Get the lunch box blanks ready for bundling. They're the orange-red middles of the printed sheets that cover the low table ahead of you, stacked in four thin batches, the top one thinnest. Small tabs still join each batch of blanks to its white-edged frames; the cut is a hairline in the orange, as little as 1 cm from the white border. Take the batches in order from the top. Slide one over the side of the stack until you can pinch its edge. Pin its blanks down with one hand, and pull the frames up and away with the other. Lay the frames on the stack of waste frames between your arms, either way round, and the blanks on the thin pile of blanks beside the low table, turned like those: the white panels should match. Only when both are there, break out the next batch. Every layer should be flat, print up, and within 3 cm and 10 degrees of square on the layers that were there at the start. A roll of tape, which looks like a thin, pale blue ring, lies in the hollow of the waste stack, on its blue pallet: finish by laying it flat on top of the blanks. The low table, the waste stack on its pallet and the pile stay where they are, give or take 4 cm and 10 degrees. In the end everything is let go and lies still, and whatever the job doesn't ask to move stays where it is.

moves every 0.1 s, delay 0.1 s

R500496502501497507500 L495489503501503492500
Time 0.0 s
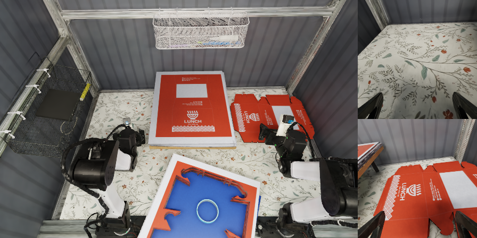C553 R601685380504527596599509493095 L433702386473540587596514524095

R499493504503495514500 L491479507503506485500
R497490506503492521500 L488468510504509478500
R494487509504489524500 L489460514505511475500
R489485513505487525500 L499464516504514473500
R486485515504486526500 L505472514501516472500
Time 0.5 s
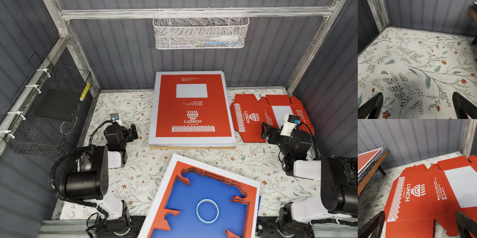C553 R602685380497527596597524496095 L427695388482541589598498521095

R482487516503486526494 L512480514499517471500
R482485516504486526494 L515482515499517471500
R481486516503486526492 L519485517499516471495
R482488516503486526495 L521491518498516471495
R482487517503486525493 L522496518496515471494
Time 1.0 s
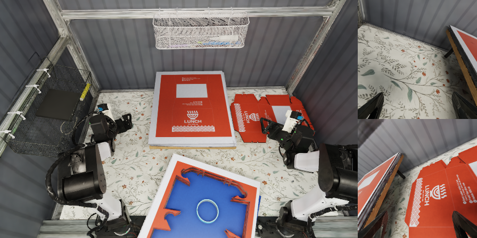C553 R598684386475522594583556510086 L428686396512540591593463505092

R482487517502486525495 L523496519497515471500
R482487517501485524493 L523494521497515472500
R482486517500484524495 L523493521496515473500
R481488516498484523493 L522490522496515474495
R481490515496484522495 L521489522496515474495
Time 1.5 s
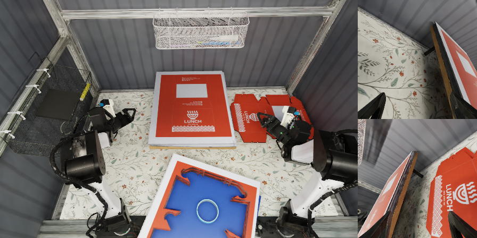C553 R592684393455513588560578519075 L436687403539537584575434495088

R481491514495483522493 L522492521494516474494
R481493514494483521500 L522494519492516474500
R481495513492482520493 L523493519492517475495
R479495512491481519500 L523493518491517476500
R478495512490480519494 L523493518490518477500
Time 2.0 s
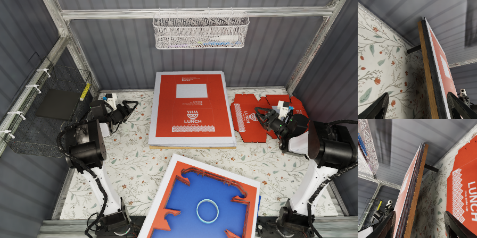C553 R587683400439505579533592520064 L442686413561528574550414491079

R477497512488480518500 L525495517488519477500
R478499511486480517493 L526495516487520478495
R478499510485480515495 L525496515486521478495
R479500510484479514493 L525498513485521480494
R479502510482479513495 L526499512485521481500
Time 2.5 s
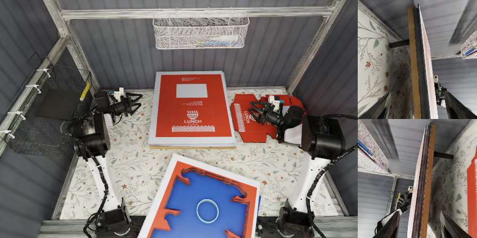C553 R582682407424500565512598513055 L449685421579519558528404494075

R484505505485484510500 L530500506486520485500
R489506500489490506500 L532500501489518489500
R493505496493494504500 L527499498493514492500
R495504498496497502500 L522499496495510495500
R496503499498498501500 L517501496497507497500
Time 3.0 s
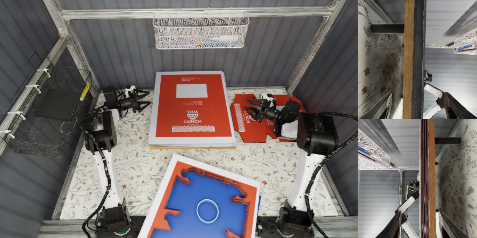C553 R577682409415499552499600500050 L460686425592511537510401505072

R497503500 L514501497499506499500
R497503500 L514501498500505499500
R498502501 L513502498501505499500
L512503499501504499500
R500498501 L511503499501504500500
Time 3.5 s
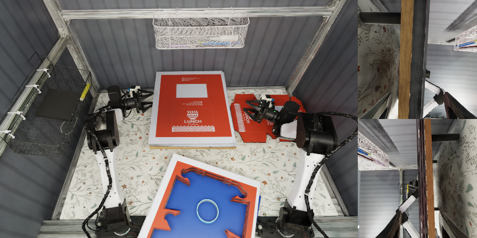C553 R576683409414499551498600498050 L465686424594510533508401506071

L511503499501504500500
L509503499500504500500
L506502499501503500500
L504502500
L502503500
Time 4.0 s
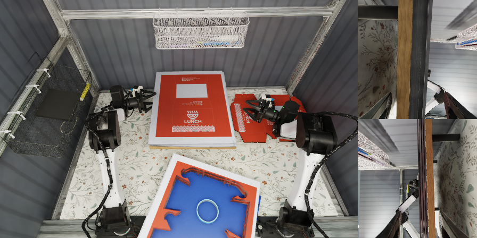C553 R576683409414499550498600499050 L467686424595510531509401506071

L502503500
L502503500
L502502500
L502501499
hold
hold
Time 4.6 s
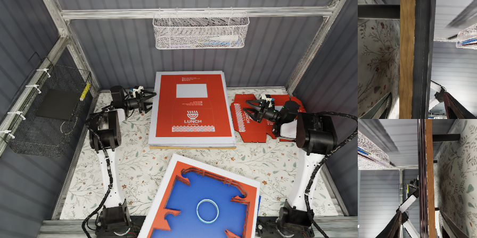C553 R576683409414499550498600499050 L468687424595510530509401505071

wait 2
L499501501
L500503501
L500506501
L500508500
L500508500
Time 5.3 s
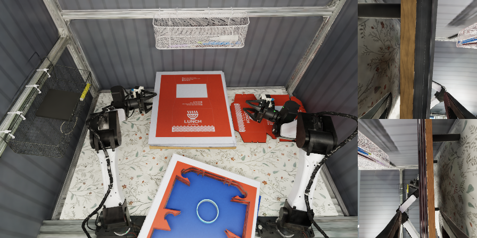C553 R576683409414499550498600499050 L468688424595510529509401505071

L499506500
L500506500
L500506500
L500507500
L499507500
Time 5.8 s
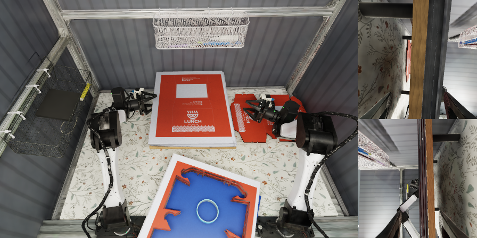C553 R576683409414499550498600499050 L468690424595510529508401506071

L500507500
L500506500
L500506500
L499506500
L499507500
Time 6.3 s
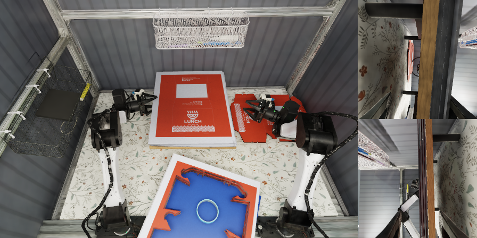C553 R576683409414499550498600499050 L468692424595510529508401506071

L500508499
L499510499
L500512499
L500514499
L500500500500500500500
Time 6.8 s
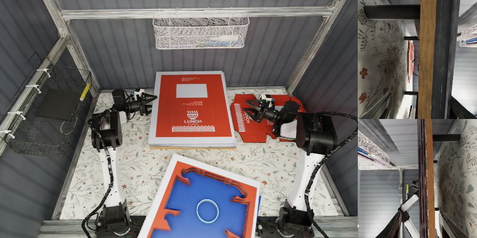C553 R576683409414499550498600499050 L468693424595509529509400503071

hold
hold
hold
L500494500498496500500
L500487501496493499500
L492489501496493499500
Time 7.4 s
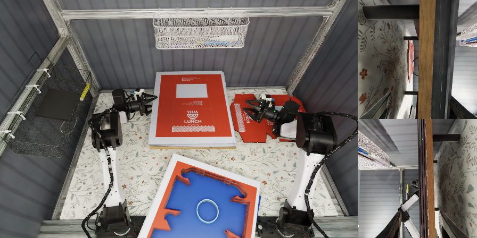C553 R576683409414499550498600499050 L468693424595509529509400503071

L485490503497494500500
L485490503499495500500
L483491503500496500500
L479492504500496500500
L476493504500496500500
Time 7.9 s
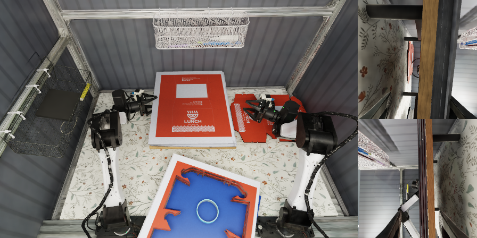C553 R576683409414499550498600499050 L468693424595510531508401506071

L479493504500497500500
L484495503
L490497502
L492499501
L493504500
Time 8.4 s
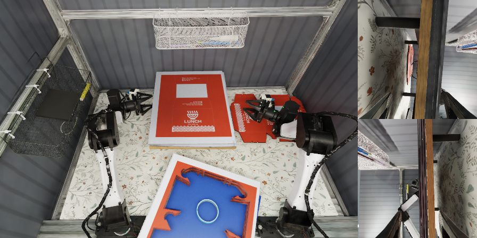C553 R576683409414499550498600499050 L462692425594510533508401507071

L493508500
L493507500
L494505500
L494501501
L494500501
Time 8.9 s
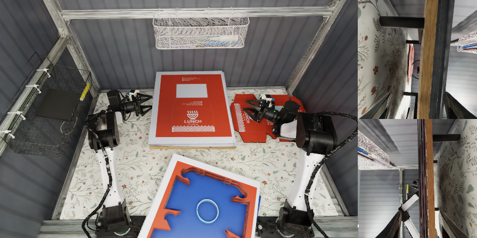C553 R576683409414499550498600499050 L462693425594510533508401507071

L494500501
L494500501
L495500501
L497500501
L499499500
hold
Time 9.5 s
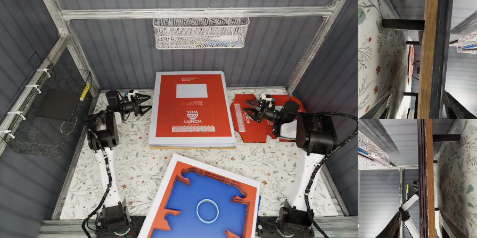C553 R576683409414499550498600499050 L460694425594510534508401507071

hold
hold
L500498500
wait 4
L509499499500501500500
L517499498500503500500
L524500496500504500500
L529501495500505500500
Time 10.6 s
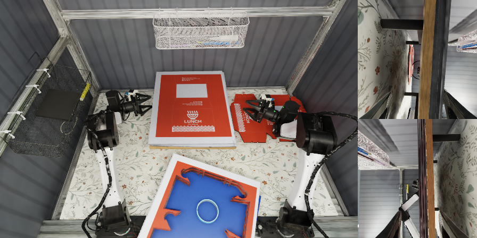C553 R576683409414499550498600499050 L461693425594509533508400506071

L532503495500506500500
L532506494499506500500
L535507493499507500500
L539508491499508500500
L542508490498508500500
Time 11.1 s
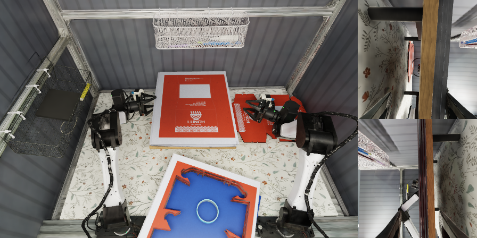C553 R576683409414499550498600499050 L468693424595509529508400504071

L542508489498508500500
L532508491498506500500
L521508493498504500500
L513508495498503500500
L509508496
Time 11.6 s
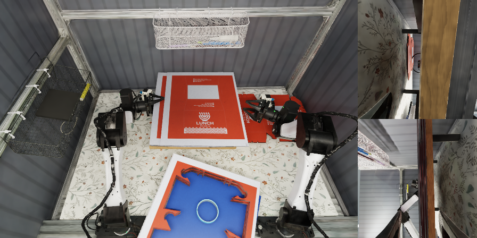C553 R576683409414499550498600499050 L477693422597509523509400503071

L501500498498500500500
L493491500497498500500
L478490502497496500500
L464488505498493500500
L465487505499493500500
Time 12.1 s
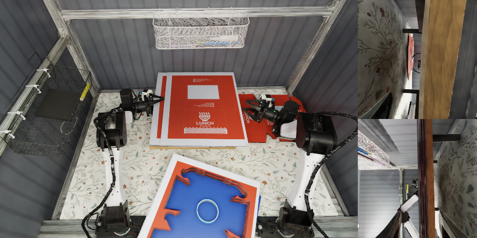C553 R576683409414499550498600499050 L477693422597510523509400504071

L456486507499490500500
L456485508500490500500
L464484506500491500500
L472475505500493500500
L480466504500495500500
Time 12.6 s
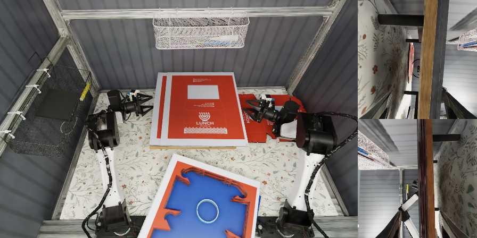C553 R576683409414499550498600499050 L461693424594510532508401507071

L486454503501496500500
L491444502502497501500
L493450502503497501500
L494461502503497501500
L494476502502498501500
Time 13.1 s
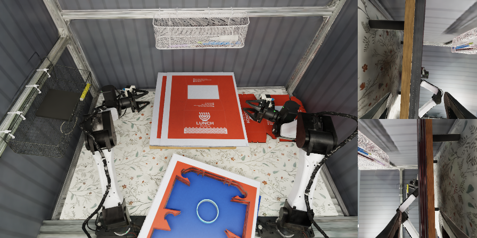C553 R576683409414499550498600499050 L458685425593510534507401508071

L494484502
L494485502
L495485501
L495486501
L497486501
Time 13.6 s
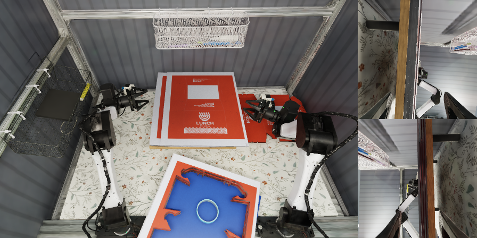C553 R576683409414499550498600499050 L457682425593510535507401508071

L499489501
L500494501
hold
L500502501
L500502501
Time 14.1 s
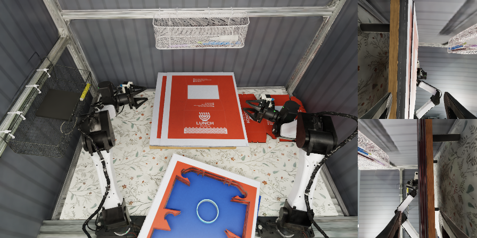C553 R576683409414499550498600499050 L456678426593510536508401506071

hold
L501502500
L501503500
L501503500
L501503500
L501503500
L501503500
L501503500
L500503500
L500503500
L500502500
L500502500
R490500498500497500500 L500502500
R479500497500495500500 L500502500
R472500495500493500500 L501488500497496505471
R468500494500493500500 L502473500495493510471
R475500495500494500500 L502466499494493511484
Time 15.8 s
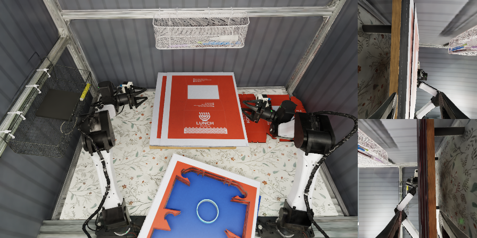C553 R572683409412499548498600499050 L456679426592511537509401507058

R477500495500495500500 L515460493495494512488
R476500495500494500500 L531468488494496512489
R479500496500495500500 L532485487492497510494
R486500497500497500500 L537497487491499508495
R494500499 L536503487491498507495
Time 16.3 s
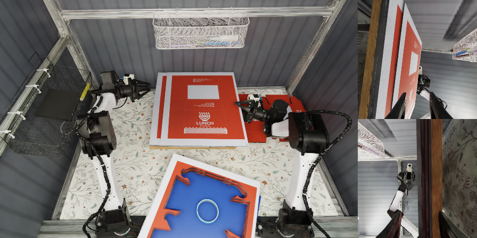C553 R562683407409499541498600499050 L464667425587526542523404514032

L539502486492498507500
L528498488494498505500
R499501499499499500460 L531495488495499505495
R499501499499499500460 L533496488494498505495
R499501500499499500469 L538498485493498506500
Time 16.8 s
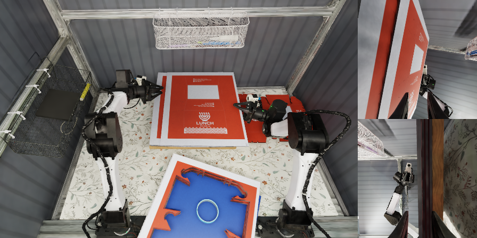C553 R561683406408499540498600499021 L478669422585536539530407520025

R499500500500500500489 L530497487494498504500
L532497486494499504495
L532497487494498505495
L536499486493497506500
L527496488495497505500
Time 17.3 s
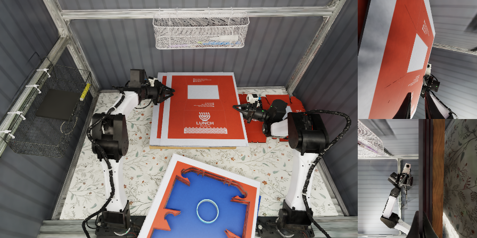C553 R561683406408499540499600501003 L492671418582544537537410525020

L531494487496498505495
L531493488496497506495
L536492488496497507500
L527489491497497505500
L530489491498498505495
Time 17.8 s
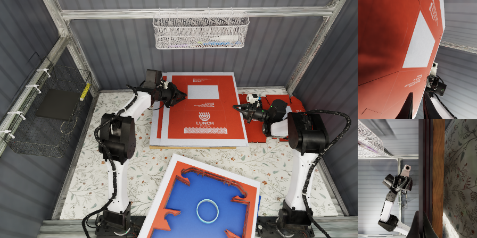C553 R561683406408499540499600501003 L507672413578552534544415530016

L531493491497497506495
L536495490496497507500
L527498493496497506500
R505501500 L530506491495497507500
R511501501499501500497 L530516492494496508500
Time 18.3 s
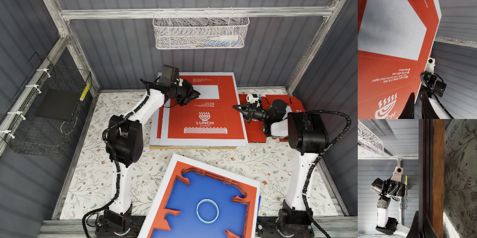C553 R561682406408499540499600500003 L521666409575556534549417528012

R517501502 L535520492493496510500
R516501502 L526518494494496508500
R520502502499502500497 L529515492494497508494
R524502504499503500497 L529514491495496509494
R528502505499504500497 L535514492496496510500
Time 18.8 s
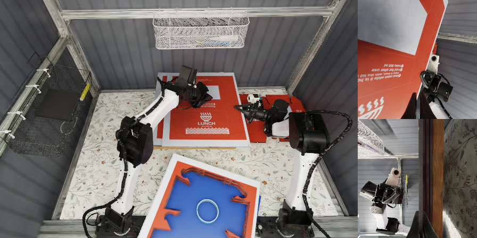C553 R563682406408499539498600500003 L535668406570563533555422530005

R525502506500505500497 L525516492495496509500
R527503506500505500497 L522523491495497508496
R529503506500505500497 L517530493494496508500
R525504506500504500497 L510535497495496507500
R520504506501504500497 L505538499496496506500
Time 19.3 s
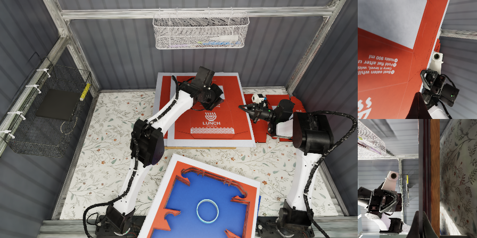C553 R568682405408499539498600498003 L547669402566567533560426530000

R509505504501502500497 L500539499497497504500
R500505501501500499497 L500540499498498503500
R500505502 L498539497496498504500
R502505502 L496534495494498505500
R502505502 L493536491492498507500
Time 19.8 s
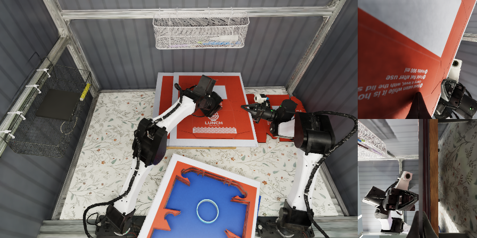C553 R571682406408499540498600498003 L547682402562571533563430534000

R502505502 L490543488490498509500
R502494502501500500497 L490542488490498509500
R502484502500500501498 L490541488490498509500
R502474502500500502497 L490540488490498509500
R502465502 L490540488490498509500
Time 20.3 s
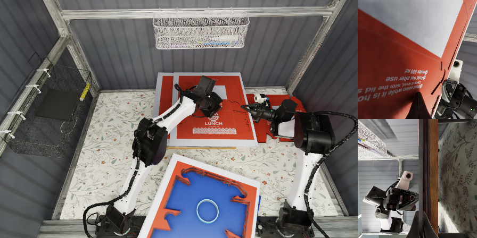C553 R571682406408499539498600498003 L547683403562571533562430534000

R502458501502501502498 L490540487489498509500
R502450501504501502498 L489541487489498509500
R502453501506501501497 L489540487489498509500
R502458501508501500497 L490539487489498509500
R501467501512501498497 L493526489492499507500
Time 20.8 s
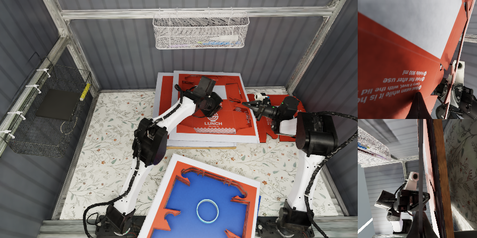C553 R571676406408498540493599488003 L547683403562571534562429534000

R501476500512501498497 L494518492493499505500
R502483500511501498497 L496512493495499504500
R502485500511501497497 L496511493495499504500
R501486500510501497497 L497507494496499503500
R501488500508501498497 L498503495497499503500
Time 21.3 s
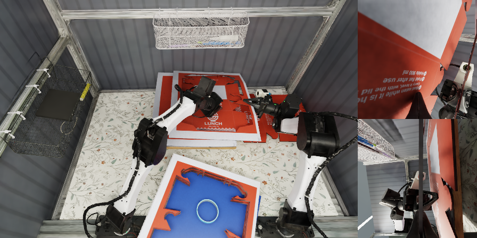C553 R571671406408497540493599492003 L547683403562571534562429534000

R502491501506501498497 L499500496497499502500
R502495501504501499497 L499496496498500501500
L500494498
R501501501 L501492499500500500500
R501502501 L502489500
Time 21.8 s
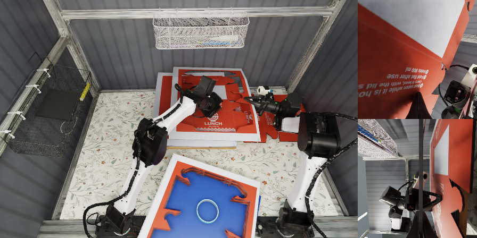C553 R571668406408496540495600499003 L546683402560572533563431536000

R501502501 L504488502502500498500
R501502501 L504488502
R501502501 L505488502502501497500
R501502501 L505488502502501497500
L505488502502501497500
L505488502502501497500
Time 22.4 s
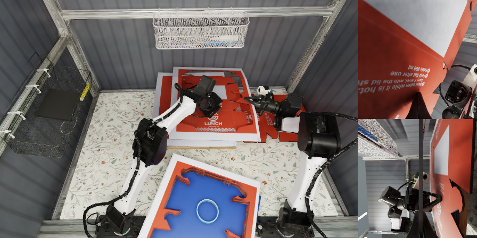C553 R571668406408496540495600500003 L546683402560573532564432537000

L505488503503500497500
L504489503503500497500
L503491502502500498500
L503491503502500498500
L503492503502500498500
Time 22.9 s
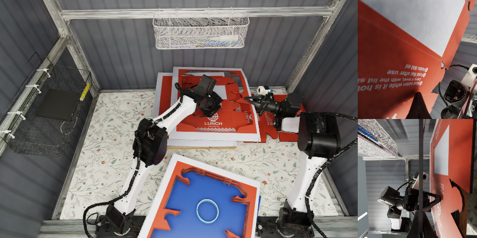C553 R571668406408496540495600500003 L546682402560573533563432537000

L502496501
hold
hold
L500502499
L499502499
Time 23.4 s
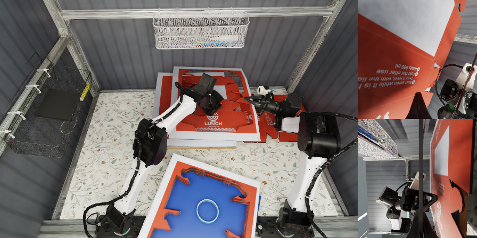C553 R571668406408495540495600499003 L547680403561571534562430535000

L499502499
L499502499
L499502499
L499502499
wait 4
L500484500501500497500
L500469500501499493500
L500454501501498490500
L500440502502497488500
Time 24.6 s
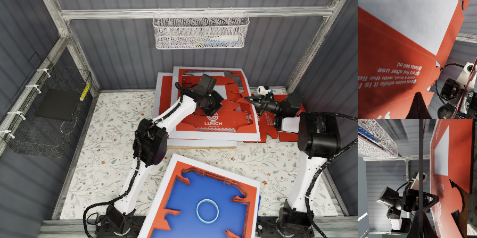C553 R571668406408495540495600499003 L547680402562571533562430536000

L500426502504497486500
L498420501505497485500
L483426503505497485514
L470435507505497485506
L470450509504498487500
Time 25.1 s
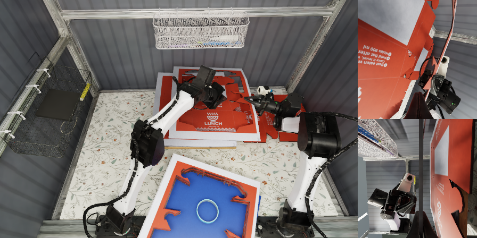C553 R571668406408495540495600499003 L548664402571562535550422537005

R497499498 L466463512505498488500
R493496496500499499497 L465473512505500489500
R491494495 L461478510505501489500
R491493495 L472473509506501491500
R489488493 L470468510508501490500
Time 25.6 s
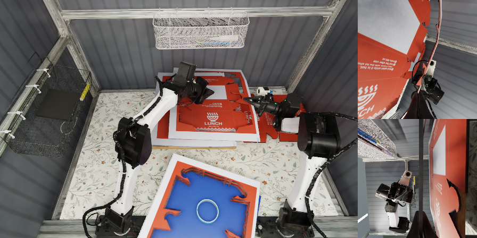C553 R571669406409496540495600497003 L533660408575555537540418540003

R488482492504499498497 L469466509509501489500
R487479491505499498498 L463469508509502489500
R489479492505499498498 L472470506508502491500
R489480492504499498498 L469469509509501491505
R488482491503499498497 L468470508509502491505
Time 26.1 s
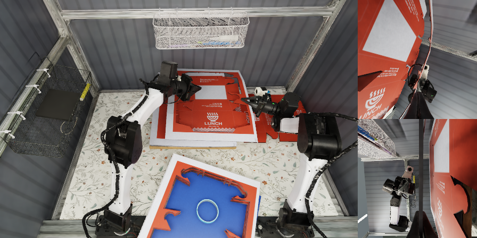C553 R568668405408497540495600497003 L521658412579547539532414539003

R487482490503499497498 L462471508509503490505
R488483491504498498498 L471471505509503492500
R488483491504498498498 L468472506510502492500
R489483491504498498498 L468471505510503492500
R487482489504499498498 L463471506510503491500
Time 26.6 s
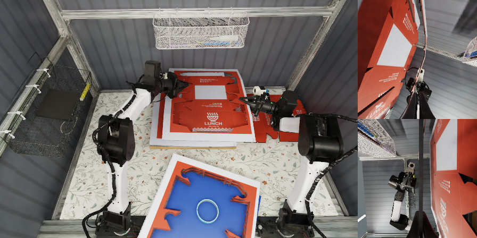C553 R565666404408498540497600497003 L507657418583538541524410536005

R489481490504498498498 L473472504509503493500
R492483491505498498498 L468475506509503493500
R495486493504498498498 L467477506509504493500
R496488494504498499498 L462480508509504492500
R496487493504498499498 L472485506507503494500
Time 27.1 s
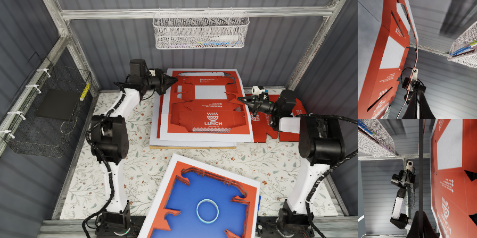C553 R563665403409499541498600497003 L494651421586528542516406529005

R496486493504498499498 L469491508507503494505
R496487493504498499498 L469496510507504494505
R496490494503498499498 L466499511506505494500
R497497496 L466508510508505493512
R498503498 L467510507511506493512
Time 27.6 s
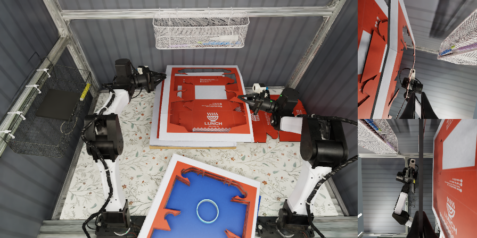C553 R562660402409498540499600502003 L481650425589518542509403523012

R499505499 L478517502514507494522
R500504499 L487525497515508494516
R500503500 L499525499514507496517
R500502500 L507519501513506497509
L518505506511504499505
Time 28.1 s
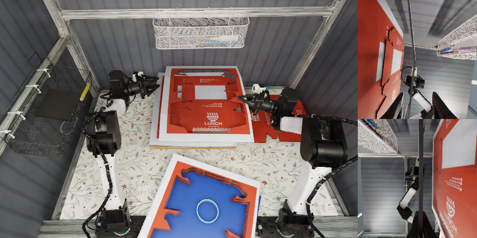C553 R562661401408499540499600501003 L474661427592506538502401512042

L523496508509502500500
L528493510506502500500
L520491510505500500500
L514494511504498500500
L509497512502497500500
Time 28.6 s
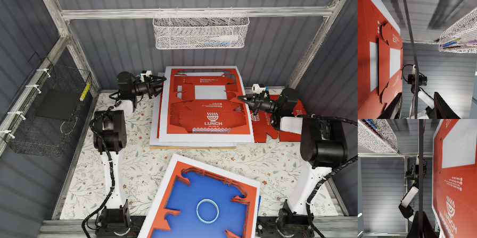C553 R562661401408499540499600501003 L483662427594503533502400505044

L508498513502497500500
L506498513502497500500
L509500511
L509500511
L509500511
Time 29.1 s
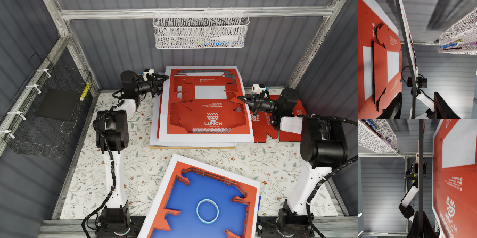C553 R562661401408499540499600501003 L486661429594503534502400504044

L508500511
L505500509
L502500508
L500500508
L499500508
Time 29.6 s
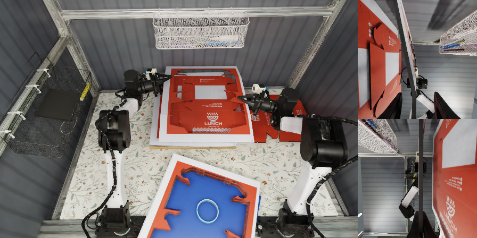C553 R562661401408499540499600501003 L489661430594503533501400504044

L499500507
L499500507
L500500506
L500500504
hold
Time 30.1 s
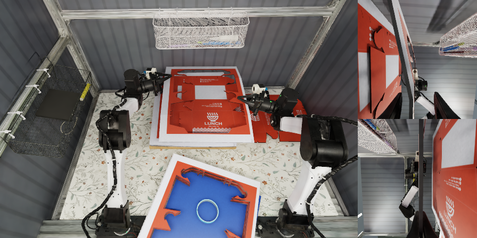C553 R562661401408499540499600501003 L489661432594503535501400504044

hold
hold
hold
L500500499500500500460
L500500499500500500460
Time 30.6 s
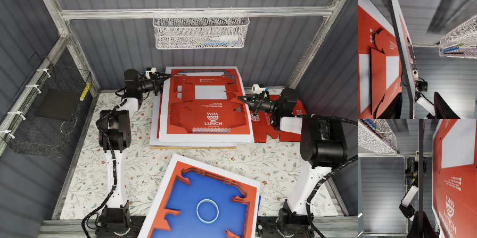C553 R562661401408499540499600501003 L488662432593503536502400503034

L500500499500500500476
hold
hold
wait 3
R500506500497499500540 L500493499
R500512499495499501540 L500488499498500498497
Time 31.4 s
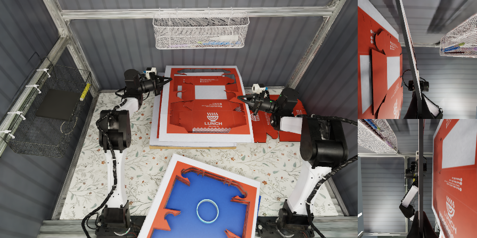C553 R562661401408499540499600501009 L488662432593503536502400502003

R513512493495500501534 L500486499
R527513488494500501508 L500484499
R537512482495501501500 L500483499
R543509480496501501500 L500481499
R532508480497500501500 L500481492
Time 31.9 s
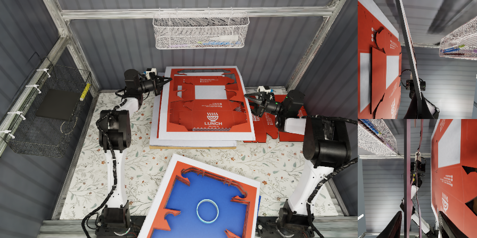C553 R568663400409499541499600499049 L489662432593503536501400506003

R521507481 L499481485503500500497
R511510485 L499480471504500500497
R505514488498499501500 L499474460506500500497
R502517492 L499465453509501500497
R501522494496500501500 L499460451512502500497
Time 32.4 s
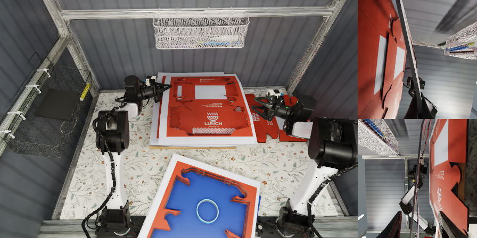C553 R578664396409499542498600499049 L488668426593506536501401514003

R502523496495501501500 L500462454513502501497
R502524496495501501500 L500468454511503501497
R502524496496501501500 L500474452510503501497
R502524497497501501500 L500477452510504501497
R502524497497502501500 L501478451510505502497
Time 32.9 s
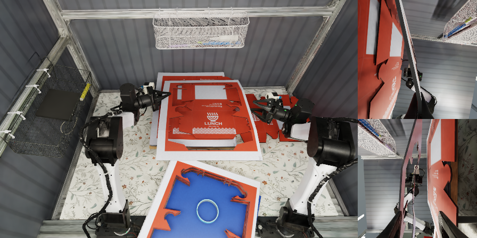C553 R578669396409499542498600499049 L487663407593506536501401513003

R502522496497502501500 L501478450510505502497
R502522496496502501500 L501479450510505502497
R503521497496502501500 L501481449510506502497
R503520498496502501500 L501484449509507503497
R503520498497502501500 L502486448509507503497
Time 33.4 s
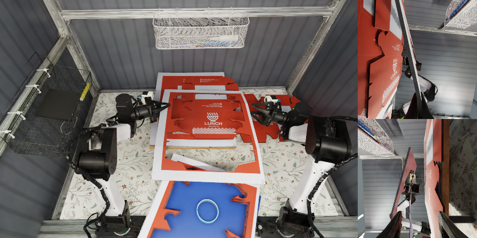C553 R578674396409499542498600499049 L487661389594507533504401510003

R503517498497502501500 L501487462507506502497
R503517498498503501500 L501491462506506502497
R503516499498503501500 L501494460504506503497
R503518499497503501500 L501498450503507503497
R503517499496503501500 L501494460504507502497
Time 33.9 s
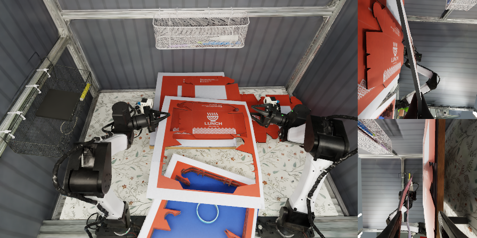C553 R578677396409498542499600501049 L487660377595508530506400506003

R503516499496504501500 L502495459504508502497
R504517500497504501500 L501498457503508502497
R504519500498504501500 L501501449502508503497
R504519500497504501500 L501498457502508502497
R504514500497504501500 L501499456502509502497
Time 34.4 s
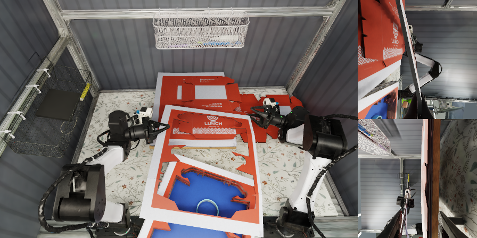C553 R578680396409498542499600502049 L487659360596510525510401503003

R503509499497503501500 L501503454500509502497
R503509499497503501500 L501505446499510502497
R503509499497503501500 L501503453499510501497
R503510499496503501500 L501503454499511501497
R503509499496503501500 L501505454498511500497
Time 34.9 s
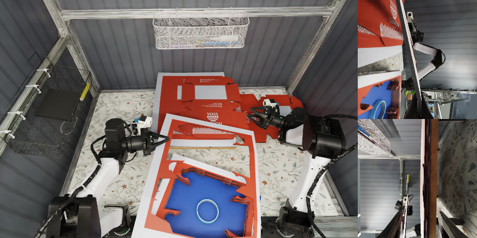C553 R578681396410498543499600502049 L487659346597514520514401499003

R502507499497502501500 L501504450497511500497
R501505500 L501502446498511499497
R500503500 L501501447497511498497
L501501451496511497497
L501501456496511497498
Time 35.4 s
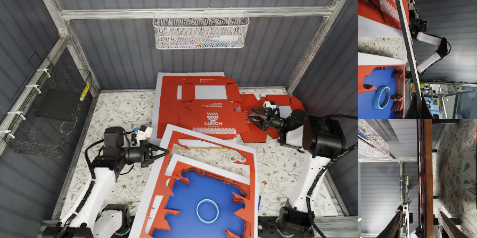C553 R579683396411499545498600499049 L486661332597519515519402497003

L501499461496510496497
L501493466497509495497
L501487470499508494497
L501484474500507493497
L502483477500506492497
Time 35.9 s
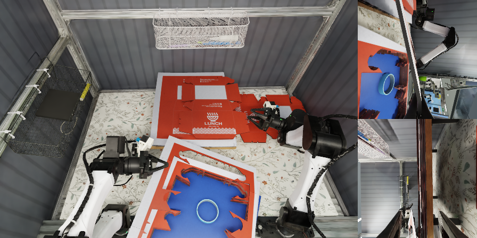C553 R579683396411499546498600499049 L486665323597523508524403499003

L502483478499505492497
L502483479499505492498
L502486480497506492498
L502488483496506492497
L502487485497505492498
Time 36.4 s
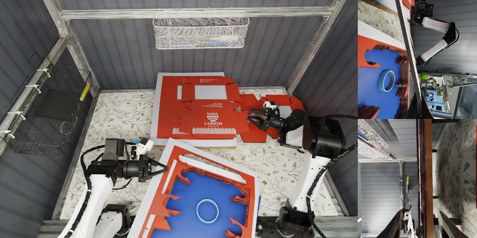C553 R579683396411499546498600499049 L486664319597524507524403496003

L502484488498504492498
L502483489498504491498
L502483489498504491498
L502483489498504491498
L502484490498504491498
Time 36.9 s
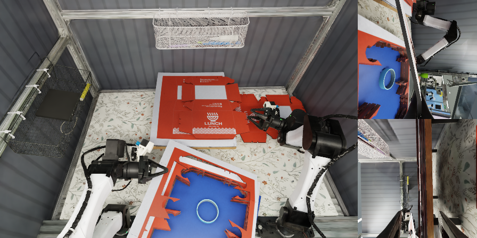C553 R579683396411499546498600499049 L486665318597524506524403497003

L502485492499503492498
L501488495499503494498
L501491497500502496498
L500495499499501497498
hold
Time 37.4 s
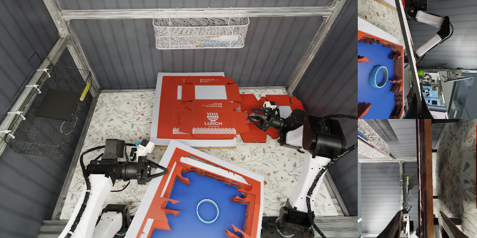C553 R579683396411499546498600499049 L486661316598518503518402496003

L500502500
L500503500
L500504501
L500504501
L500504500
L500504500
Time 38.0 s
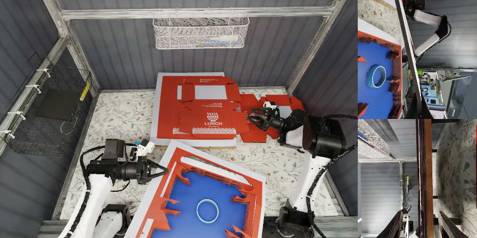C553 R579683396411499546498600499049 L486660315599516502516401497003

L500503501
L500502501
hold
hold
hold
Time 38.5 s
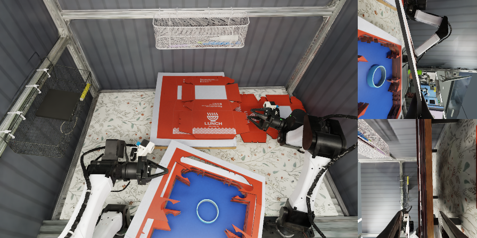C553 R579683396411499546498600499049 L486660316599516502516401498003

R488500498500497500500 L502510501502499503498
R477500497500494500500 L505519502504498505498
R467500495500492500500 L505526503506498507498
R461500493500490500500 L505525507508497507498
R462500492500490500500 L503522512507497506498
R464500492500491500500 L501522511505497505498
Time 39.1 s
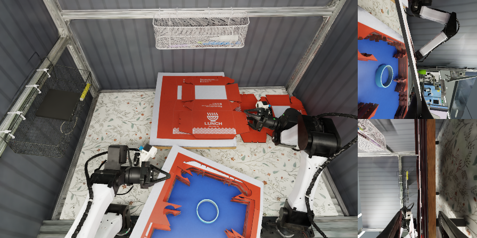C553 R571683395408499539498600499049 L488667314598519502519402496003

R476500495500494500500 L500518510505497504498
R487500498500497500500 L500518508505498503498
R497500500500499500460 L500514508506497503498
R500500501500500499460 L499509510508497504498
R500500501501500499470 L499505511510497505498
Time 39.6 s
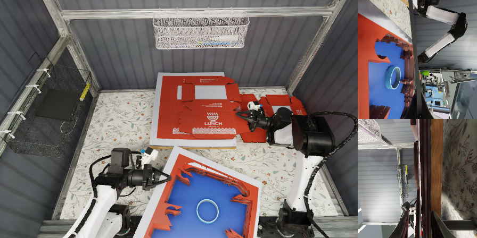C553 R562683393405499532498600498020 L488675315598521503521402496003

R500499501501500500491 L499504512511496506498
L497507512513496512514
L496511512514497518510
L494513513515497523520
L494512512517498526511
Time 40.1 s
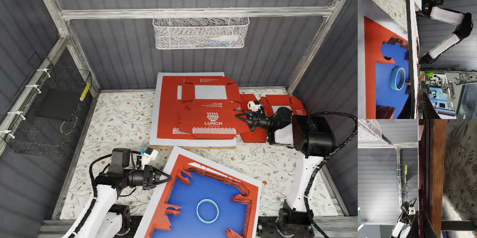C553 R562683393405499532499600500003 L488677315597525505526404494014

R501489502502500500497 L493514511517498527519
R502478503504501499497 L493516511517498528513
R502471503504501499498 L493515512517497528520
R502464502504501499498 L492514514518497528513
R502459502505501499497 L492514515518496527520
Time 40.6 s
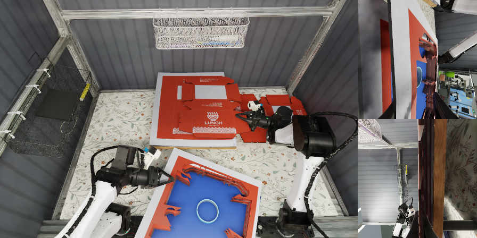C553 R562682393405499532498600498003 L488681315586550506551415483045

R502456502507501499497 L492513518518495527513
R502461502509501499497 L483509521515495521507
R502466503511501498497 L475503525513495515500
R502470503513501498497 L469499526512496510500
R502471503513501498497 L470499521511500509500
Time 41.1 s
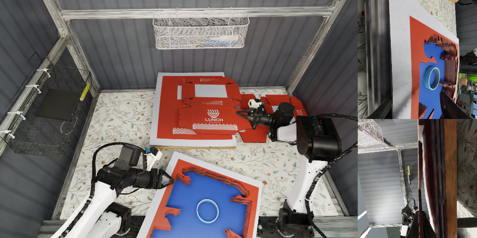C553 R562677393405500532497600491003 L484686317574566513567429478061

R502471502514501498497 L472499514510504507500
R502471502514501498497 L473499511509506506500
R502473502514501498497 L479499516506500502500
R502478502512501498497 L485499521504494498500
R501487501509501498497 L490497527504489494500
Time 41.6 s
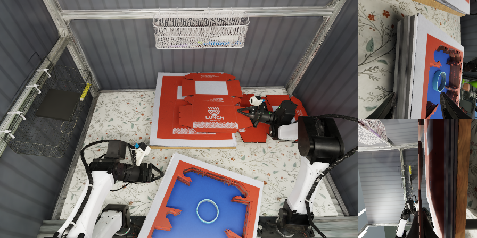C553 R562672393405499532498600497003 L475687323572567516569430484061

R500496501505500499497 L491495532504485491500
L493497529502486491500
R500503501 L494498526501488491500
R500504501 L495496524502489492500
R500505501 L495496523502490493500
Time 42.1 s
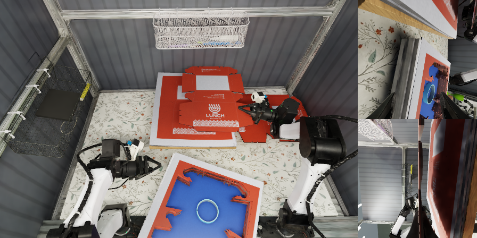C553 R562669393405498532499600505003 L473685330578557527559419498061

R500505501 L495496522501490493500
R500505501 L494497522501491493500
R500505501 L494498522501491493500
R500505500 L494497522501491493500
R500505500 L494498518503493497500
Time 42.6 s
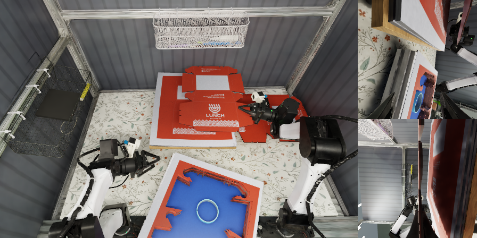C553 R562669393405498532499600505003 L473684335582547532547412509061

R500505500 L494497518503493497500
R500503500 L494498517503494497500
L494499517502494497500
L494499517502494497500
L494498518502494497500
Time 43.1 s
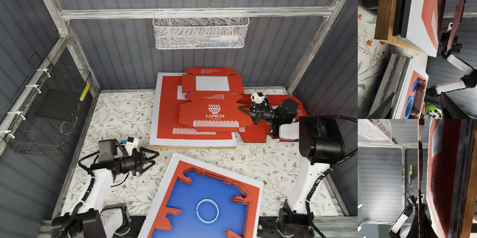C553 R563670393405498532499600504003 L473682339585539536535408517061

L493498518503494497500
L493499515504495500500
L494500512505496502500
L495500510506497504500
L495502509506497505500
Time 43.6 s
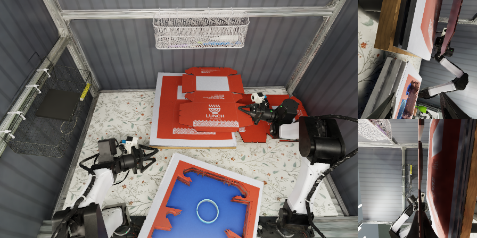C553 R563670393405498532499600504003 L473681342586534538527406521061

L495503508505497505500
L495503508505497506500
L495503507505497505500
L495503506504497505500
L496503504503498504500
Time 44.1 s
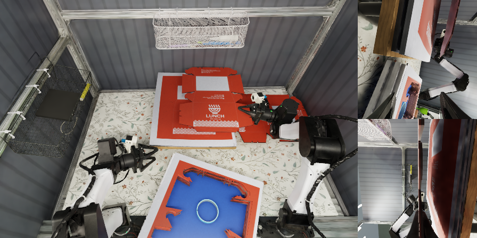C553 R562670393405498532499600504003 L473681343585534540528406519061

L497502503502499503500
L499501501
hold
hold
hold
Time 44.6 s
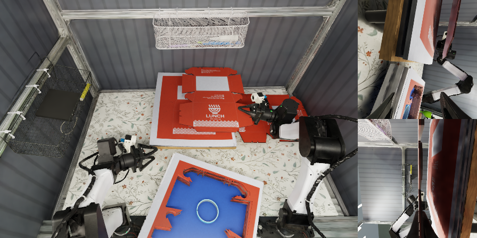C553 R562670393405498532499600504003 L472682344584535542531407517061

hold
R504500495500505500497 L489499511500496498500
R508499490500509500497 L478499521501492498500
R511498485501512500497 L470498530502490497500
R510490490504511499497 L479493524503494497500
R511484492506512498497 L479489527505494497500
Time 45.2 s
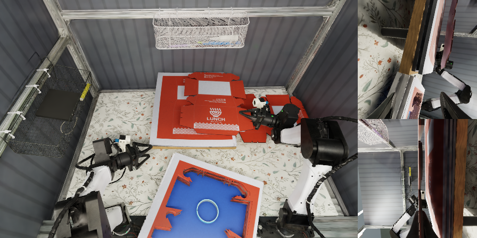C553 R564673390407499537498600498003 L465685349579536549529407522061

R512484491507514498497 L477488529505493496500
R514488486505516499497 L471490534505491496500
R510491491504513499497 L479489526504494496500
R512489490505514499497 L482489530505496496500
R514487488507517498497 L484490535505497496500
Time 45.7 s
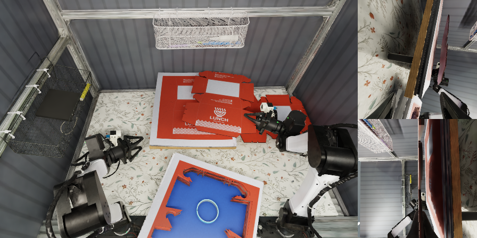C553 R568672385414500550499600498003 L456685359574533559524406523061

R514486486507516498497 L485492534504498496500
R517484485508518498497 L489493538505500496500
R519482485509520498497 L494492542506503496500
R515485487509516498497 L497493534505504496500
R516483488509517497497 L501494534505505496500
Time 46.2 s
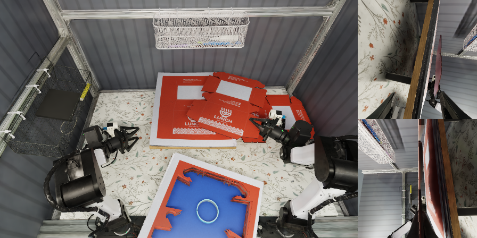C553 R573672379424501565499600497003 L451686372573530562520405522061

R517482489509519497497 L506494536505507496500
R514483489509516497497 L507495530504507496500
R516483492508518497497 L506497532503507496500
R517485495507520498498 L506498534503508496500
R514488495506517498497 L506498529503507496500
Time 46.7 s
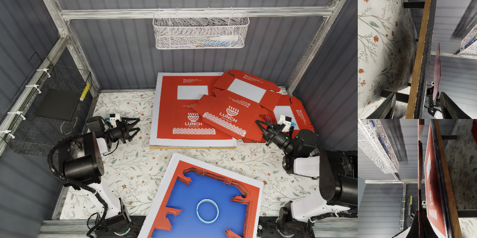C553 R578669374439500579500600500003 L450686386577525559518403517061

R515487498506518498497 L507501531502508496500
R515486500506519498497 L508502532502508495500
R511486499505516498497 L507500528502507496500
R512485500506518498497 L508502529502508496500
R514484502506520498497 L508502531501509495500
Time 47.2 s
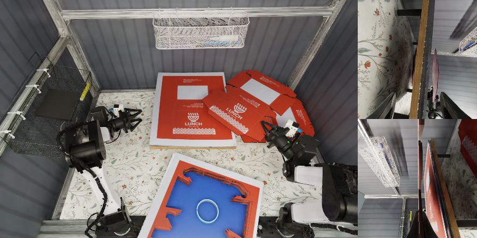C553 R584668373457501590501600499003 L451688399581521554517402513061

R515485504505523498497 L509503537502509495500
R517485506505525498497 L511506533500509495500
R519484508504527498497 L512506525499509495500
R521485509504528498497 L512504523500509495500
R523485511503528499497 L512505519499508495500
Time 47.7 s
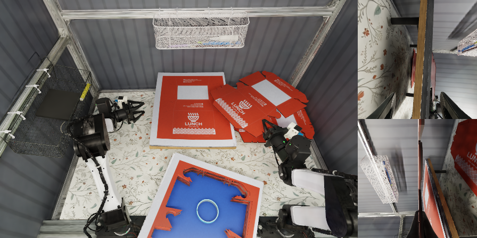C553 R586669375480505598502600495003 L453689413586516548514401508061

R524482513504528499497 L513507516499508496500
R524479517504527498498 L514507513499508496500
R523478519504526499497 L514505512499508496500
R522483521501524499497 L514505511499508496500
R522489522498523499497 L514506510499508496500
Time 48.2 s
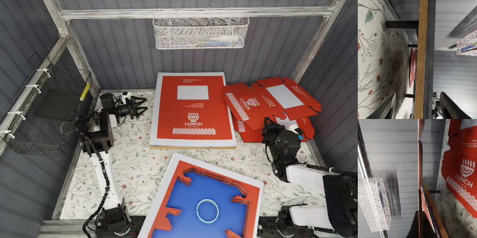C553 R592670380508512599503599488003 L456691420590513542511401506061

R521494524495521500497 L514506510499507497500
R519497526492519500497 L514507509499507497500
R514508519495513500497 L512505506499506497500
R508518512499509500497 L509505502499505498500
R504527505502505501497 L506505500499504498500
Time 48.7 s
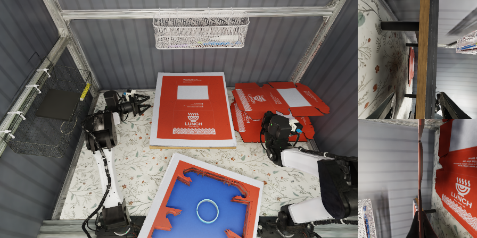C553 R598672389527522594502597476003 L459692424592510538509401505061

R503526504505504501497 L505503500499503499500
R502516503509503501497 L505504500
R502505504512503502497 L505505500
R502498504513503502497 L505505499
R502501502511503501497 L504504499
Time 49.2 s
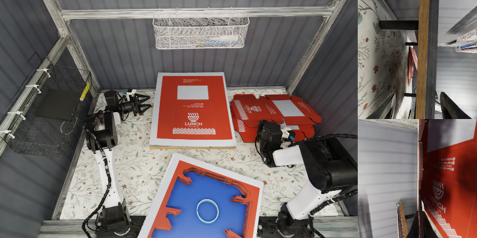C553 R598690390529529591502595469003 L459692424593510536509400505061

R502502499507503501497 L502502499
R502504497504502500497
R501506494500502500497
R501511493498502500497
R501515491489502500514
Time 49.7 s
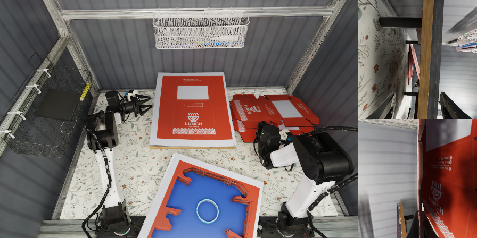C553 R598693390529527592500596472003 L460693424593510534508400506061

R501519488481502500513
R501522487474502499525
R501518488473502500515
R501524486470502500524
R502532483467502500516
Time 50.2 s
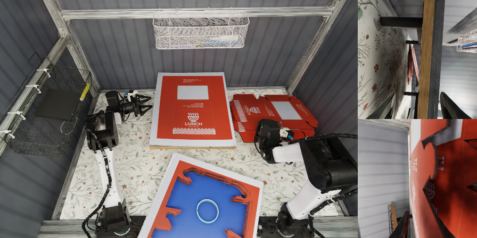C553 R598694390530541586500590457034 L460693424593510534508401506061

R502535481465502501524
R501534480465501501516
R500529471473501501509
R501528461479501501500
R502527454484502500500
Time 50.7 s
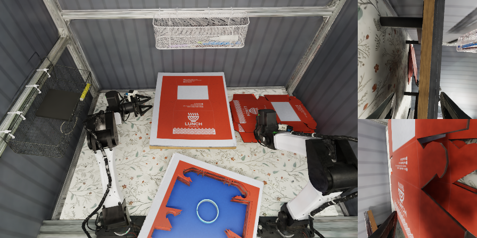C553 R598699389529564571500574433062 L460693424593510534508401506061

R502518454489502500500
R502509459494502500500
R501506462496502500500
R497503464498498501500
R494502467500493502500
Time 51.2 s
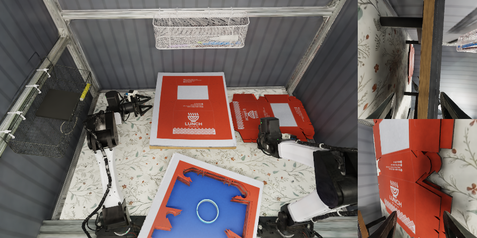C553 R598701377529568567499571429062 L460693424593510534508401506061

R492491476506490502494
R490481485511487501494
R490476491513487500493
R491478493513488499500
R493484493510490499500
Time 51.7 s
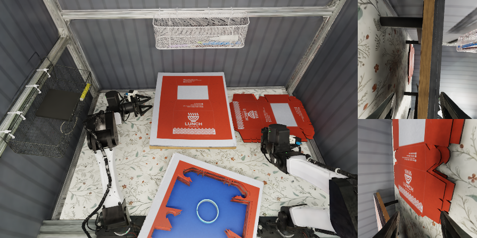C553 R595690373518555581506582443054 L460693424593510534508401506061

R494497493504493499500
R495501492502494499500
R496503492501495499500
R497503490501495499500
R497503491501496499500
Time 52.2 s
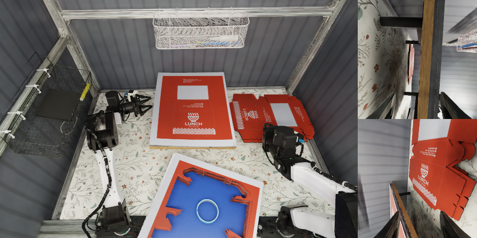C553 R593683373512544589511588454053 L460693424593510534508401506061

R497505492500496499500
R497506492500496499500
R498507492500497499500
R498507492500497499500
R498510492498498499500
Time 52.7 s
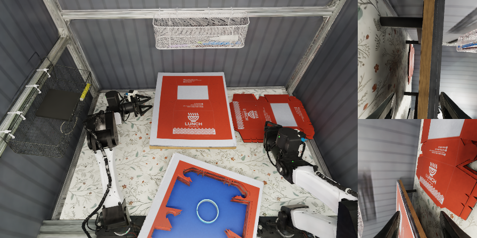C553 R592678372509537593514592462053 L460693424593510534508401506061

R499512493497498500500
R499515493495499500500
R499516493495499500500
R499517492494499500500
R499517492494499500500
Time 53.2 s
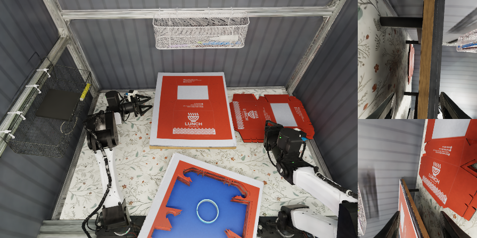C553 R592676372508535594515592465053 L460693424593510534508401506061

R499515493495499500500
R500512495496500500500
R500508497
R500504498
R500502499
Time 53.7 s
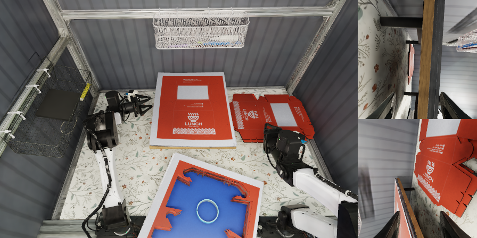C553 R592680371507538592515591461053 L460693424593510534508401506061

hold
hold
hold
hold
L500501500
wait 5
R498500509503495504500 L509501499500502500500
R494501517505489508500 L517501498500503500500
R489502525507482511500 L525502496500505500500
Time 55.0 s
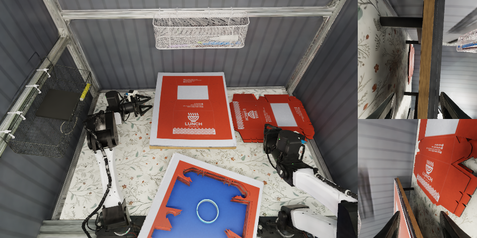C553 R592680371507539592514591461053 L460693424593510534508401506061

R482499528510477513500 L530503495500506500500
R477491530513474514500 L531505495500506500500
R475483531516473514500 L532507493500507500500
R475477533518472513500 L539509491500508500500
R475474534519471512500 L546510489500510499500
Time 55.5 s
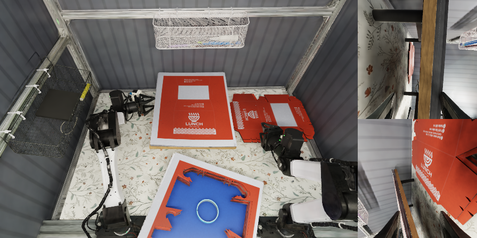C553 R591689380483536592506593465053 L466693424594510532509401505061

R476475532519471511500 L550510486499512499500
R476477530518470510500 L551510484498512499500
R477480527517470508500 L541509485498511499500
R478482525516470507500 L531508487498509499500
R479485522515469506500 L522508489498507499500
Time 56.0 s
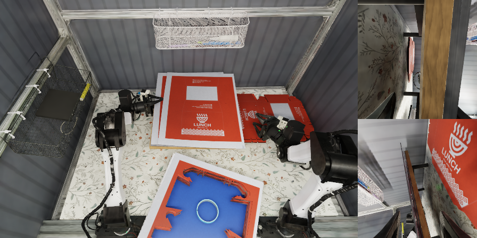C553 R586687392456520588500598478053 L476693422596510527509400504061

R480489520514469505500 L517508490498506499500
R481493519512469504500 L509498492498505499500
R481495517511469502500 L501489494498503499500
R482497515509470501500 L486488497498500499500
R484500512508472500500 L472487499498497499500
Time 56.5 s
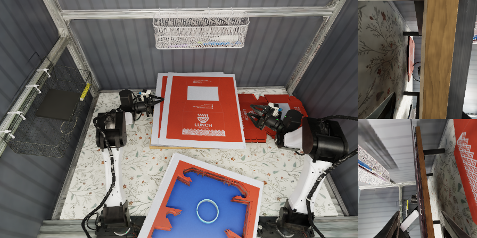C553 R581684404429504571498600492053 L477694422596510526509400504061

R487503507506477500500 L468486500498496499500
R490505500503484500500 L458485503499493500500
R493505495501489500500 L451485505499491500500
R495504494501493499500 L455484505500491500500
R497503497501494499500 L463477504501493500500
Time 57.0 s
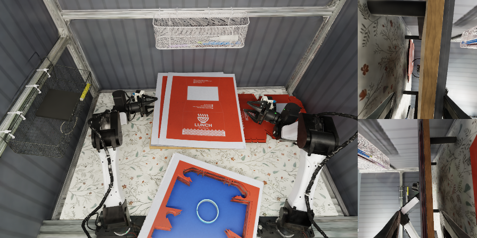C553 R578684408416499554498600498053 L467694423595510531508401507062

R497503498501496499500 L472471503501495500500
R498503499501496499500 L480467502502496500500
R498504499501497499500 L486462501503497501500
R499505500 L490460501504498501500
R499505500 L490462501503498501500
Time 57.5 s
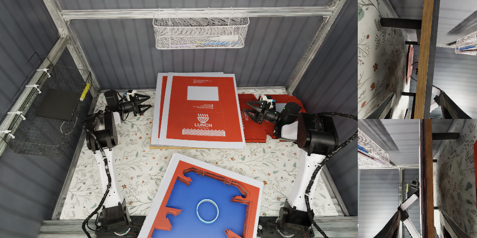C553 R577683407414499550498600500053 L459691424593510535507401509062

R500503500 L490466501504498501500
L490469501503498501500
L490469501504498501500
L489468501504498501500
L489469500505498501500
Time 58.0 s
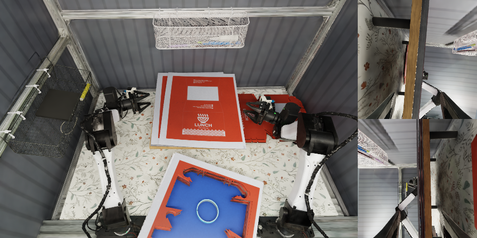C553 R577684407413499550499600499053 L459687424593510535507401510062

L489471500505498501500
L490473500504498501500
L491475500504498501500
L491476500504498501500
L492478500504499501500
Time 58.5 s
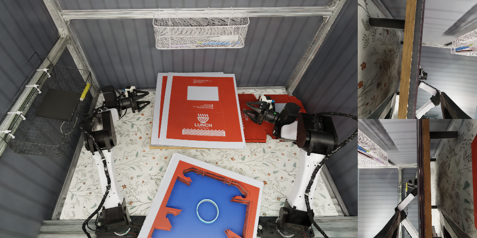C553 R577684407413499550499600499053 L458684424593510536507401510062

L494486500503499501500
L498496500
L501504499
L502505499
L502505500
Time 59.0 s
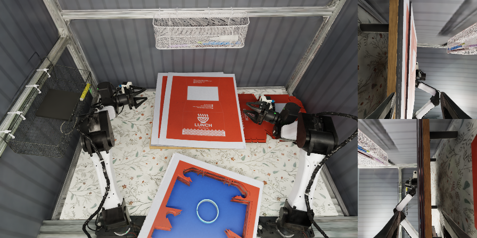C553 R577684407413499550499600499053 L456678425592510538508400506062

L502504500
L501504500
L501504500
L501504500
L501504500
L500504500
L500504500
L500503500
L500503500
L500503500
L500503500
L500503500
L500503500
L500503500
L500503500
R489500498500497500500 L500503500
R477500496500495500500 L500503500
R470500495500493500500 L501488500497497505475
R464500494500492500500 L502474500494494511475
R473500495500494500500 L502468500494493512486
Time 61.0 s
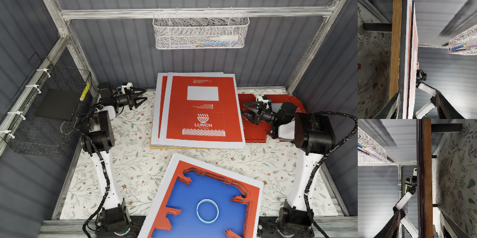C553 R573684406412499547499600499053 L456679425592510538508401507051

R476500495500495500500 L516459495496494513490
R475500494500494500500 L531462488496496513491
R477500495500495500500 L532473489495497511495
R484500496500496500500 L535483489495498509495
R493500498 L534488489495497508495
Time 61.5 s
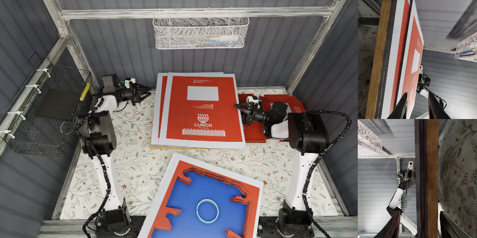C553 R561684404408499538499600499053 L464672423588527540522404517028

L537488488495497508500
L527486490497497507500
R499500500500500500460 L530484490498498506500
R499500500500500500460 L532485489497497506500
R499500500500500500466 L537487487496497507500
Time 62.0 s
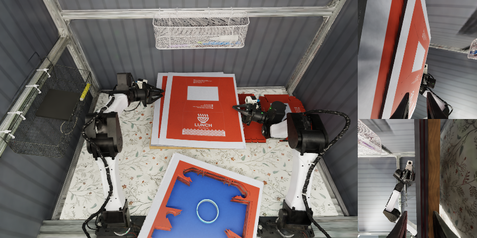C553 R560684404407499538499600499024 L478673420586536537529407522025

R499501500500500500486 L528485490497497506500
R499503499498500501495 L530485489497497506492
R499502499498500501495 L530485489497496506492
R499502499498500501495 L535485488497496507495
R499502499 L526484490498496506500
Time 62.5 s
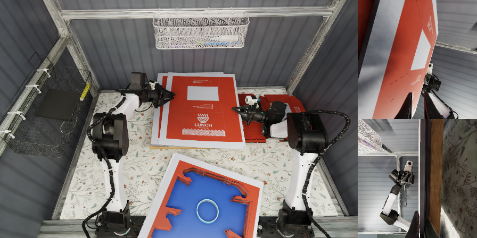C553 R560684404407499537499600501005 L492674416583544534536411527018

R499502499 L529484489498497506495
R499502499 L530483491498496506500
R499502499 L535481491499496507500
R499502500 L526477495501496505500
R499502500 L529478493501496506500
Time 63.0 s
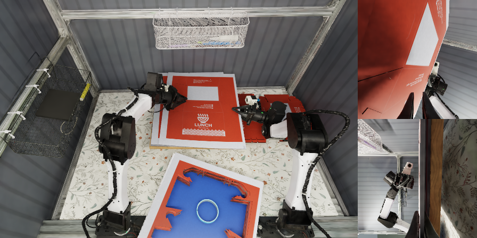C553 R560684404407498537499600501005 L507676411579553531544416532013

R499502500 L529482493500495507500
L534483493500495508500
R499502500 L525484496500496506500
R507502501498501500495 L528490494499496506494
R515502502498502500495 L528498494497495508494
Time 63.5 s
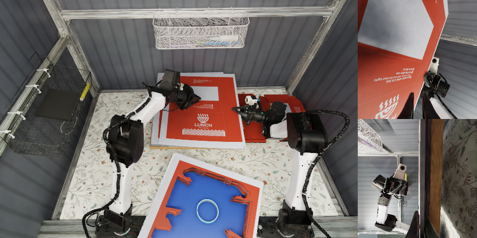C553 R560684404407498537499600501005 L522671407576558531550419530011

R523501504498504500495 L533503494497494509500
R521501503498503500495 L525503495497495508500
R528501504498504500495 L528503493497496508500
R536501506498506500495 L528501494498495508500
R543501507498507500495 L533501495499494509500
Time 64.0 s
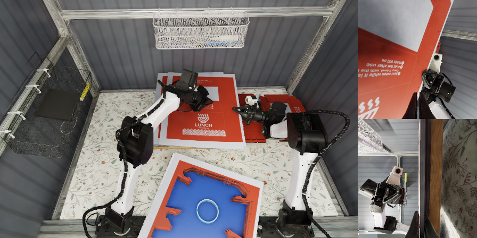C553 R560684404407498537499600501005 L534672403571564530555423532005

R540501508498507500495 L522502495499494508500
R541500509498507500495 L520508494499495508495
R543500509499508501495 L515513495498495507495
R537500509499507501495 L510518500499495506500
R532500510499507501495 L503522502499495504500
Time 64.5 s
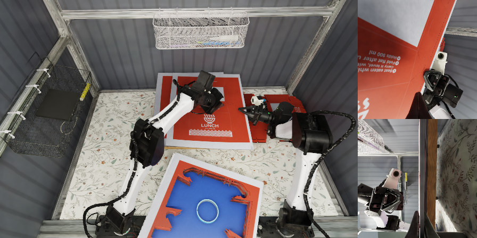C553 R568684403407498537499600501005 L547675400566569531561428532000

R517500506499504500495 L498524502500496503500
R506501502498501500495 L498526502500496502500
R506501502 L496526499498497504500
R507501503 L494524497497497505500
R507501503 L490531492493497508500
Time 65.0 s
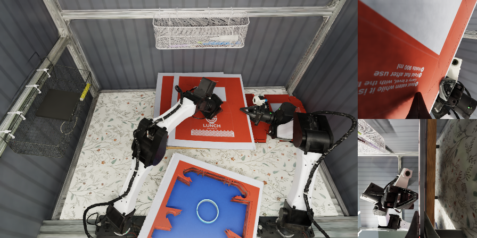C553 R570684403407498537498600501005 L547684400563571531562430534000

R507501503 L488539489491497510500
R507491503 L487538488490497511500
R507481503498501501495 L487538488490497511500
R507471502 L487538488490497511500
R507461502499501502495 L487537489491497510500
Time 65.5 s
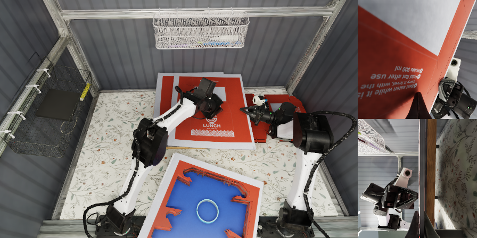C553 R570684403407498537498600501005 L548684401563570532562429534000

R507452502499501503495 L487537489491497510500
R507444502499501504495 L487537489491497510500
R507446502501501503495 L487537488490496511500
R507452502505501501495 L487536488490497511500
R507456502508501500495 L489526490492497509500
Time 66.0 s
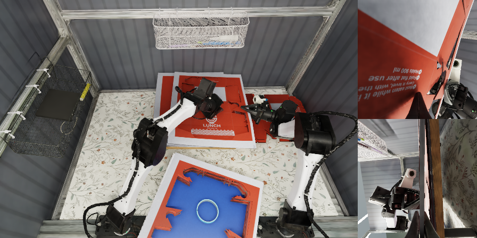C553 R570680403407498537495600492005 L548684401564570533561428533000

R506458502508501500495 L491518492494497507500
R506458502509501499495 L492511493495497506500
R506459502509501499495 L492511493495497506500
R506460502510501499495 L493506495496497505500
R505467501513501498495 L494502496497497504500
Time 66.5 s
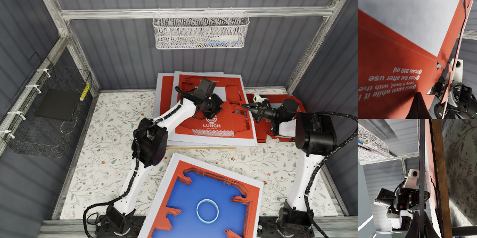C553 R570676404407498537492599488005 L548684401564570533561428533000

R503480501513501497495 L495499496497498504500
R500496500509501497495 L496496497498498503500
R497505499504500498495 L496494498498498502500
R498506500 L498492499500498501500
R498506500 L499489500
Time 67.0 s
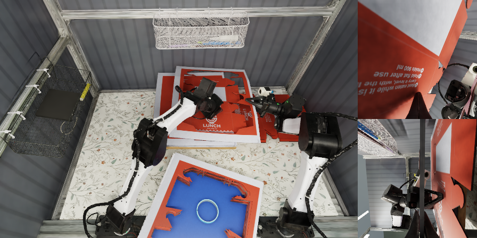C553 R572668404407495538495600499005 L547684400562571532563430535000

R499506500 L500488501501498500500
R499506500 L500488501
R499506500 L501488501
R499505500 L501488501
R499504500 L501488501
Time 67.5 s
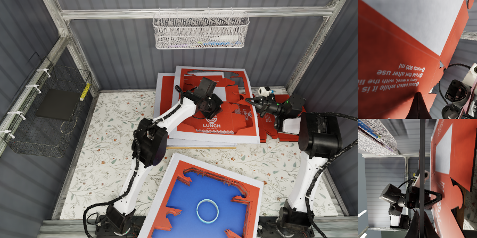C553 R572668404407496538496600501005 L547684400562572532563431535000

R499503501 L501488501
R499502501 L501488501
L501488501
L501488502
L501489502
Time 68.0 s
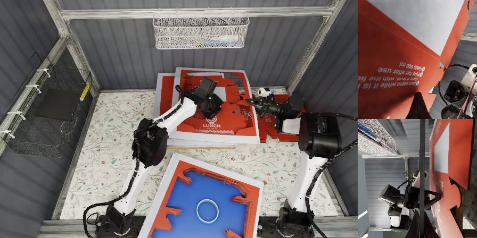C553 R572669404407496538495600499005 L547683400560573532563431536000

L501491501
L501494501
L501494501
L501494501
L501494501
L501495500
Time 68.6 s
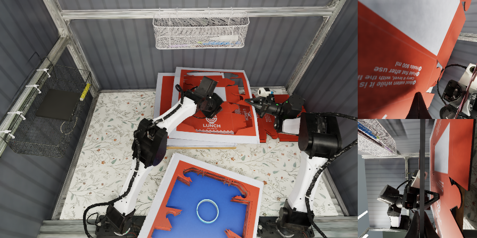C553 R572669404408496538495600499005 L547682400561572533563431536000

L500496500
L500496500
L500496500
L500496500
L500497500
L500497500
L500498500
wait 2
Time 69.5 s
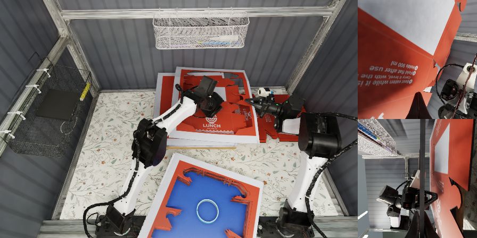C553 R572669404408496538495600499005 L547681401561571534562430535000

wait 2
L500486500500500497500
L500471500500499493500
L500457500501498490500
L501460500501498491500
L501457501501499490500
L501457502501499489500
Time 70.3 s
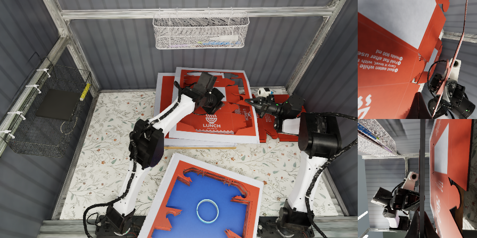C553 R572669404408496538495600499005 L548673400565568535557426536000

L499457502500499489500
L485461507500499488514
L473463512501499487506
L472474512501499489500
R497497499 L468487513501499490500
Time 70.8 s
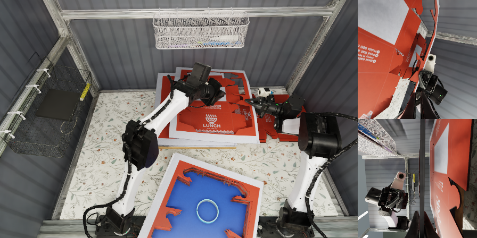C553 R572669404408496538495600499005 L544656402573556538545418535006

R494495498501499499495 L469497513500501491500
R491493497 L465503513500502491500
R489491496501498499495 L462500515502502490500
R489487496 L459496516503502490500
R490483495502499499495 L460491515504503489500
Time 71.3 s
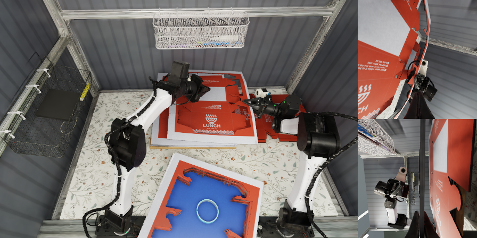C553 R569670404407496536495600497005 L528655408577549541536414536003

R491480495503499498495 L462489514505504489505
R491476494504499498495 L463492512505504490505
R490474494505498498495 L463494512505504490505
R490475493505498498495 L462495511505505491500
R490476493504498498495 L461495511505505491500
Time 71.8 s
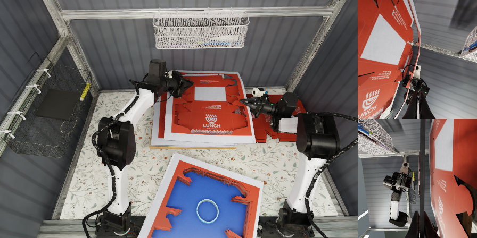C553 R566669403407497535496600496005 L513652414581539543526409533005

R490476493504497498495 L461495511505505491500
R493477493504498498495 L461498511505506491500
R496479494505498498495 L462501511505506491500
R498480494505499498495 L461505512504506492500
R499481495505499499495 L461512514503506492505
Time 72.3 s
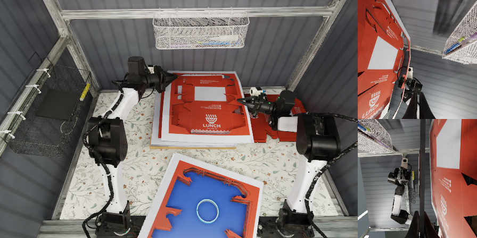C553 R563668403406499534497600495005 L494646421586525545515404524005

R499480494505498499495 L461519516502507493505
R499480493506498499495 L465522516502507493500
R499481493505497499495 L470526512504508493513
R499487494504497499495 L474528508507508493513
R499496496502497499495 L482537503510509493522
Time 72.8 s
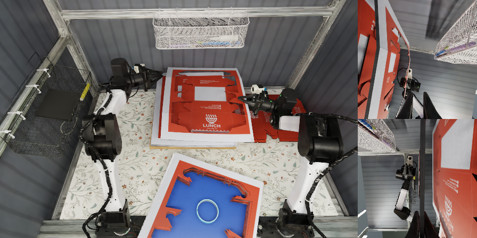C553 R563663402406498535498600499005 L478647426589515544508402517019

R500502498 L487549500509509494515
R500503500 L499550501508508495516
R501502502 L508543504507507497509
R501502502 L519528507506505498505
R501501503 L524519509503504499500
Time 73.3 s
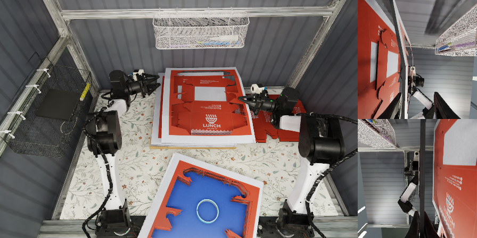C553 R562662401405498532498600500005 L475659427592504539502400506044

R501501502 L528515511501503500500
R501501502 L520514510
R501502502 L514517512
R501504501 L510520513497498500500
R501504501 L510521514497498500500
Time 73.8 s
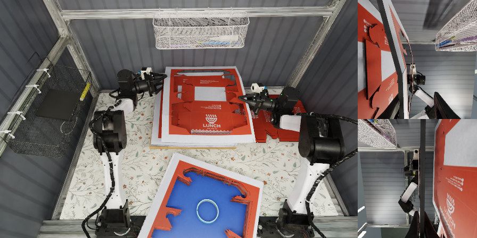C553 R562662401405498532498600501005 L484658428594502534502400501044

R500504501 L512521513497499500500
R500504501 L511522512496499500500
R500504501 L509522512496499500500
R501504501 L509522511496499500500
R500504501 L509522512496499501500
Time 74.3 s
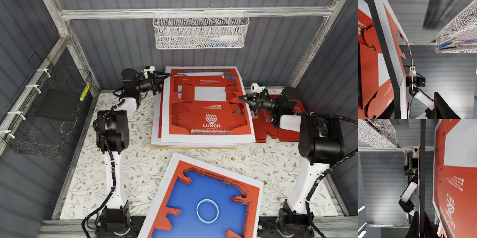C553 R562661401405498532498600501005 L488657430594501534501400500044

R500504500 L507522510496499501500
R500503500 L504522509496499501500
R500502500 L503521508497499500500
L503521507
L503520507
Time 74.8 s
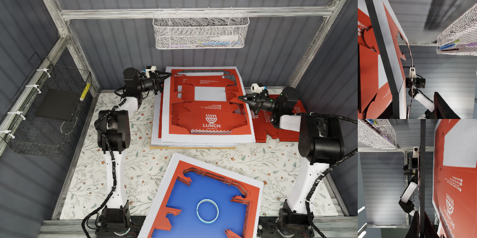C553 R562662402405498533498600501005 L489658431594502535501400502044

L502520507
L502518506
L500513504
L499504502
L499498500
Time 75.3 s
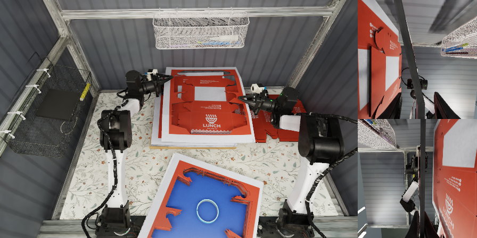C553 R562663402405498533498600500005 L490664432594503535502400505044

L499496500
L499497500
L499498500
hold
hold
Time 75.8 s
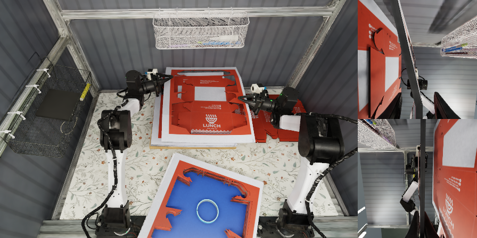C553 R562663402405498533498600500005 L490663432593503535501400504044

hold
L499500499500500500460
L499499499500500500460
L500499499500500500476
L500500499499500500494
L500499499499500500495
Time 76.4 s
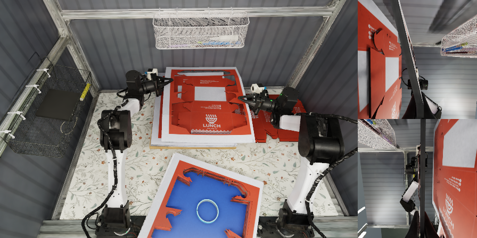C553 R562662402405498533498600500005 L490663432593503535502400503006

L500500499499500500495
L500500499
hold
R500508499496500501540 L500491499499500499495
R499516498492499501540 L500482499499500498495
R513516493493500501532 L499480499
R526516489493502501506 L499478498
R535516486494503501500 L500475498
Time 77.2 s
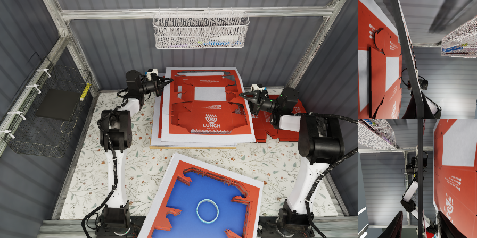C553 R563663401406498533498600498048 L490664432593503535502400504005

R540510485496505501500 L500473498
R529508486499504500500 L500473491
R517508487 L499472485
R508512490500501500500 L499472471
R504516491 L499468461504500498495
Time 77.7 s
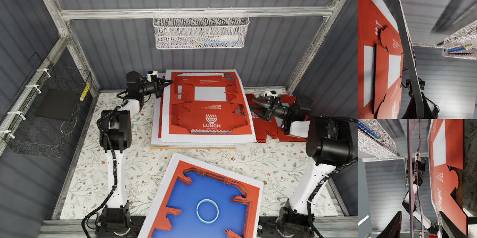C553 R577667398409499540496600494049 L490666430593505536502400509005

R502519492 L499463453507501499495
R501521494 L499460452509502499495
R502524496 L499461455510502499495
R503528496496500500500 L500466455509503499495
R503531497495501500500 L500472453508504500495
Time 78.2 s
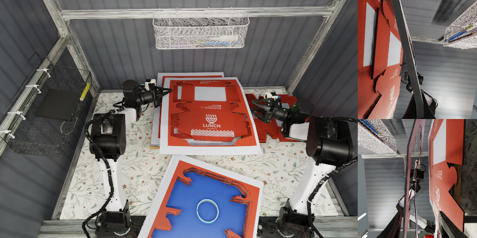C553 R576668395408498540497600498049 L489663414593506536502401511005

R502531496495501500500 L501476453508504500495
R502531497495502501500 L501476451508505501495
R502533497494502501500 L501476451508505501495
R503532498495502501500 L501478451508506501495
R503528499496503501500 L502481450507507501495
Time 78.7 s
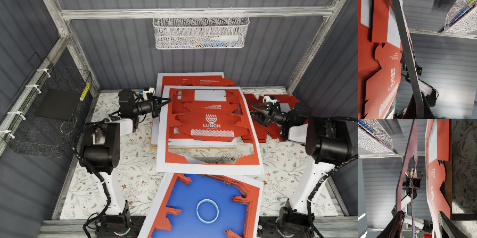C553 R576673394408499540497600497049 L488662398594507534503401510005

R504526500498504500500 L502484450506507501495
R504525500498504500500 L502487449505507501495
R504522501498504500500 L502487463504506501495
R504522502498504500500 L502489463503507501495
R504524501498504500500 L501492460502507501495
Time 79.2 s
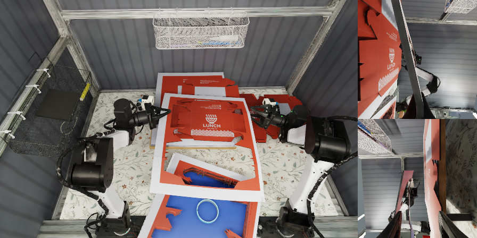C553 R576676394409499541498600498049 L488659380595507530506400505005

R504525501499505500500 L501497451500507502495
R504524501498504500500 L502495460500507501495
R504523501498504500500 L502494460500508501495
R504522501499504500500 L502497458499509501495
R505524501499504500500 L501501450498510502495
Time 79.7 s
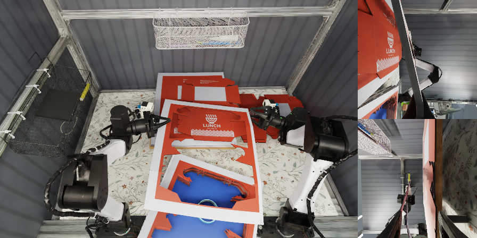C553 R577678394410498543498600500049 L488658366596509526509400502005

R504524500498504500500 L502499456498510501495
R504521500497504500500 L502499457498510500495
R503518500497503500500 L502502457497510500495
R503517501497503501500 L502503453496510500495
R503516501497503501500 L502501450496511500495
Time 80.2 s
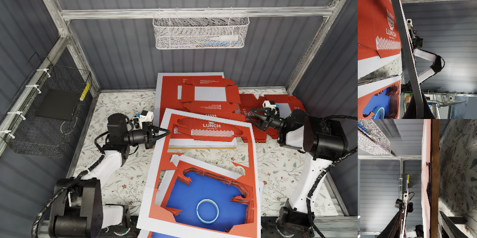C553 R577680394411498545499600502049 L487659353597512521512401500005

R503517501496503501500 L501500448496512499495
R503515500495502501500 L501502447494513499495
R502510500497501501500 L501503446493513498495
R501506501 L502503444492514498495
R500503500 L502500446492513496495
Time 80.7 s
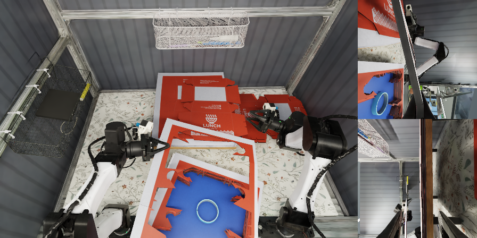C553 R578684394412499547498600500049 L487659338597516515517402496005

L501497449492513495495
R500497500 L501491455493512493495
R500497500 L502488460493511492495
R500498500 L502483465494510491495
R500498500 L502480472495509490495
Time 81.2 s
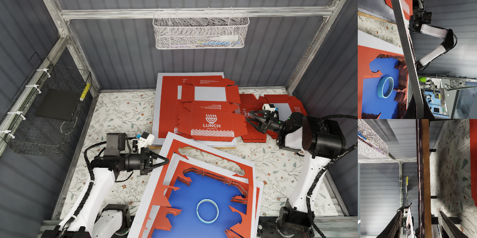C553 R578685394412499547498600499049 L486664325597523509523403498005

L502480476494508489495
L503480478493507489495
L503479477493507488495
L503478477493506488495
L502478478493506488495
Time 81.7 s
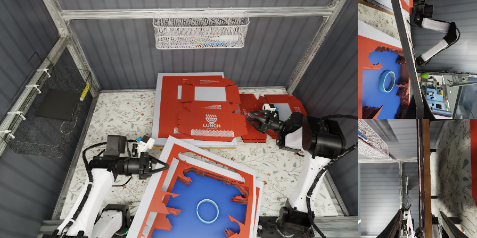C553 R578684394412498547498600499049 L486664321597524506524403495005

L502478479492506488495
L503479482492505488495
L503478485492505488495
L503477488492504487495
L503479489491504488495
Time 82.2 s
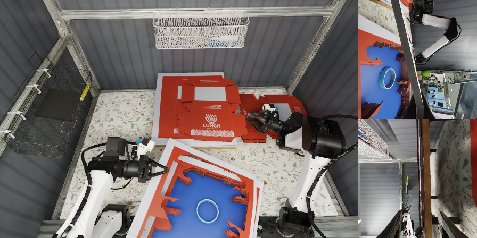C553 R578684394412498547498600499049 L486664318597525504525403494005

L503478489491504487495
L503478489491504487495
L503478490492504488495
L503479491493504488495
L502482493495503489495
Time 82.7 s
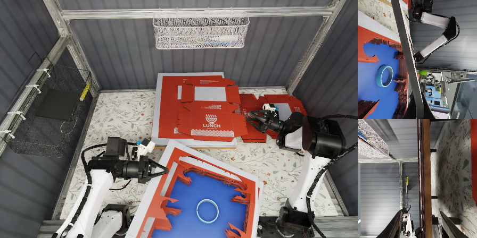C553 R578684394412498547498600499049 L486663317597523502523403497005

L501487495497502491495
L501490496499502493495
L501492497500502495495
L501493498501501495495
L501493499502501496495
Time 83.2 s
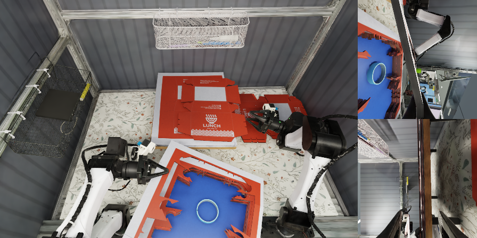C553 R578684394412498547498600499049 L486660315598518500518402502005

L501493499502501496495
L501495499501501496495
L501495499499501496495
L501496499499501496495
L500496498499501496495
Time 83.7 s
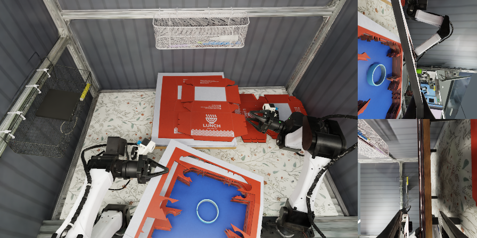C553 R578684394412498547498600499049 L486660316598518500518402500005

L500496497499501496495
L501496497499501496495
L501495497499501496495
L501495497499501496495
L500494498500501496495
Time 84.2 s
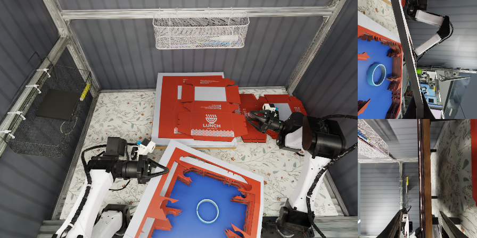C553 R578684394412498547498600499049 L486660316598518501518402500005

L501495498500501496495
L501495498500502496495
L501494498500502496495
L500494498500501496495
L500492498501501496495
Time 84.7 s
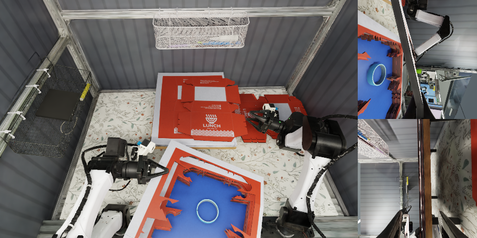C553 R578684394412498547498600499049 L486660316598518500518402500005

L501492498500501496495
L501492498500501496495
R488500498500497500500 L504505501504500501495
R476500496500494500500 L506518503507498506495
R467500494500492499500 L506528504507497507495
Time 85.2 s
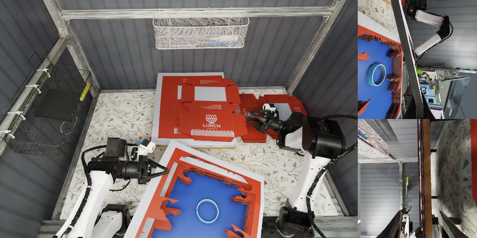C553 R577684394412498547498600499049 L487661315599517500517401499005

R460500492500490499500 L504533510506496509495
R460500491500490500500 L501535516505493509495
R462498491500490500500 L500537518504493509495
R474497493501493500500 L499531519507492511495
R486497496501496500500 L498524521510491512495
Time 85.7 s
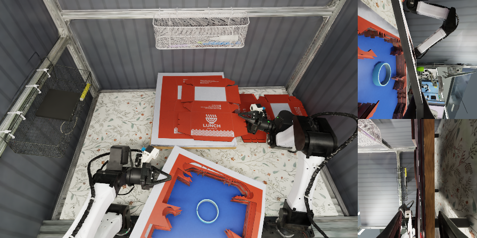C553 R563685391406499535498600498049 L489668313599516498515401496005

R495497498500499500460 L497520523513490513495
R497497499500500500460 L497521524514489514495
R498498499500500500470 L495525522513490521514
R498500499499500500490 L493529521513490527507
R498502499498499500495 L491529521515491532518
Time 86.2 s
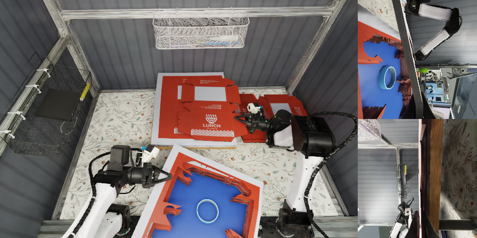C553 R561684391406498533499600501005 L489670314598518500518402491007

R498501499498499500495 L490529523520491535510
R498501499498499500495 L488531523522491537519
R498501499 L487532525522491538513
R499486500503500500495 L486531526523490538519
R500471502508501499495 L485530529523490538513
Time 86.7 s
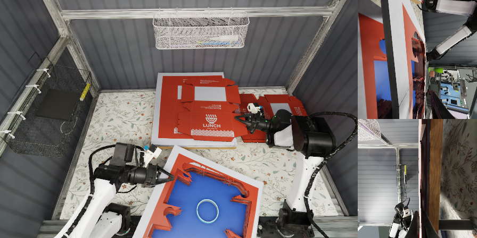C553 R561684391406499533499600501005 L489674314591540501540410485039

R500472501508501499495 L484526529521490532507
R501466501508501499495 L483523532522489531513
R502462501510501499495 L483522534523488531513
R502457501512501499495 L475519535522489529507
R503453501513501499495 L466515539520490524500
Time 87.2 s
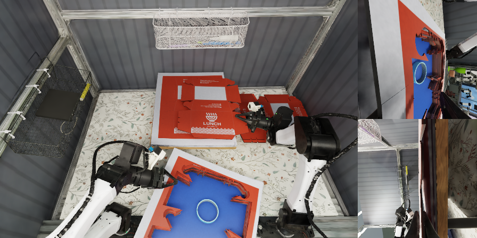C553 R561680391406500533498600495005 L489680312580560503559423477061

R503458502515501498495 L459513540518491520500
R503463502517501498495 L456514536517494519500
R503468503518502498495 L458515527515499518500
R503469503519502498495 L459514522514502518500
R503469503519501497495 L464520525510496515500
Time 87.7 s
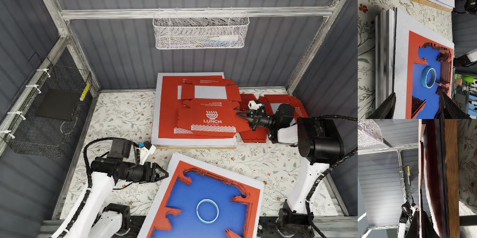C553 R561677390406501533497600490005 L479680320576564512565426480061

R503469503519501497495 L468525529507490512500
R503470503519501497495 L473523534505485508500
R502474503518501497495 L475522538504481505500
R501480503516501498495 L479519535503482505500
R501487502513501498495 L481517532503484505500
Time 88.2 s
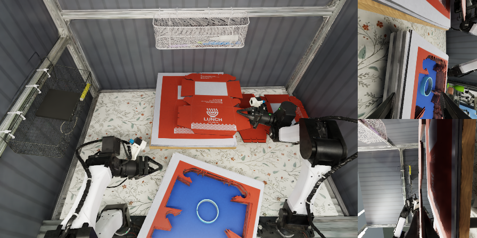C553 R561672391406499533498600497005 L475681327580556521559420491061

R501492501509501499495 L483515529502486505500
R501496501505501500495 L483516529501486505500
R501498501 L483517528501486504500
L484517527501486504500
R500503502 L484517527500486504500
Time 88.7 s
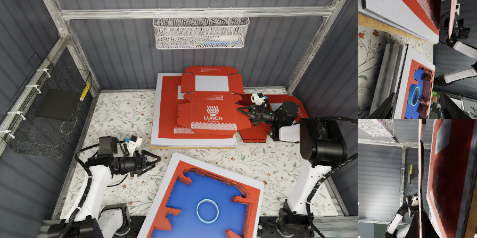C553 R561668391406497533500600509005 L475678333585544528545411503061

R501504502497501501495 L484516528500486504500
R501505502497501500495 L484517526502487508500
R500505502497501500495 L484518525502488509500
R500505502 L485518525502488509500
R501504502 L484519525502488509500
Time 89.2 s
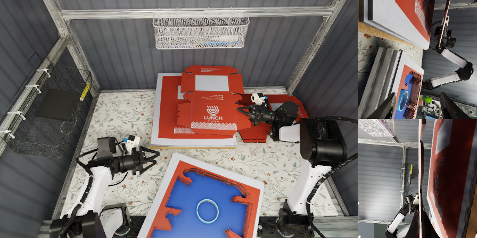C553 R561668391406497533500600508005 L475676337589534531531406512061

R500503502 L484519525501487508500
R500502501 L484518526501487508500
L485518526502487508500
L486519524503488511500
L486520522504488513500
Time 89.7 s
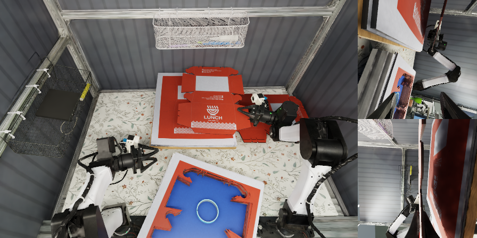C553 R561669391406498534500600506005 L475675339591526532522404518061

L485520521505488515500
L485522520505489516500
L485522520505489517500
L485523520506489517500
L486522519506489517500
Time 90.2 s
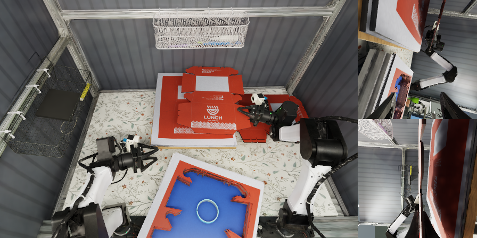C553 R561669391406498535500600506005 L475675340592524532518404519061

L486521518504489516500
L488519516502489515500
L489517514501490513500
L491515511499492511500
L492512509499493509500
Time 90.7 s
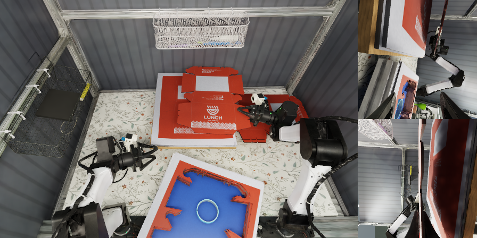C553 R561669391406498535500600506005 L473678342588529537525404515061

L494509507498495507500
L495507505498496505500
L497504503499497503500
L498501502
L500500501
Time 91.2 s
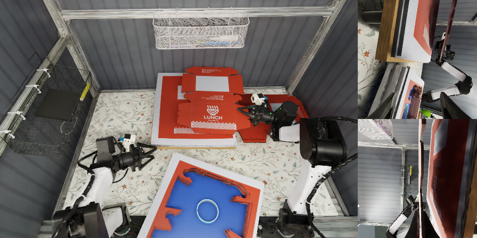C553 R561669391406498534500600506005 L471681344584535542531406517061

L500499500
hold
L500498499
L501498499
hold
hold
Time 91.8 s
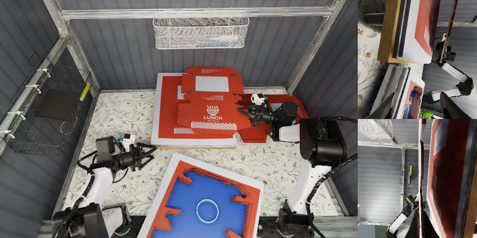C553 R561669391406498534500600507005 L471681344583536542531407517061

hold
hold
hold
R505500495500504500495 L490499511500496499500
R510499490500509500495 L479499522501492498500
R514499485500513500495 L470499532502488497500
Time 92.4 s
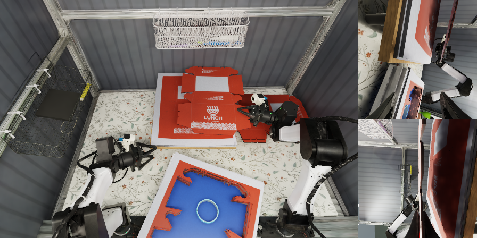C553 R561669390406498535500600506005 L470681345583536544530407519061

R513497491501512500495 L477496527504491498500
R514497494503514500495 L477492529506492498500
R515498494503516500495 L475491533506491498500
R517500489502518500495 L469493539506488498500
R520497487503520500495 L472494543506490498500
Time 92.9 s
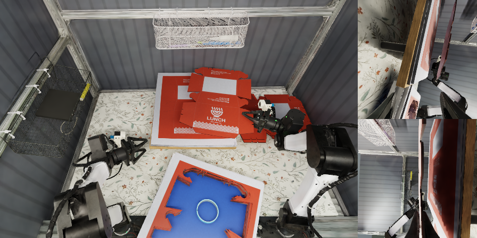C553 R566669384412498547500600504005 L460683355577533555523406524061

R523494487504522500495 L475494547507492499500
R520494491505519500495 L481494541507495500500
R521493490505520500495 L486496542507498500500
R523493488505522500495 L490498544507500500500
R519494490505518499495 L493499537506500500500
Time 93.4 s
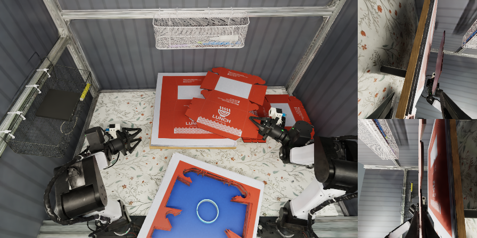C553 R572668378424498565500600503005 L454683370574529560518404523061

R520491492506519499495 L497500537506502499500
R521490494506521499495 L501501538506505499500
R518492494505517499495 L501500533506504499500
R519490497505519499495 L501502534505505499500
R521490500505521499495 L502503535505506498500
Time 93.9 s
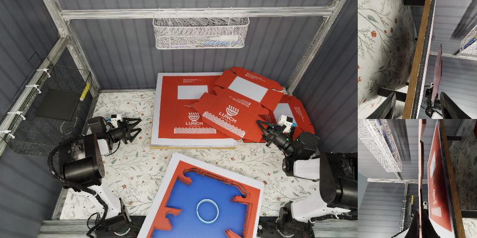C553 R578667373438497579500600504005 L452686383576525559517403520061

R517494499504518499495 L502502531505505499500
R519494502503520499495 L503505532504505498500
R518493504503521499495 L504506534504506498500
R514493502503517499495 L503504530504505498500
R516491504504520499495 L503507531503506498500
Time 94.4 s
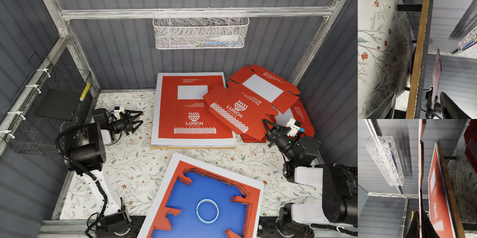C553 R584665373458496591501600505005 L453687397581521555515402515061

R518490507504522500495 L504508532503507498500
R519490509504525500495 L505508538503507498500
R522488510504527500495 L507512534502507497500
R524489512503529500495 L509513526500507496500
R526488513502529500495 L508512524500507497500
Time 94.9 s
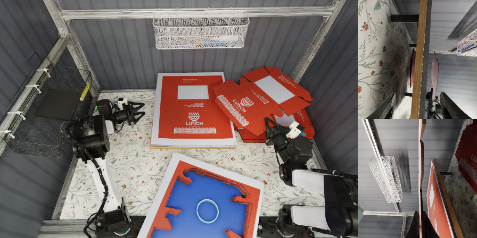C553 R588665375481499598501600501005 L454689411585516549513401510061

R527488516501529500495 L508510521501507497500
R527484519501528500495 L509508519501507498500
R526484523500526499495 L510510515500506498500
R525488525498524499495 L511511512500506498500
R523497528494522499495 L511512511499506497500
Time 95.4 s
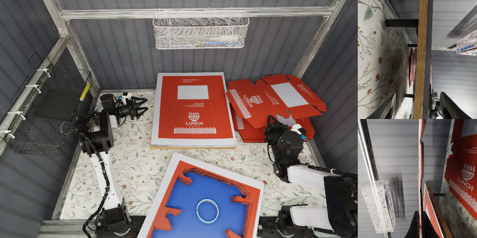C553 R595667380511507599502600492005 L456691419589513543511401507061

R521505529490520500495 L510513511499506497500
R515517523492514500495 L510512512500506498500
R510525515496509501495 L510510512501506498500
R505531509500505501495 L508508508501504499500
R502529508503503501495 L506509504
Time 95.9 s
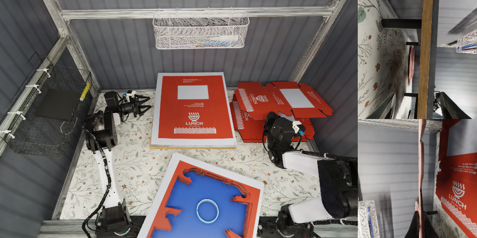C553 R600674388528521594501598478005 L459692424593510536508401506061

R502519505507503501495 L503509501
R502510504510503501495 L502508502
R502503504511503501495 L502508502
R502502504512503501495 L502509502
R502507500507502501495 L502508502
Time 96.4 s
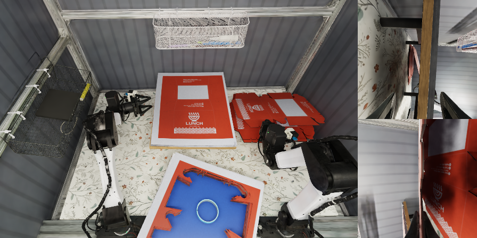C553 R600688389528525593501596473005 L460693424593510535508401506061

R501513496502502501495 L502505501
R501518493497502501495
R500523493494501501495 L500498501
R500525492490501501514 L499498501
R500527490486501500511
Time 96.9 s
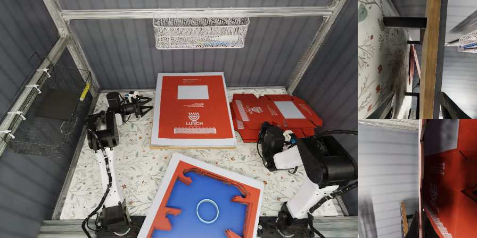C553 R600692388528526592500596473006 L461695424593510535508401506061

R500530489481501500508
R500531488478501500500
R500534487473501501515
R501541483467501501515
R501548480462502501524
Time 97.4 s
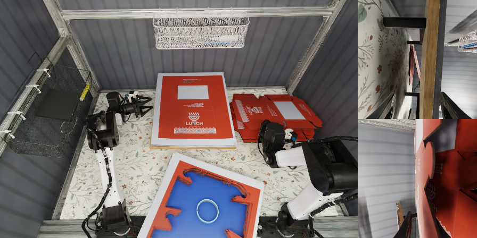C553 R600691389528535590500593464027 L461695424593510535508401506061

R501552477459502501516
R501555474456501501524
R502556471456501501515
R502552461463501501508
R502551451470502501500
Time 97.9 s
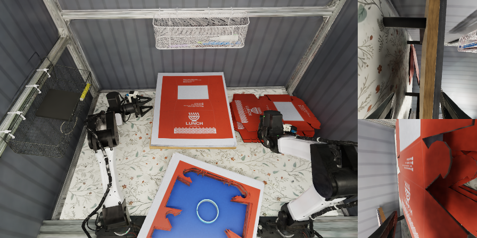C553 R600694390527558577499580440062 L461695424593510535508401506061

R502549444475502500500
R502540443480502500500
R503531448484502500500
R503527451486503500500
R499531451486498501500
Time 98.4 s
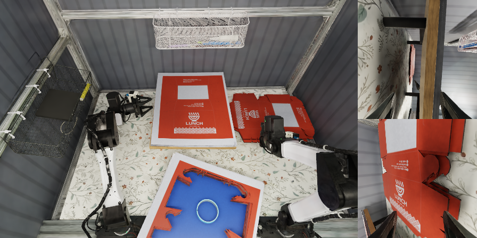C553 R600698380527566570499573432062 L461695424593510535508401506061

R495538448485494502500
R494533456488492501494
R494525468492492501494
R494518478494492500500
R495517481495493500500
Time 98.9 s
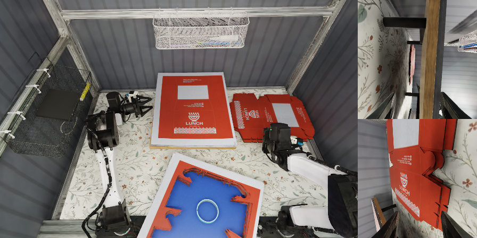C553 R598692373521559578502579439056 L461695424593510535508401506061

R496518481495493499500
R496519481495493499500
R496519482496493498500
R496519483496493498500
R496521484495494498493
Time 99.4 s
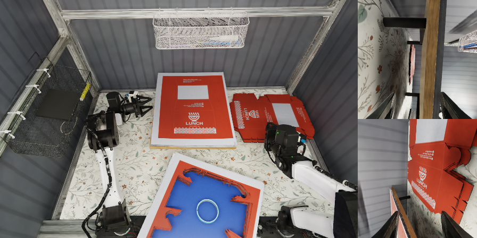C553 R596682373515544588508589454056 L461695424593510535508401506061

R496523485494495498493
R497527486492495499500
R498534485489496499500
R498537486487497499500
R497539486487497499500
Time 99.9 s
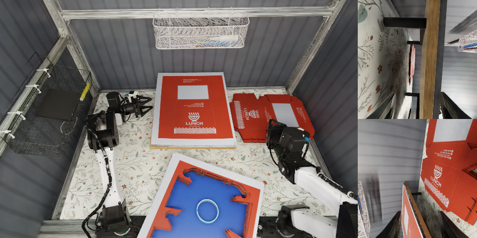C553 R595674373511532594512594467050 L461695424593510535508401506061

R497539487487497499500
R497538487487497499500
R498537487488497499500
R498539487487498500500
R499543488485498500500
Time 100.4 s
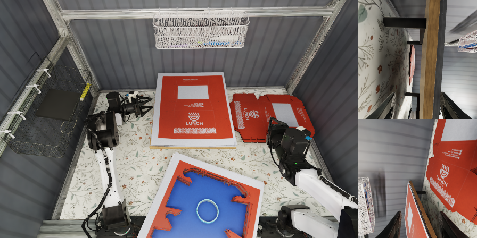C553 R594670373509526596514595473050 L461695424593510535508401506061

R499546489484499500500
R499547489483499500500
R499548489483499500500
R499549489482499500500
R499545490483499500500
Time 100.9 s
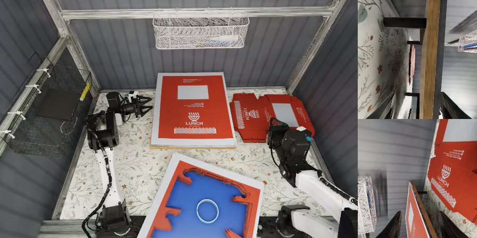C553 R595671372509526596515595473050 L461695424593510535508401506061

R500535491486500500500
R500523493490500500500
R501514495494500500500
R500508497496500501500
R500504499
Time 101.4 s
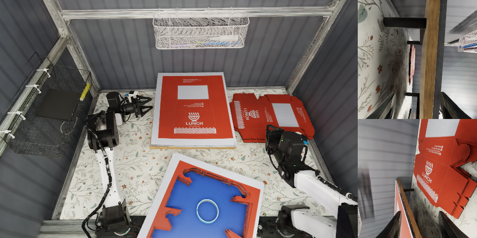C553 R594680370508538592515591461050 L461695424593510535508401506061

hold
hold
R500497501
R500497501
R500497501
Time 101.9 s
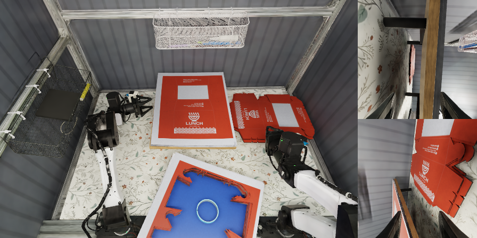C553 R594682369507540591515590459050 L461695424593510535508401506061

R500497501
R500497501
R500497501
R501497501
R500497501
R500497501
R500497501
R500497501
R500497501
R496498510504494504500 L509500499500502500500
R492499519507488508500 L517500498500504500500
R489501527509483511500 L525501496500505500500
R483498530511479512500 L530501495500506500500
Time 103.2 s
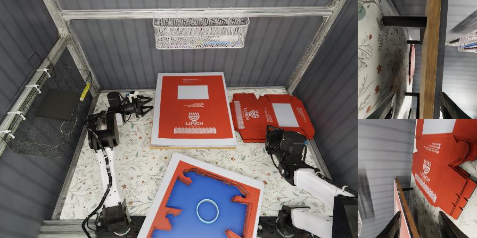C553 R595684372502539592512591461050 L462695424594510534508401506061

R479490532514476512500 L531503495500506500500
R477483533516475512500 L533505494500507500500
R478481533517474512500 L540507492500509500500
R478482531516474511500 L548509490500510500500
R478485528515473510500 L555509487500512500500
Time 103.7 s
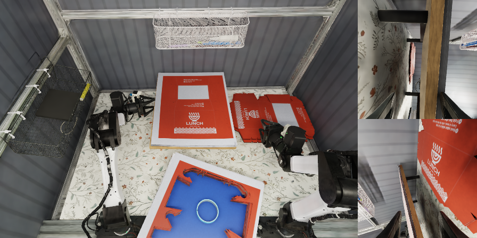C553 R591687384475529592505596471050 L465695424594510532509401506061

R478487526514473509500 L560509484499513499500
R478489525513472508500 L554509484499513499500
R479492523512472507500 L544509485498512499500
R479494521511472506500 L528510487498509499500
R480497519510472505500 L514510491498506499500
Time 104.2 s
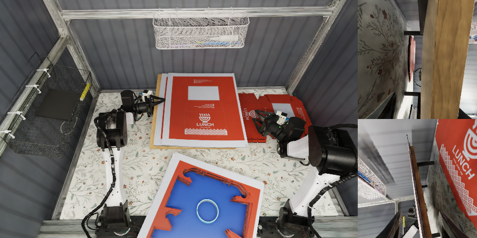C553 R586685396448513585501599485050 L478695422596510526510401504061

R481500518508471504500 L502501494498503499500
R482502518507471503500 L494491497498501499500
R484505516505473502500 L479490499498498499500
R484507513504474501500 L465489502498495499500
R487509507501479500500 L463488503499495499500
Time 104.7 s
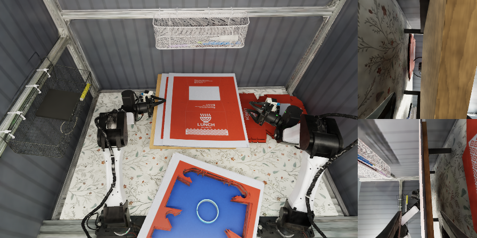C553 R581683408424500565499600498050 L479695421597510524509401505061

R490509500499486500500 L455487506500492499500
R493510495497492501500 L455487506500492500500
R495512495496495501500 L463486505501493500500
R497512497496497501500 L470479503501494500500
R498512498496498501500 L477472503502496500500
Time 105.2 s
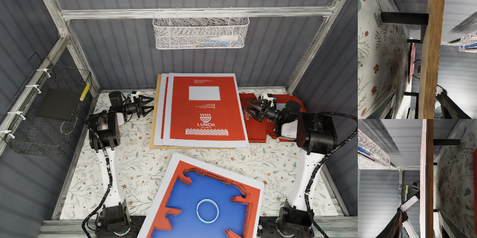C553 R578683410414498551499600502050 L463695424594510534508401508061

R498511499497499501500 L482470502502497500500
R499509500497499501500 L487469501
R499505500 L490471501
L492473501
L493474501
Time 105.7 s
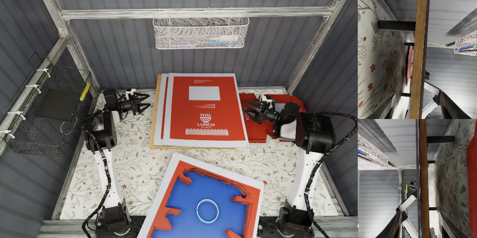C553 R578686410413499550498600499050 L459689424593510537508401508061

L493475501
L492474501
L492473501503499500500
L492475501503499500500
L492477501503499500500
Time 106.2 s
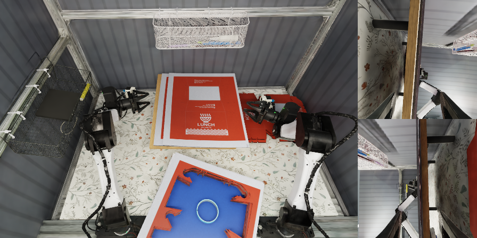C553 R578686410413499550498600499050 L458686425593510536508401509061

L493481501
L493482501
L493483501
L493483501
L494484501
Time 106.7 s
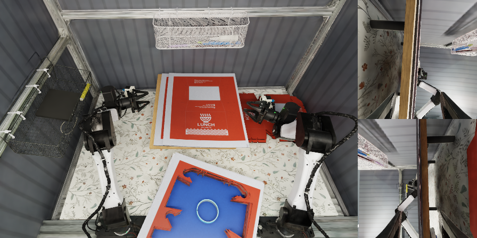C553 R578686410413499550498600499050 L458684425592510537507401509061

L496488501
L499494500
hold
L501504500
L501504500
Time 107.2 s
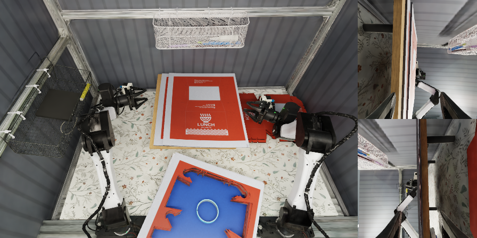C553 R578686410413499550498600499050 L456680425592509538507400506061

L501504500
L501503500
L501503500
L501503500
L501503500
L501503500
L500503500
L500503500
L500503500
L500503500
L500503500
L500503500
L500503500
L500503500
R490500498500498500500 L500503500
R480500496500496500500 L500503500
R473500494500494500500 L501488500497497506473
R472500493500494500500 L503474500494494511473
R481500494500496500500 L502467500494493512485
R483501494500496500500 L516461495496495514491
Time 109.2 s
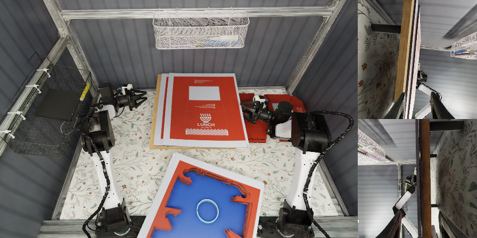C553 R569686408410499544498600499050 L456680426590515540511401512035

R482501494500496500500 L531469490495497513491
R483501494500496500500 L533484490493498511495
R488501495 L538494489493498509495
R496501497 L536496490494498508495
R501501499 L538495489495498508500
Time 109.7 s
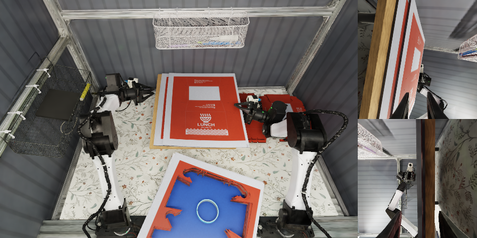C553 R562685407408499539498600500050 L467672423587529540524405518024

R502501499 L529492491496498506500
R502502499499500500460 L531492491496498506500
R502502499499501500460 L532493490495497506500
R502502499499501500469 L537494489495497506500
R502500499500501500489 L530493490496498505500
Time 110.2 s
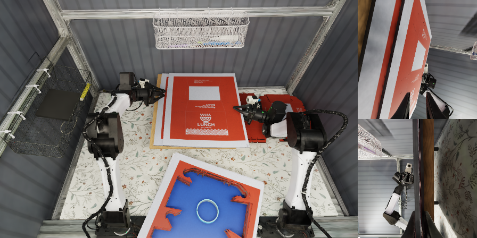C553 R562686407408499539498600499011 L481673420585538537531408523023

R502500499499500500490 L531492490496498505493
R501500498498500500490 L531493491496497506493
R500500498498500500491 L536492490496497507500
L528490492497497506500
L531488491498497506495
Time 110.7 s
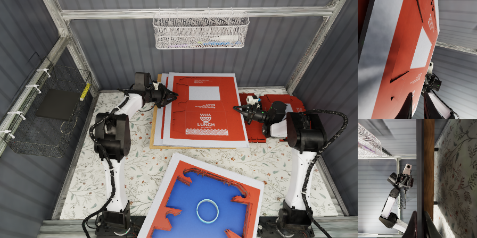C553 R562686407408499539499600501010 L496675415582546534538412529017

L531485493499496506495
L536482493499496507500
L528479496500497505500
L530481495500497505500
L530487494499496506500
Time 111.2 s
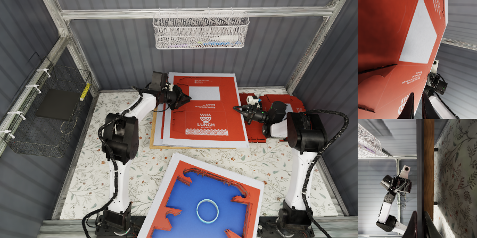C553 R562686407408499540499600500010 L511675411578554531545416531013

L535492493498496508500
L527493496499496507500
R508500501499500501491 L531498495498497507495
R517500502499502501491 L530508495496496508495
R524499503 L535513495495496510500
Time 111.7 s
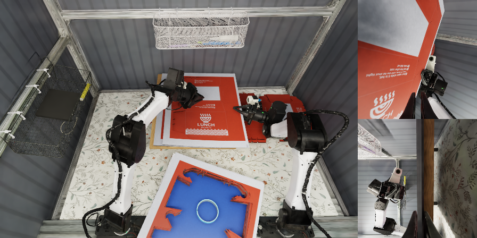C553 R562686407408499540499600500010 L525670408575558532550419530008

R524499504499503501491 L526513496495496508500
R531499505499504501491 L529511493496496509500
R536499507499505501491 L529510493497496509500
R540498509500507501491 L535509494498495510500
R536498510500507501491 L527510495497496508500
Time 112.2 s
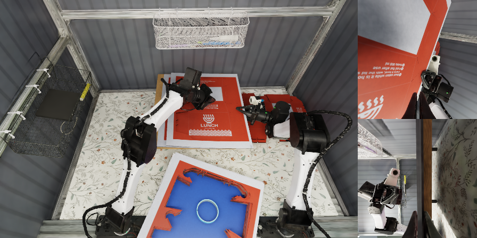C553 R567686406408499539499600500010 L539671405569564533556423532006

R538498510500507501491 L523517494497496508494
R539497511500507501491 L518523495497496509494
R534497512501507501491 L511529499497495508500
R529497513501507501491 L504533501498496506500
R514498511501504501491 L499535501498496504500
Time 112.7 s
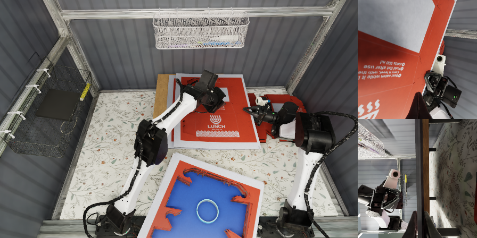C553 R574686404408500539499600499010 L550675402565569532561428532000

R500499508501500501491 L499536501499497503500
R500499508 L497532499498497504500
R501499508 L495528497497498505500
R503498509 L491533493493498508500
R503498509 L488540489490497510500
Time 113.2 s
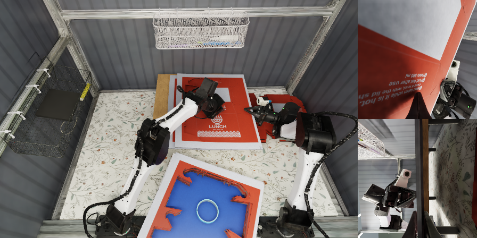C553 R575686404408499539499600499010 L550685402563571532562429534000

R502488509 L488540488490497510500
R502479508501502502491 L488539488490498510500
R502469507500502502491 L488539488490498511500
R502460507501502503491 L488540488490498511500
R502451507501502503491 L488539488490498510500
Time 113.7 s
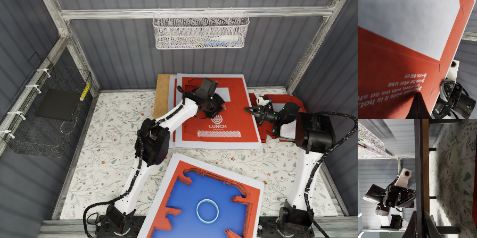C553 R575686404408499538498600498010 L550685403563570533561429534000

R502441507501502504491 L488539488490498510500
R502443507503502503491 L488540488490498511500
R502444507504502502491 L487541487489498511500
R502445506506503501490 L489532489491498509500
R502446506507503501490 L491524491493498508500
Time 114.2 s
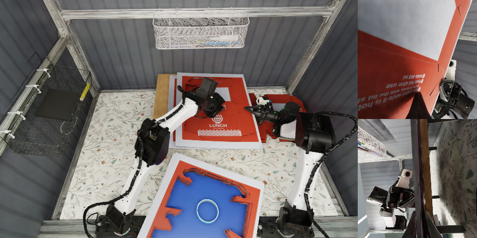C553 R575685405408499538496600493010 L550684403564569534561428533000

R502446506507503501490 L492518492494498507500
R502446506508503501490 L492518492494498507500
R502448506509503500490 L493515493494498506500
R502452506510503499490 L493514493494498506500
R502458505511503499490 L494515493494499506500
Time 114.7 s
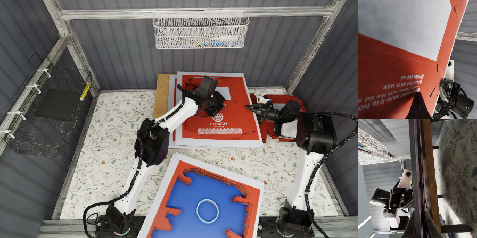C553 R575682405408498538494599489011 L551682404565568535560427532000

R502467505510503499490 L493518492494499507500
R502477504509503499490 L493522491493499507500
R501486504509503498490 L492526491492499508500
R501492503508503498490 L493527491492499508500
R502496504507503498490 L493529491492499508500
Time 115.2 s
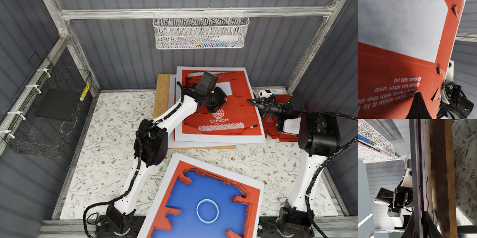C553 R575672405407497538493599492011 L552675405567564538557423529000

R502500504506503498490 L492532491491499508500
R501502504506503498490 L492533490491499509500
R502502504506503499490 L492534490491499509500
R502502504504503499490 L492534490490499509500
R501501504503502500490 L492534490491499509500
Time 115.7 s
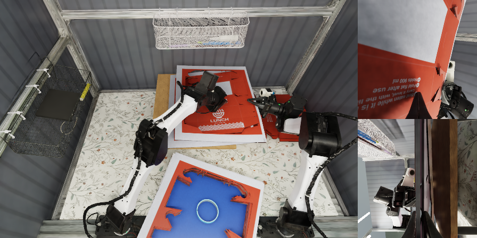C553 R575671405407497538494600496010 L552674405568563538557422528000

R501502504502502500490 L492534490491499509500
R502502504 L492534490491499509500
R502502504 L492533491491499508500
R502502504 L492524493491499508500
R501502504 L491515495491499508500
R497509504 L490507498491499508500
R494518503500502499490 L490501500492499507500
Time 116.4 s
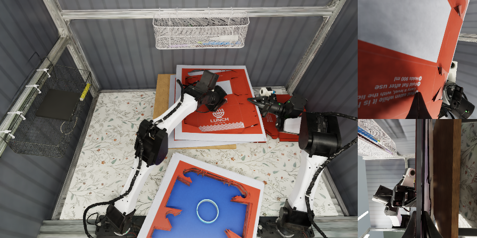C553 R575670406408496538495600499010 L551673405566565537558424530000

R490528502 L492504498494499506500
R487536500497501499490 L493505497496500505500
R487542498496499498490 L493505497497500504500
R486548496495498498490 L495504499498500503500
R487554493495496497490 L496504501
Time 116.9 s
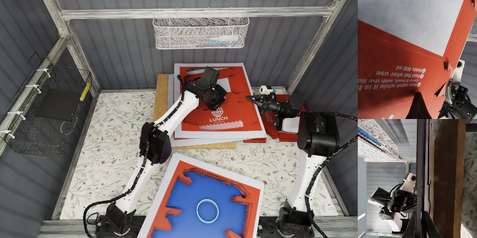C553 R574669408410494542495600503010 L551673404563570533561429534000

R488556490494495497490 L497501502
R489559485489492498495 L498498503
R490570481480489500495 L498496503
R488573478476486501495 L499496504
R487574477474485501495 L499498503
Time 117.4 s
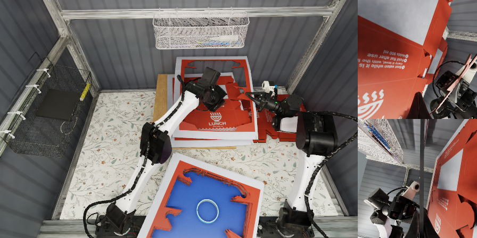C553 R574666412414489550501598522005 L550674403562572532563431535000

R487572477473485501495 L500498502
R487571477473485501495
R487571477472485501495
R488571477472485502495
R488568477472485502495
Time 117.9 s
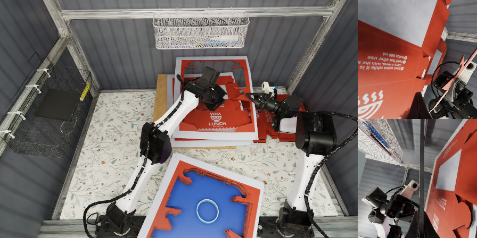C553 R574668412414490550501597523005 L550674404562572533563430535000

R488563477475486502495
R488549478480486501495
R489529480488486500495 L500497499
R489515481493486499495 L500496499
R489514481493486499495 L500496499
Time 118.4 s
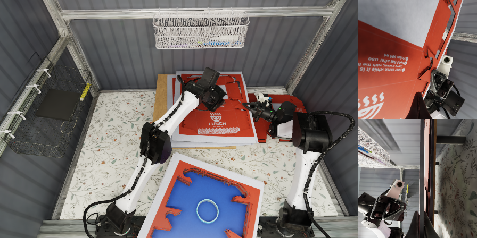C553 R574683411414496551498600505005 L550675404561572532563431535000

R489514481493487499495 L500494499
R490514482494487499495 L500494500
R489514481494486499523 L500494500
R490513482494487499523 L500495500
R490513483493488499518 L500494500
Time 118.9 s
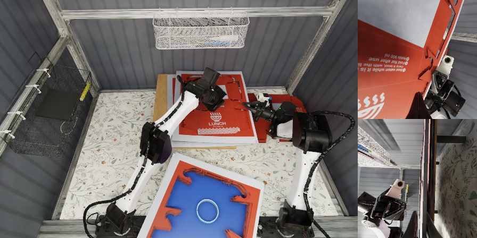C553 R574682411413495550499600507018 L550675404561572532563431535000

R491522484488489501500 L500495500
R491523484487489501500 L500496499
R491523484486489501500
R494523484486490501500 L500502499
R497522485487491501500 L500502499
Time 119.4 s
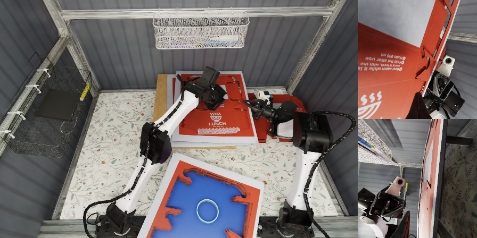C553 R574681411413495549500599511027 L550673404562571533562430534000

R500522486487491501500 L500502499
R500522485486491502500
R499522486486491502500
R498522485486491502500
R498522485486491502500
R498523485486491502500
R498523485486491502500
R497522485486491502500
R497522485486491502500
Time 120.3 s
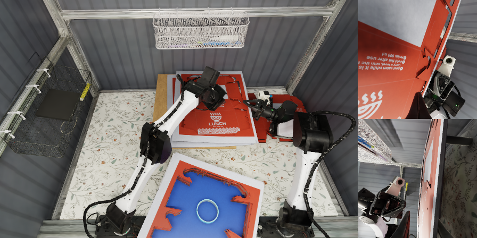C553 R574681411413495549500599511027 L550673404562571533563430535000

R497522485487491502500
R497522485487491501500
R497522485487491501500
R497522485487491501500
R498516488487491501500
R500511491487491501500
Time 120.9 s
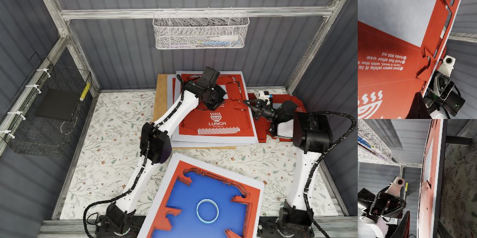C553 R574681411413495549500599511027 L550673404562571533563430535000

R501505493488491501500
R503500496489492501500
R503501495491494501473
R502501495493495501473
R502497495497496501489
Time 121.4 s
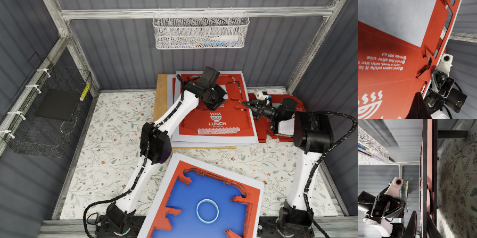C553 R574682411411499545499600501008 L550673404562571533563430535000

R502494495499496500495
R502494495499496500495
R502493495499496500495
R502493495500496500495
R501493495500496500495
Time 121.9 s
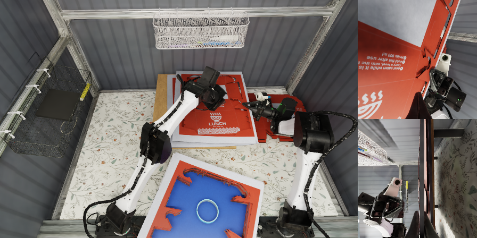C553 R574683411411499545499600499005 L550673404562572533563430535000

R500493496500497500495
R498493497
R498486496500498501495
R497480494501497502495
R498474494501498502495
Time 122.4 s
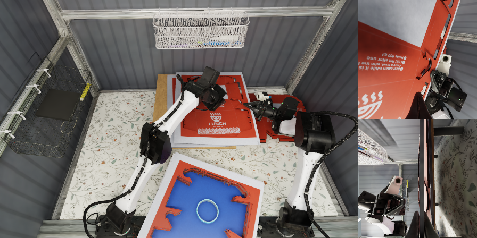C553 R575683410410500543499600498005 L550673404562571533563430535000

R498470494502499502495
R498467493504499502495
R497466491504499502495
R498474494505500501495
R499480499505502501495
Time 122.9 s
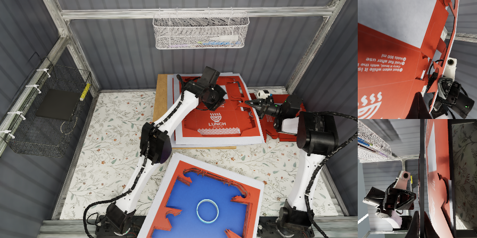C553 R574675407407498537495600494005 L550673404562571533563430535000

R501485504506505501495
R501487506506506500495
R502488506506506500495
R502489507506506500495
R502489507506506500495
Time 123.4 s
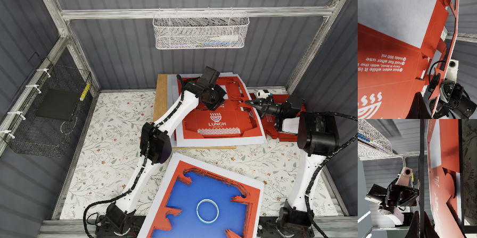C553 R574674405406498535495600494005 L550673404562571533563430535000

R502491507505506500495
R503493506504506501495
R503496505502505501495
R502499503
R500501502
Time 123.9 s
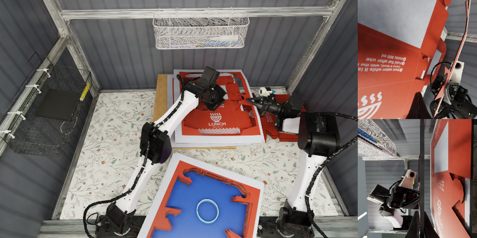C553 R574671407408496539495600500005 L550673404562571533563430535000

hold
hold
hold
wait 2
L500485500500499495500
L500470500501498490500
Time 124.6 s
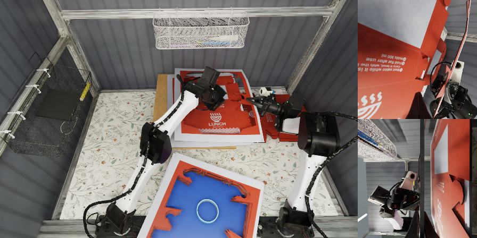C553 R575671407409495541495600500005 L550674404562571533562430535000

L500454500502497485500
L491435503505497480514
L482419508508497477505
L484429508509498481500
L490443508509500485500
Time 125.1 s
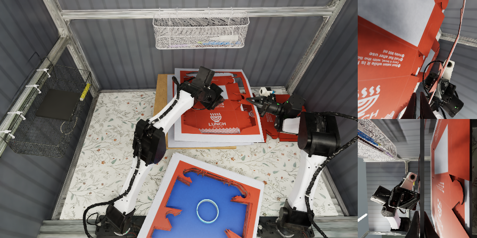C553 R575671407409495541495600500005 L548670404567567532554426541007

L485462506507501488505
L474475505504502489505
L464475506504502488505
R497499498 L456464513508501486506
R493497496500500499495 L455457514511501486506
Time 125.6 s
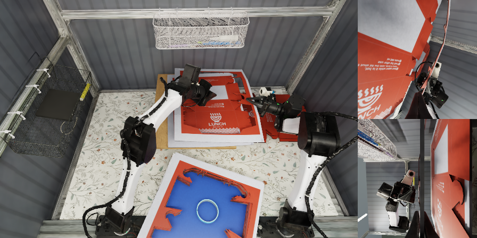C553 R575671407409495541495600500005 L539665408574558535544420541001

R490494494 L460456510511502486505
R491492496 L478460503510504489500
R490488497503500498495 L478464502510505489500
R490489497503501498495 L473467503510505489500
R489490496502502498495 L465469504509504489500
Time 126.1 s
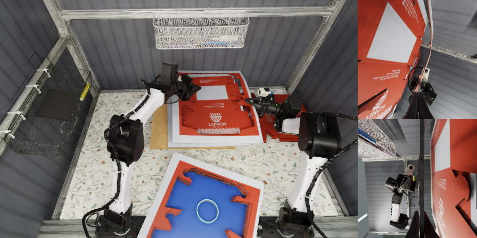C553 R572670405409497540495600498005 L521661415579546540532413538003

R491492497 L472467503509503491500
R491492497 L471465504510503491505
R491492497502501498495 L471465502511505490505
R489491495502501498495 L466466502511505490500
R490491496502500498495 L475468500509505492500
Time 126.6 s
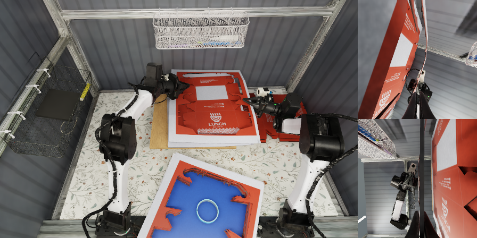C553 R569668404409498542496600498005 L508660420583538541524409535006

R489490495503500498495 L471468502510504492500
R489491495503499497495 L470469502510505492500
R488491493502500497495 L465471503511506491500
R490491494503499498495 L475476500509505493500
R493493495503499498495 L472482503508505493505
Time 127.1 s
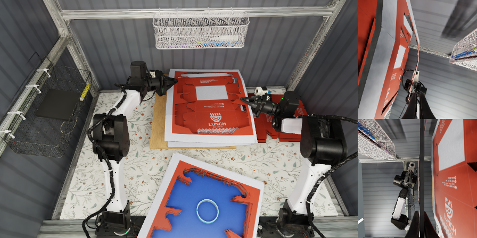C553 R566665403410500544498600498005 L493655424586527543515405529006

R496496497503498499495 L471488503508506493505
R497497497502498499495 L469490504508506493500
R497496496503498499495 L470503504509507493512
R497496496503497499495 L471512503510507493512
R497495496503497499495 L481522498512509493522
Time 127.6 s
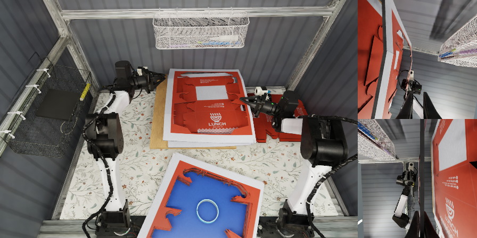C553 R565665403411500545499600498005 L480653427589516543508402520018

R497495496503497499495 L489528495514510494516
R497495497 L502523496514509495516
R498496497 L510515498514508497508
R498498498 L521501503512506499505
L526493505510504500500
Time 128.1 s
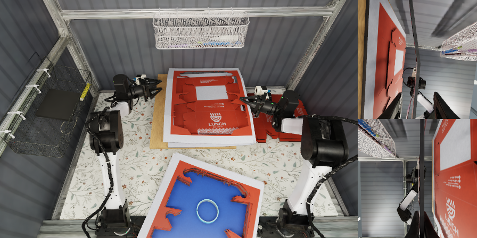C553 R565664402410500543500600500005 L476666428592506539502401512044

L531489507507503500500
L523488506506502500500
L517491508504500500500
R501499502 L512494510503499500500
R501499502 L511496511
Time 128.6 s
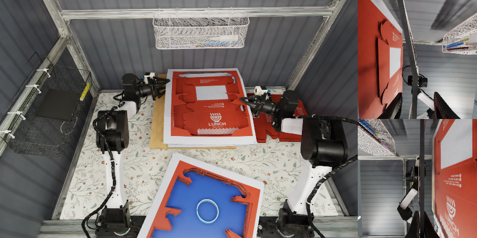C553 R564664402409500542500600500005 L486665428594504534502400506044

R501499502 L509497510
R501499502 L511497508
L512497507
L512497507
L511498507
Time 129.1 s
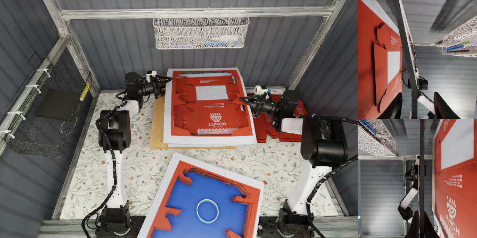C553 R564664402409500542500600501005 L489665431594503535502400505044

L508498506
L505498505
L503498504
L502498504
L502497504
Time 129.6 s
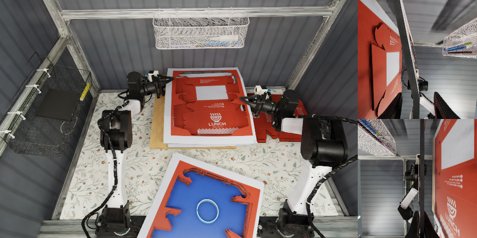C553 R564664402409500542500600501005 L491665431594504535502400505044

L502498503
L502499502
hold
hold
hold
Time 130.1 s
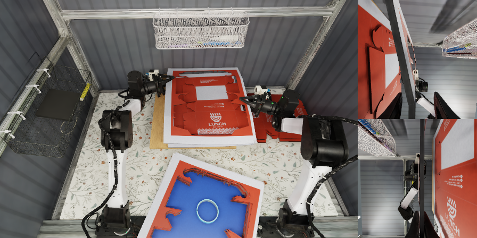C553 R564664402409500542500600501005 L492664432593503536502400505044

hold
hold
hold
L500499500501500500460
L500500500500500500460
L500500500500500500476
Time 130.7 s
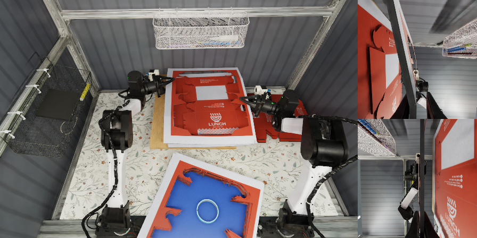C553 R564663402409500542500600501005 L492665432593504536502400504015

R500503499 L500497499500500499495
R500502499 L500497499499500499495
R500502499 L500497499499500499495
R500502499 L500497499
R500502499 L500497499
R500512498496500501540 L500487499499500498495
R499521498492500501540 L499477498500500497495
R512522492491501501532 L499476498500500497495
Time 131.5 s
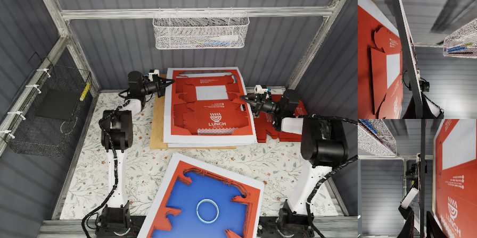C553 R564663402409499542500600502030 L492665432593504536502400504005

R526522486490501502506 L499474498
R537521480491502502500 L500473498503500498495
R541514478493502502500 L500471498503500499495
R538508475495501502500 L499471492504500499495
R536507474495501502500 L497471485504499499495
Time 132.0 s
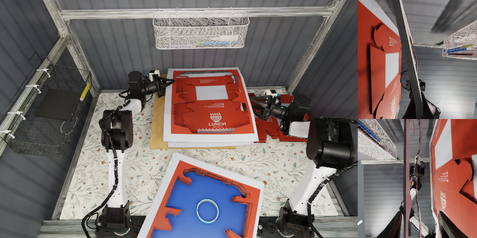C553 R575666399411500546499600498049 L492665432594504535501400507005

R533507475496503502500 L496471472504499499495
R531508477497505503500 L496468460505500499495
R520510483497504503500 L496460453507501499495
R512513489496502503500 L496455450510502499495
R506514493496501502500 L496456453511502499495
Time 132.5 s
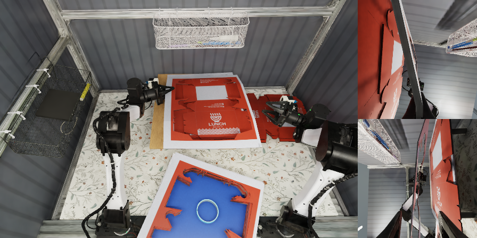C553 R591666392416498554497600499049 L491668422593506536501401513005

R503520496495500503500 L496462452510503500495
R502526497493500503500 L497468451509504500495
R502529499492500503500 L497473451508504501495
R502531500491500503500 L498474450508505501495
R502532500492500503500 L498475449509505502495
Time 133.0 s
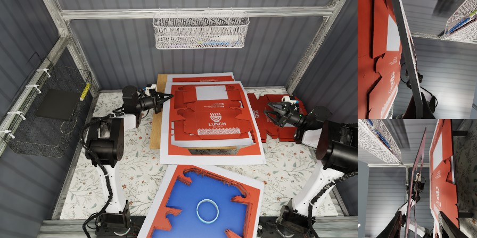C553 R592667391415498553498600501049 L490663406593506535502401512005

R502534501491500503500 L498476449508505502495
R502533501492500503500 L498478447508506502495
R502530501493500502500 L498481447507507502495
R502529502493500502500 L499486446505507502495
R502529502494500502500 L499489446504508502495
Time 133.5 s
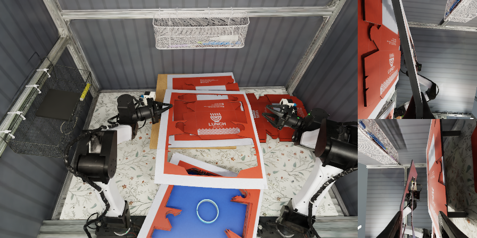C553 R592672392415498553498600499049 L489660386595506531504400508005

R502529503494500502500 L499491446503508503495
R502530503494500502500 L499493446503508503495
R502524502494500502500 L499494458502507502495
R502521502496500501500 L499497457501508502495
R502521502497500501500 L499499455500508502495
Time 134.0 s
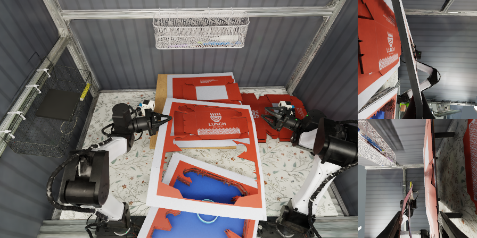C553 R593677393416499554497600498049 L489658369596508526508400504005

R502523503497500501500 L499500447499509502495
R502523502496500502500 L499498454499509501495
R502522503496501501500 L499498455499510501495
R502522504497502501500 L499502455498510501495
R503523506498503501500 L499504450497510501495
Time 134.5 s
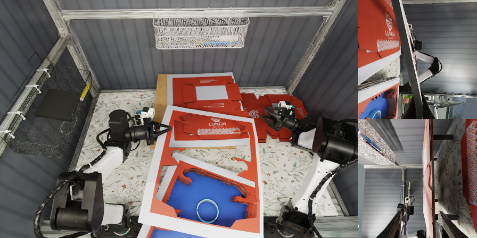C553 R593679394416499554499600501049 L489657356597511521511401501005

R504526507498504501500 L499503447496511501495
R503524506497504502500 L499502446496512500495
R503519504496503502500 L499502444495512499495
R502516503496503502500 L499502443494513498495
R502515502495503502500 L499502441493513497495
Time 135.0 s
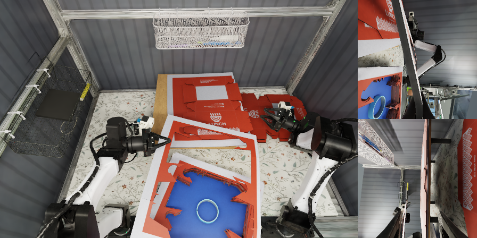C553 R594681396416498555500600504049 L488657342597516516516401498005

R501516502494502503500 L499501443493513496495
R501516502494502503500 L499496447493512494495
R501516501494502503500 L499492452494511493495
R501511501495501502500 L499487458494510492495
R500506500497501501500 L500484463495510490495
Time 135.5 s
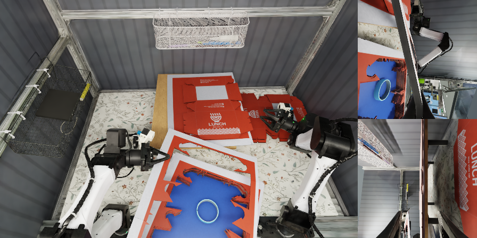C553 R594684396417498556499600502049 L487661328597522509522403500005

R499503499 L500481470495508489495
R499502499 L501480473495507489495
R499501498 L501478474496507488495
L501478474495507488495
L501478475495506488495
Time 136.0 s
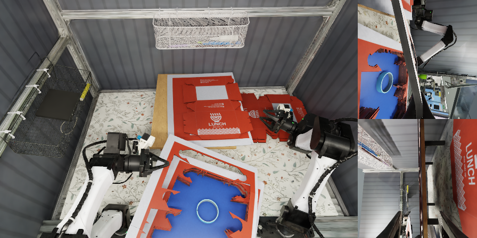C553 R595686396418499557498600499049 L487662323597525505525403498005

L501478475494506488495
R500498499 L501478477494505487495
R500498500 L501478480494505487495
R500498500 L501477483494504487495
R500498500 L502477485494504487495
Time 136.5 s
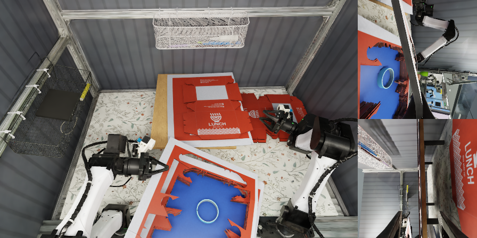C553 R594686396418499557498600499049 L486663319597526503526403497005

R500498500 L502477487493503487495
R500498500 L502477487493503486495
R500498500 L502477487493503486495
R500498500 L502478488493503487495
R500498500 L502480488493503487495
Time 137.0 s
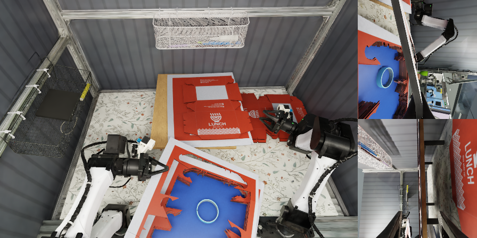C553 R594686396418499557498600499049 L486662318597524503525403496005

R500498500 L502482490493503489495
R500498500 L502485493495503491495
R500498500 L501489495497502493495
R500498500 L501492497499502494495
R500498500 L501494498501501495495
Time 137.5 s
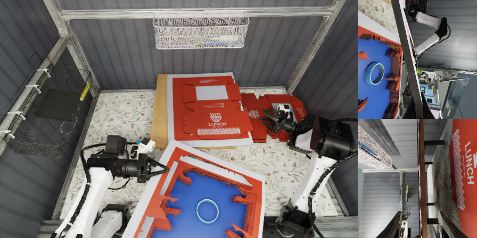C553 R594686396418499557498600499049 L486658316598518500518402503005

L501494499501501496495
L501495499501501496495
L501496498500502496495
L501496498500502496495
L501496498500501496495
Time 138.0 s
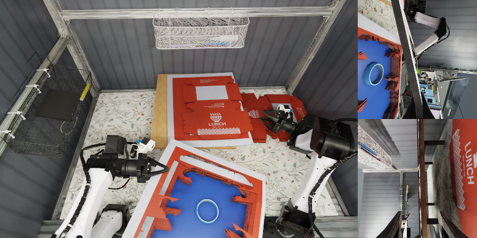C553 R594686396418499557498600499049 L487658316598518500518402502005

L501495497500501496495
L501495497500501496495
L501495497499502496495
L501496498499502496495
L500495498499501496495
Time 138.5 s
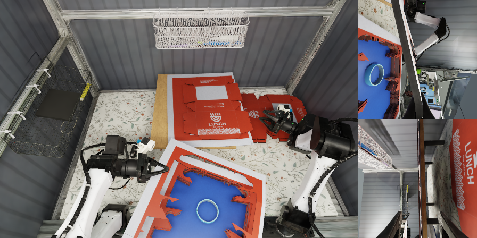C553 R594686396418499557498600499049 L487658316598518501518402501005

L500494498500501496495
L501493497500501496495
L501493497500501496495
L501493498500501496495
L500494499499501496495
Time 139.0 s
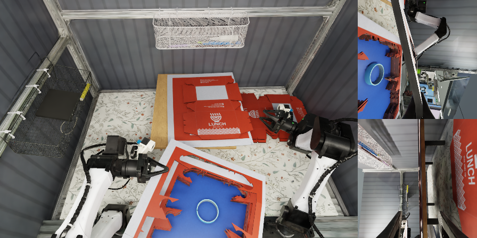C553 R595686396418499557498600500049 L487658316598518500518402501005

L501495499499501496495
L501495498499501496495
L501494498500501496495
L500493498500501496495
L500493499500502496495
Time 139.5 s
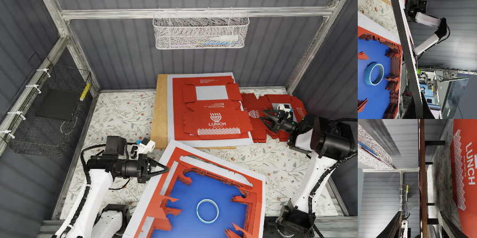C553 R595686396418499557499600500049 L487658316598518501518402502005

L501494498500502496495
L501492498501502496495
L501490499502501496495
L501489498502501496495
L501490499502501496495
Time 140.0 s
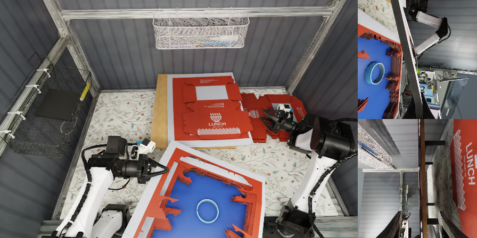C553 R595686396418499557499600500049 L487659316598518500518402503005

L501491500501501496495
L500493500500501496495
L500494499499501496495
L501494499499501496495
L501494497500501496495
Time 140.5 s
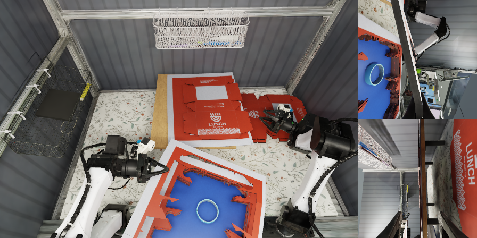C553 R595686396418499557498600500049 L487658316598518500518402502005

L501495497500501496495
L500495497500501496495
L500497498499501496495
L501497498499501496495
L501496497499501496495
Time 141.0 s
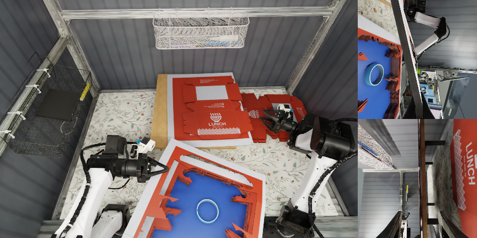C553 R595686396418499557498600500049 L487658316598518500518402501005

L501496497499501496495
L501495497499502496495
L501495498499502496495
L500495498499502496495
L500493498500501496495
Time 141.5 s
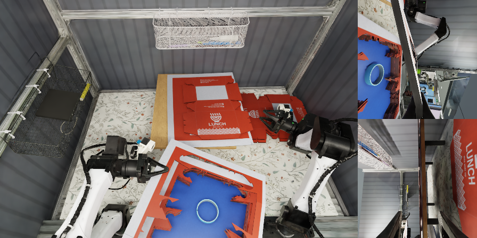C553 R595686396418499557498600500049 L487658316598518500518402501005

L501492498500501496495
L501491498501501496495
L501491498501501496495
L500493499500501496495
L501493500500501496495
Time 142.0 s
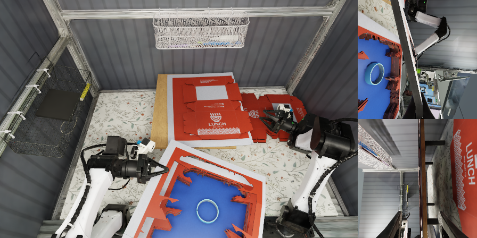C553 R595686396418499557498600500049 L487659316598518500518402502005

L501493499500501496495
L501492499500501496495
L500493499500501496495
L500493499500501496495
L501493498500501496495
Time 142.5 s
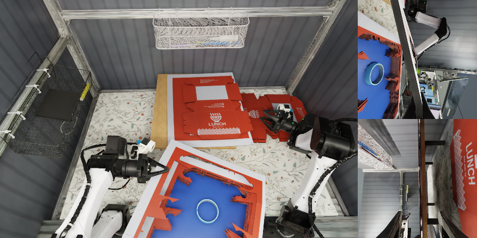C553 R595686396418499557498600500049 L487659316598518500518402502005

L501493498501501496495
L501493498501501496495
L501495498500501496495
L501496498499501496495
L503509500504500502495
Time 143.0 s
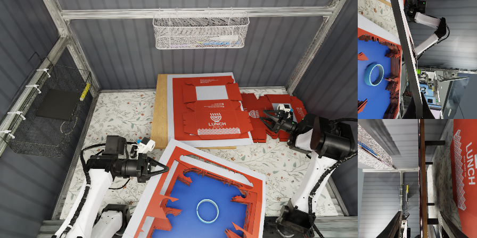C553 R595686396418499557498600500049 L487658316598517501517402501005

L506522502508499508495
L506531503509498510495
L504535508508496511495
L500539514505493511495
L499541516504492511495
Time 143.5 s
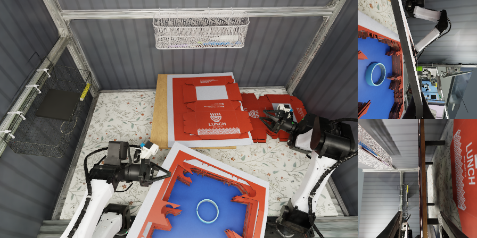C553 R595686396418499557498600500049 L489662313599516497516401495005

L498535519507491513495
L497528521510491514495
L496523522512490515495
L496523522513490515495
L494526521514491522514
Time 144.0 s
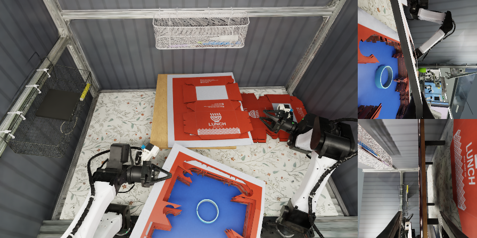C553 R595686396418499557498600500049 L489667314598518500518402492005

L492530520514491529511
L490532520516492535524
L489532521521492539514
L487535522523492542524
L485536524524491543516
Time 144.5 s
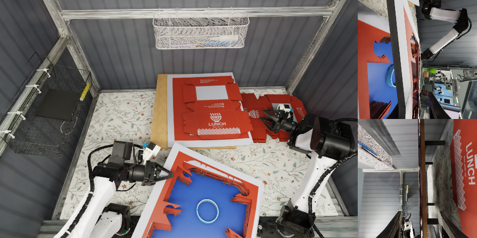C553 R595685396418499557498600500049 L489670315594534500534407488033

L484536526525490543525
L483534529526489542517
L473529533523489535509
L463522538520489528500
L456517540518490522500
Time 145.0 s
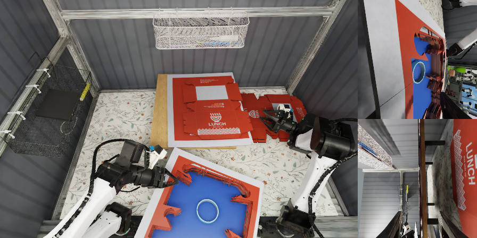C553 R595685396418499557498600500049 L489678313580560504559423477062

L456516534517495521500
L458517526515500520500
L459515520514503519500
L465519525510497517496
L472522530506490516500
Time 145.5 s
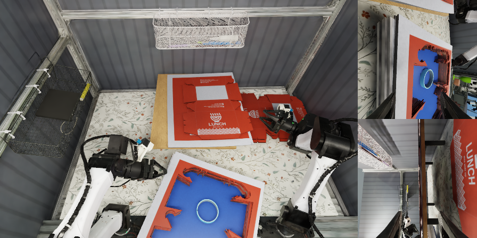C553 R595685396418499557498600500049 L478678322577563513564425481061

L478518534504485513492
L480512540503480511494
L482511538502481509492
L483511535501482509495
L483512532501483509500
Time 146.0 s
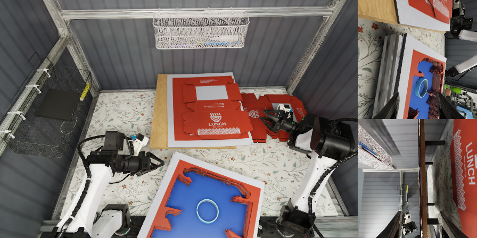C553 R595685396418499557498600500049 L478676329579558520560420495050

L483511531501484509500
L483512531501484509495
L484512531501484508495
L484512531501484508500
L484512531501484508500
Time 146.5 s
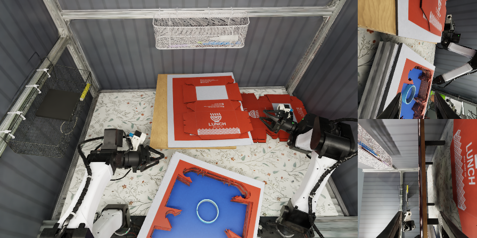C553 R595685396418499557498600500049 L479672334582551524551414509045

L484513531501484508495
L485513531500484507495
L485513531500483507500
L485514532500483507500
L484516528502485510500
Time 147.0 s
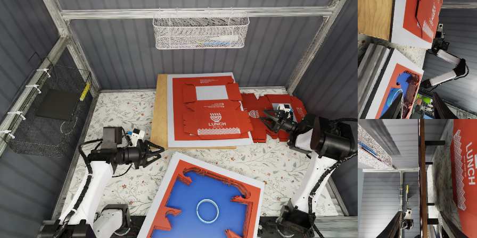C553 R595685396418499557498600500049 L480669338586544527539411522041

L483518526505487513500
L483519523506488515500
L482521522507489516500
L482522521507489517500
L482522521508490517500
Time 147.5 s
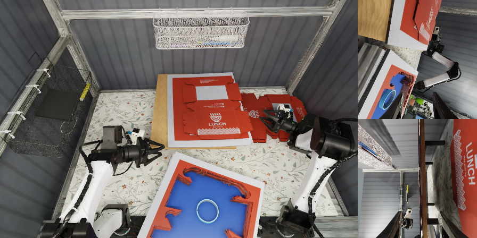C553 R595685396418499557498600500049 L480668340587541528534410527041

L483521520507490517500
L483520519506490516500
L484518516504490515500
L486516514502491513500
L488514511501492511500
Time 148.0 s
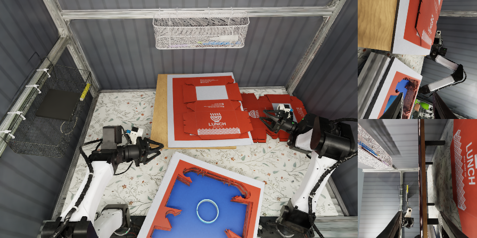C553 R595685396418499557498600500049 L479670342584544532539410522041

L490511509500493509500
L492509507499494507500
L493507505499495505500
L495505503499496504500
L497503502499498502500
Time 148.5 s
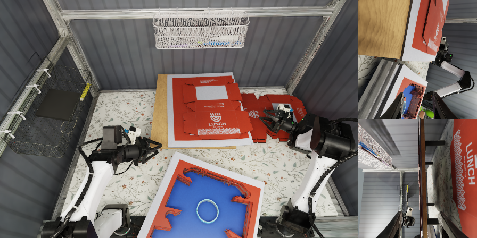C553 R595685396418499557498600500049 L477673344579550537544413523041

hold
hold
hold
hold
hold
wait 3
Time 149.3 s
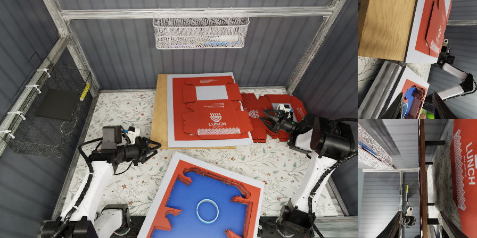C553 R595685396418499557498600500049 L476674345577552538546414524041

L501498499
L501498499
L506498514499499501492
L510498529497498503492
L512497543497496505500
L509493537500496505500
L508493539501494506493
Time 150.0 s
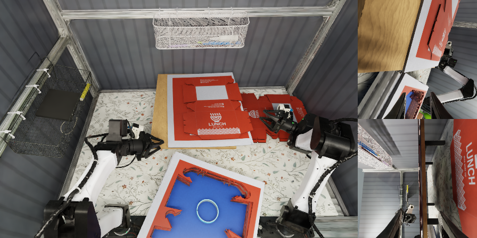C553 R595685396418499557498600500049 L479675352576556534547417531034

L509494541500494506493
L511495548499494507500
L508496538500494506500
L507496538501494506492
L509497539500494506492
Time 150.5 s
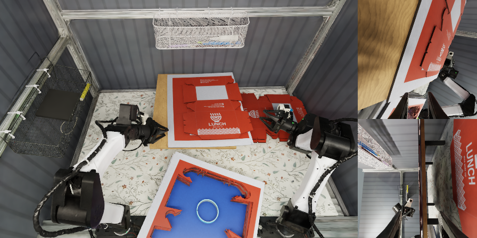C553 R595685396418499557498600500049 L483675365571562535551422536027

L512497547499494507500
L509498536499495506500
L508499534498494507493
L508500535497493507493
L512500543497493508500
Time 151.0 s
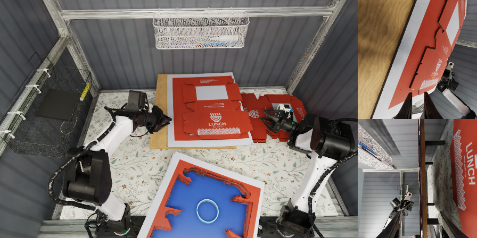C553 R595685396418499557498600500049 L487674380564567537553426540016

L509503532497494507500
L508504531497494507494
L508504533496494508494
L511502542497493508500
L509504531497494507500
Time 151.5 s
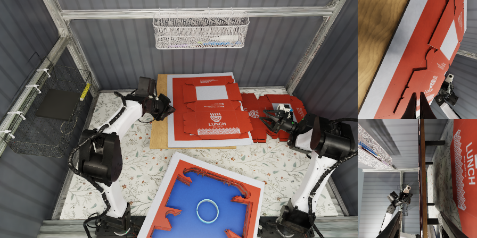C553 R595685396418499557498600500049 L492673396558572539556431546007

L507508528496494507493
L507509530496494508493
L508508532497494508500
L507515527497495507500
L504521521497496506500
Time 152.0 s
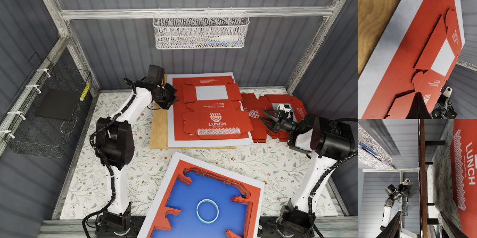C553 R595685396418499557498600500049 L496674410551576541557435550000

L502525519498497505500
L501527518499497504500
L501527517499498503500
L501524519
L500522514500498503500
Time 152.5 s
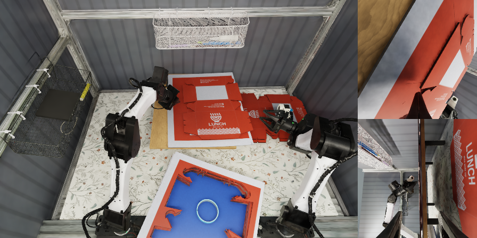C553 R595685396418499557498600500049 L497684415547580537559440554000

L498522506498498504500
L499515503498499504500
L498515502498499504500
L509513500498500503500
L519512498499501501500
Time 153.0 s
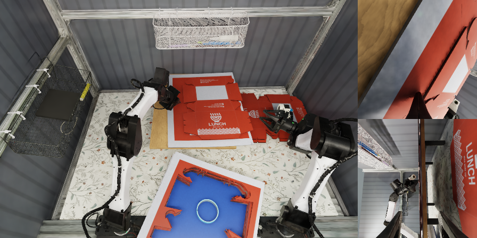C553 R595685396418499557498600500049 L497686417547580537559440554000

L526511497499502500500
L533510495499503500500
L535509496499503500500
L534508497499503499500
L532508497
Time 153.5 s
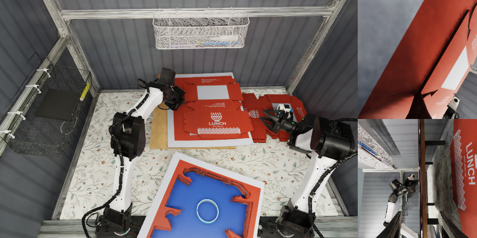C553 R595685396418499557498600500049 L504686416549579536559439553000

L528509497
L525510498
L527510498
L529511496
L531512494
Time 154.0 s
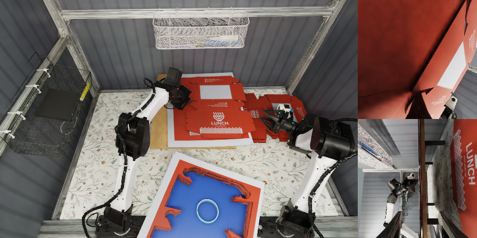C553 R595685396418499557498600500049 L511686417550578537559438552000

L525513493498502502500
L517514494497501502500
L507514496497500503500
L501514499497499503500
L488507504499497504500
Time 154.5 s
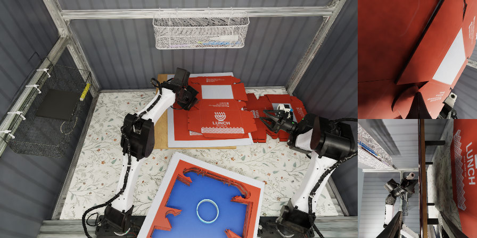C553 R595685396418499557498600500049 L519685415552577536559437550000

L475500509500495505500
L465492512501493505500
L466492511502493505500
L462487508503497503500
L461481503505502501500
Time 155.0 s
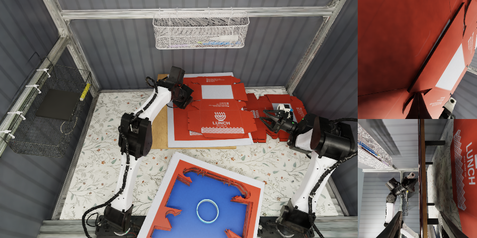C553 R595685396418499557498600500049 L512685418549579537558439554000

L467479500505503500500
L462474501507504498500
L465468499508507496500
L474468497508508496500
L473466498509509495500
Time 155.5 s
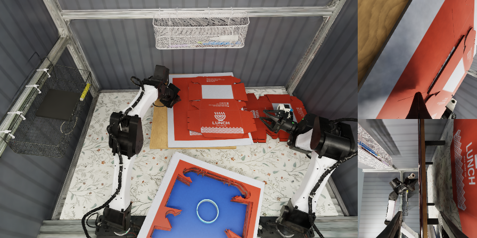C553 R595685396418499557498600500049 L497684420550578537558438553000

L474468496509509495500
L475471494508509495500
L483474494507507497500
L488475494506507497500
L491476494506506498500
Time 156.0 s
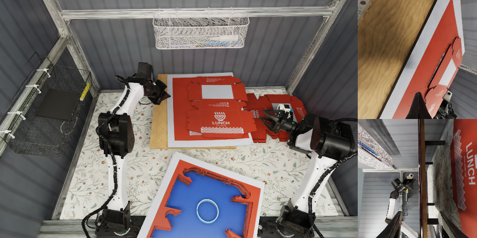C553 R595685396418499557498600500049 L484679421556574538557433547000

L491475494506506497500
L492474496507505498500
L490473497507504498500
L491472498507504498500
L493472498507504498500
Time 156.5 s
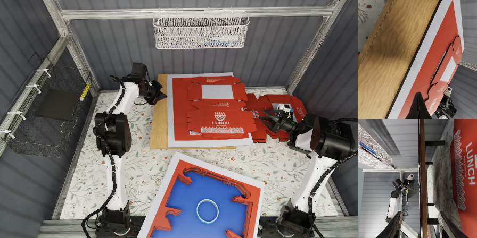C553 R595685396418499557498600500049 L481679420559572536557431545000

L494471498508504498500
L494472499508504498500
L497474498507503499500
L499474498507503499500
L501475499507503499500
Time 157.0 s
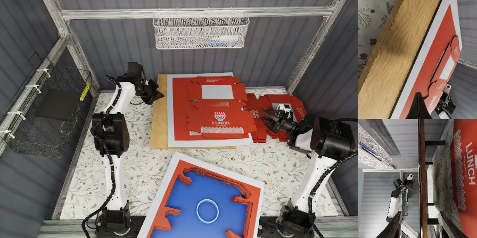C553 R595685396418499557498600500049 L478677420561571536557430543000

L502475499507502499500
L502475500507502499500
L501475500506502500500
L501477500506502500500
L501482500505501500500
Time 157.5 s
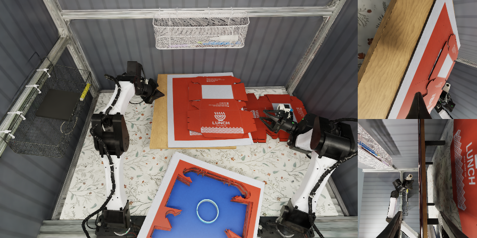C553 R595685396418499557498600500049 L478674420561570537557429541000

L500492498
hold
L500508500
L500510501
L500510501
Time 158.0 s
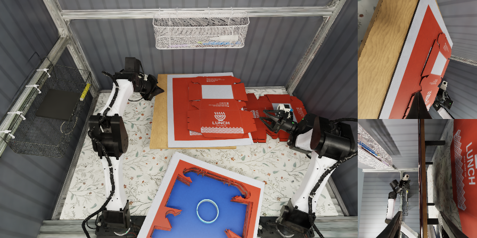C553 R595685396418499557498600500049 L478669420562568539557426537000

L500508501
L500508501
L500506501
L500505501
L500505501
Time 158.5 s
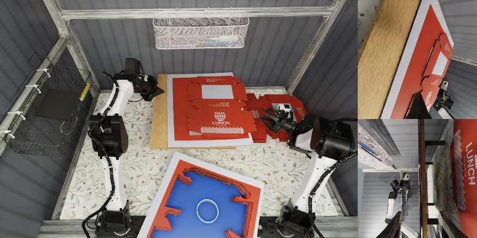C553 R595685396418499557498600500049 L478670420562568539557427537000

L500504501
L500504501
L500504501
L500504501
L500503501
L500502500
hold
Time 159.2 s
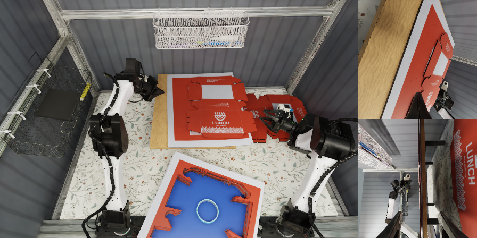C553 R595685396418499557498600500049 L478671420562568539557427537000

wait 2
R488500500500497500500
R476500499500494500500
R468500499499492500500
R463500498500491500500
R465500498500491500500
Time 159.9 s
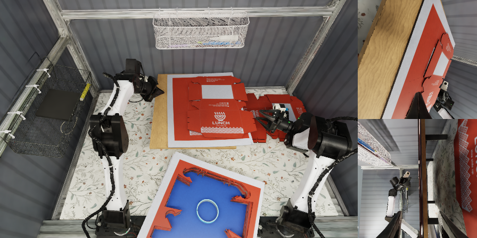C553 R590686396416499554498600499049 L478671420562568539557427538000

R468499497500492500500
R479499498500495500500
R489499499
R497499500500499500460
R499499500500500500460
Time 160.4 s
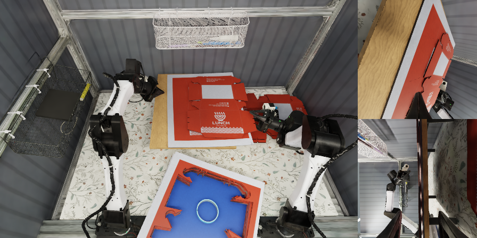C553 R579686396411499545498600499040 L478671420562568539557427538000

R499499500500500500470
R499499500500500500490
R499501500499500501495
R499501500498500501495
R499501500499500501495
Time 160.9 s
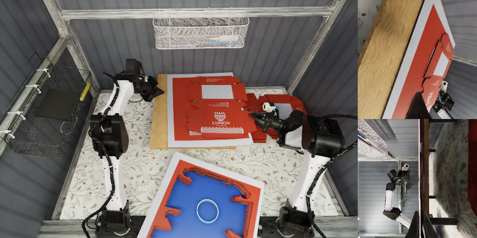C553 R579685396411499545499600501005 L478671420562569539557427538000

hold
hold
hold
hold
R499502500
R499502500
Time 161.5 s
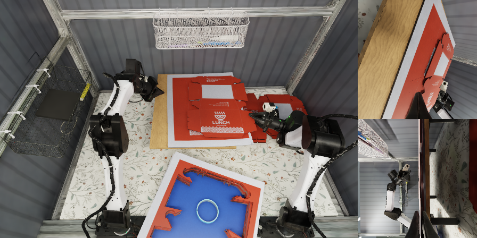C553 R579685396411499545498600500005 L478671420562569538557427538000

R510501502500503500495
R521500505500507500495
R526500506499508500495
R530500506499509500495
R527500506499508500495
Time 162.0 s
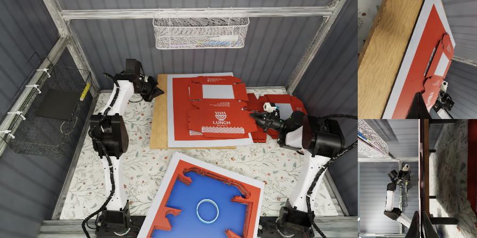C553 R580685395411499546498600500005 L478671420562569538557427538000

R520499506499507500495
R509499503499504500519
R502500501499501500519
R502500501499501500515
R503500501
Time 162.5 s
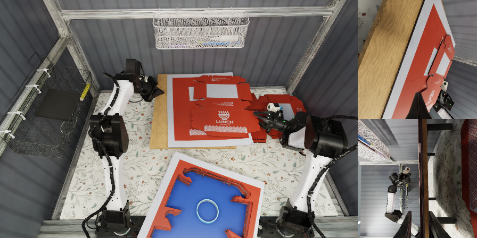C553 R584685396413499549498600499023 L478671420562569538557427538000

R498500500500500500500
R492500500501498499500
R486500499501497499500
R483501499501496499500
R489501500
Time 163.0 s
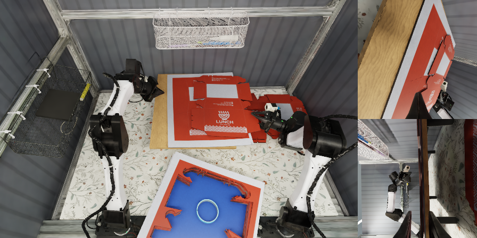C553 R581685396412499547497600498023 L478671420562569538557427538000

R497501500
R502501501501501499476
R504501501501501499476
R504501501501501499492
R504501501500501499495
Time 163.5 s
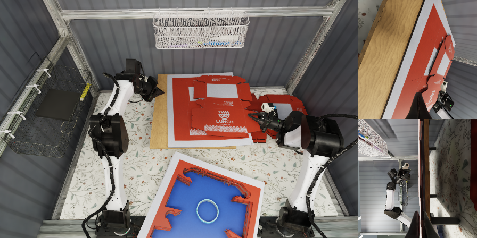C553 R578685395410499544498600500005 L478671420562569538557427538000

R504501501500501500495
R503501501499501500495
R502501501
hold
hold
hold
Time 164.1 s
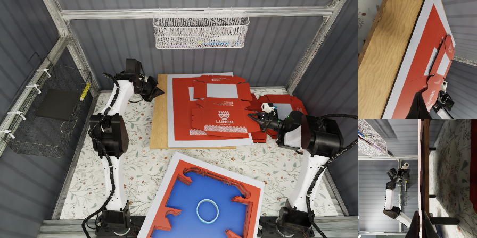C553 R578685395410499544499600500005 L478671420562569538557427538000

R502486502503501499495
R502472503507501498495
R502465503507501498495
R502459503507502498495
R502455503509502498495
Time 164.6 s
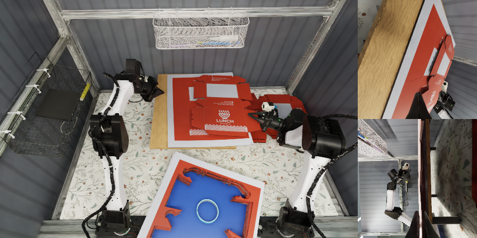C553 R578683395410500544498600497005 L478671420562569538557427538000

R502452502511501497495
R501459502513501497495
R501463502515501496495
R501467502517501495495
R501468502517501495495
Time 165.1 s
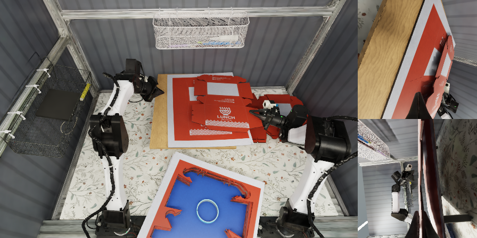C553 R578679395410501545496599491005 L478671420562569538557427538000

R501468502518501495495
R501469502518501495495
R501470502518500495495
R500473501517500495495
R500478501515499495495
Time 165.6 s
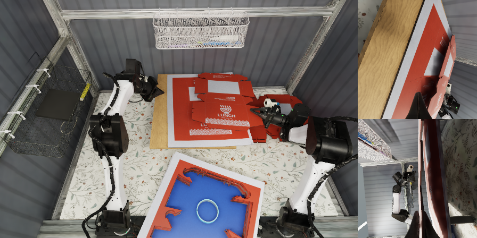C553 R578676396411500546497600493005 L478671420562569538557427538000

R499485499512499496495
R499492499509499497495
R499498499506499498495
R499500499504499499495
hold
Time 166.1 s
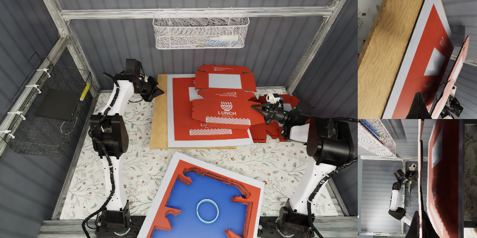C553 R578670396411498545500600505005 L478671420562569538557427538000

R500503501
R500505501
R501506502497501501495
R501506502496501501495
R501506502496501501495
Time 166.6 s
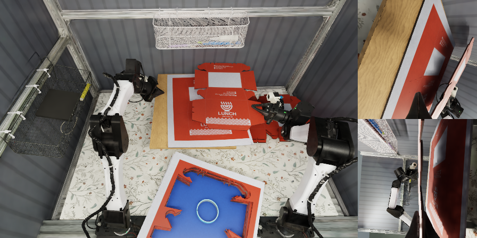C553 R578669395410497544501600509005 L478671420562569538557427538000

R501515504495501502495
R501524506494501502495
R501531507493501502495
R501533507493500502495
R501529507495500502495
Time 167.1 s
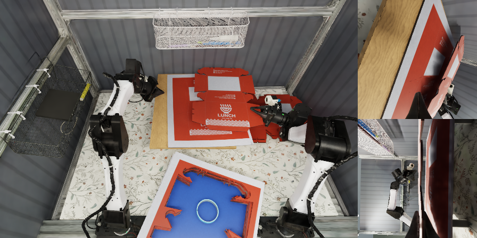C553 R578676397410499544500600503005 L478671420562569538557427538000

R501525506497500501495
R500520503
R499516501
R498510501
R499508500
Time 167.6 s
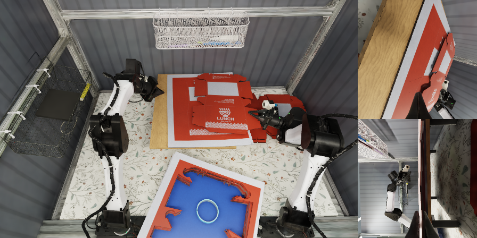C553 R579684398410499544499600499005 L478671420562569538557427538000

R493506500
R487506501
R477506499499499501495
R469507497498497500495
R465508493498495500495
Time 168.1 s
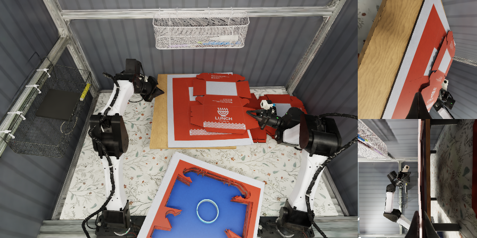C553 R576685399410499544499600500005 L478671420562569538557427538000

R464509491498494500495
R462508490497493500495
R461509488497493500495
R463509489497494500495
R467508490497495500495
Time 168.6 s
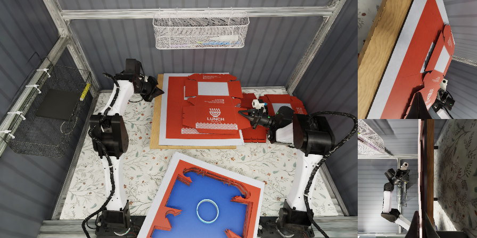C553 R566685400409499541499600501005 L478671420562569539557427538000

R475508491497496500495
R483508491497497500495
R487508491497497500495
R489508491497497500495
R502501496500501500495
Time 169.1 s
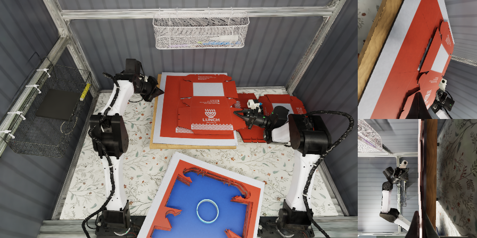C553 R562685399408499540499600501005 L478671420562569539557427538000

R512496501502504500495
R519492504503506500495
R519487501503506500495
R518481498503505500495
R513474494503504500495
R509468491503502500495
R507464490503501500495
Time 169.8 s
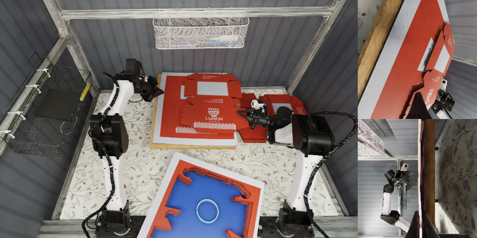C553 R566684399410499544499600500005 L478671420562569539557427538000

R506463490504501499495
R506472491
R505482493
R504490495
R504494495
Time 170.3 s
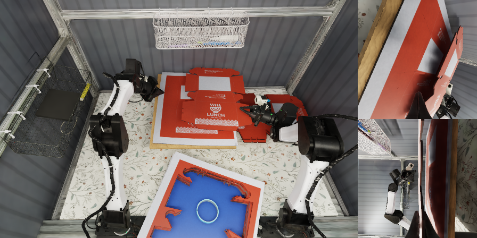C553 R566675398411498545499600502005 L478671420562569539557427538000

R504493495
R504491496
R504490496
R502490497503499500495
R500493498503499500495
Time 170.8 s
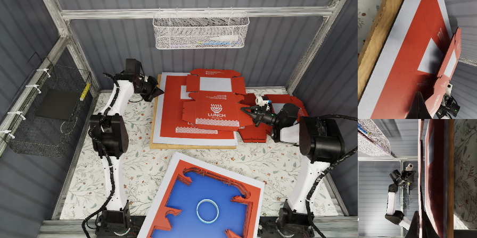C553 R568675397411499546499600501005 L478671420562569539557427538000

R499497498
hold
hold
hold
hold
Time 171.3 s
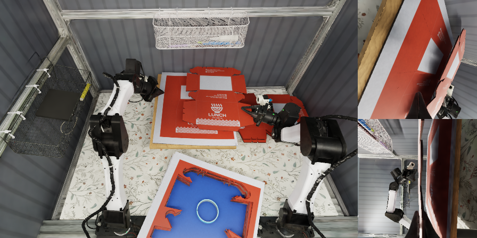C553 R568673396410498544499600504005 L478671420562569539557427538000

hold
R500502501
R500502501
R500502501
R507499491500507500495 L489502503503500492514
R513496480501514499495 L478502506506501485513
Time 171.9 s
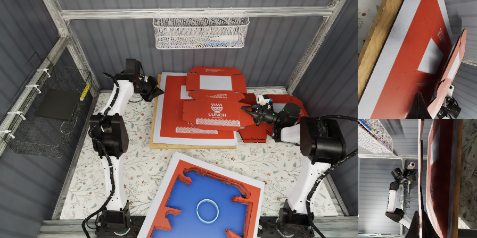C553 R568673396411498545499600504005 L478671420562568539557427538001

R518493473502520499495 L468504508508502479524
R522485475506524498495 L464504511510504476514
R525482480509526498495 L469502510512507475521
R526483481509527497495 L475502508513511474514
R526484481508527498495 L480510507513514475522
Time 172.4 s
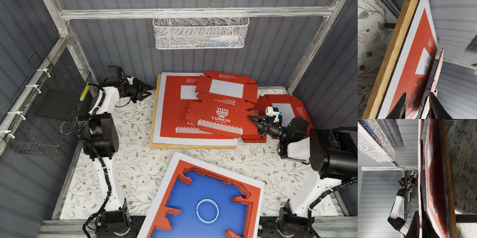C553 R573673383423499564499600499005 L463670423575548546538412530035

R526483480508527497495 L481522506511515476515
R525482483509527497495 L487538505507515479509
R525481485509527497495 L494546503505515482500
R525481492509527497495 L503552502505514486500
R524481496508527498495 L507556501505512488500
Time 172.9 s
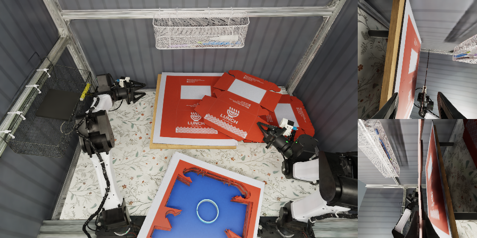C553 R581670372446499584500600502005 L456674428589522541518402512054

R519485502506521498495 L506545499503509492500
R516486504505520498495 L509542498502508493500
R516486506505521498495 L512540498502507494500
R516486507504524499495 L521537497501506495500
R518483509505527499495 L529538494499505496500
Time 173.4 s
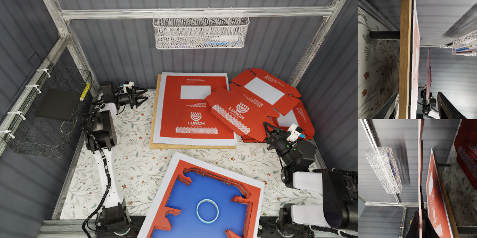C553 R586668371467498595501600502005 L456683429593512536511401505054

R521483512505529499495 L530534493497504497500
R524484514504530499495 L527529494498503498500
R526485516503530499495 L516530497
R526482518503530499495 L509534498496499499500
R524480521503529499495 L504535498495499500500
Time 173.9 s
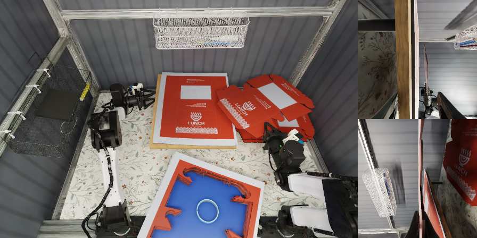C553 R589671373495505600502600495005 L467686428595508531508400501054

R523480523502528499495 L502535497494499500500
R522485525499526499495 L503533497494500500500
R522491525496525499495 L503532497494500499500
R521498527493522499495 L503532497494500499500
R520504527490520499495 L503532497494500499500
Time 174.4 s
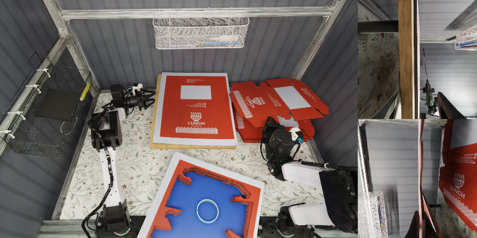C553 R596671381527512595502599487005 L467687428595508532509400501054

R514515523492514500495 L503529497494500499500
R509526517496510500495 L502518497496500500500
R505530511499506500495 L501505499
R504526509502504500495 L500498500
R503515506507504500495 L500498500
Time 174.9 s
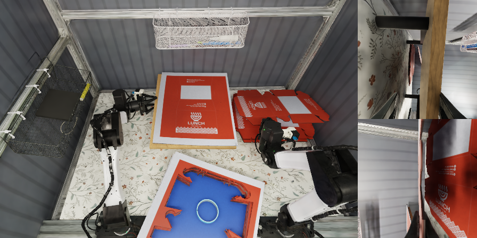C553 R600683386539526589501596471005 L467695427595510531508401506054

R503507506510504501495 L500498500
R503506503507503501495 L500498500
R503510499502502500495
R503515496497502499495
R502522495493501499495 L500498499
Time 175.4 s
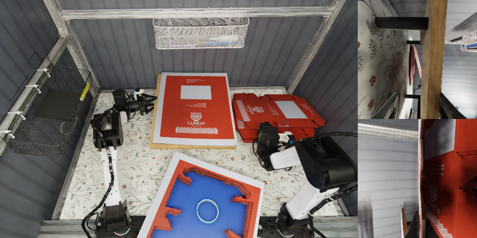C553 R600690386539525589500596473005 L467695428594510531509400505054

R502527493484501498514
R502532490476501498511
R503534488469501498523
R503534487466502499514
R502540484462501499524
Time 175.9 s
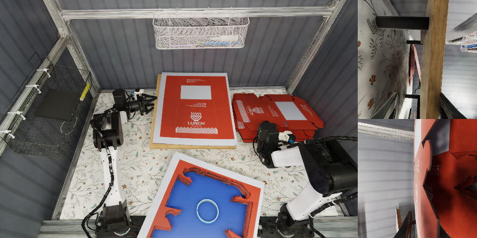C553 R600690387539534586500593464026 L467695427594510531509401506054

R502548480458501499516
R503552476456501499524
R504550474456501499516
R504546465464501499508
R504545456470501498500
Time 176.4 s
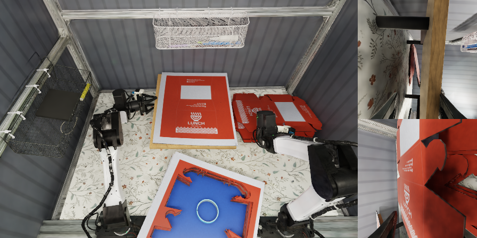C553 R599693388538557573499579439062 L467695427594510531509401506054

R505543448476501498500
R504534447480501498500
R505525451485502498500
R503520456487502497500
R499526454487496500500
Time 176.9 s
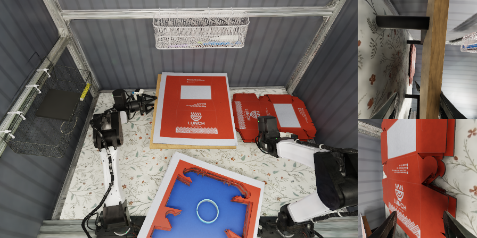C553 R600696378538564567498573432062 L467695427594510531508401506054

R497533453486491502500
R497527462489489502494
R495519474492488502494
R494514483495489501500
R493514485496489501500
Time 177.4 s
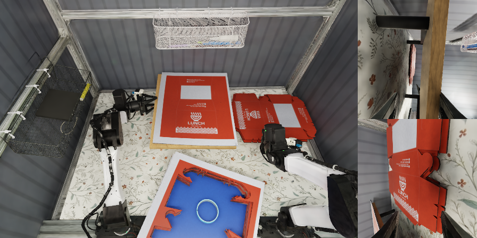C553 R598692371529559576501579438056 L467695427594510531508401506054

R494515485496489500500
R495515485496490500500
R494514486496490499500
R493514488497490499500
R493516488496490498493
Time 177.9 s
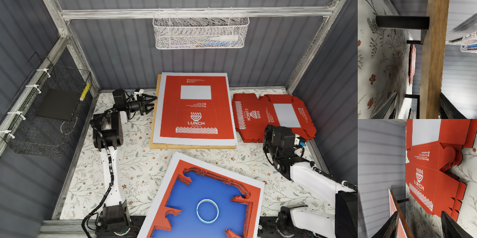C553 R596684371520547586505587451056 L467695427594510531508401506054

R495520488495491498493
R495522488493492497500
R496528489490494498500
R496530489489495498500
R497531489489495498500
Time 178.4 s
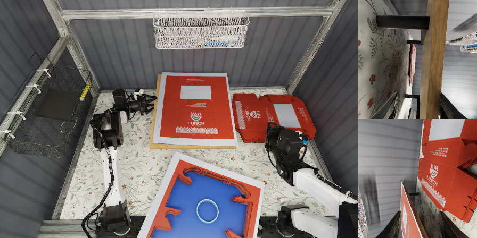C553 R594676372513534593511593465050 L467695427594510531508401507054

R497531489489495498500
R497530489490495498500
R496530490490495498500
R497533490488496498500
R497536491486497499500
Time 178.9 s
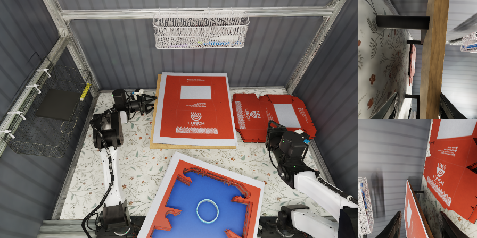C553 R594673371510528596513595471050 L467695427594510531508401507054

R498538491485498499500
R499540491484498499500
R499540491484498499500
R499540491484499499500
R499539491484499499500
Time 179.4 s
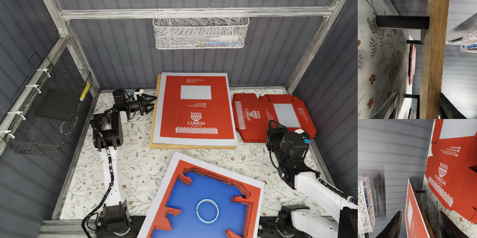C553 R594673371509526596514595472050 L467695427595510531508401506054

R499535492486499499500
R499526493489499499500
R499516495493500500500
R500509497496500500500
R501504498
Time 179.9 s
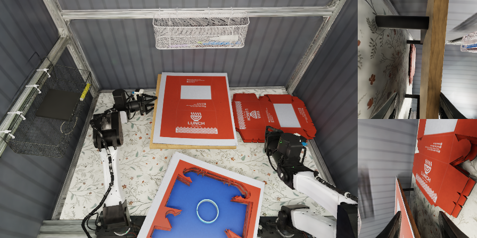C553 R593682369508538592515591462050 L467695427595510531508401506054

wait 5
R500498501
R500498501
R500498501
R500498501
R500498501
R500498501
R500498501
R500498501
R496499510503494504500 L508500499500501500500
R492501519505488508500 L516500498500503500500
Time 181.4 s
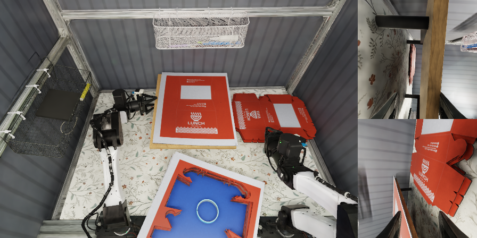C553 R593683369507539592515591461050 L467695427595510531508401506054

R488501526508483511500 L522502496500504500500
R483495530511479513500 L525504495500505500500
R479486533514476513500 L530506494500506500500
R477479535517475513500 L537508492500507500500
R477475536518474512500 L541509490500508500500
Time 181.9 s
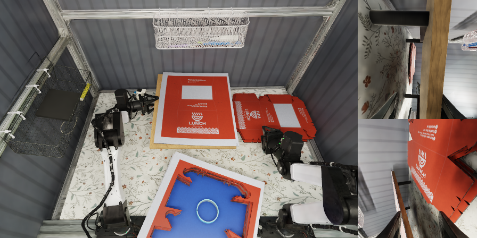C553 R592690377487537592508593463050 L471695427595510529509401506054

R477476534518473512500 L541511489499508500500
R478478533517473511500 L531511491499507500500
R478480531516472510500 L521512493498505500500
R478482528515472508500 L513512495498503500500
R479485526514472507500 L510512495498503500500
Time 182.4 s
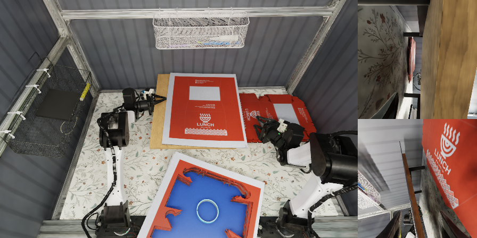C553 R587689391457520588501598479050 L480695425597510524509400504054

R479488524513472506500 L502502498498501500500
R480492523511472505500 L493493500498499500500
R482494520509473504500 L479491502498497499500
R484495518508474503500 L465490505498494500500
R487497512506478502500 L463490505499493500500
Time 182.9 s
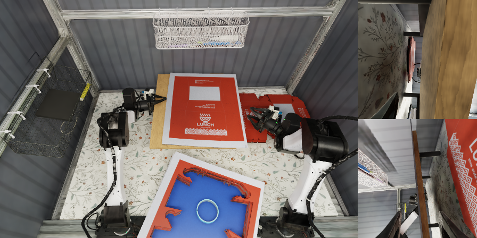C553 R581687403431504572499600493050 L479694425597510524509401505054

R488500511504479501500 L452491508500490500500
R488503511503479500500 L450492508500490500500
R489504512503481500500 L457494507500491500500
R492506506500487500500 L465487506500493500500
R494507499497492501500 L473482505500494500500
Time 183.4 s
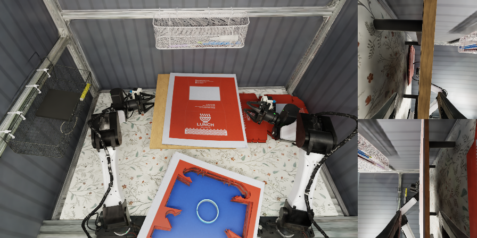C553 R578685409417498556499600502050 L465693427594510533508401506054

R496506497496495501500 L478478504500495500500
R497505499497497501500 L483475503500496500500
R498505501497498501500 L486476503500497500500
R498505501 L488479503
R499505502 L489482503
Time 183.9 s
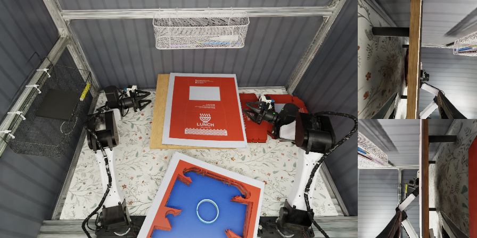C553 R577686409414498551499600501050 L460688428593510536508400506054

R500504501 L489482503
R500502501 L489481503
L488479503
L488480503
L489483503
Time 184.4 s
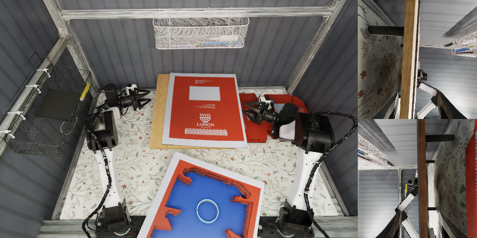C553 R577687409413499550498600499050 L459685428593510536508401508054

L489486503
L489488503
L490488503
L490488503
L491489503
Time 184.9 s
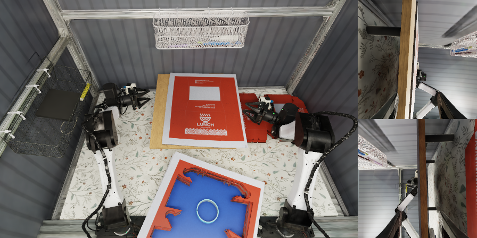C553 R577687409413499550498600499050 L459684428593510536507401508054

L494492502
L498497501
hold
L501503500
L501503500
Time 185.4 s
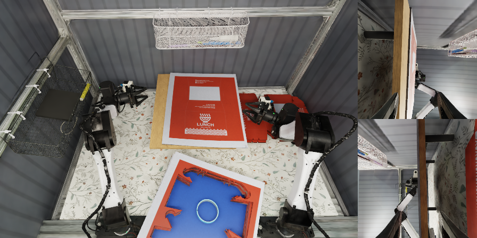C553 R577687409413499550498600499050 L456680429592509538508400506054

L501503500
L501502500
L501502500
L501502500
L500502500
L500502500
L500502500
L500502500
L500502500
L500502500
hold
L500502500
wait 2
R491500498500498500500 L502488500497497506478
R482500497500496500500 L503473500494494512478
R482500497500496500500 L502470500494494512487
R478500496500495500500 L516468494496495513491
R478500496500495500500 L531482488493497512492
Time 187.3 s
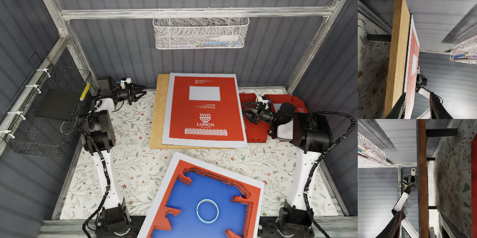C553 R574687409412499548498600499050 L456676430589517541514402511033

R482500496500496500500 L533498489490498509500
R482500496500496500500 L538507488490499507500
R483500496500496500500 L536510488490498507500
R482500496500496500500 L538508487491498507500
R485500497500497500500 L528501491494498505500
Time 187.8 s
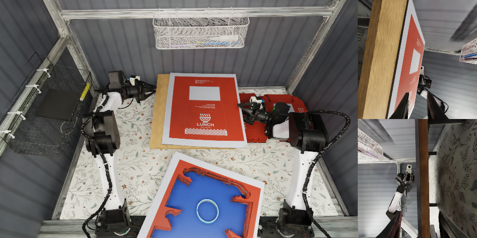C553 R566687407410499543498600499050 L470672426586532540526405519025

R491500498 L530499490495498505493
R496500499 L532500490495498505493
L538502488494498506495
L529500491495498505500
R499500499500500500460 L532500490494498505500
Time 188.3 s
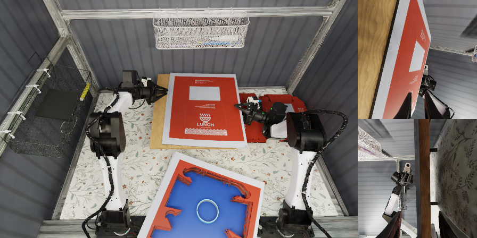C553 R563687407409499541498600499050 L484672422584540538533408523019

R499500499500500500460 L531501490494497505500
R499500499500499500469 L536501488494497506500
R499500499500499500489 L527500491495497505500
R499502499498500500495 L531500490495497505493
R499502499498500500495 L531501490495497506493
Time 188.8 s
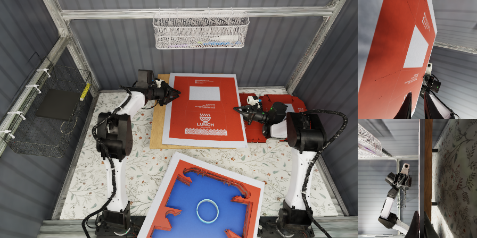C553 R563687407409498540499600501005 L499673417581547535539412527017

R499502499498500500495 L536500489495497507500
R499502499 L527496492497497506500
R499502499 L530492493498497506500
R499502499 L531492494498496506500
R499502499 L536494493498496507500
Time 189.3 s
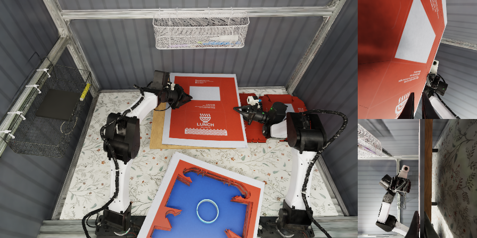C553 R563687407409499540499600501005 L512675412577555532547417531012

L527496495498496505500
L530502494497497506495
L530507495496496507495
L536508495496496509500
L527515497495496507500
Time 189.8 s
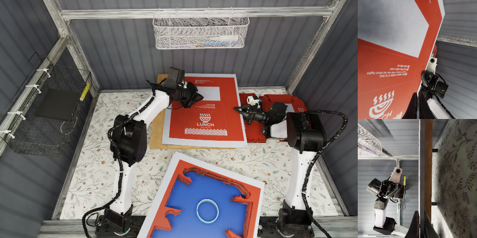C553 R563687407409499540499600501005 L526670409573559534551419529005

R508501501498501500495 L530522493494496509500
R516501502498502501495 L530525493493495510500
R524500503498504501495 L536522494495495510500
R522500503498503501495 L526520496495496508500
R535500505498505501495 L522526494495496508495
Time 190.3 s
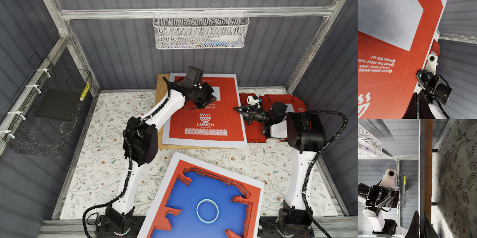C553 R563687407408499540499600501005 L540670405568565534557424530005

R547500507498507501495 L518532496495496508495
R543500507498507501495 L511539500496495507500
R533500508498507501495 L506543502496496505500
R514500505498503501495 L503544502497497504500
R499500502498500501495 L502544503498497502500
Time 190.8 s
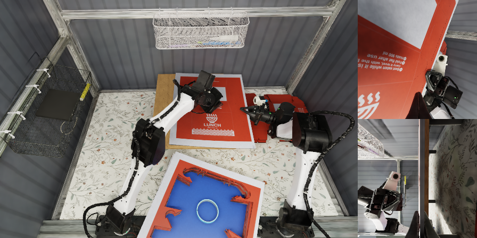C553 R571687406409499541499600501005 L546677402564570533562428533000

L499546500496497504500
R501500502 L496548497493497506500
R503501502 L495542495492498507500
R503500502 L495543494491498508500
R503490502 L495540494492498507500
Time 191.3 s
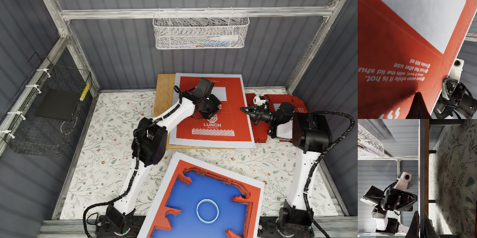C553 R571687406409499541499600501005 L545686402561573531564432536000

R502481502498500502495 L495538494492498507500
R502471502498500503495 L495538494492498507500
R502461502499500503495 L495538494492498507500
R502452502499500504495 L495538494492498507500
R502443502499500505495 L495538494492498507500
R502445502500500504495 L495538494492498507500
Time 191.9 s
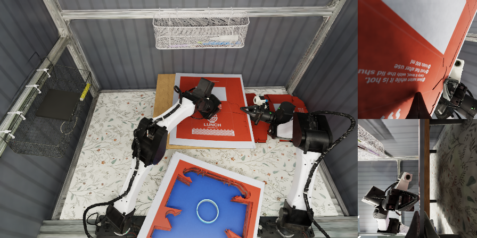C553 R571685406409499540498600498005 L545686402561573532563431536000

R502450502503500503495 L494537493492498507500
R502454502505501502495 L495525494494499505500
R502458502508501501495 L496516495496499504500
R502459502508501500495 L498510496497499503500
R502459502509501500495 L498510496497499503500
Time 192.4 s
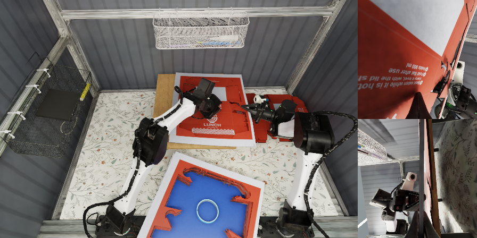C553 R571682406409499541495600491005 L546686403561572533563431535000

R502461502509500500495 L499505498498499502500
R502465501511500499495 L500501499499500501500
R502478501512500498495 L500498500
R502497500508501498495 L501496500500500500500
R502509501503501498495 L501494500
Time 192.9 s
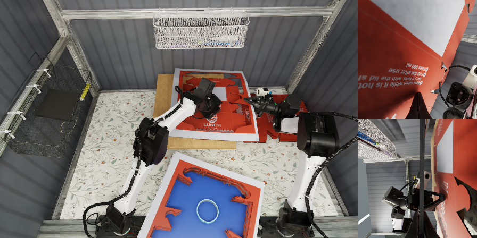C553 R571670407408495540494600498005 L546686403561573532563431536000

R502512501 L502491501501500499500
R501512502 L502488501502500498500
R501511502 L503487502502500498500
R501511501497501501495 L502487502502500498500
R501510501497501501495 L503487502503500498500
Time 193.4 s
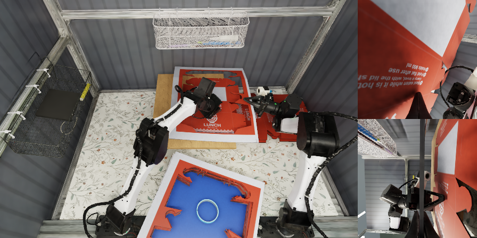C553 R571670406408495539496600502005 L546686403560573532563432537000

R500509501497501501495 L503487501503500497500
R500508501497501501495 L503487501503500497500
R501505501 L503487502503500497500
R501502501 L502487501503501497500
L502487501503501498500
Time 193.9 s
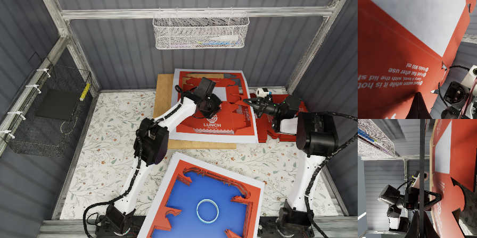C553 R571672406408496540495600500005 L546686403560573532563432537000

L502488501502501498500
L502488501502501498500
L502488501
L502488501
L502489501
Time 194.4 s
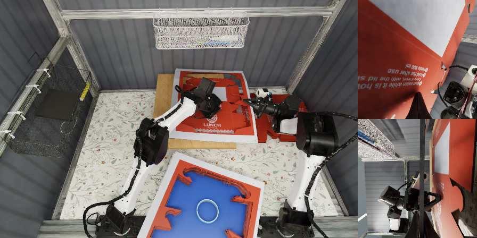C553 R571672407409496541495600499005 L547686403560573532563432537000

L501489501
L501489501
L501489501
L501490501
L501491501
L501492500
L500493500
L500494500
L500496500
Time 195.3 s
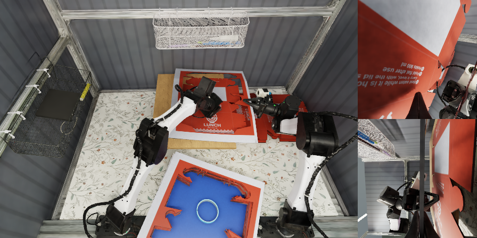C553 R571672407409496541495600499005 L547685403561572533563431536000

hold
L500502501
L500503501
L500503501
L500487501500499497500
L501472501500498493500
L500458501500498490500
L500460500500498491500
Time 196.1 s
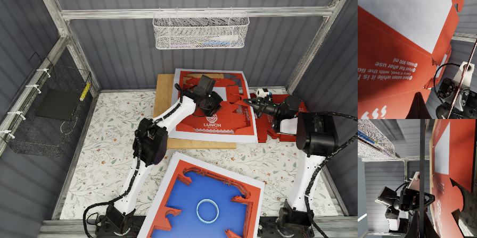C553 R571672407409496541495600499005 L547681403563570533561429535000

L499456500501498490500
L497457501500497489500
L496459502499497489500
L483463508500497488514
L472466513500497487506
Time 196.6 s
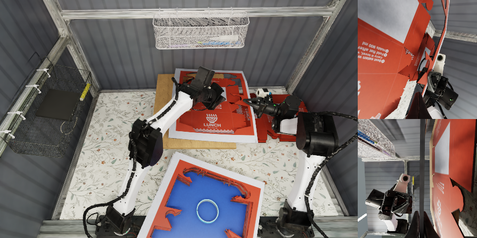C553 R571672407409496541495600499005 L548664402571561535551421534001

L471476512500497489500
R497497498 L467487514500498490500
R493495497500499500495 L466498513500499490500
R491492496501498499495 L463503513500500490500
R489488495 L460501514501501490500
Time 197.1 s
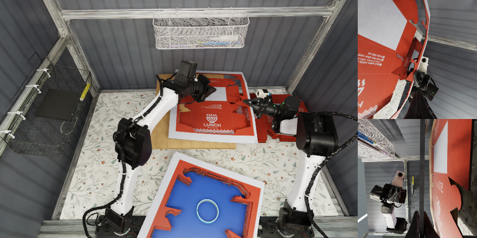C553 R571673406409496541495600498005 L535656407577552538540415534003

R486485494502498499495 L459495516503501489500
R486482493503498499495 L459491514504502489500
R486479494504498499495 L460491512504502489505
R487478495504499499495 L461493511504503490505
R488479495503499499495 L461495511504503490505
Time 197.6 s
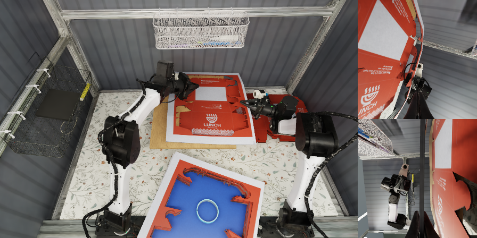C553 R567672404408496538495600498005 L517655414581542541529410533004

R487480494503499499495 L461496511504503490500
R487480494503499499495 L460497510504504490500
R487481494503499499495 L460496510505504490500
R490483496503499499495 L460497510505504491500
R494485498503500499495 L460501510504505491500
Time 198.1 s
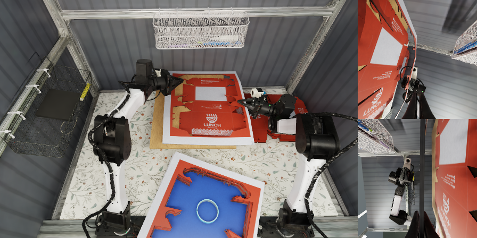C553 R563669402407497536496600498005 L500652420586530542519406527006

R497487499 L460505511503505492500
R498488499 L460512512502506492505
R498487499 L460518514502506492505
R498487499 L464519514501506493500
R498488498 L469525511503506493513
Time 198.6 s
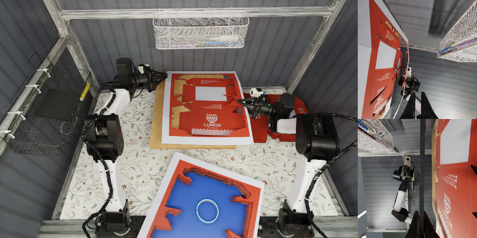C553 R562668402407497536496600499005 L482649425589518542511402519010

R498492499 L474529508506507492513
R498497499 L482539503508508493522
L487551500508509494516
R500502501 L498551501506508495516
L507544503505507497508
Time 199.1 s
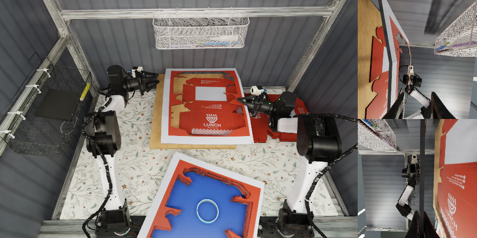C553 R562665402407497536497600501005 L474656427593506537504400508039

L519530506503504498500
L524520508501502499500
L528515510
L520515509
L514518511497499499500
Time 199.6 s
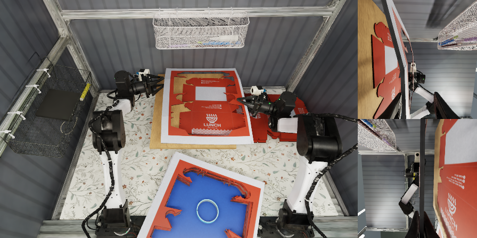C553 R562665402407497536497600501005 L481661428595503531503400501044

L510521512496498499500
L510521513496497499500
L511521512495497499500
L511521511495498499500
L509521512495498499500
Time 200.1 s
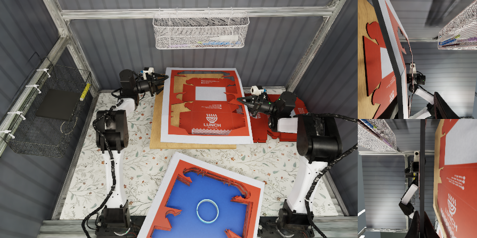C553 R562665402407496537497600501005 L485660429595502530502400499044

L509522512494498499500
L509522511494497500500
L507523510494497500500
L504523509494498500500
L501522508495498500500
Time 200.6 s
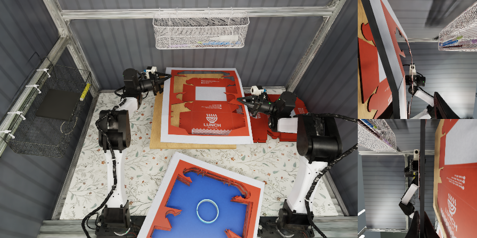C553 R562665402407496537497600501005 L488660430595502530502400499044

L500523508495498500500
L500523508495498500500
L500523508495498500500
L500521506496498500500
L500515504497498500500
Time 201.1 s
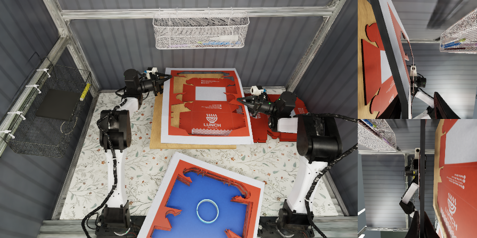C553 R562665402407497536497600501005 L489663432595503531502400502044

L500506501
hold
hold
L501501498
L500501498
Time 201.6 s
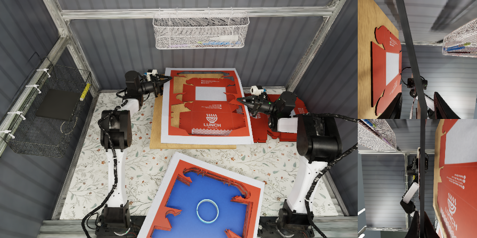C553 R562665402407497536497600501005 L489666433594503533502400504044

hold
L500498499
L500497499
L500497499
L500497499
L500496500
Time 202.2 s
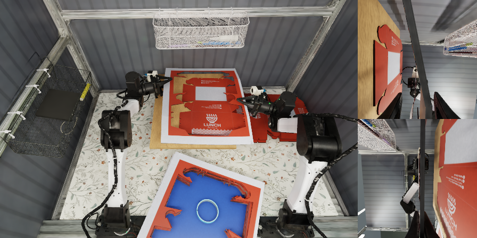C553 R562665402407497536497600501005 L489667432594504533502400505044

L500496500
L500496500
L500497500
L500497500
L500497500
L500497500
L500497500
L500497500500501500460
L500497500500501500460
L500497500500500500476
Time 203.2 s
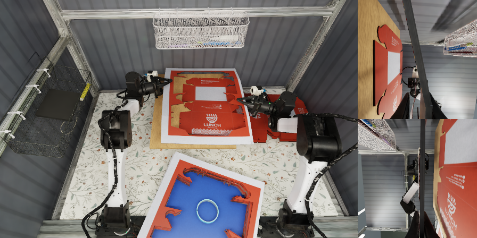C553 R562665402407497536497600501005 L489667432594504533502400504024

L500499500499500499495
L500499500498500499495
L500498500499500499495
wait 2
R499509499496499500540 L500490500
R499518497492498500540 L499482499498500497495
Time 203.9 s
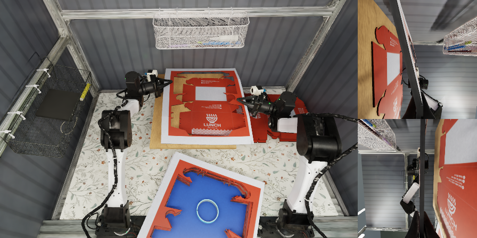C553 R562665402407496536497600502005 L489666432594503533503400502005

R512519491491499500532 L499480499498500498495
R525521485490499500506 L499478499
R535521480491499501500 L499477499
R538519475492499501500 L499474499
R528517475493497501500 L499474492
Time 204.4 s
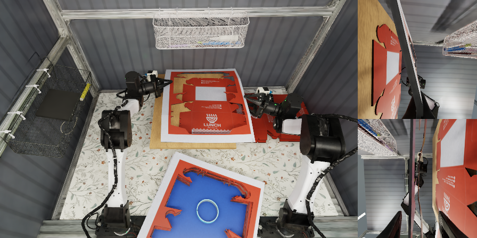C553 R571666402409497541496600500049 L489666433594503533501400506005

R516519476494496500500 L499474485
R507522480494495500500 L498474471
R501526482493495500500 L498473461504500499495
R498527484493496500500 L498471454505501499495
R497531486493496500500 L498470453507501500495
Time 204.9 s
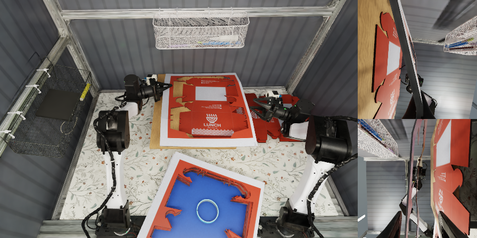C553 R578668398410497543496600500049 L488666426594505533501401511005

R497531487493496501500 L499471456507501500495
R498532489492497501500 L499475455507502500495
R498535489492497501500 L499479454507503501495
R498534489491498501500 L500483454506503501495
R499534489492498501500 L500484452506504502495
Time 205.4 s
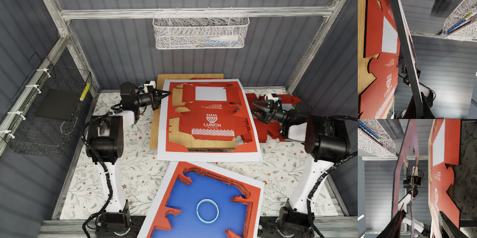C553 R578672398410497543497600500049 L488662407595505532502401510005

R499534489492498501500 L500484451506504502495
R499534490492499501500 L500486451506505502495
R499532491493499501500 L500489450505506502495
R499529492494500501500 L500492450504506502495
R499528492495500500500 L500496449502506502495
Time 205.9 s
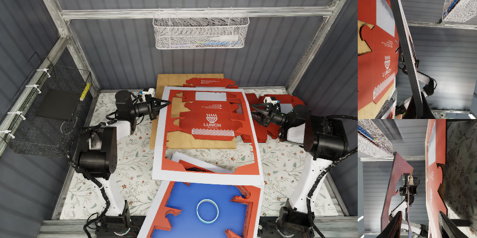C553 R578677397410498544497600500049 L488658390596506528504400506005

R499525492495500500500 L500497464501505502495
R499525492495499500500 L500498464501505502495
R499527492494500501500 L500500461500505502495
R499529492494500501500 L500503451498506502495
R499527492494500501500 L500501460498506502495
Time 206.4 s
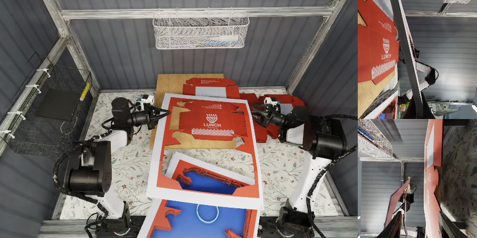C553 R579678398411497546498600503049 L488657377597507525507400503005

R499525492494499501500 L500501459499507502495
R499525492495500501500 L500504457498508502495
R499527492495500500500 L500508449496509502495
R499526492494500501500 L501506456496509501495
R499524492493499501500 L501506456496509500495
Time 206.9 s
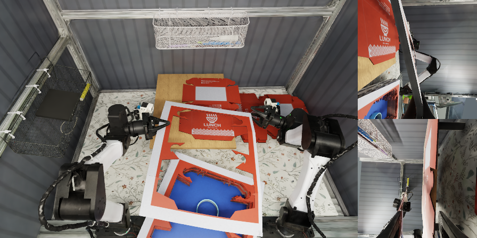C553 R579681398412497548499600505049 L487655361597510520511401500005

R498523491493499501500 L500507456495509500495
R498522491492498501500 L500507451494510500495
R498522491492498501500 L500504448494511499495
R498522491492498501500 L501504443494512498495
R498520491492498501500 L501505440492513497495
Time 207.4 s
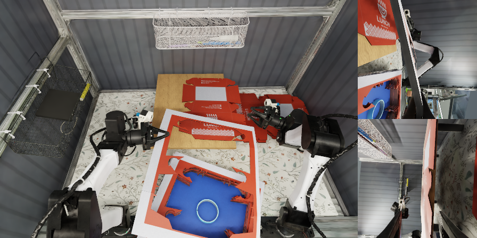C553 R579682398413497548499600505049 L487655348598514516514401497005

R499514493494498501500 L500505438491513496495
R499507495497498501500 L500503446491512495495
R499502498 L500498450491511494495
R499500498 L501492455492510493495
R499497499 L501487458493509492495
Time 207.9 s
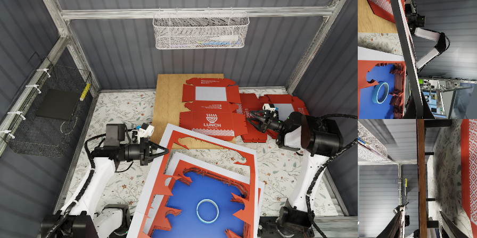C553 R579687397412499548498600499049 L486659332598520508520402499005

R499496499 L501485463494508491495
R499497500 L501485468493507490495
R500497500 L501485472492506490495
R500498500 L501484475492505490495
L501483477492504490495
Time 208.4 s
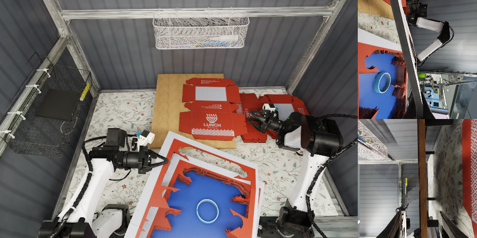C553 R579687396412499548498600499049 L486659324597522503522403496005

L501483478492504490495
L501483479492503490495
L501483482491502490495
L501484486491502490495
L501484488491501490495
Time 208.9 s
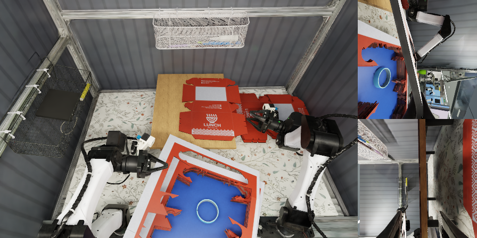C553 R579687396412498547498600499049 L486659320597523501523403495005

L502485490490501490495
L502485491490501489495
L502485491490501489495
L501486492490501490495
L502486493490501490495
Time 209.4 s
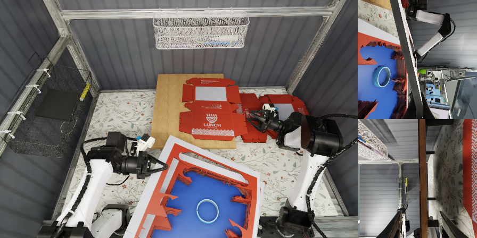C553 R579687396412498547498600499049 L486659319597523500523403494005

L502486494492501490495
L502485496496500491495
L501488497498500492495
L501489498499500493495
L501491499499501494495
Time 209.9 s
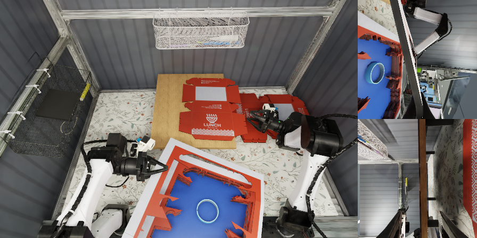C553 R579687396412498547498600499049 L486657317598519498519402501005

L501492500499501494495
L501492500500501494495
L501490500501500494495
L501489500502500494495
L501489500502500494495
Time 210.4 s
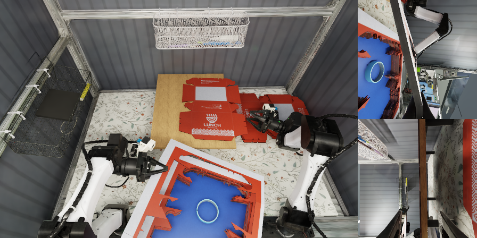C553 R579687396412498547498600499049 L486658316598519498519402503005

L501490501501500494495
L501491501500500494495
L501491501500500494495
L501491501500500494495
L501491500500500494495
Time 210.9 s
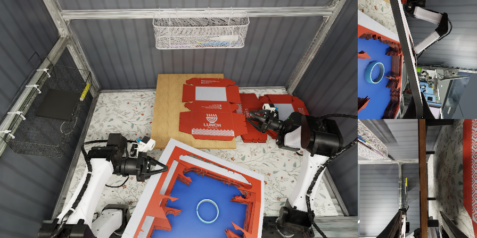C553 R579687396412498547498600499049 L486657317598519498519402502005

L501491500500500494495
L501491499500500494495
L501491499500500494495
L501491498499501494495
L501492498499501494495
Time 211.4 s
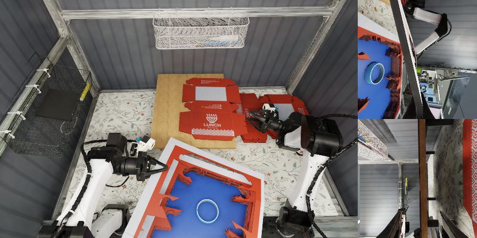C553 R579687396412498547498600499049 L486657317598519499519402501005

L501492499499501494495
L501491499499500494495
L501491499500500494495
R488500499500497500500 L504503501504500500495
R476500497500494500500 L506516502509499506495
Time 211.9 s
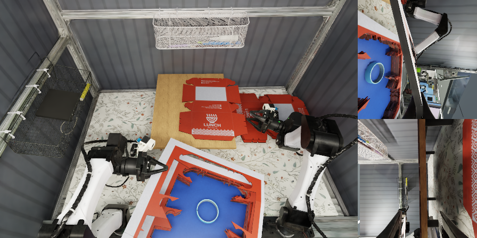C553 R579687396412498547498600499049 L486657317598519498519402502005

R467500495500492500500 L506526503509499507495
R461499493500490499500 L505532507508498508495
R462499492500490499500 L502536513504496508495
R464499492500491500500 L500537514503496508495
R476496495501494500500 L499530516507495510495
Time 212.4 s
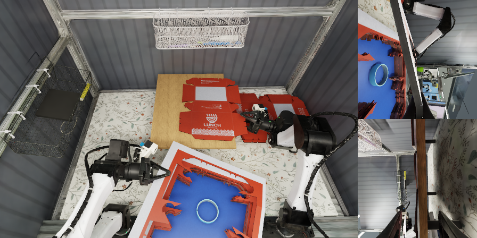C553 R568688394408499539498600498049 L488663314598517498517402495005

R487495498502497500500 L498524518512495512495
R497495500502499500460 L497522519515494514495
R499495501502500500460 L496523520516493516495
R500495501502500500470 L494527520516493522514
R500498501500500500490 L492530518515493528508
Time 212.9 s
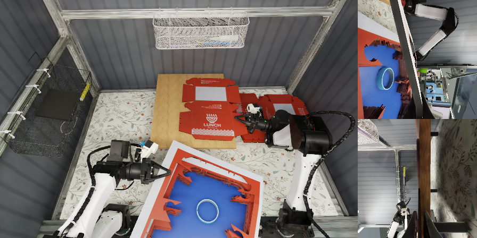C553 R562687393406499534499600500007 L488667317598519500519402490006

R500501501498500500495 L491530519517493533518
R500500501498500501495 L490529521520494536509
R500500501498500501495 L489530522522494537519
L487531524523493538513
R501485502503500500495 L486531525523492538519
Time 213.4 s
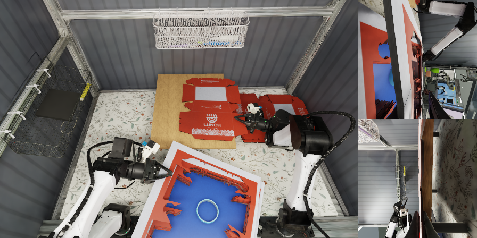C553 R562687393406499534499600501005 L488670316593537500537408486033

R502470503508501499495 L485529528524491537513
R502469503509501499495 L484524530522491532507
R502463503509501499495 L484522532523490531513
R502459502511501499495 L484520534524490532513
R502454502512501498495 L476518536523491529508
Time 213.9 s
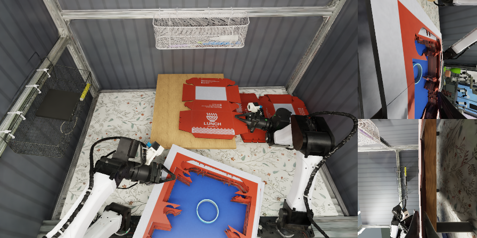C553 R562684393406499534498600497005 L488676315581558502557421478058

R502450502514501498495 L467515539521491524500
R502456502515501497495 L459513540519492520500
R502462502517501497495 L457515536518496520500
R502467502519501497495 L459514529516500519500
R502468503520501497495 L460513523515503518500
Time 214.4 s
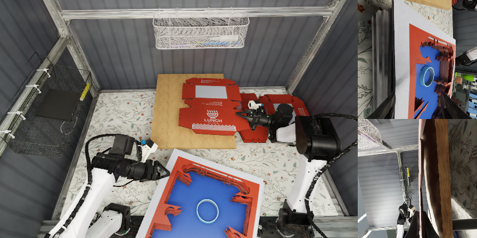C553 R562679393406500534497599490005 L482678320575566509566428480062

R502469503520501497495 L460522530511498515500
R502469503520501497495 L460529537507492512500
R502469503520501497495 L467529532507493513500
R502471503519501497495 L469524535507491511500
R501476502517501497495 L470520539507489508500
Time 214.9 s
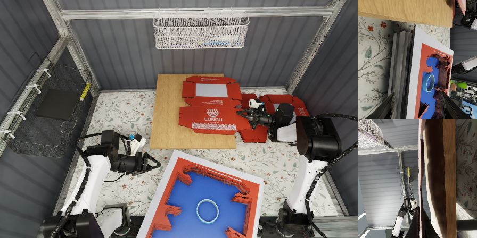C553 R562676393406499534497600494005 L473679329577561516563423488062

R501486501513501498495 L471519540505488506496
R500495500507500499495 L474518536504488506500
L478514532504490506500
R500504501 L479514530503490506500
R500505501 L479515530501490506500
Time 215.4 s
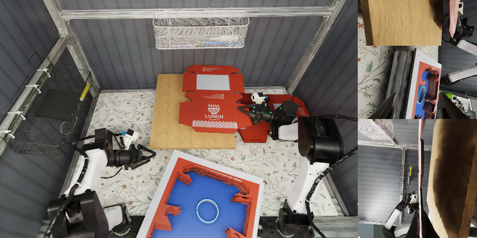C553 R562670393406497534500600509005 L469678338583549525551414500059

R500506501 L479515531501490506500
R500506501 L479514531501489506500
R500506501 L479513532501489505500
R500506501 L480513531502490506500
R500505501 L481516529502491507500
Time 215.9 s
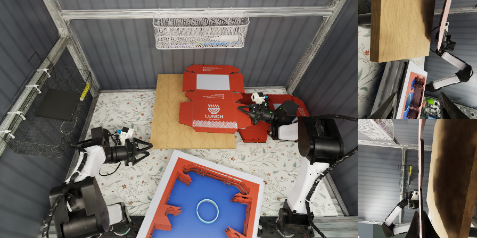C553 R562670393406497534500600510005 L467675345588536531534407512059

R500505501 L482517526502492509500
R500504501 L483519522503493513500
R500503501 L484520520503493514500
L484521520503493514500
L484522521502492513500
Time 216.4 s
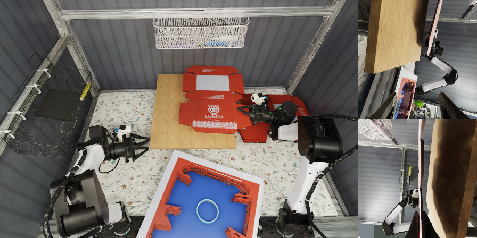C553 R562671394406497534500600508005 L466672350590527535523404516059

L484523522501492513500
L485524520501492514500
L486526517502493516500
L487527515503493517500
L487528513503493518500
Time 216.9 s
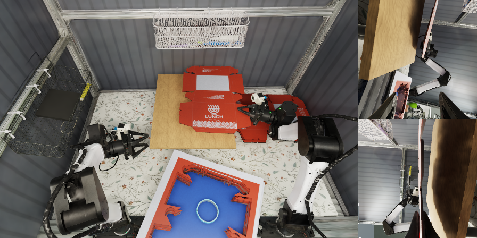C553 R562671394406497534500600508005 L465671353591522536517403519059

L487529512503493519500
L487528513503493519500
L488527512502494519500
L488525512501494518500
L489524510500494517500
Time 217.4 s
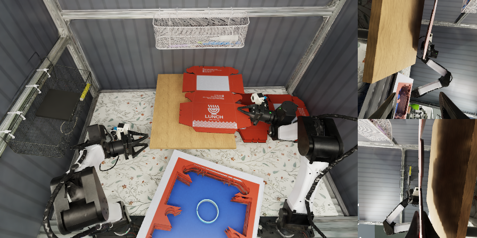C553 R562671394406497534499600507005 L465672353590522537518403516059

L490521508499494515500
L492518506498495512500
L493515504497496510500
L495511503497496507500
L496508502497497505500
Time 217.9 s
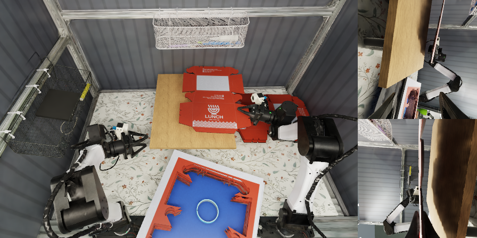C553 R562671394406497534499600507005 L463676356586531541527405515059

L497505501498498503500
L499502500
hold
hold
hold
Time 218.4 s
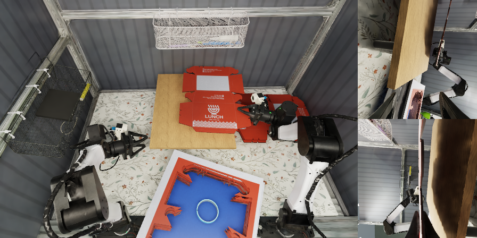C553 R562671394406497534499600507005 L462678356584536542531407517059

hold
L501498499
hold
hold
R507499491500507500495
R514498482500514500495
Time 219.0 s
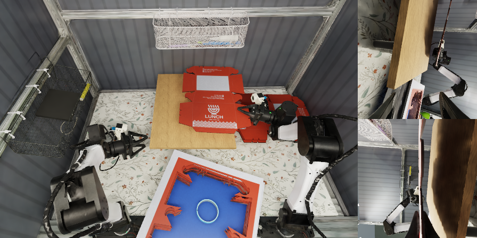C553 R562671394406497534499600507005 L462678356584536542531407517059

R520497474501520501495
R524488473504524500495
R525480475509525499495
R525477476512526497495
R525477475512525497495
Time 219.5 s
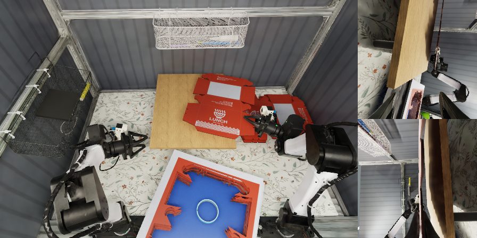C553 R570675384417500556498600497005 L462678356584536542531407518059

R525478474512525497495
R524478477512525497495
R523477479512525496495
R522475485512525496495
R522473489513525496495
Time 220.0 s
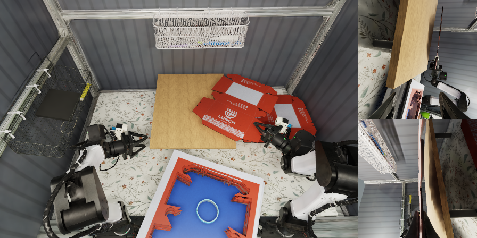C553 R578674375438501578498600497005 L462678356584535542531406517059

R522475494512526496495
R522477497510526497495
R520478500509526498495
R518476502509526498495
R519476504508527498495
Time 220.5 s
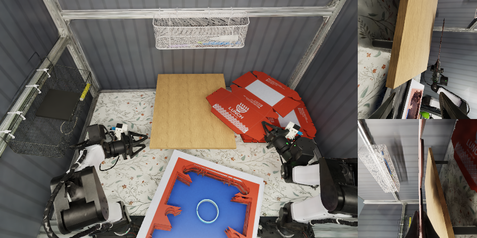C553 R586671375465501594500600499005 L462678356584535542531406517059

R520476505508527498495
R522477507508528498495
R524476509507528498495
R524475512506527498495
R524472515506526498495
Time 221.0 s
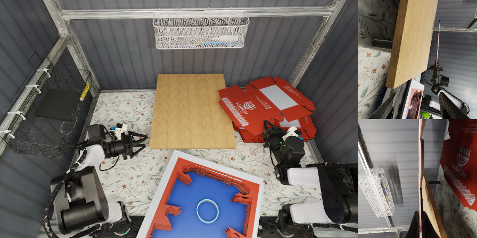C553 R591674378494509599501600491005 L462678356584535542531406517059

R524471518506524498495
R522475521504523498495
R521483524499520499495
R519491525495519499495
R514502519497513500495
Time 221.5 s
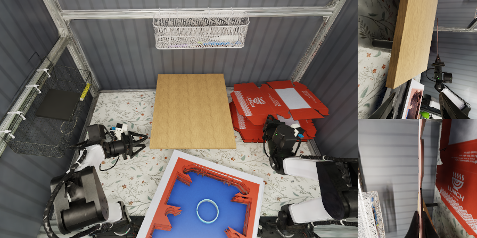C553 R598674386521516596502598483005 L462678356584535542531406517059

R509512513501508500495
R504516506504504501495
R502510504508502501495
R501498502512502501495
R501491502515502500495
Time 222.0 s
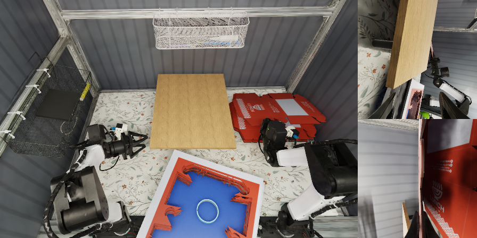C553 R601687390528528592501595470005 L462678356584535542531406517059

R501498498509501500495
R501504494504501501495
R500510490499501501495
R500519488495500501495
R500521487490500500514
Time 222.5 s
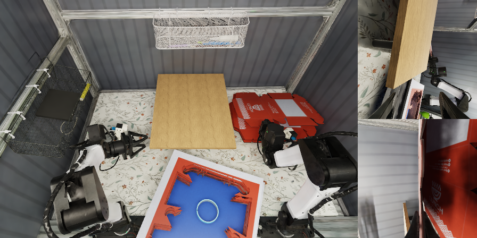C553 R601689390528526592499596473005 L462678356584535542531406517059

R500523486486500500511
R500525485482500499508
R500522485481500500500
R500522485477500500515
R500526483471501501515
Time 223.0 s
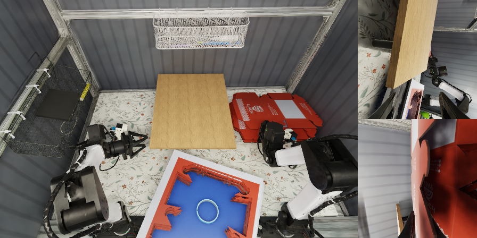C553 R601692389529535589500593464019 L462678356584535542531406517059

R500532480467501501524
R500535477464501501516
R501541473462501502524
R501542470461501502516
R500539462469501502508
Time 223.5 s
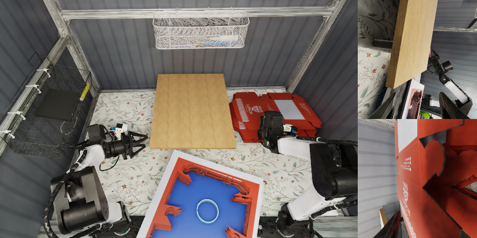C553 R601694390529555578500582443054 L462678356584535542531406517059

R499537453475501502500
R500536446480501501500
R500527446485501501500
R501520449489501501500
R500525447488501501500
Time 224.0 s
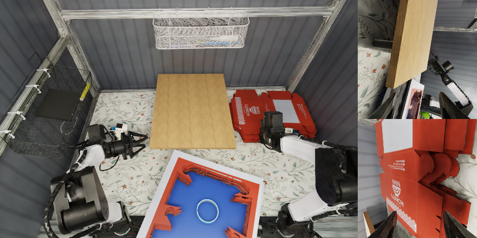C553 R600697383528567568499571430062 L462678356584535542531406517059

R496524448482496503500
R491518452479491505500
R488504461479487506492
R486495468481484506492
R486489472482483506491
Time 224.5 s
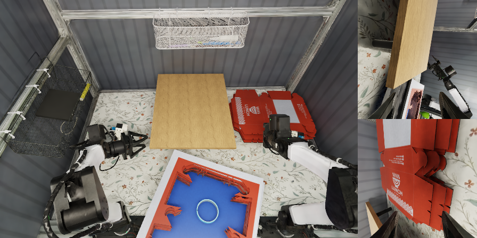C553 R599690375521569569502571429057 L462678356584535542531406517059

R485490471482482506495
R487507469481486505500
R490522469481490503500
R492533468481494503500
R494534471483497502500
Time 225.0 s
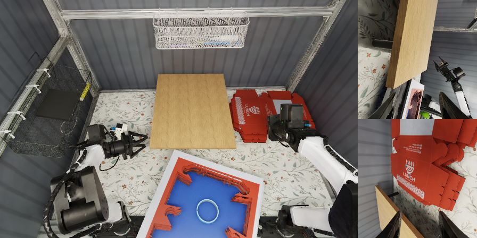C553 R596677375508570571511570429050 L462678356584535542531406517059

R496530474485498502500
R497529475486499502500
R498528476486499502500
R499524479488500501500
R500516485491500501500
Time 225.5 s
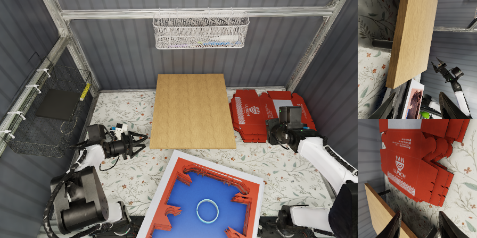C553 R594682372506576565512564424050 L462678356584535542531406517059

R500510491495500501500
R500505496
R500502499
hold
hold
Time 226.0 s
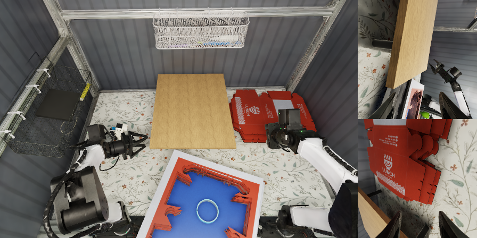C553 R594685368505580560512559420050 L462678356584535542531406517059

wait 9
R504501516501501500492
R506504530501501500492
R509504543502501501500
R506499536504500501500
R506496537505500501492
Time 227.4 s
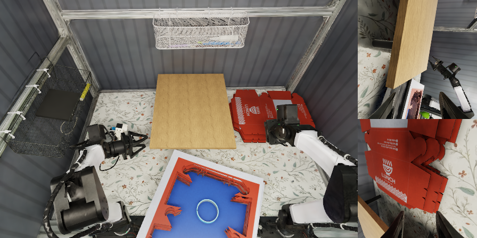C553 R597689376506581558509558419042 L462678356584535542531406517059

R505496540505500500492
R507499548504500500495
R506500537504499500500
R506500535504499500492
R507500537503499500492
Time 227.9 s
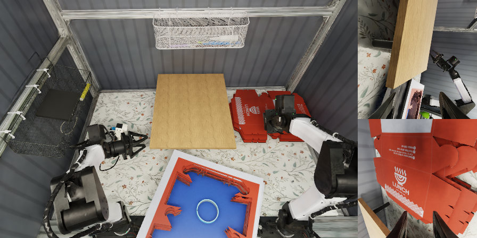C553 R599690390506579561507560421032 L462678356584535542531406517059

R508501546503499500500
R506501536
R506502534503499500492
R506502536502499500492
R508504545503500501495
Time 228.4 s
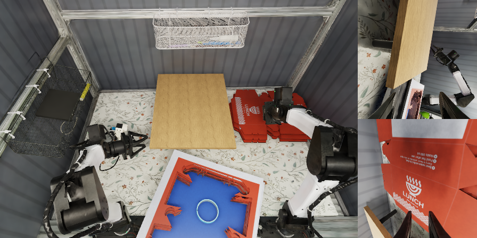C553 R602691404506578563505563422021 L462678356584535542531406517059

R506504534
R506506532501500501492
R506505534501500501492
R508506543
R506508530
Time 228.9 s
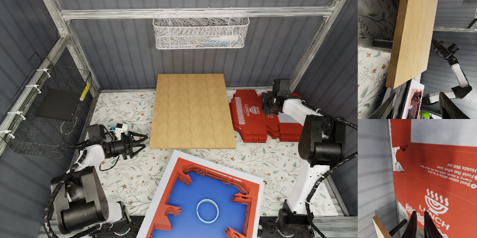C553 R606692421506575566504566425011 L462678356584535542531406517059

R505511528498500501500
R506512529498500502500
R507512539499501502500
R506513527
R504517522497500501489
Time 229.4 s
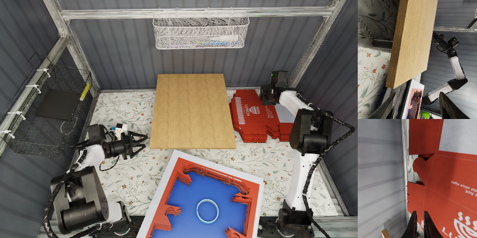C553 R609694436506572569503569427011 L462678356584535542531406517059

R502518518496500501489
R502517522497500501500
R501517516497500501500
R500518510496500501500
R499517507496500501500
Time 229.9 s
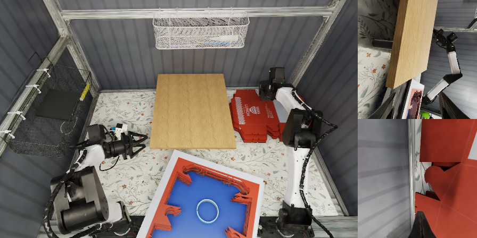C553 R610697446507572569502569428000 L462678356584535542531406517059

R499515508497500501500
R499515506497499501500
R498516505496499501500
R498515505496499501500
R498515505496499500500
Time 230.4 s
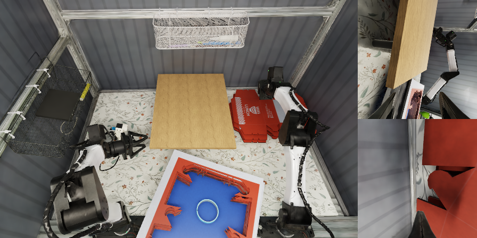C553 R611699450506572569501569428000 L462678356584535542531406517059

R497515503496499500500
R497515500496499500500
R498514497496499500500
R498512497497500500500
R498510498
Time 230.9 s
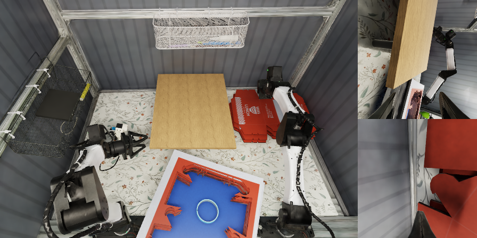C553 R611701452506573568501568427000 L462678356584535542531406517059

R498510498
R499510497
R499510497
R499510498
R500508498
R500507498
R500503499
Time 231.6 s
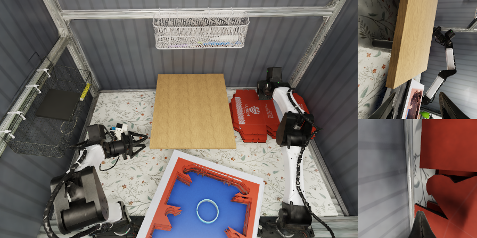C553 R611703451506574567501567426000 L462678356584535542531406517059

hold
hold
hold
R503505503
R506511506
R506516506
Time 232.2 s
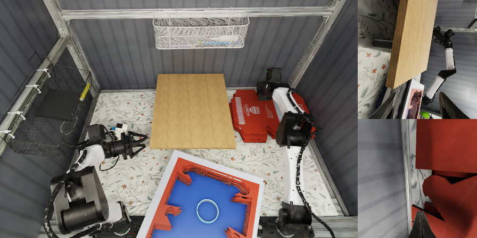C553 R611705451506574566501567425000 L462678356584535542531406517059

R504515504
R501509501
R500507501
R499506496
R498506491
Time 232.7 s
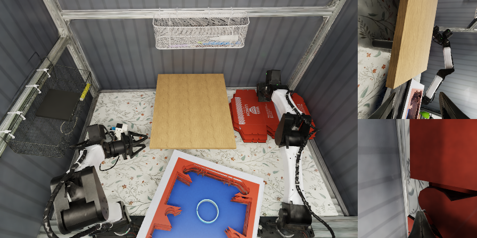C553 R613708453507573568501568426000 L462678356584535542531406517059

R497512481495499501500
R496518471490499502500
R496524464486499502500
R496530458483499502500
R495530458483499502500
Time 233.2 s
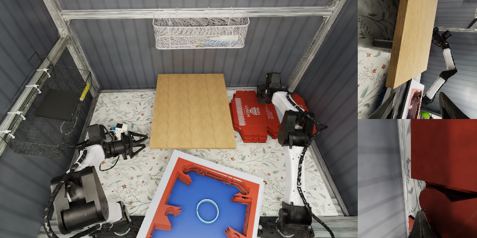C553 R612708451507571570501570429000 L462678356584535542531406517059

R494530459484499502500
R495530465485499502500
R496530469485499502500
R496530472485499502500
R496530472485499502500
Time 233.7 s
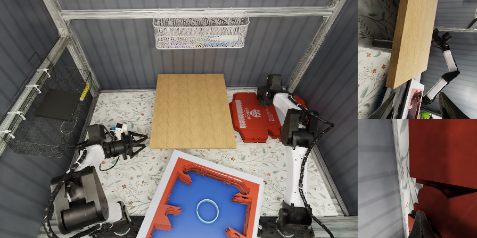C553 R612708447507572570501570428000 L462678356584535542531406517059

R496509485490499501500
R496487497496498501500
R495477492495498501500
R496470489497498500500
R492463472497496500500
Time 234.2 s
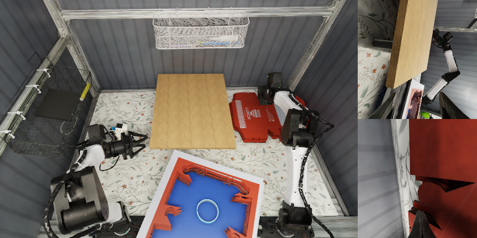C553 R612707445507575566500566425000 L462678356584535542531406517059

R490450457497495499500
R488447449497494498514
R487448455500493498508
R486456462502493498505
R484468461501493499500
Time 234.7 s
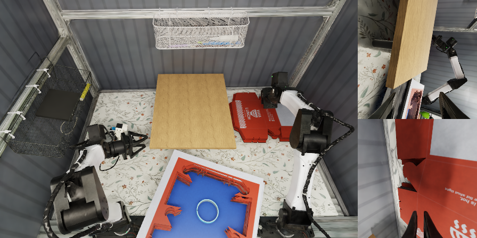C553 R609698430505580560503560420010 L462678356584535542531406517059

R482473460500493499506
R481472460501493499506
R481469461502493499510
R482468460503493499507
R482470460502493499500
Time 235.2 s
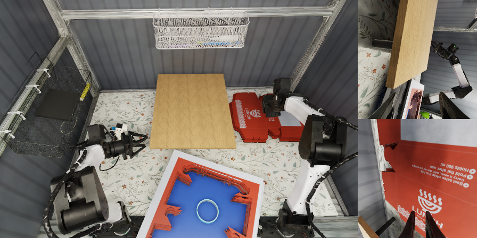C553 R604694411503584555508554416016 L462678356584535542531406517059

R482473459501493499508
R482475458501493499507
R483478456500493499500
R484479455499493499507
R484479456499493499507
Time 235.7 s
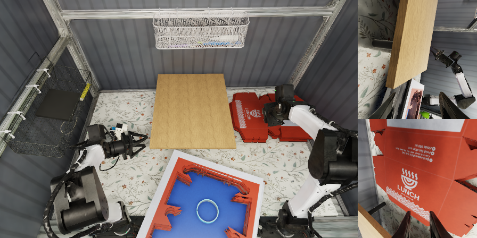C553 R599689394501585553514552416027 L462678356584535542531406517059

R484482458499494500500
R487485468500495500500
R489487472500495500508
R490488475500495500508
R490488475500496500500
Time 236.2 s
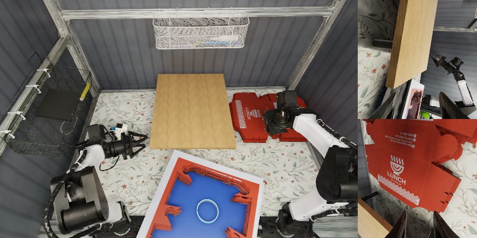C553 R595686381500587550518549415038 L462678356584535542531406517059

R491487478500496500500
R492488482501496500500
R493490484500497500500
R493491484500497500500
R493491485501497500500
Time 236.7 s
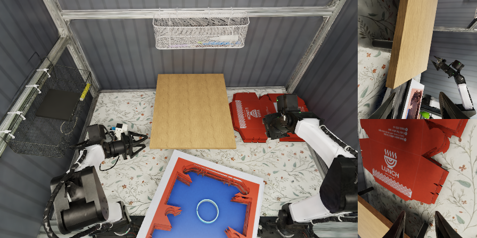C553 R593685375499588548520547414040 L462678356584535542531406517059

R494490486501497500500
R495490486501497499500
R495490490502497499500
R496491492502498500500
R497492494
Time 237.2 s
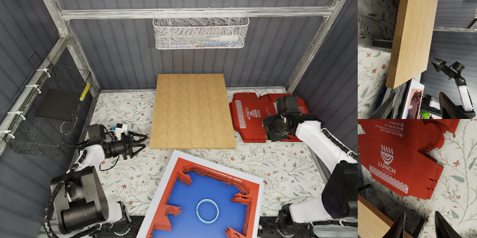C553 R592684372498588547521547414040 L462678356584535542531406517059

R498492495
R498492495
R498492495
R498492497
R498495498
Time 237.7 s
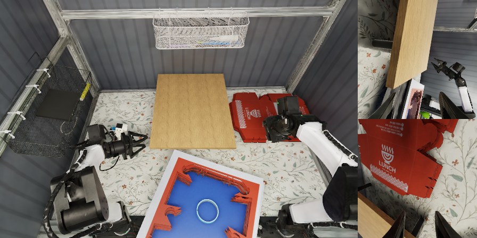C553 R592683371498588548521548415040 L462678356584535542531406517059

R498499499
hold
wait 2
R490495489498493499500
R482491478496487498500
R479489475496486497500
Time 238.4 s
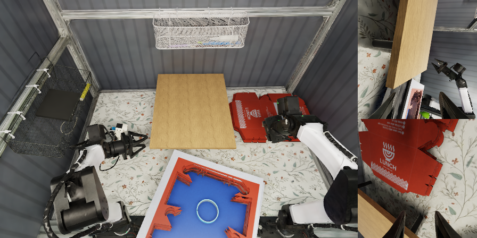C553 R590681369497588548525547415040 L462678356584535542531406517059

R478487471495484497500
R477488468493483496500
R480489472494485497500
R478487471495484496500
R477487470495482496500
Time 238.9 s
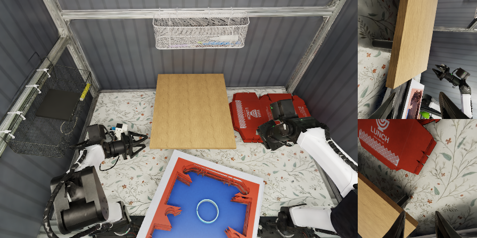C553 R580678357491591541545540420040 L462678356584535542531406517059

R481488475496485496500
R481490474496484495500
R480492472496483494500
R483493476497486495500
R484493475497486494500
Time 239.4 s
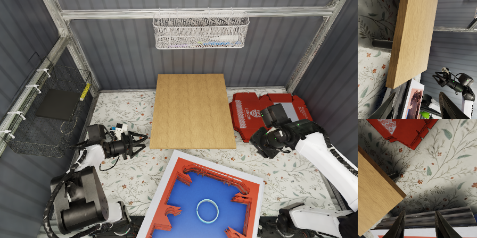C553 R570676345486594532565533431040 L462678356584535542531406517059

R483494474498485493500
R485494478498487494500
R485495477499487493500
R484495475499486492500
R485495480500488493500
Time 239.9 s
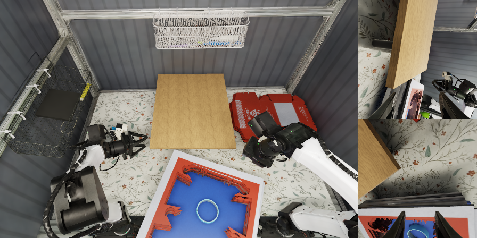C553 R561676334486596525581525446040 L462678356584535542531406517059

R485495479500488493500
R484495477500487493500
R486495481501489494500
R485496479501489493500
R483496478501489492500
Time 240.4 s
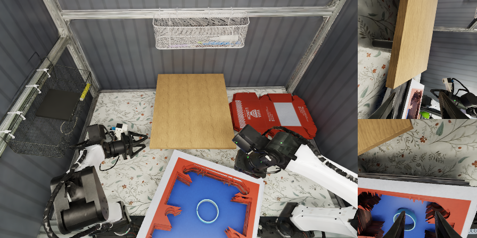C553 R552676323487597520593519468040 L462678356584535542531406517059

R484496481501490493500
R483499481501490492500
R483502479502490492500
R484502482502491492500
R482504481502491493500
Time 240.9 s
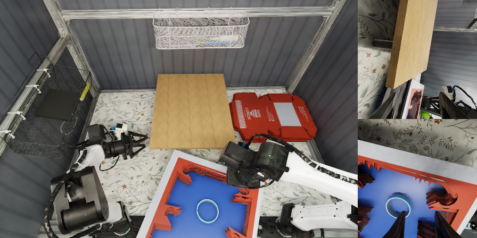C553 R544676311491598517599511489040 L462678356584535542531406517059

R483504483503492493500
R481505481503491493500
R488502490502496495500
R490501495503498496500
R491501496503498497500
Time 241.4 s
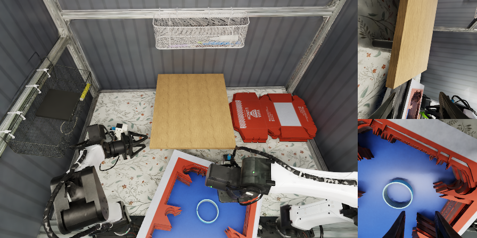C553 R537679302495599516600505505040 L462678356584535542531406517059

R490502493503497497500
R490503495503497497500
R491502497503499497500
R490501499503499498500
R490500499503500499500
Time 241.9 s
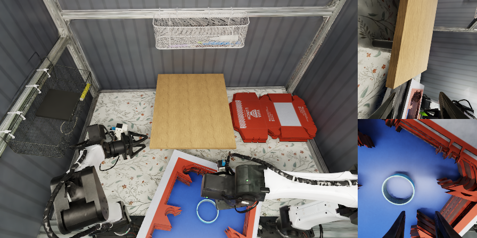C553 R534681298497599516599501513040 L462678356584535542531406517059

R491500500503500499500
R491500499504500499500
R492500501503500499500
R493499503503501499500
R494498506503502499500
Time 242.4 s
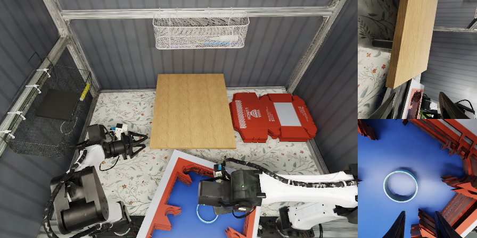C553 R533682296497599517599500517040 L462678356584535542531406517059

R495498506503503500500
R496498505503503500500
R497498505503502499500
R497499504502502499500
R499499503
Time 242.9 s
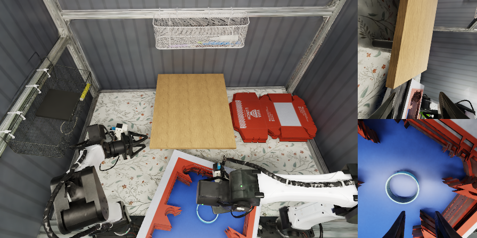C553 R532682296497598518599500516040 L462678356584535542531406517059

hold
hold
hold
hold
hold
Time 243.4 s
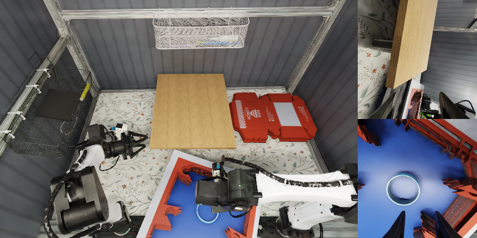C553 R531681297498598519599499515040 L462678356584535542531406517059

R501515500
R501530499
R501536499
R500542499
R495543500500500503500
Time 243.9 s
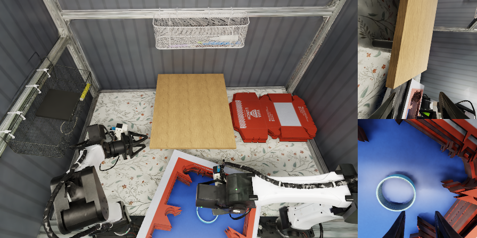C553 R533689297501598519599496515040 L462678356584535542531406517059

R495538500500500503500
R494532500500500504500
R492526501501500505500
R494526500500500504500
R496526500
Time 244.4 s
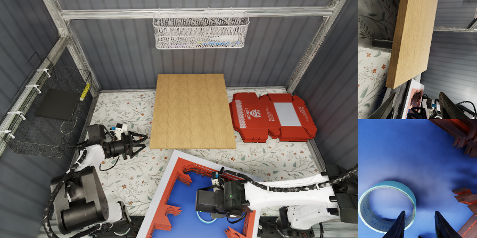C553 R533700297500598519599497515040 L462678356584535542531406517059

R497519500
R497511500
R498506500500500502460
R500505500500500501460
R501505499500500500483
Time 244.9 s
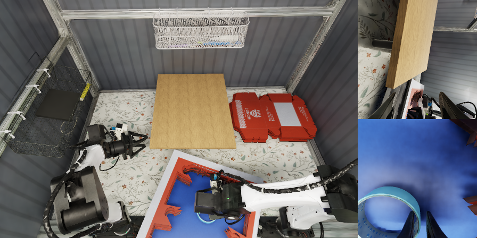C553 R531705297498598519599499515011 L462678356584535542531406517059

R502505499
R502505499
R502505499
R502505499
R503505499
R503494499
R503483499
R502464499
R501445499
R499431500
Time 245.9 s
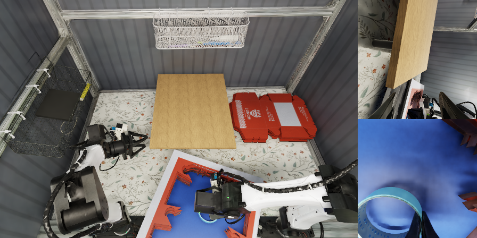C553 R531701297499598519599498515004 L462678356584535542531406517059

R504429499
R511452498
R514475497499499496496
R515491497499499495496
R510493498
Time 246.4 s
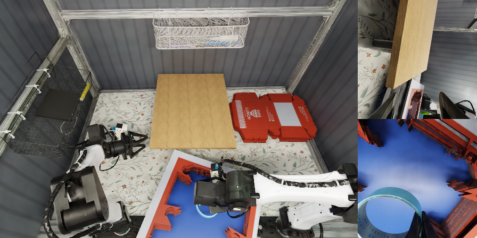C553 R530683297497598519599500514004 L462678356584535542531406517059

R505493498
R503493498
R501493499
R499493499
R498495499
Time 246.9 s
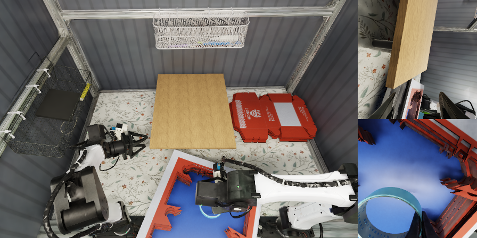C553 R532682297500598519599497514004 L462678356584535542531406517059

R498497499
hold
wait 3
R508498511500503500496
R517494523500506500496
R526492533500509500496
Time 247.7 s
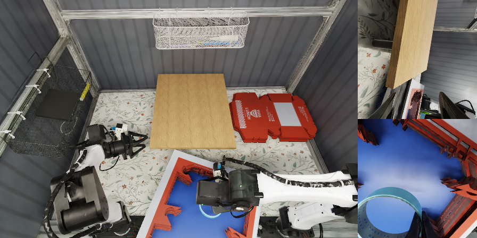C553 R532681298498598519599499514004 L462678356584535542531406517059

R522495524499506499496
R524499522499505498496
R525502523498505497496
R530501531498508497496
R524502521498505498496
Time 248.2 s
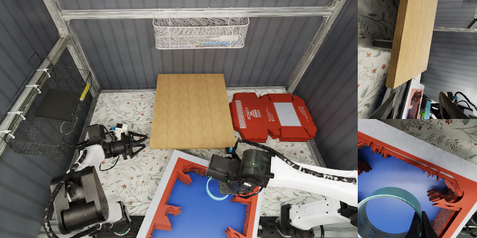C553 R541677310499598521600501501004 L462678356584535542531406517059

R523504520498504498496
R524506522497504498496
R529506530497507498496
R521506521497504498496
R519506520498503499496
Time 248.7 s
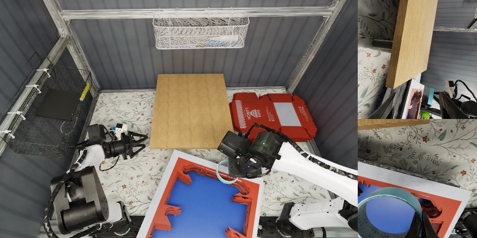C553 R550676321502598520600500490004 L462678356584535542531406517059

R519506523498504500496
R525506531498508500496
R517506524498505501496
R514505525499504501496
R514504530499504502496
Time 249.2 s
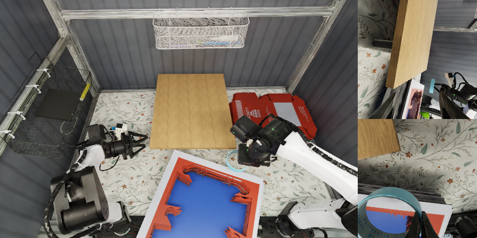C553 R561676331506598518598498480004 L462678356584535542531406517059

R519503537499507502496
R513503529500505502496
R512504528500504502496
R515504531500505502496
R521504538500508502496
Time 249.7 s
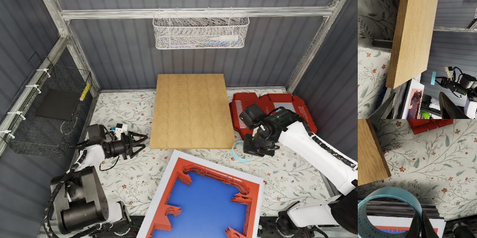C553 R569676341507598517596498471004 L462678356584535542531406517058

R515504530500506501496
R514504529500505501496
R516503532500506502496
R523504538500509502496
R518505528500507501496
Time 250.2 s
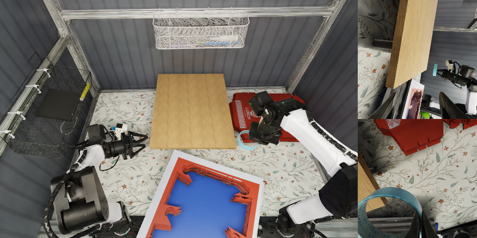C553 R577676353509598516592498461004 L462678356584535542531406517058

R516507528500505501496
R517508531500506502496
R523509538500508502496
R527514539500508501496
R525516539500507501496
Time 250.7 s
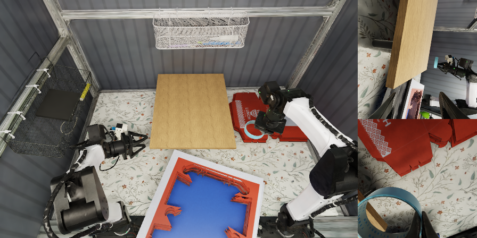C553 R587677365511598515587498451004 L462678356584535542531406517058

R524517539500506501496
R525520540501506502496
R525523539501506502496
R525525538501506502496
R516519528501503502496
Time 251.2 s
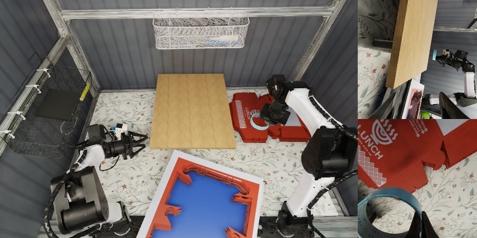C553 R597682378512598513582497443004 L462678356584535542531406517058

R516519529501503501496
R518520531501504501496
R524525537501505501496
R520524525500504502496
R520525524500504502496
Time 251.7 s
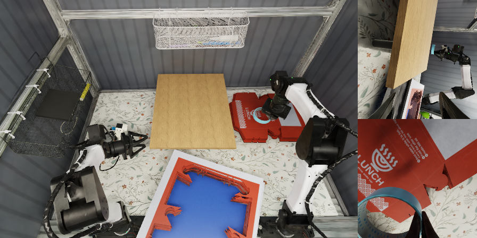C553 R605688390513598514579498439004 L462678356584535542531406517058

R518522525500504502496
R518522528501504501496
R515523521499503502496
R512525512498503502496
R509524510
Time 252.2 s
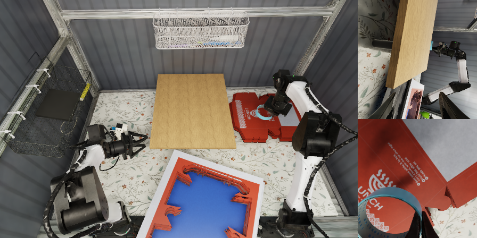C553 R611693398514598514576499435004 L462678356584535542531406517058

R506524507
R505522507
R505521506
R504521505
R504522504
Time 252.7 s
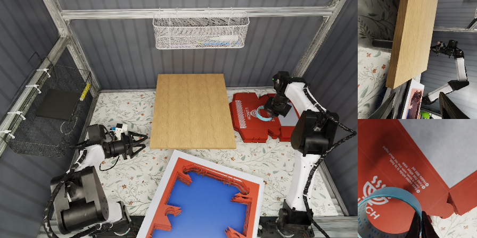C553 R612697400514598513576498435004 L462678356584535542531406517058

R503525502
R503527500
R503525500
R503523500
R503520500
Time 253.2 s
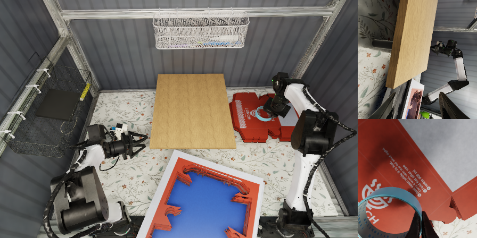C553 R612699400514598514576499435004 L462678356584535542531406517058

R503520500
R503520499
R503520499
R502518498
R501511499
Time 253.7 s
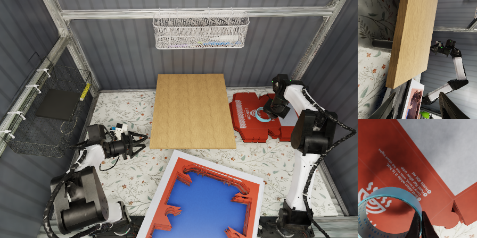C553 R613702400513598513575499434004 L462678356584535542531406517058

R500502501
R499498502
R500497501
R500497501
R500498500
R500498500
R500498500
R500498500
R500498500
R500498500
R500498500
R500498500
R500498500
R500498500
R500498500
R500498500
R500498500
R500498500
R500498501501500499528
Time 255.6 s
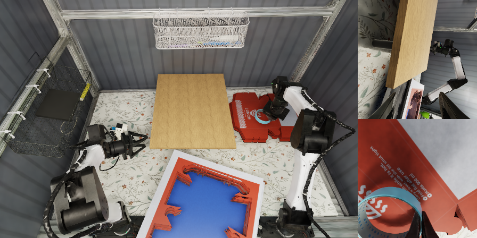C553 R613704400512598512575499434004 L462678356584535542531406517058

R500498501501500499528
R501498500501500499520
R502498500
R501498500
R501498499
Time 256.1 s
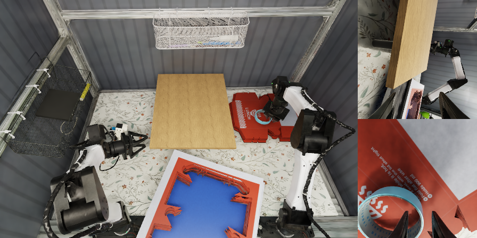C553 R613704401512598513575499434031 L462678356584535542531406517058

R501486499
R501475499
R500463496
R500456492
R498453478
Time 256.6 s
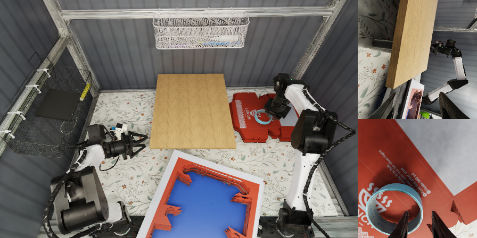C553 R613699401513598514575500434031 L462678356584535542531406517058

R496454467
R494456459
R493461455496501500500
R495478468496501500500
R497494481495501500500
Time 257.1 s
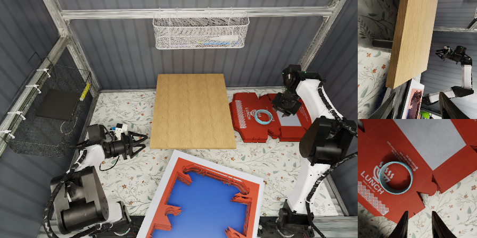C553 R612679390513598518575502434031 L462678356584535542531406517058

R498506490495501501500
R498509494495501501500
R498509496496501501500
R498508497496501501500
R498507498497500500500
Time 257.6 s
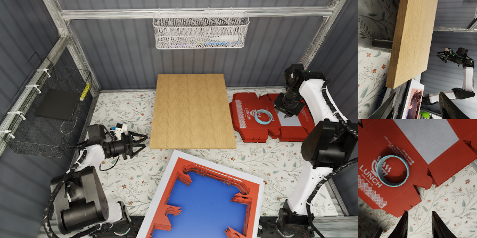C553 R611677387513598516575501434031 L462678356584535542531406517058

R499507499
R499507500
R499507500
R499506500
R500503501
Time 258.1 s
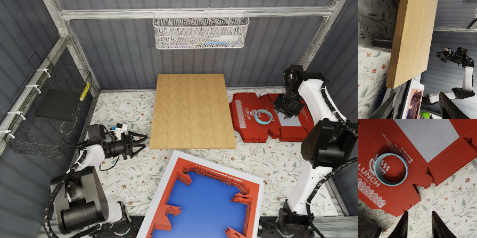C553 R611678386513598514575500434031 L462678356584535542531406517058

hold
hold
hold
hold
hold
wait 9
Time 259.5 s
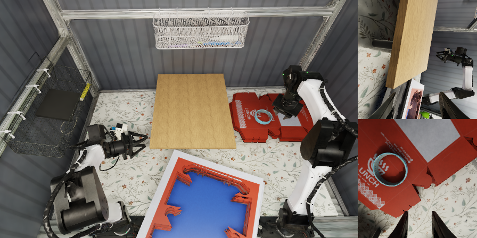C553 R611678386513598514575499434031 L462678356584535542531406517058

hold
hold
hold
hold
hold
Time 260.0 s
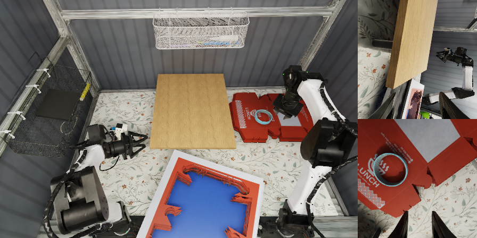C553 R611678386513598514575499434031 L462678356584535542531406517058

hold
hold
hold
hold
hold
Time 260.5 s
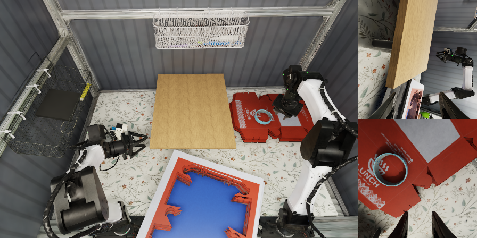C553 R611678386513598514575499434031 L462678356584535542531406517058

hold
hold
hold
hold
hold
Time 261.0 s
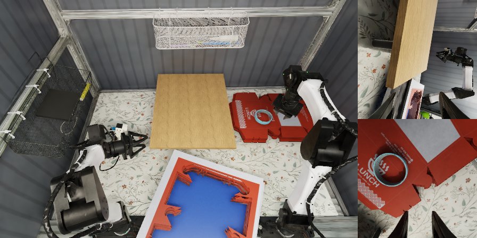C553 R611678386513598514575499434031 L462678356584535542531406517058

done
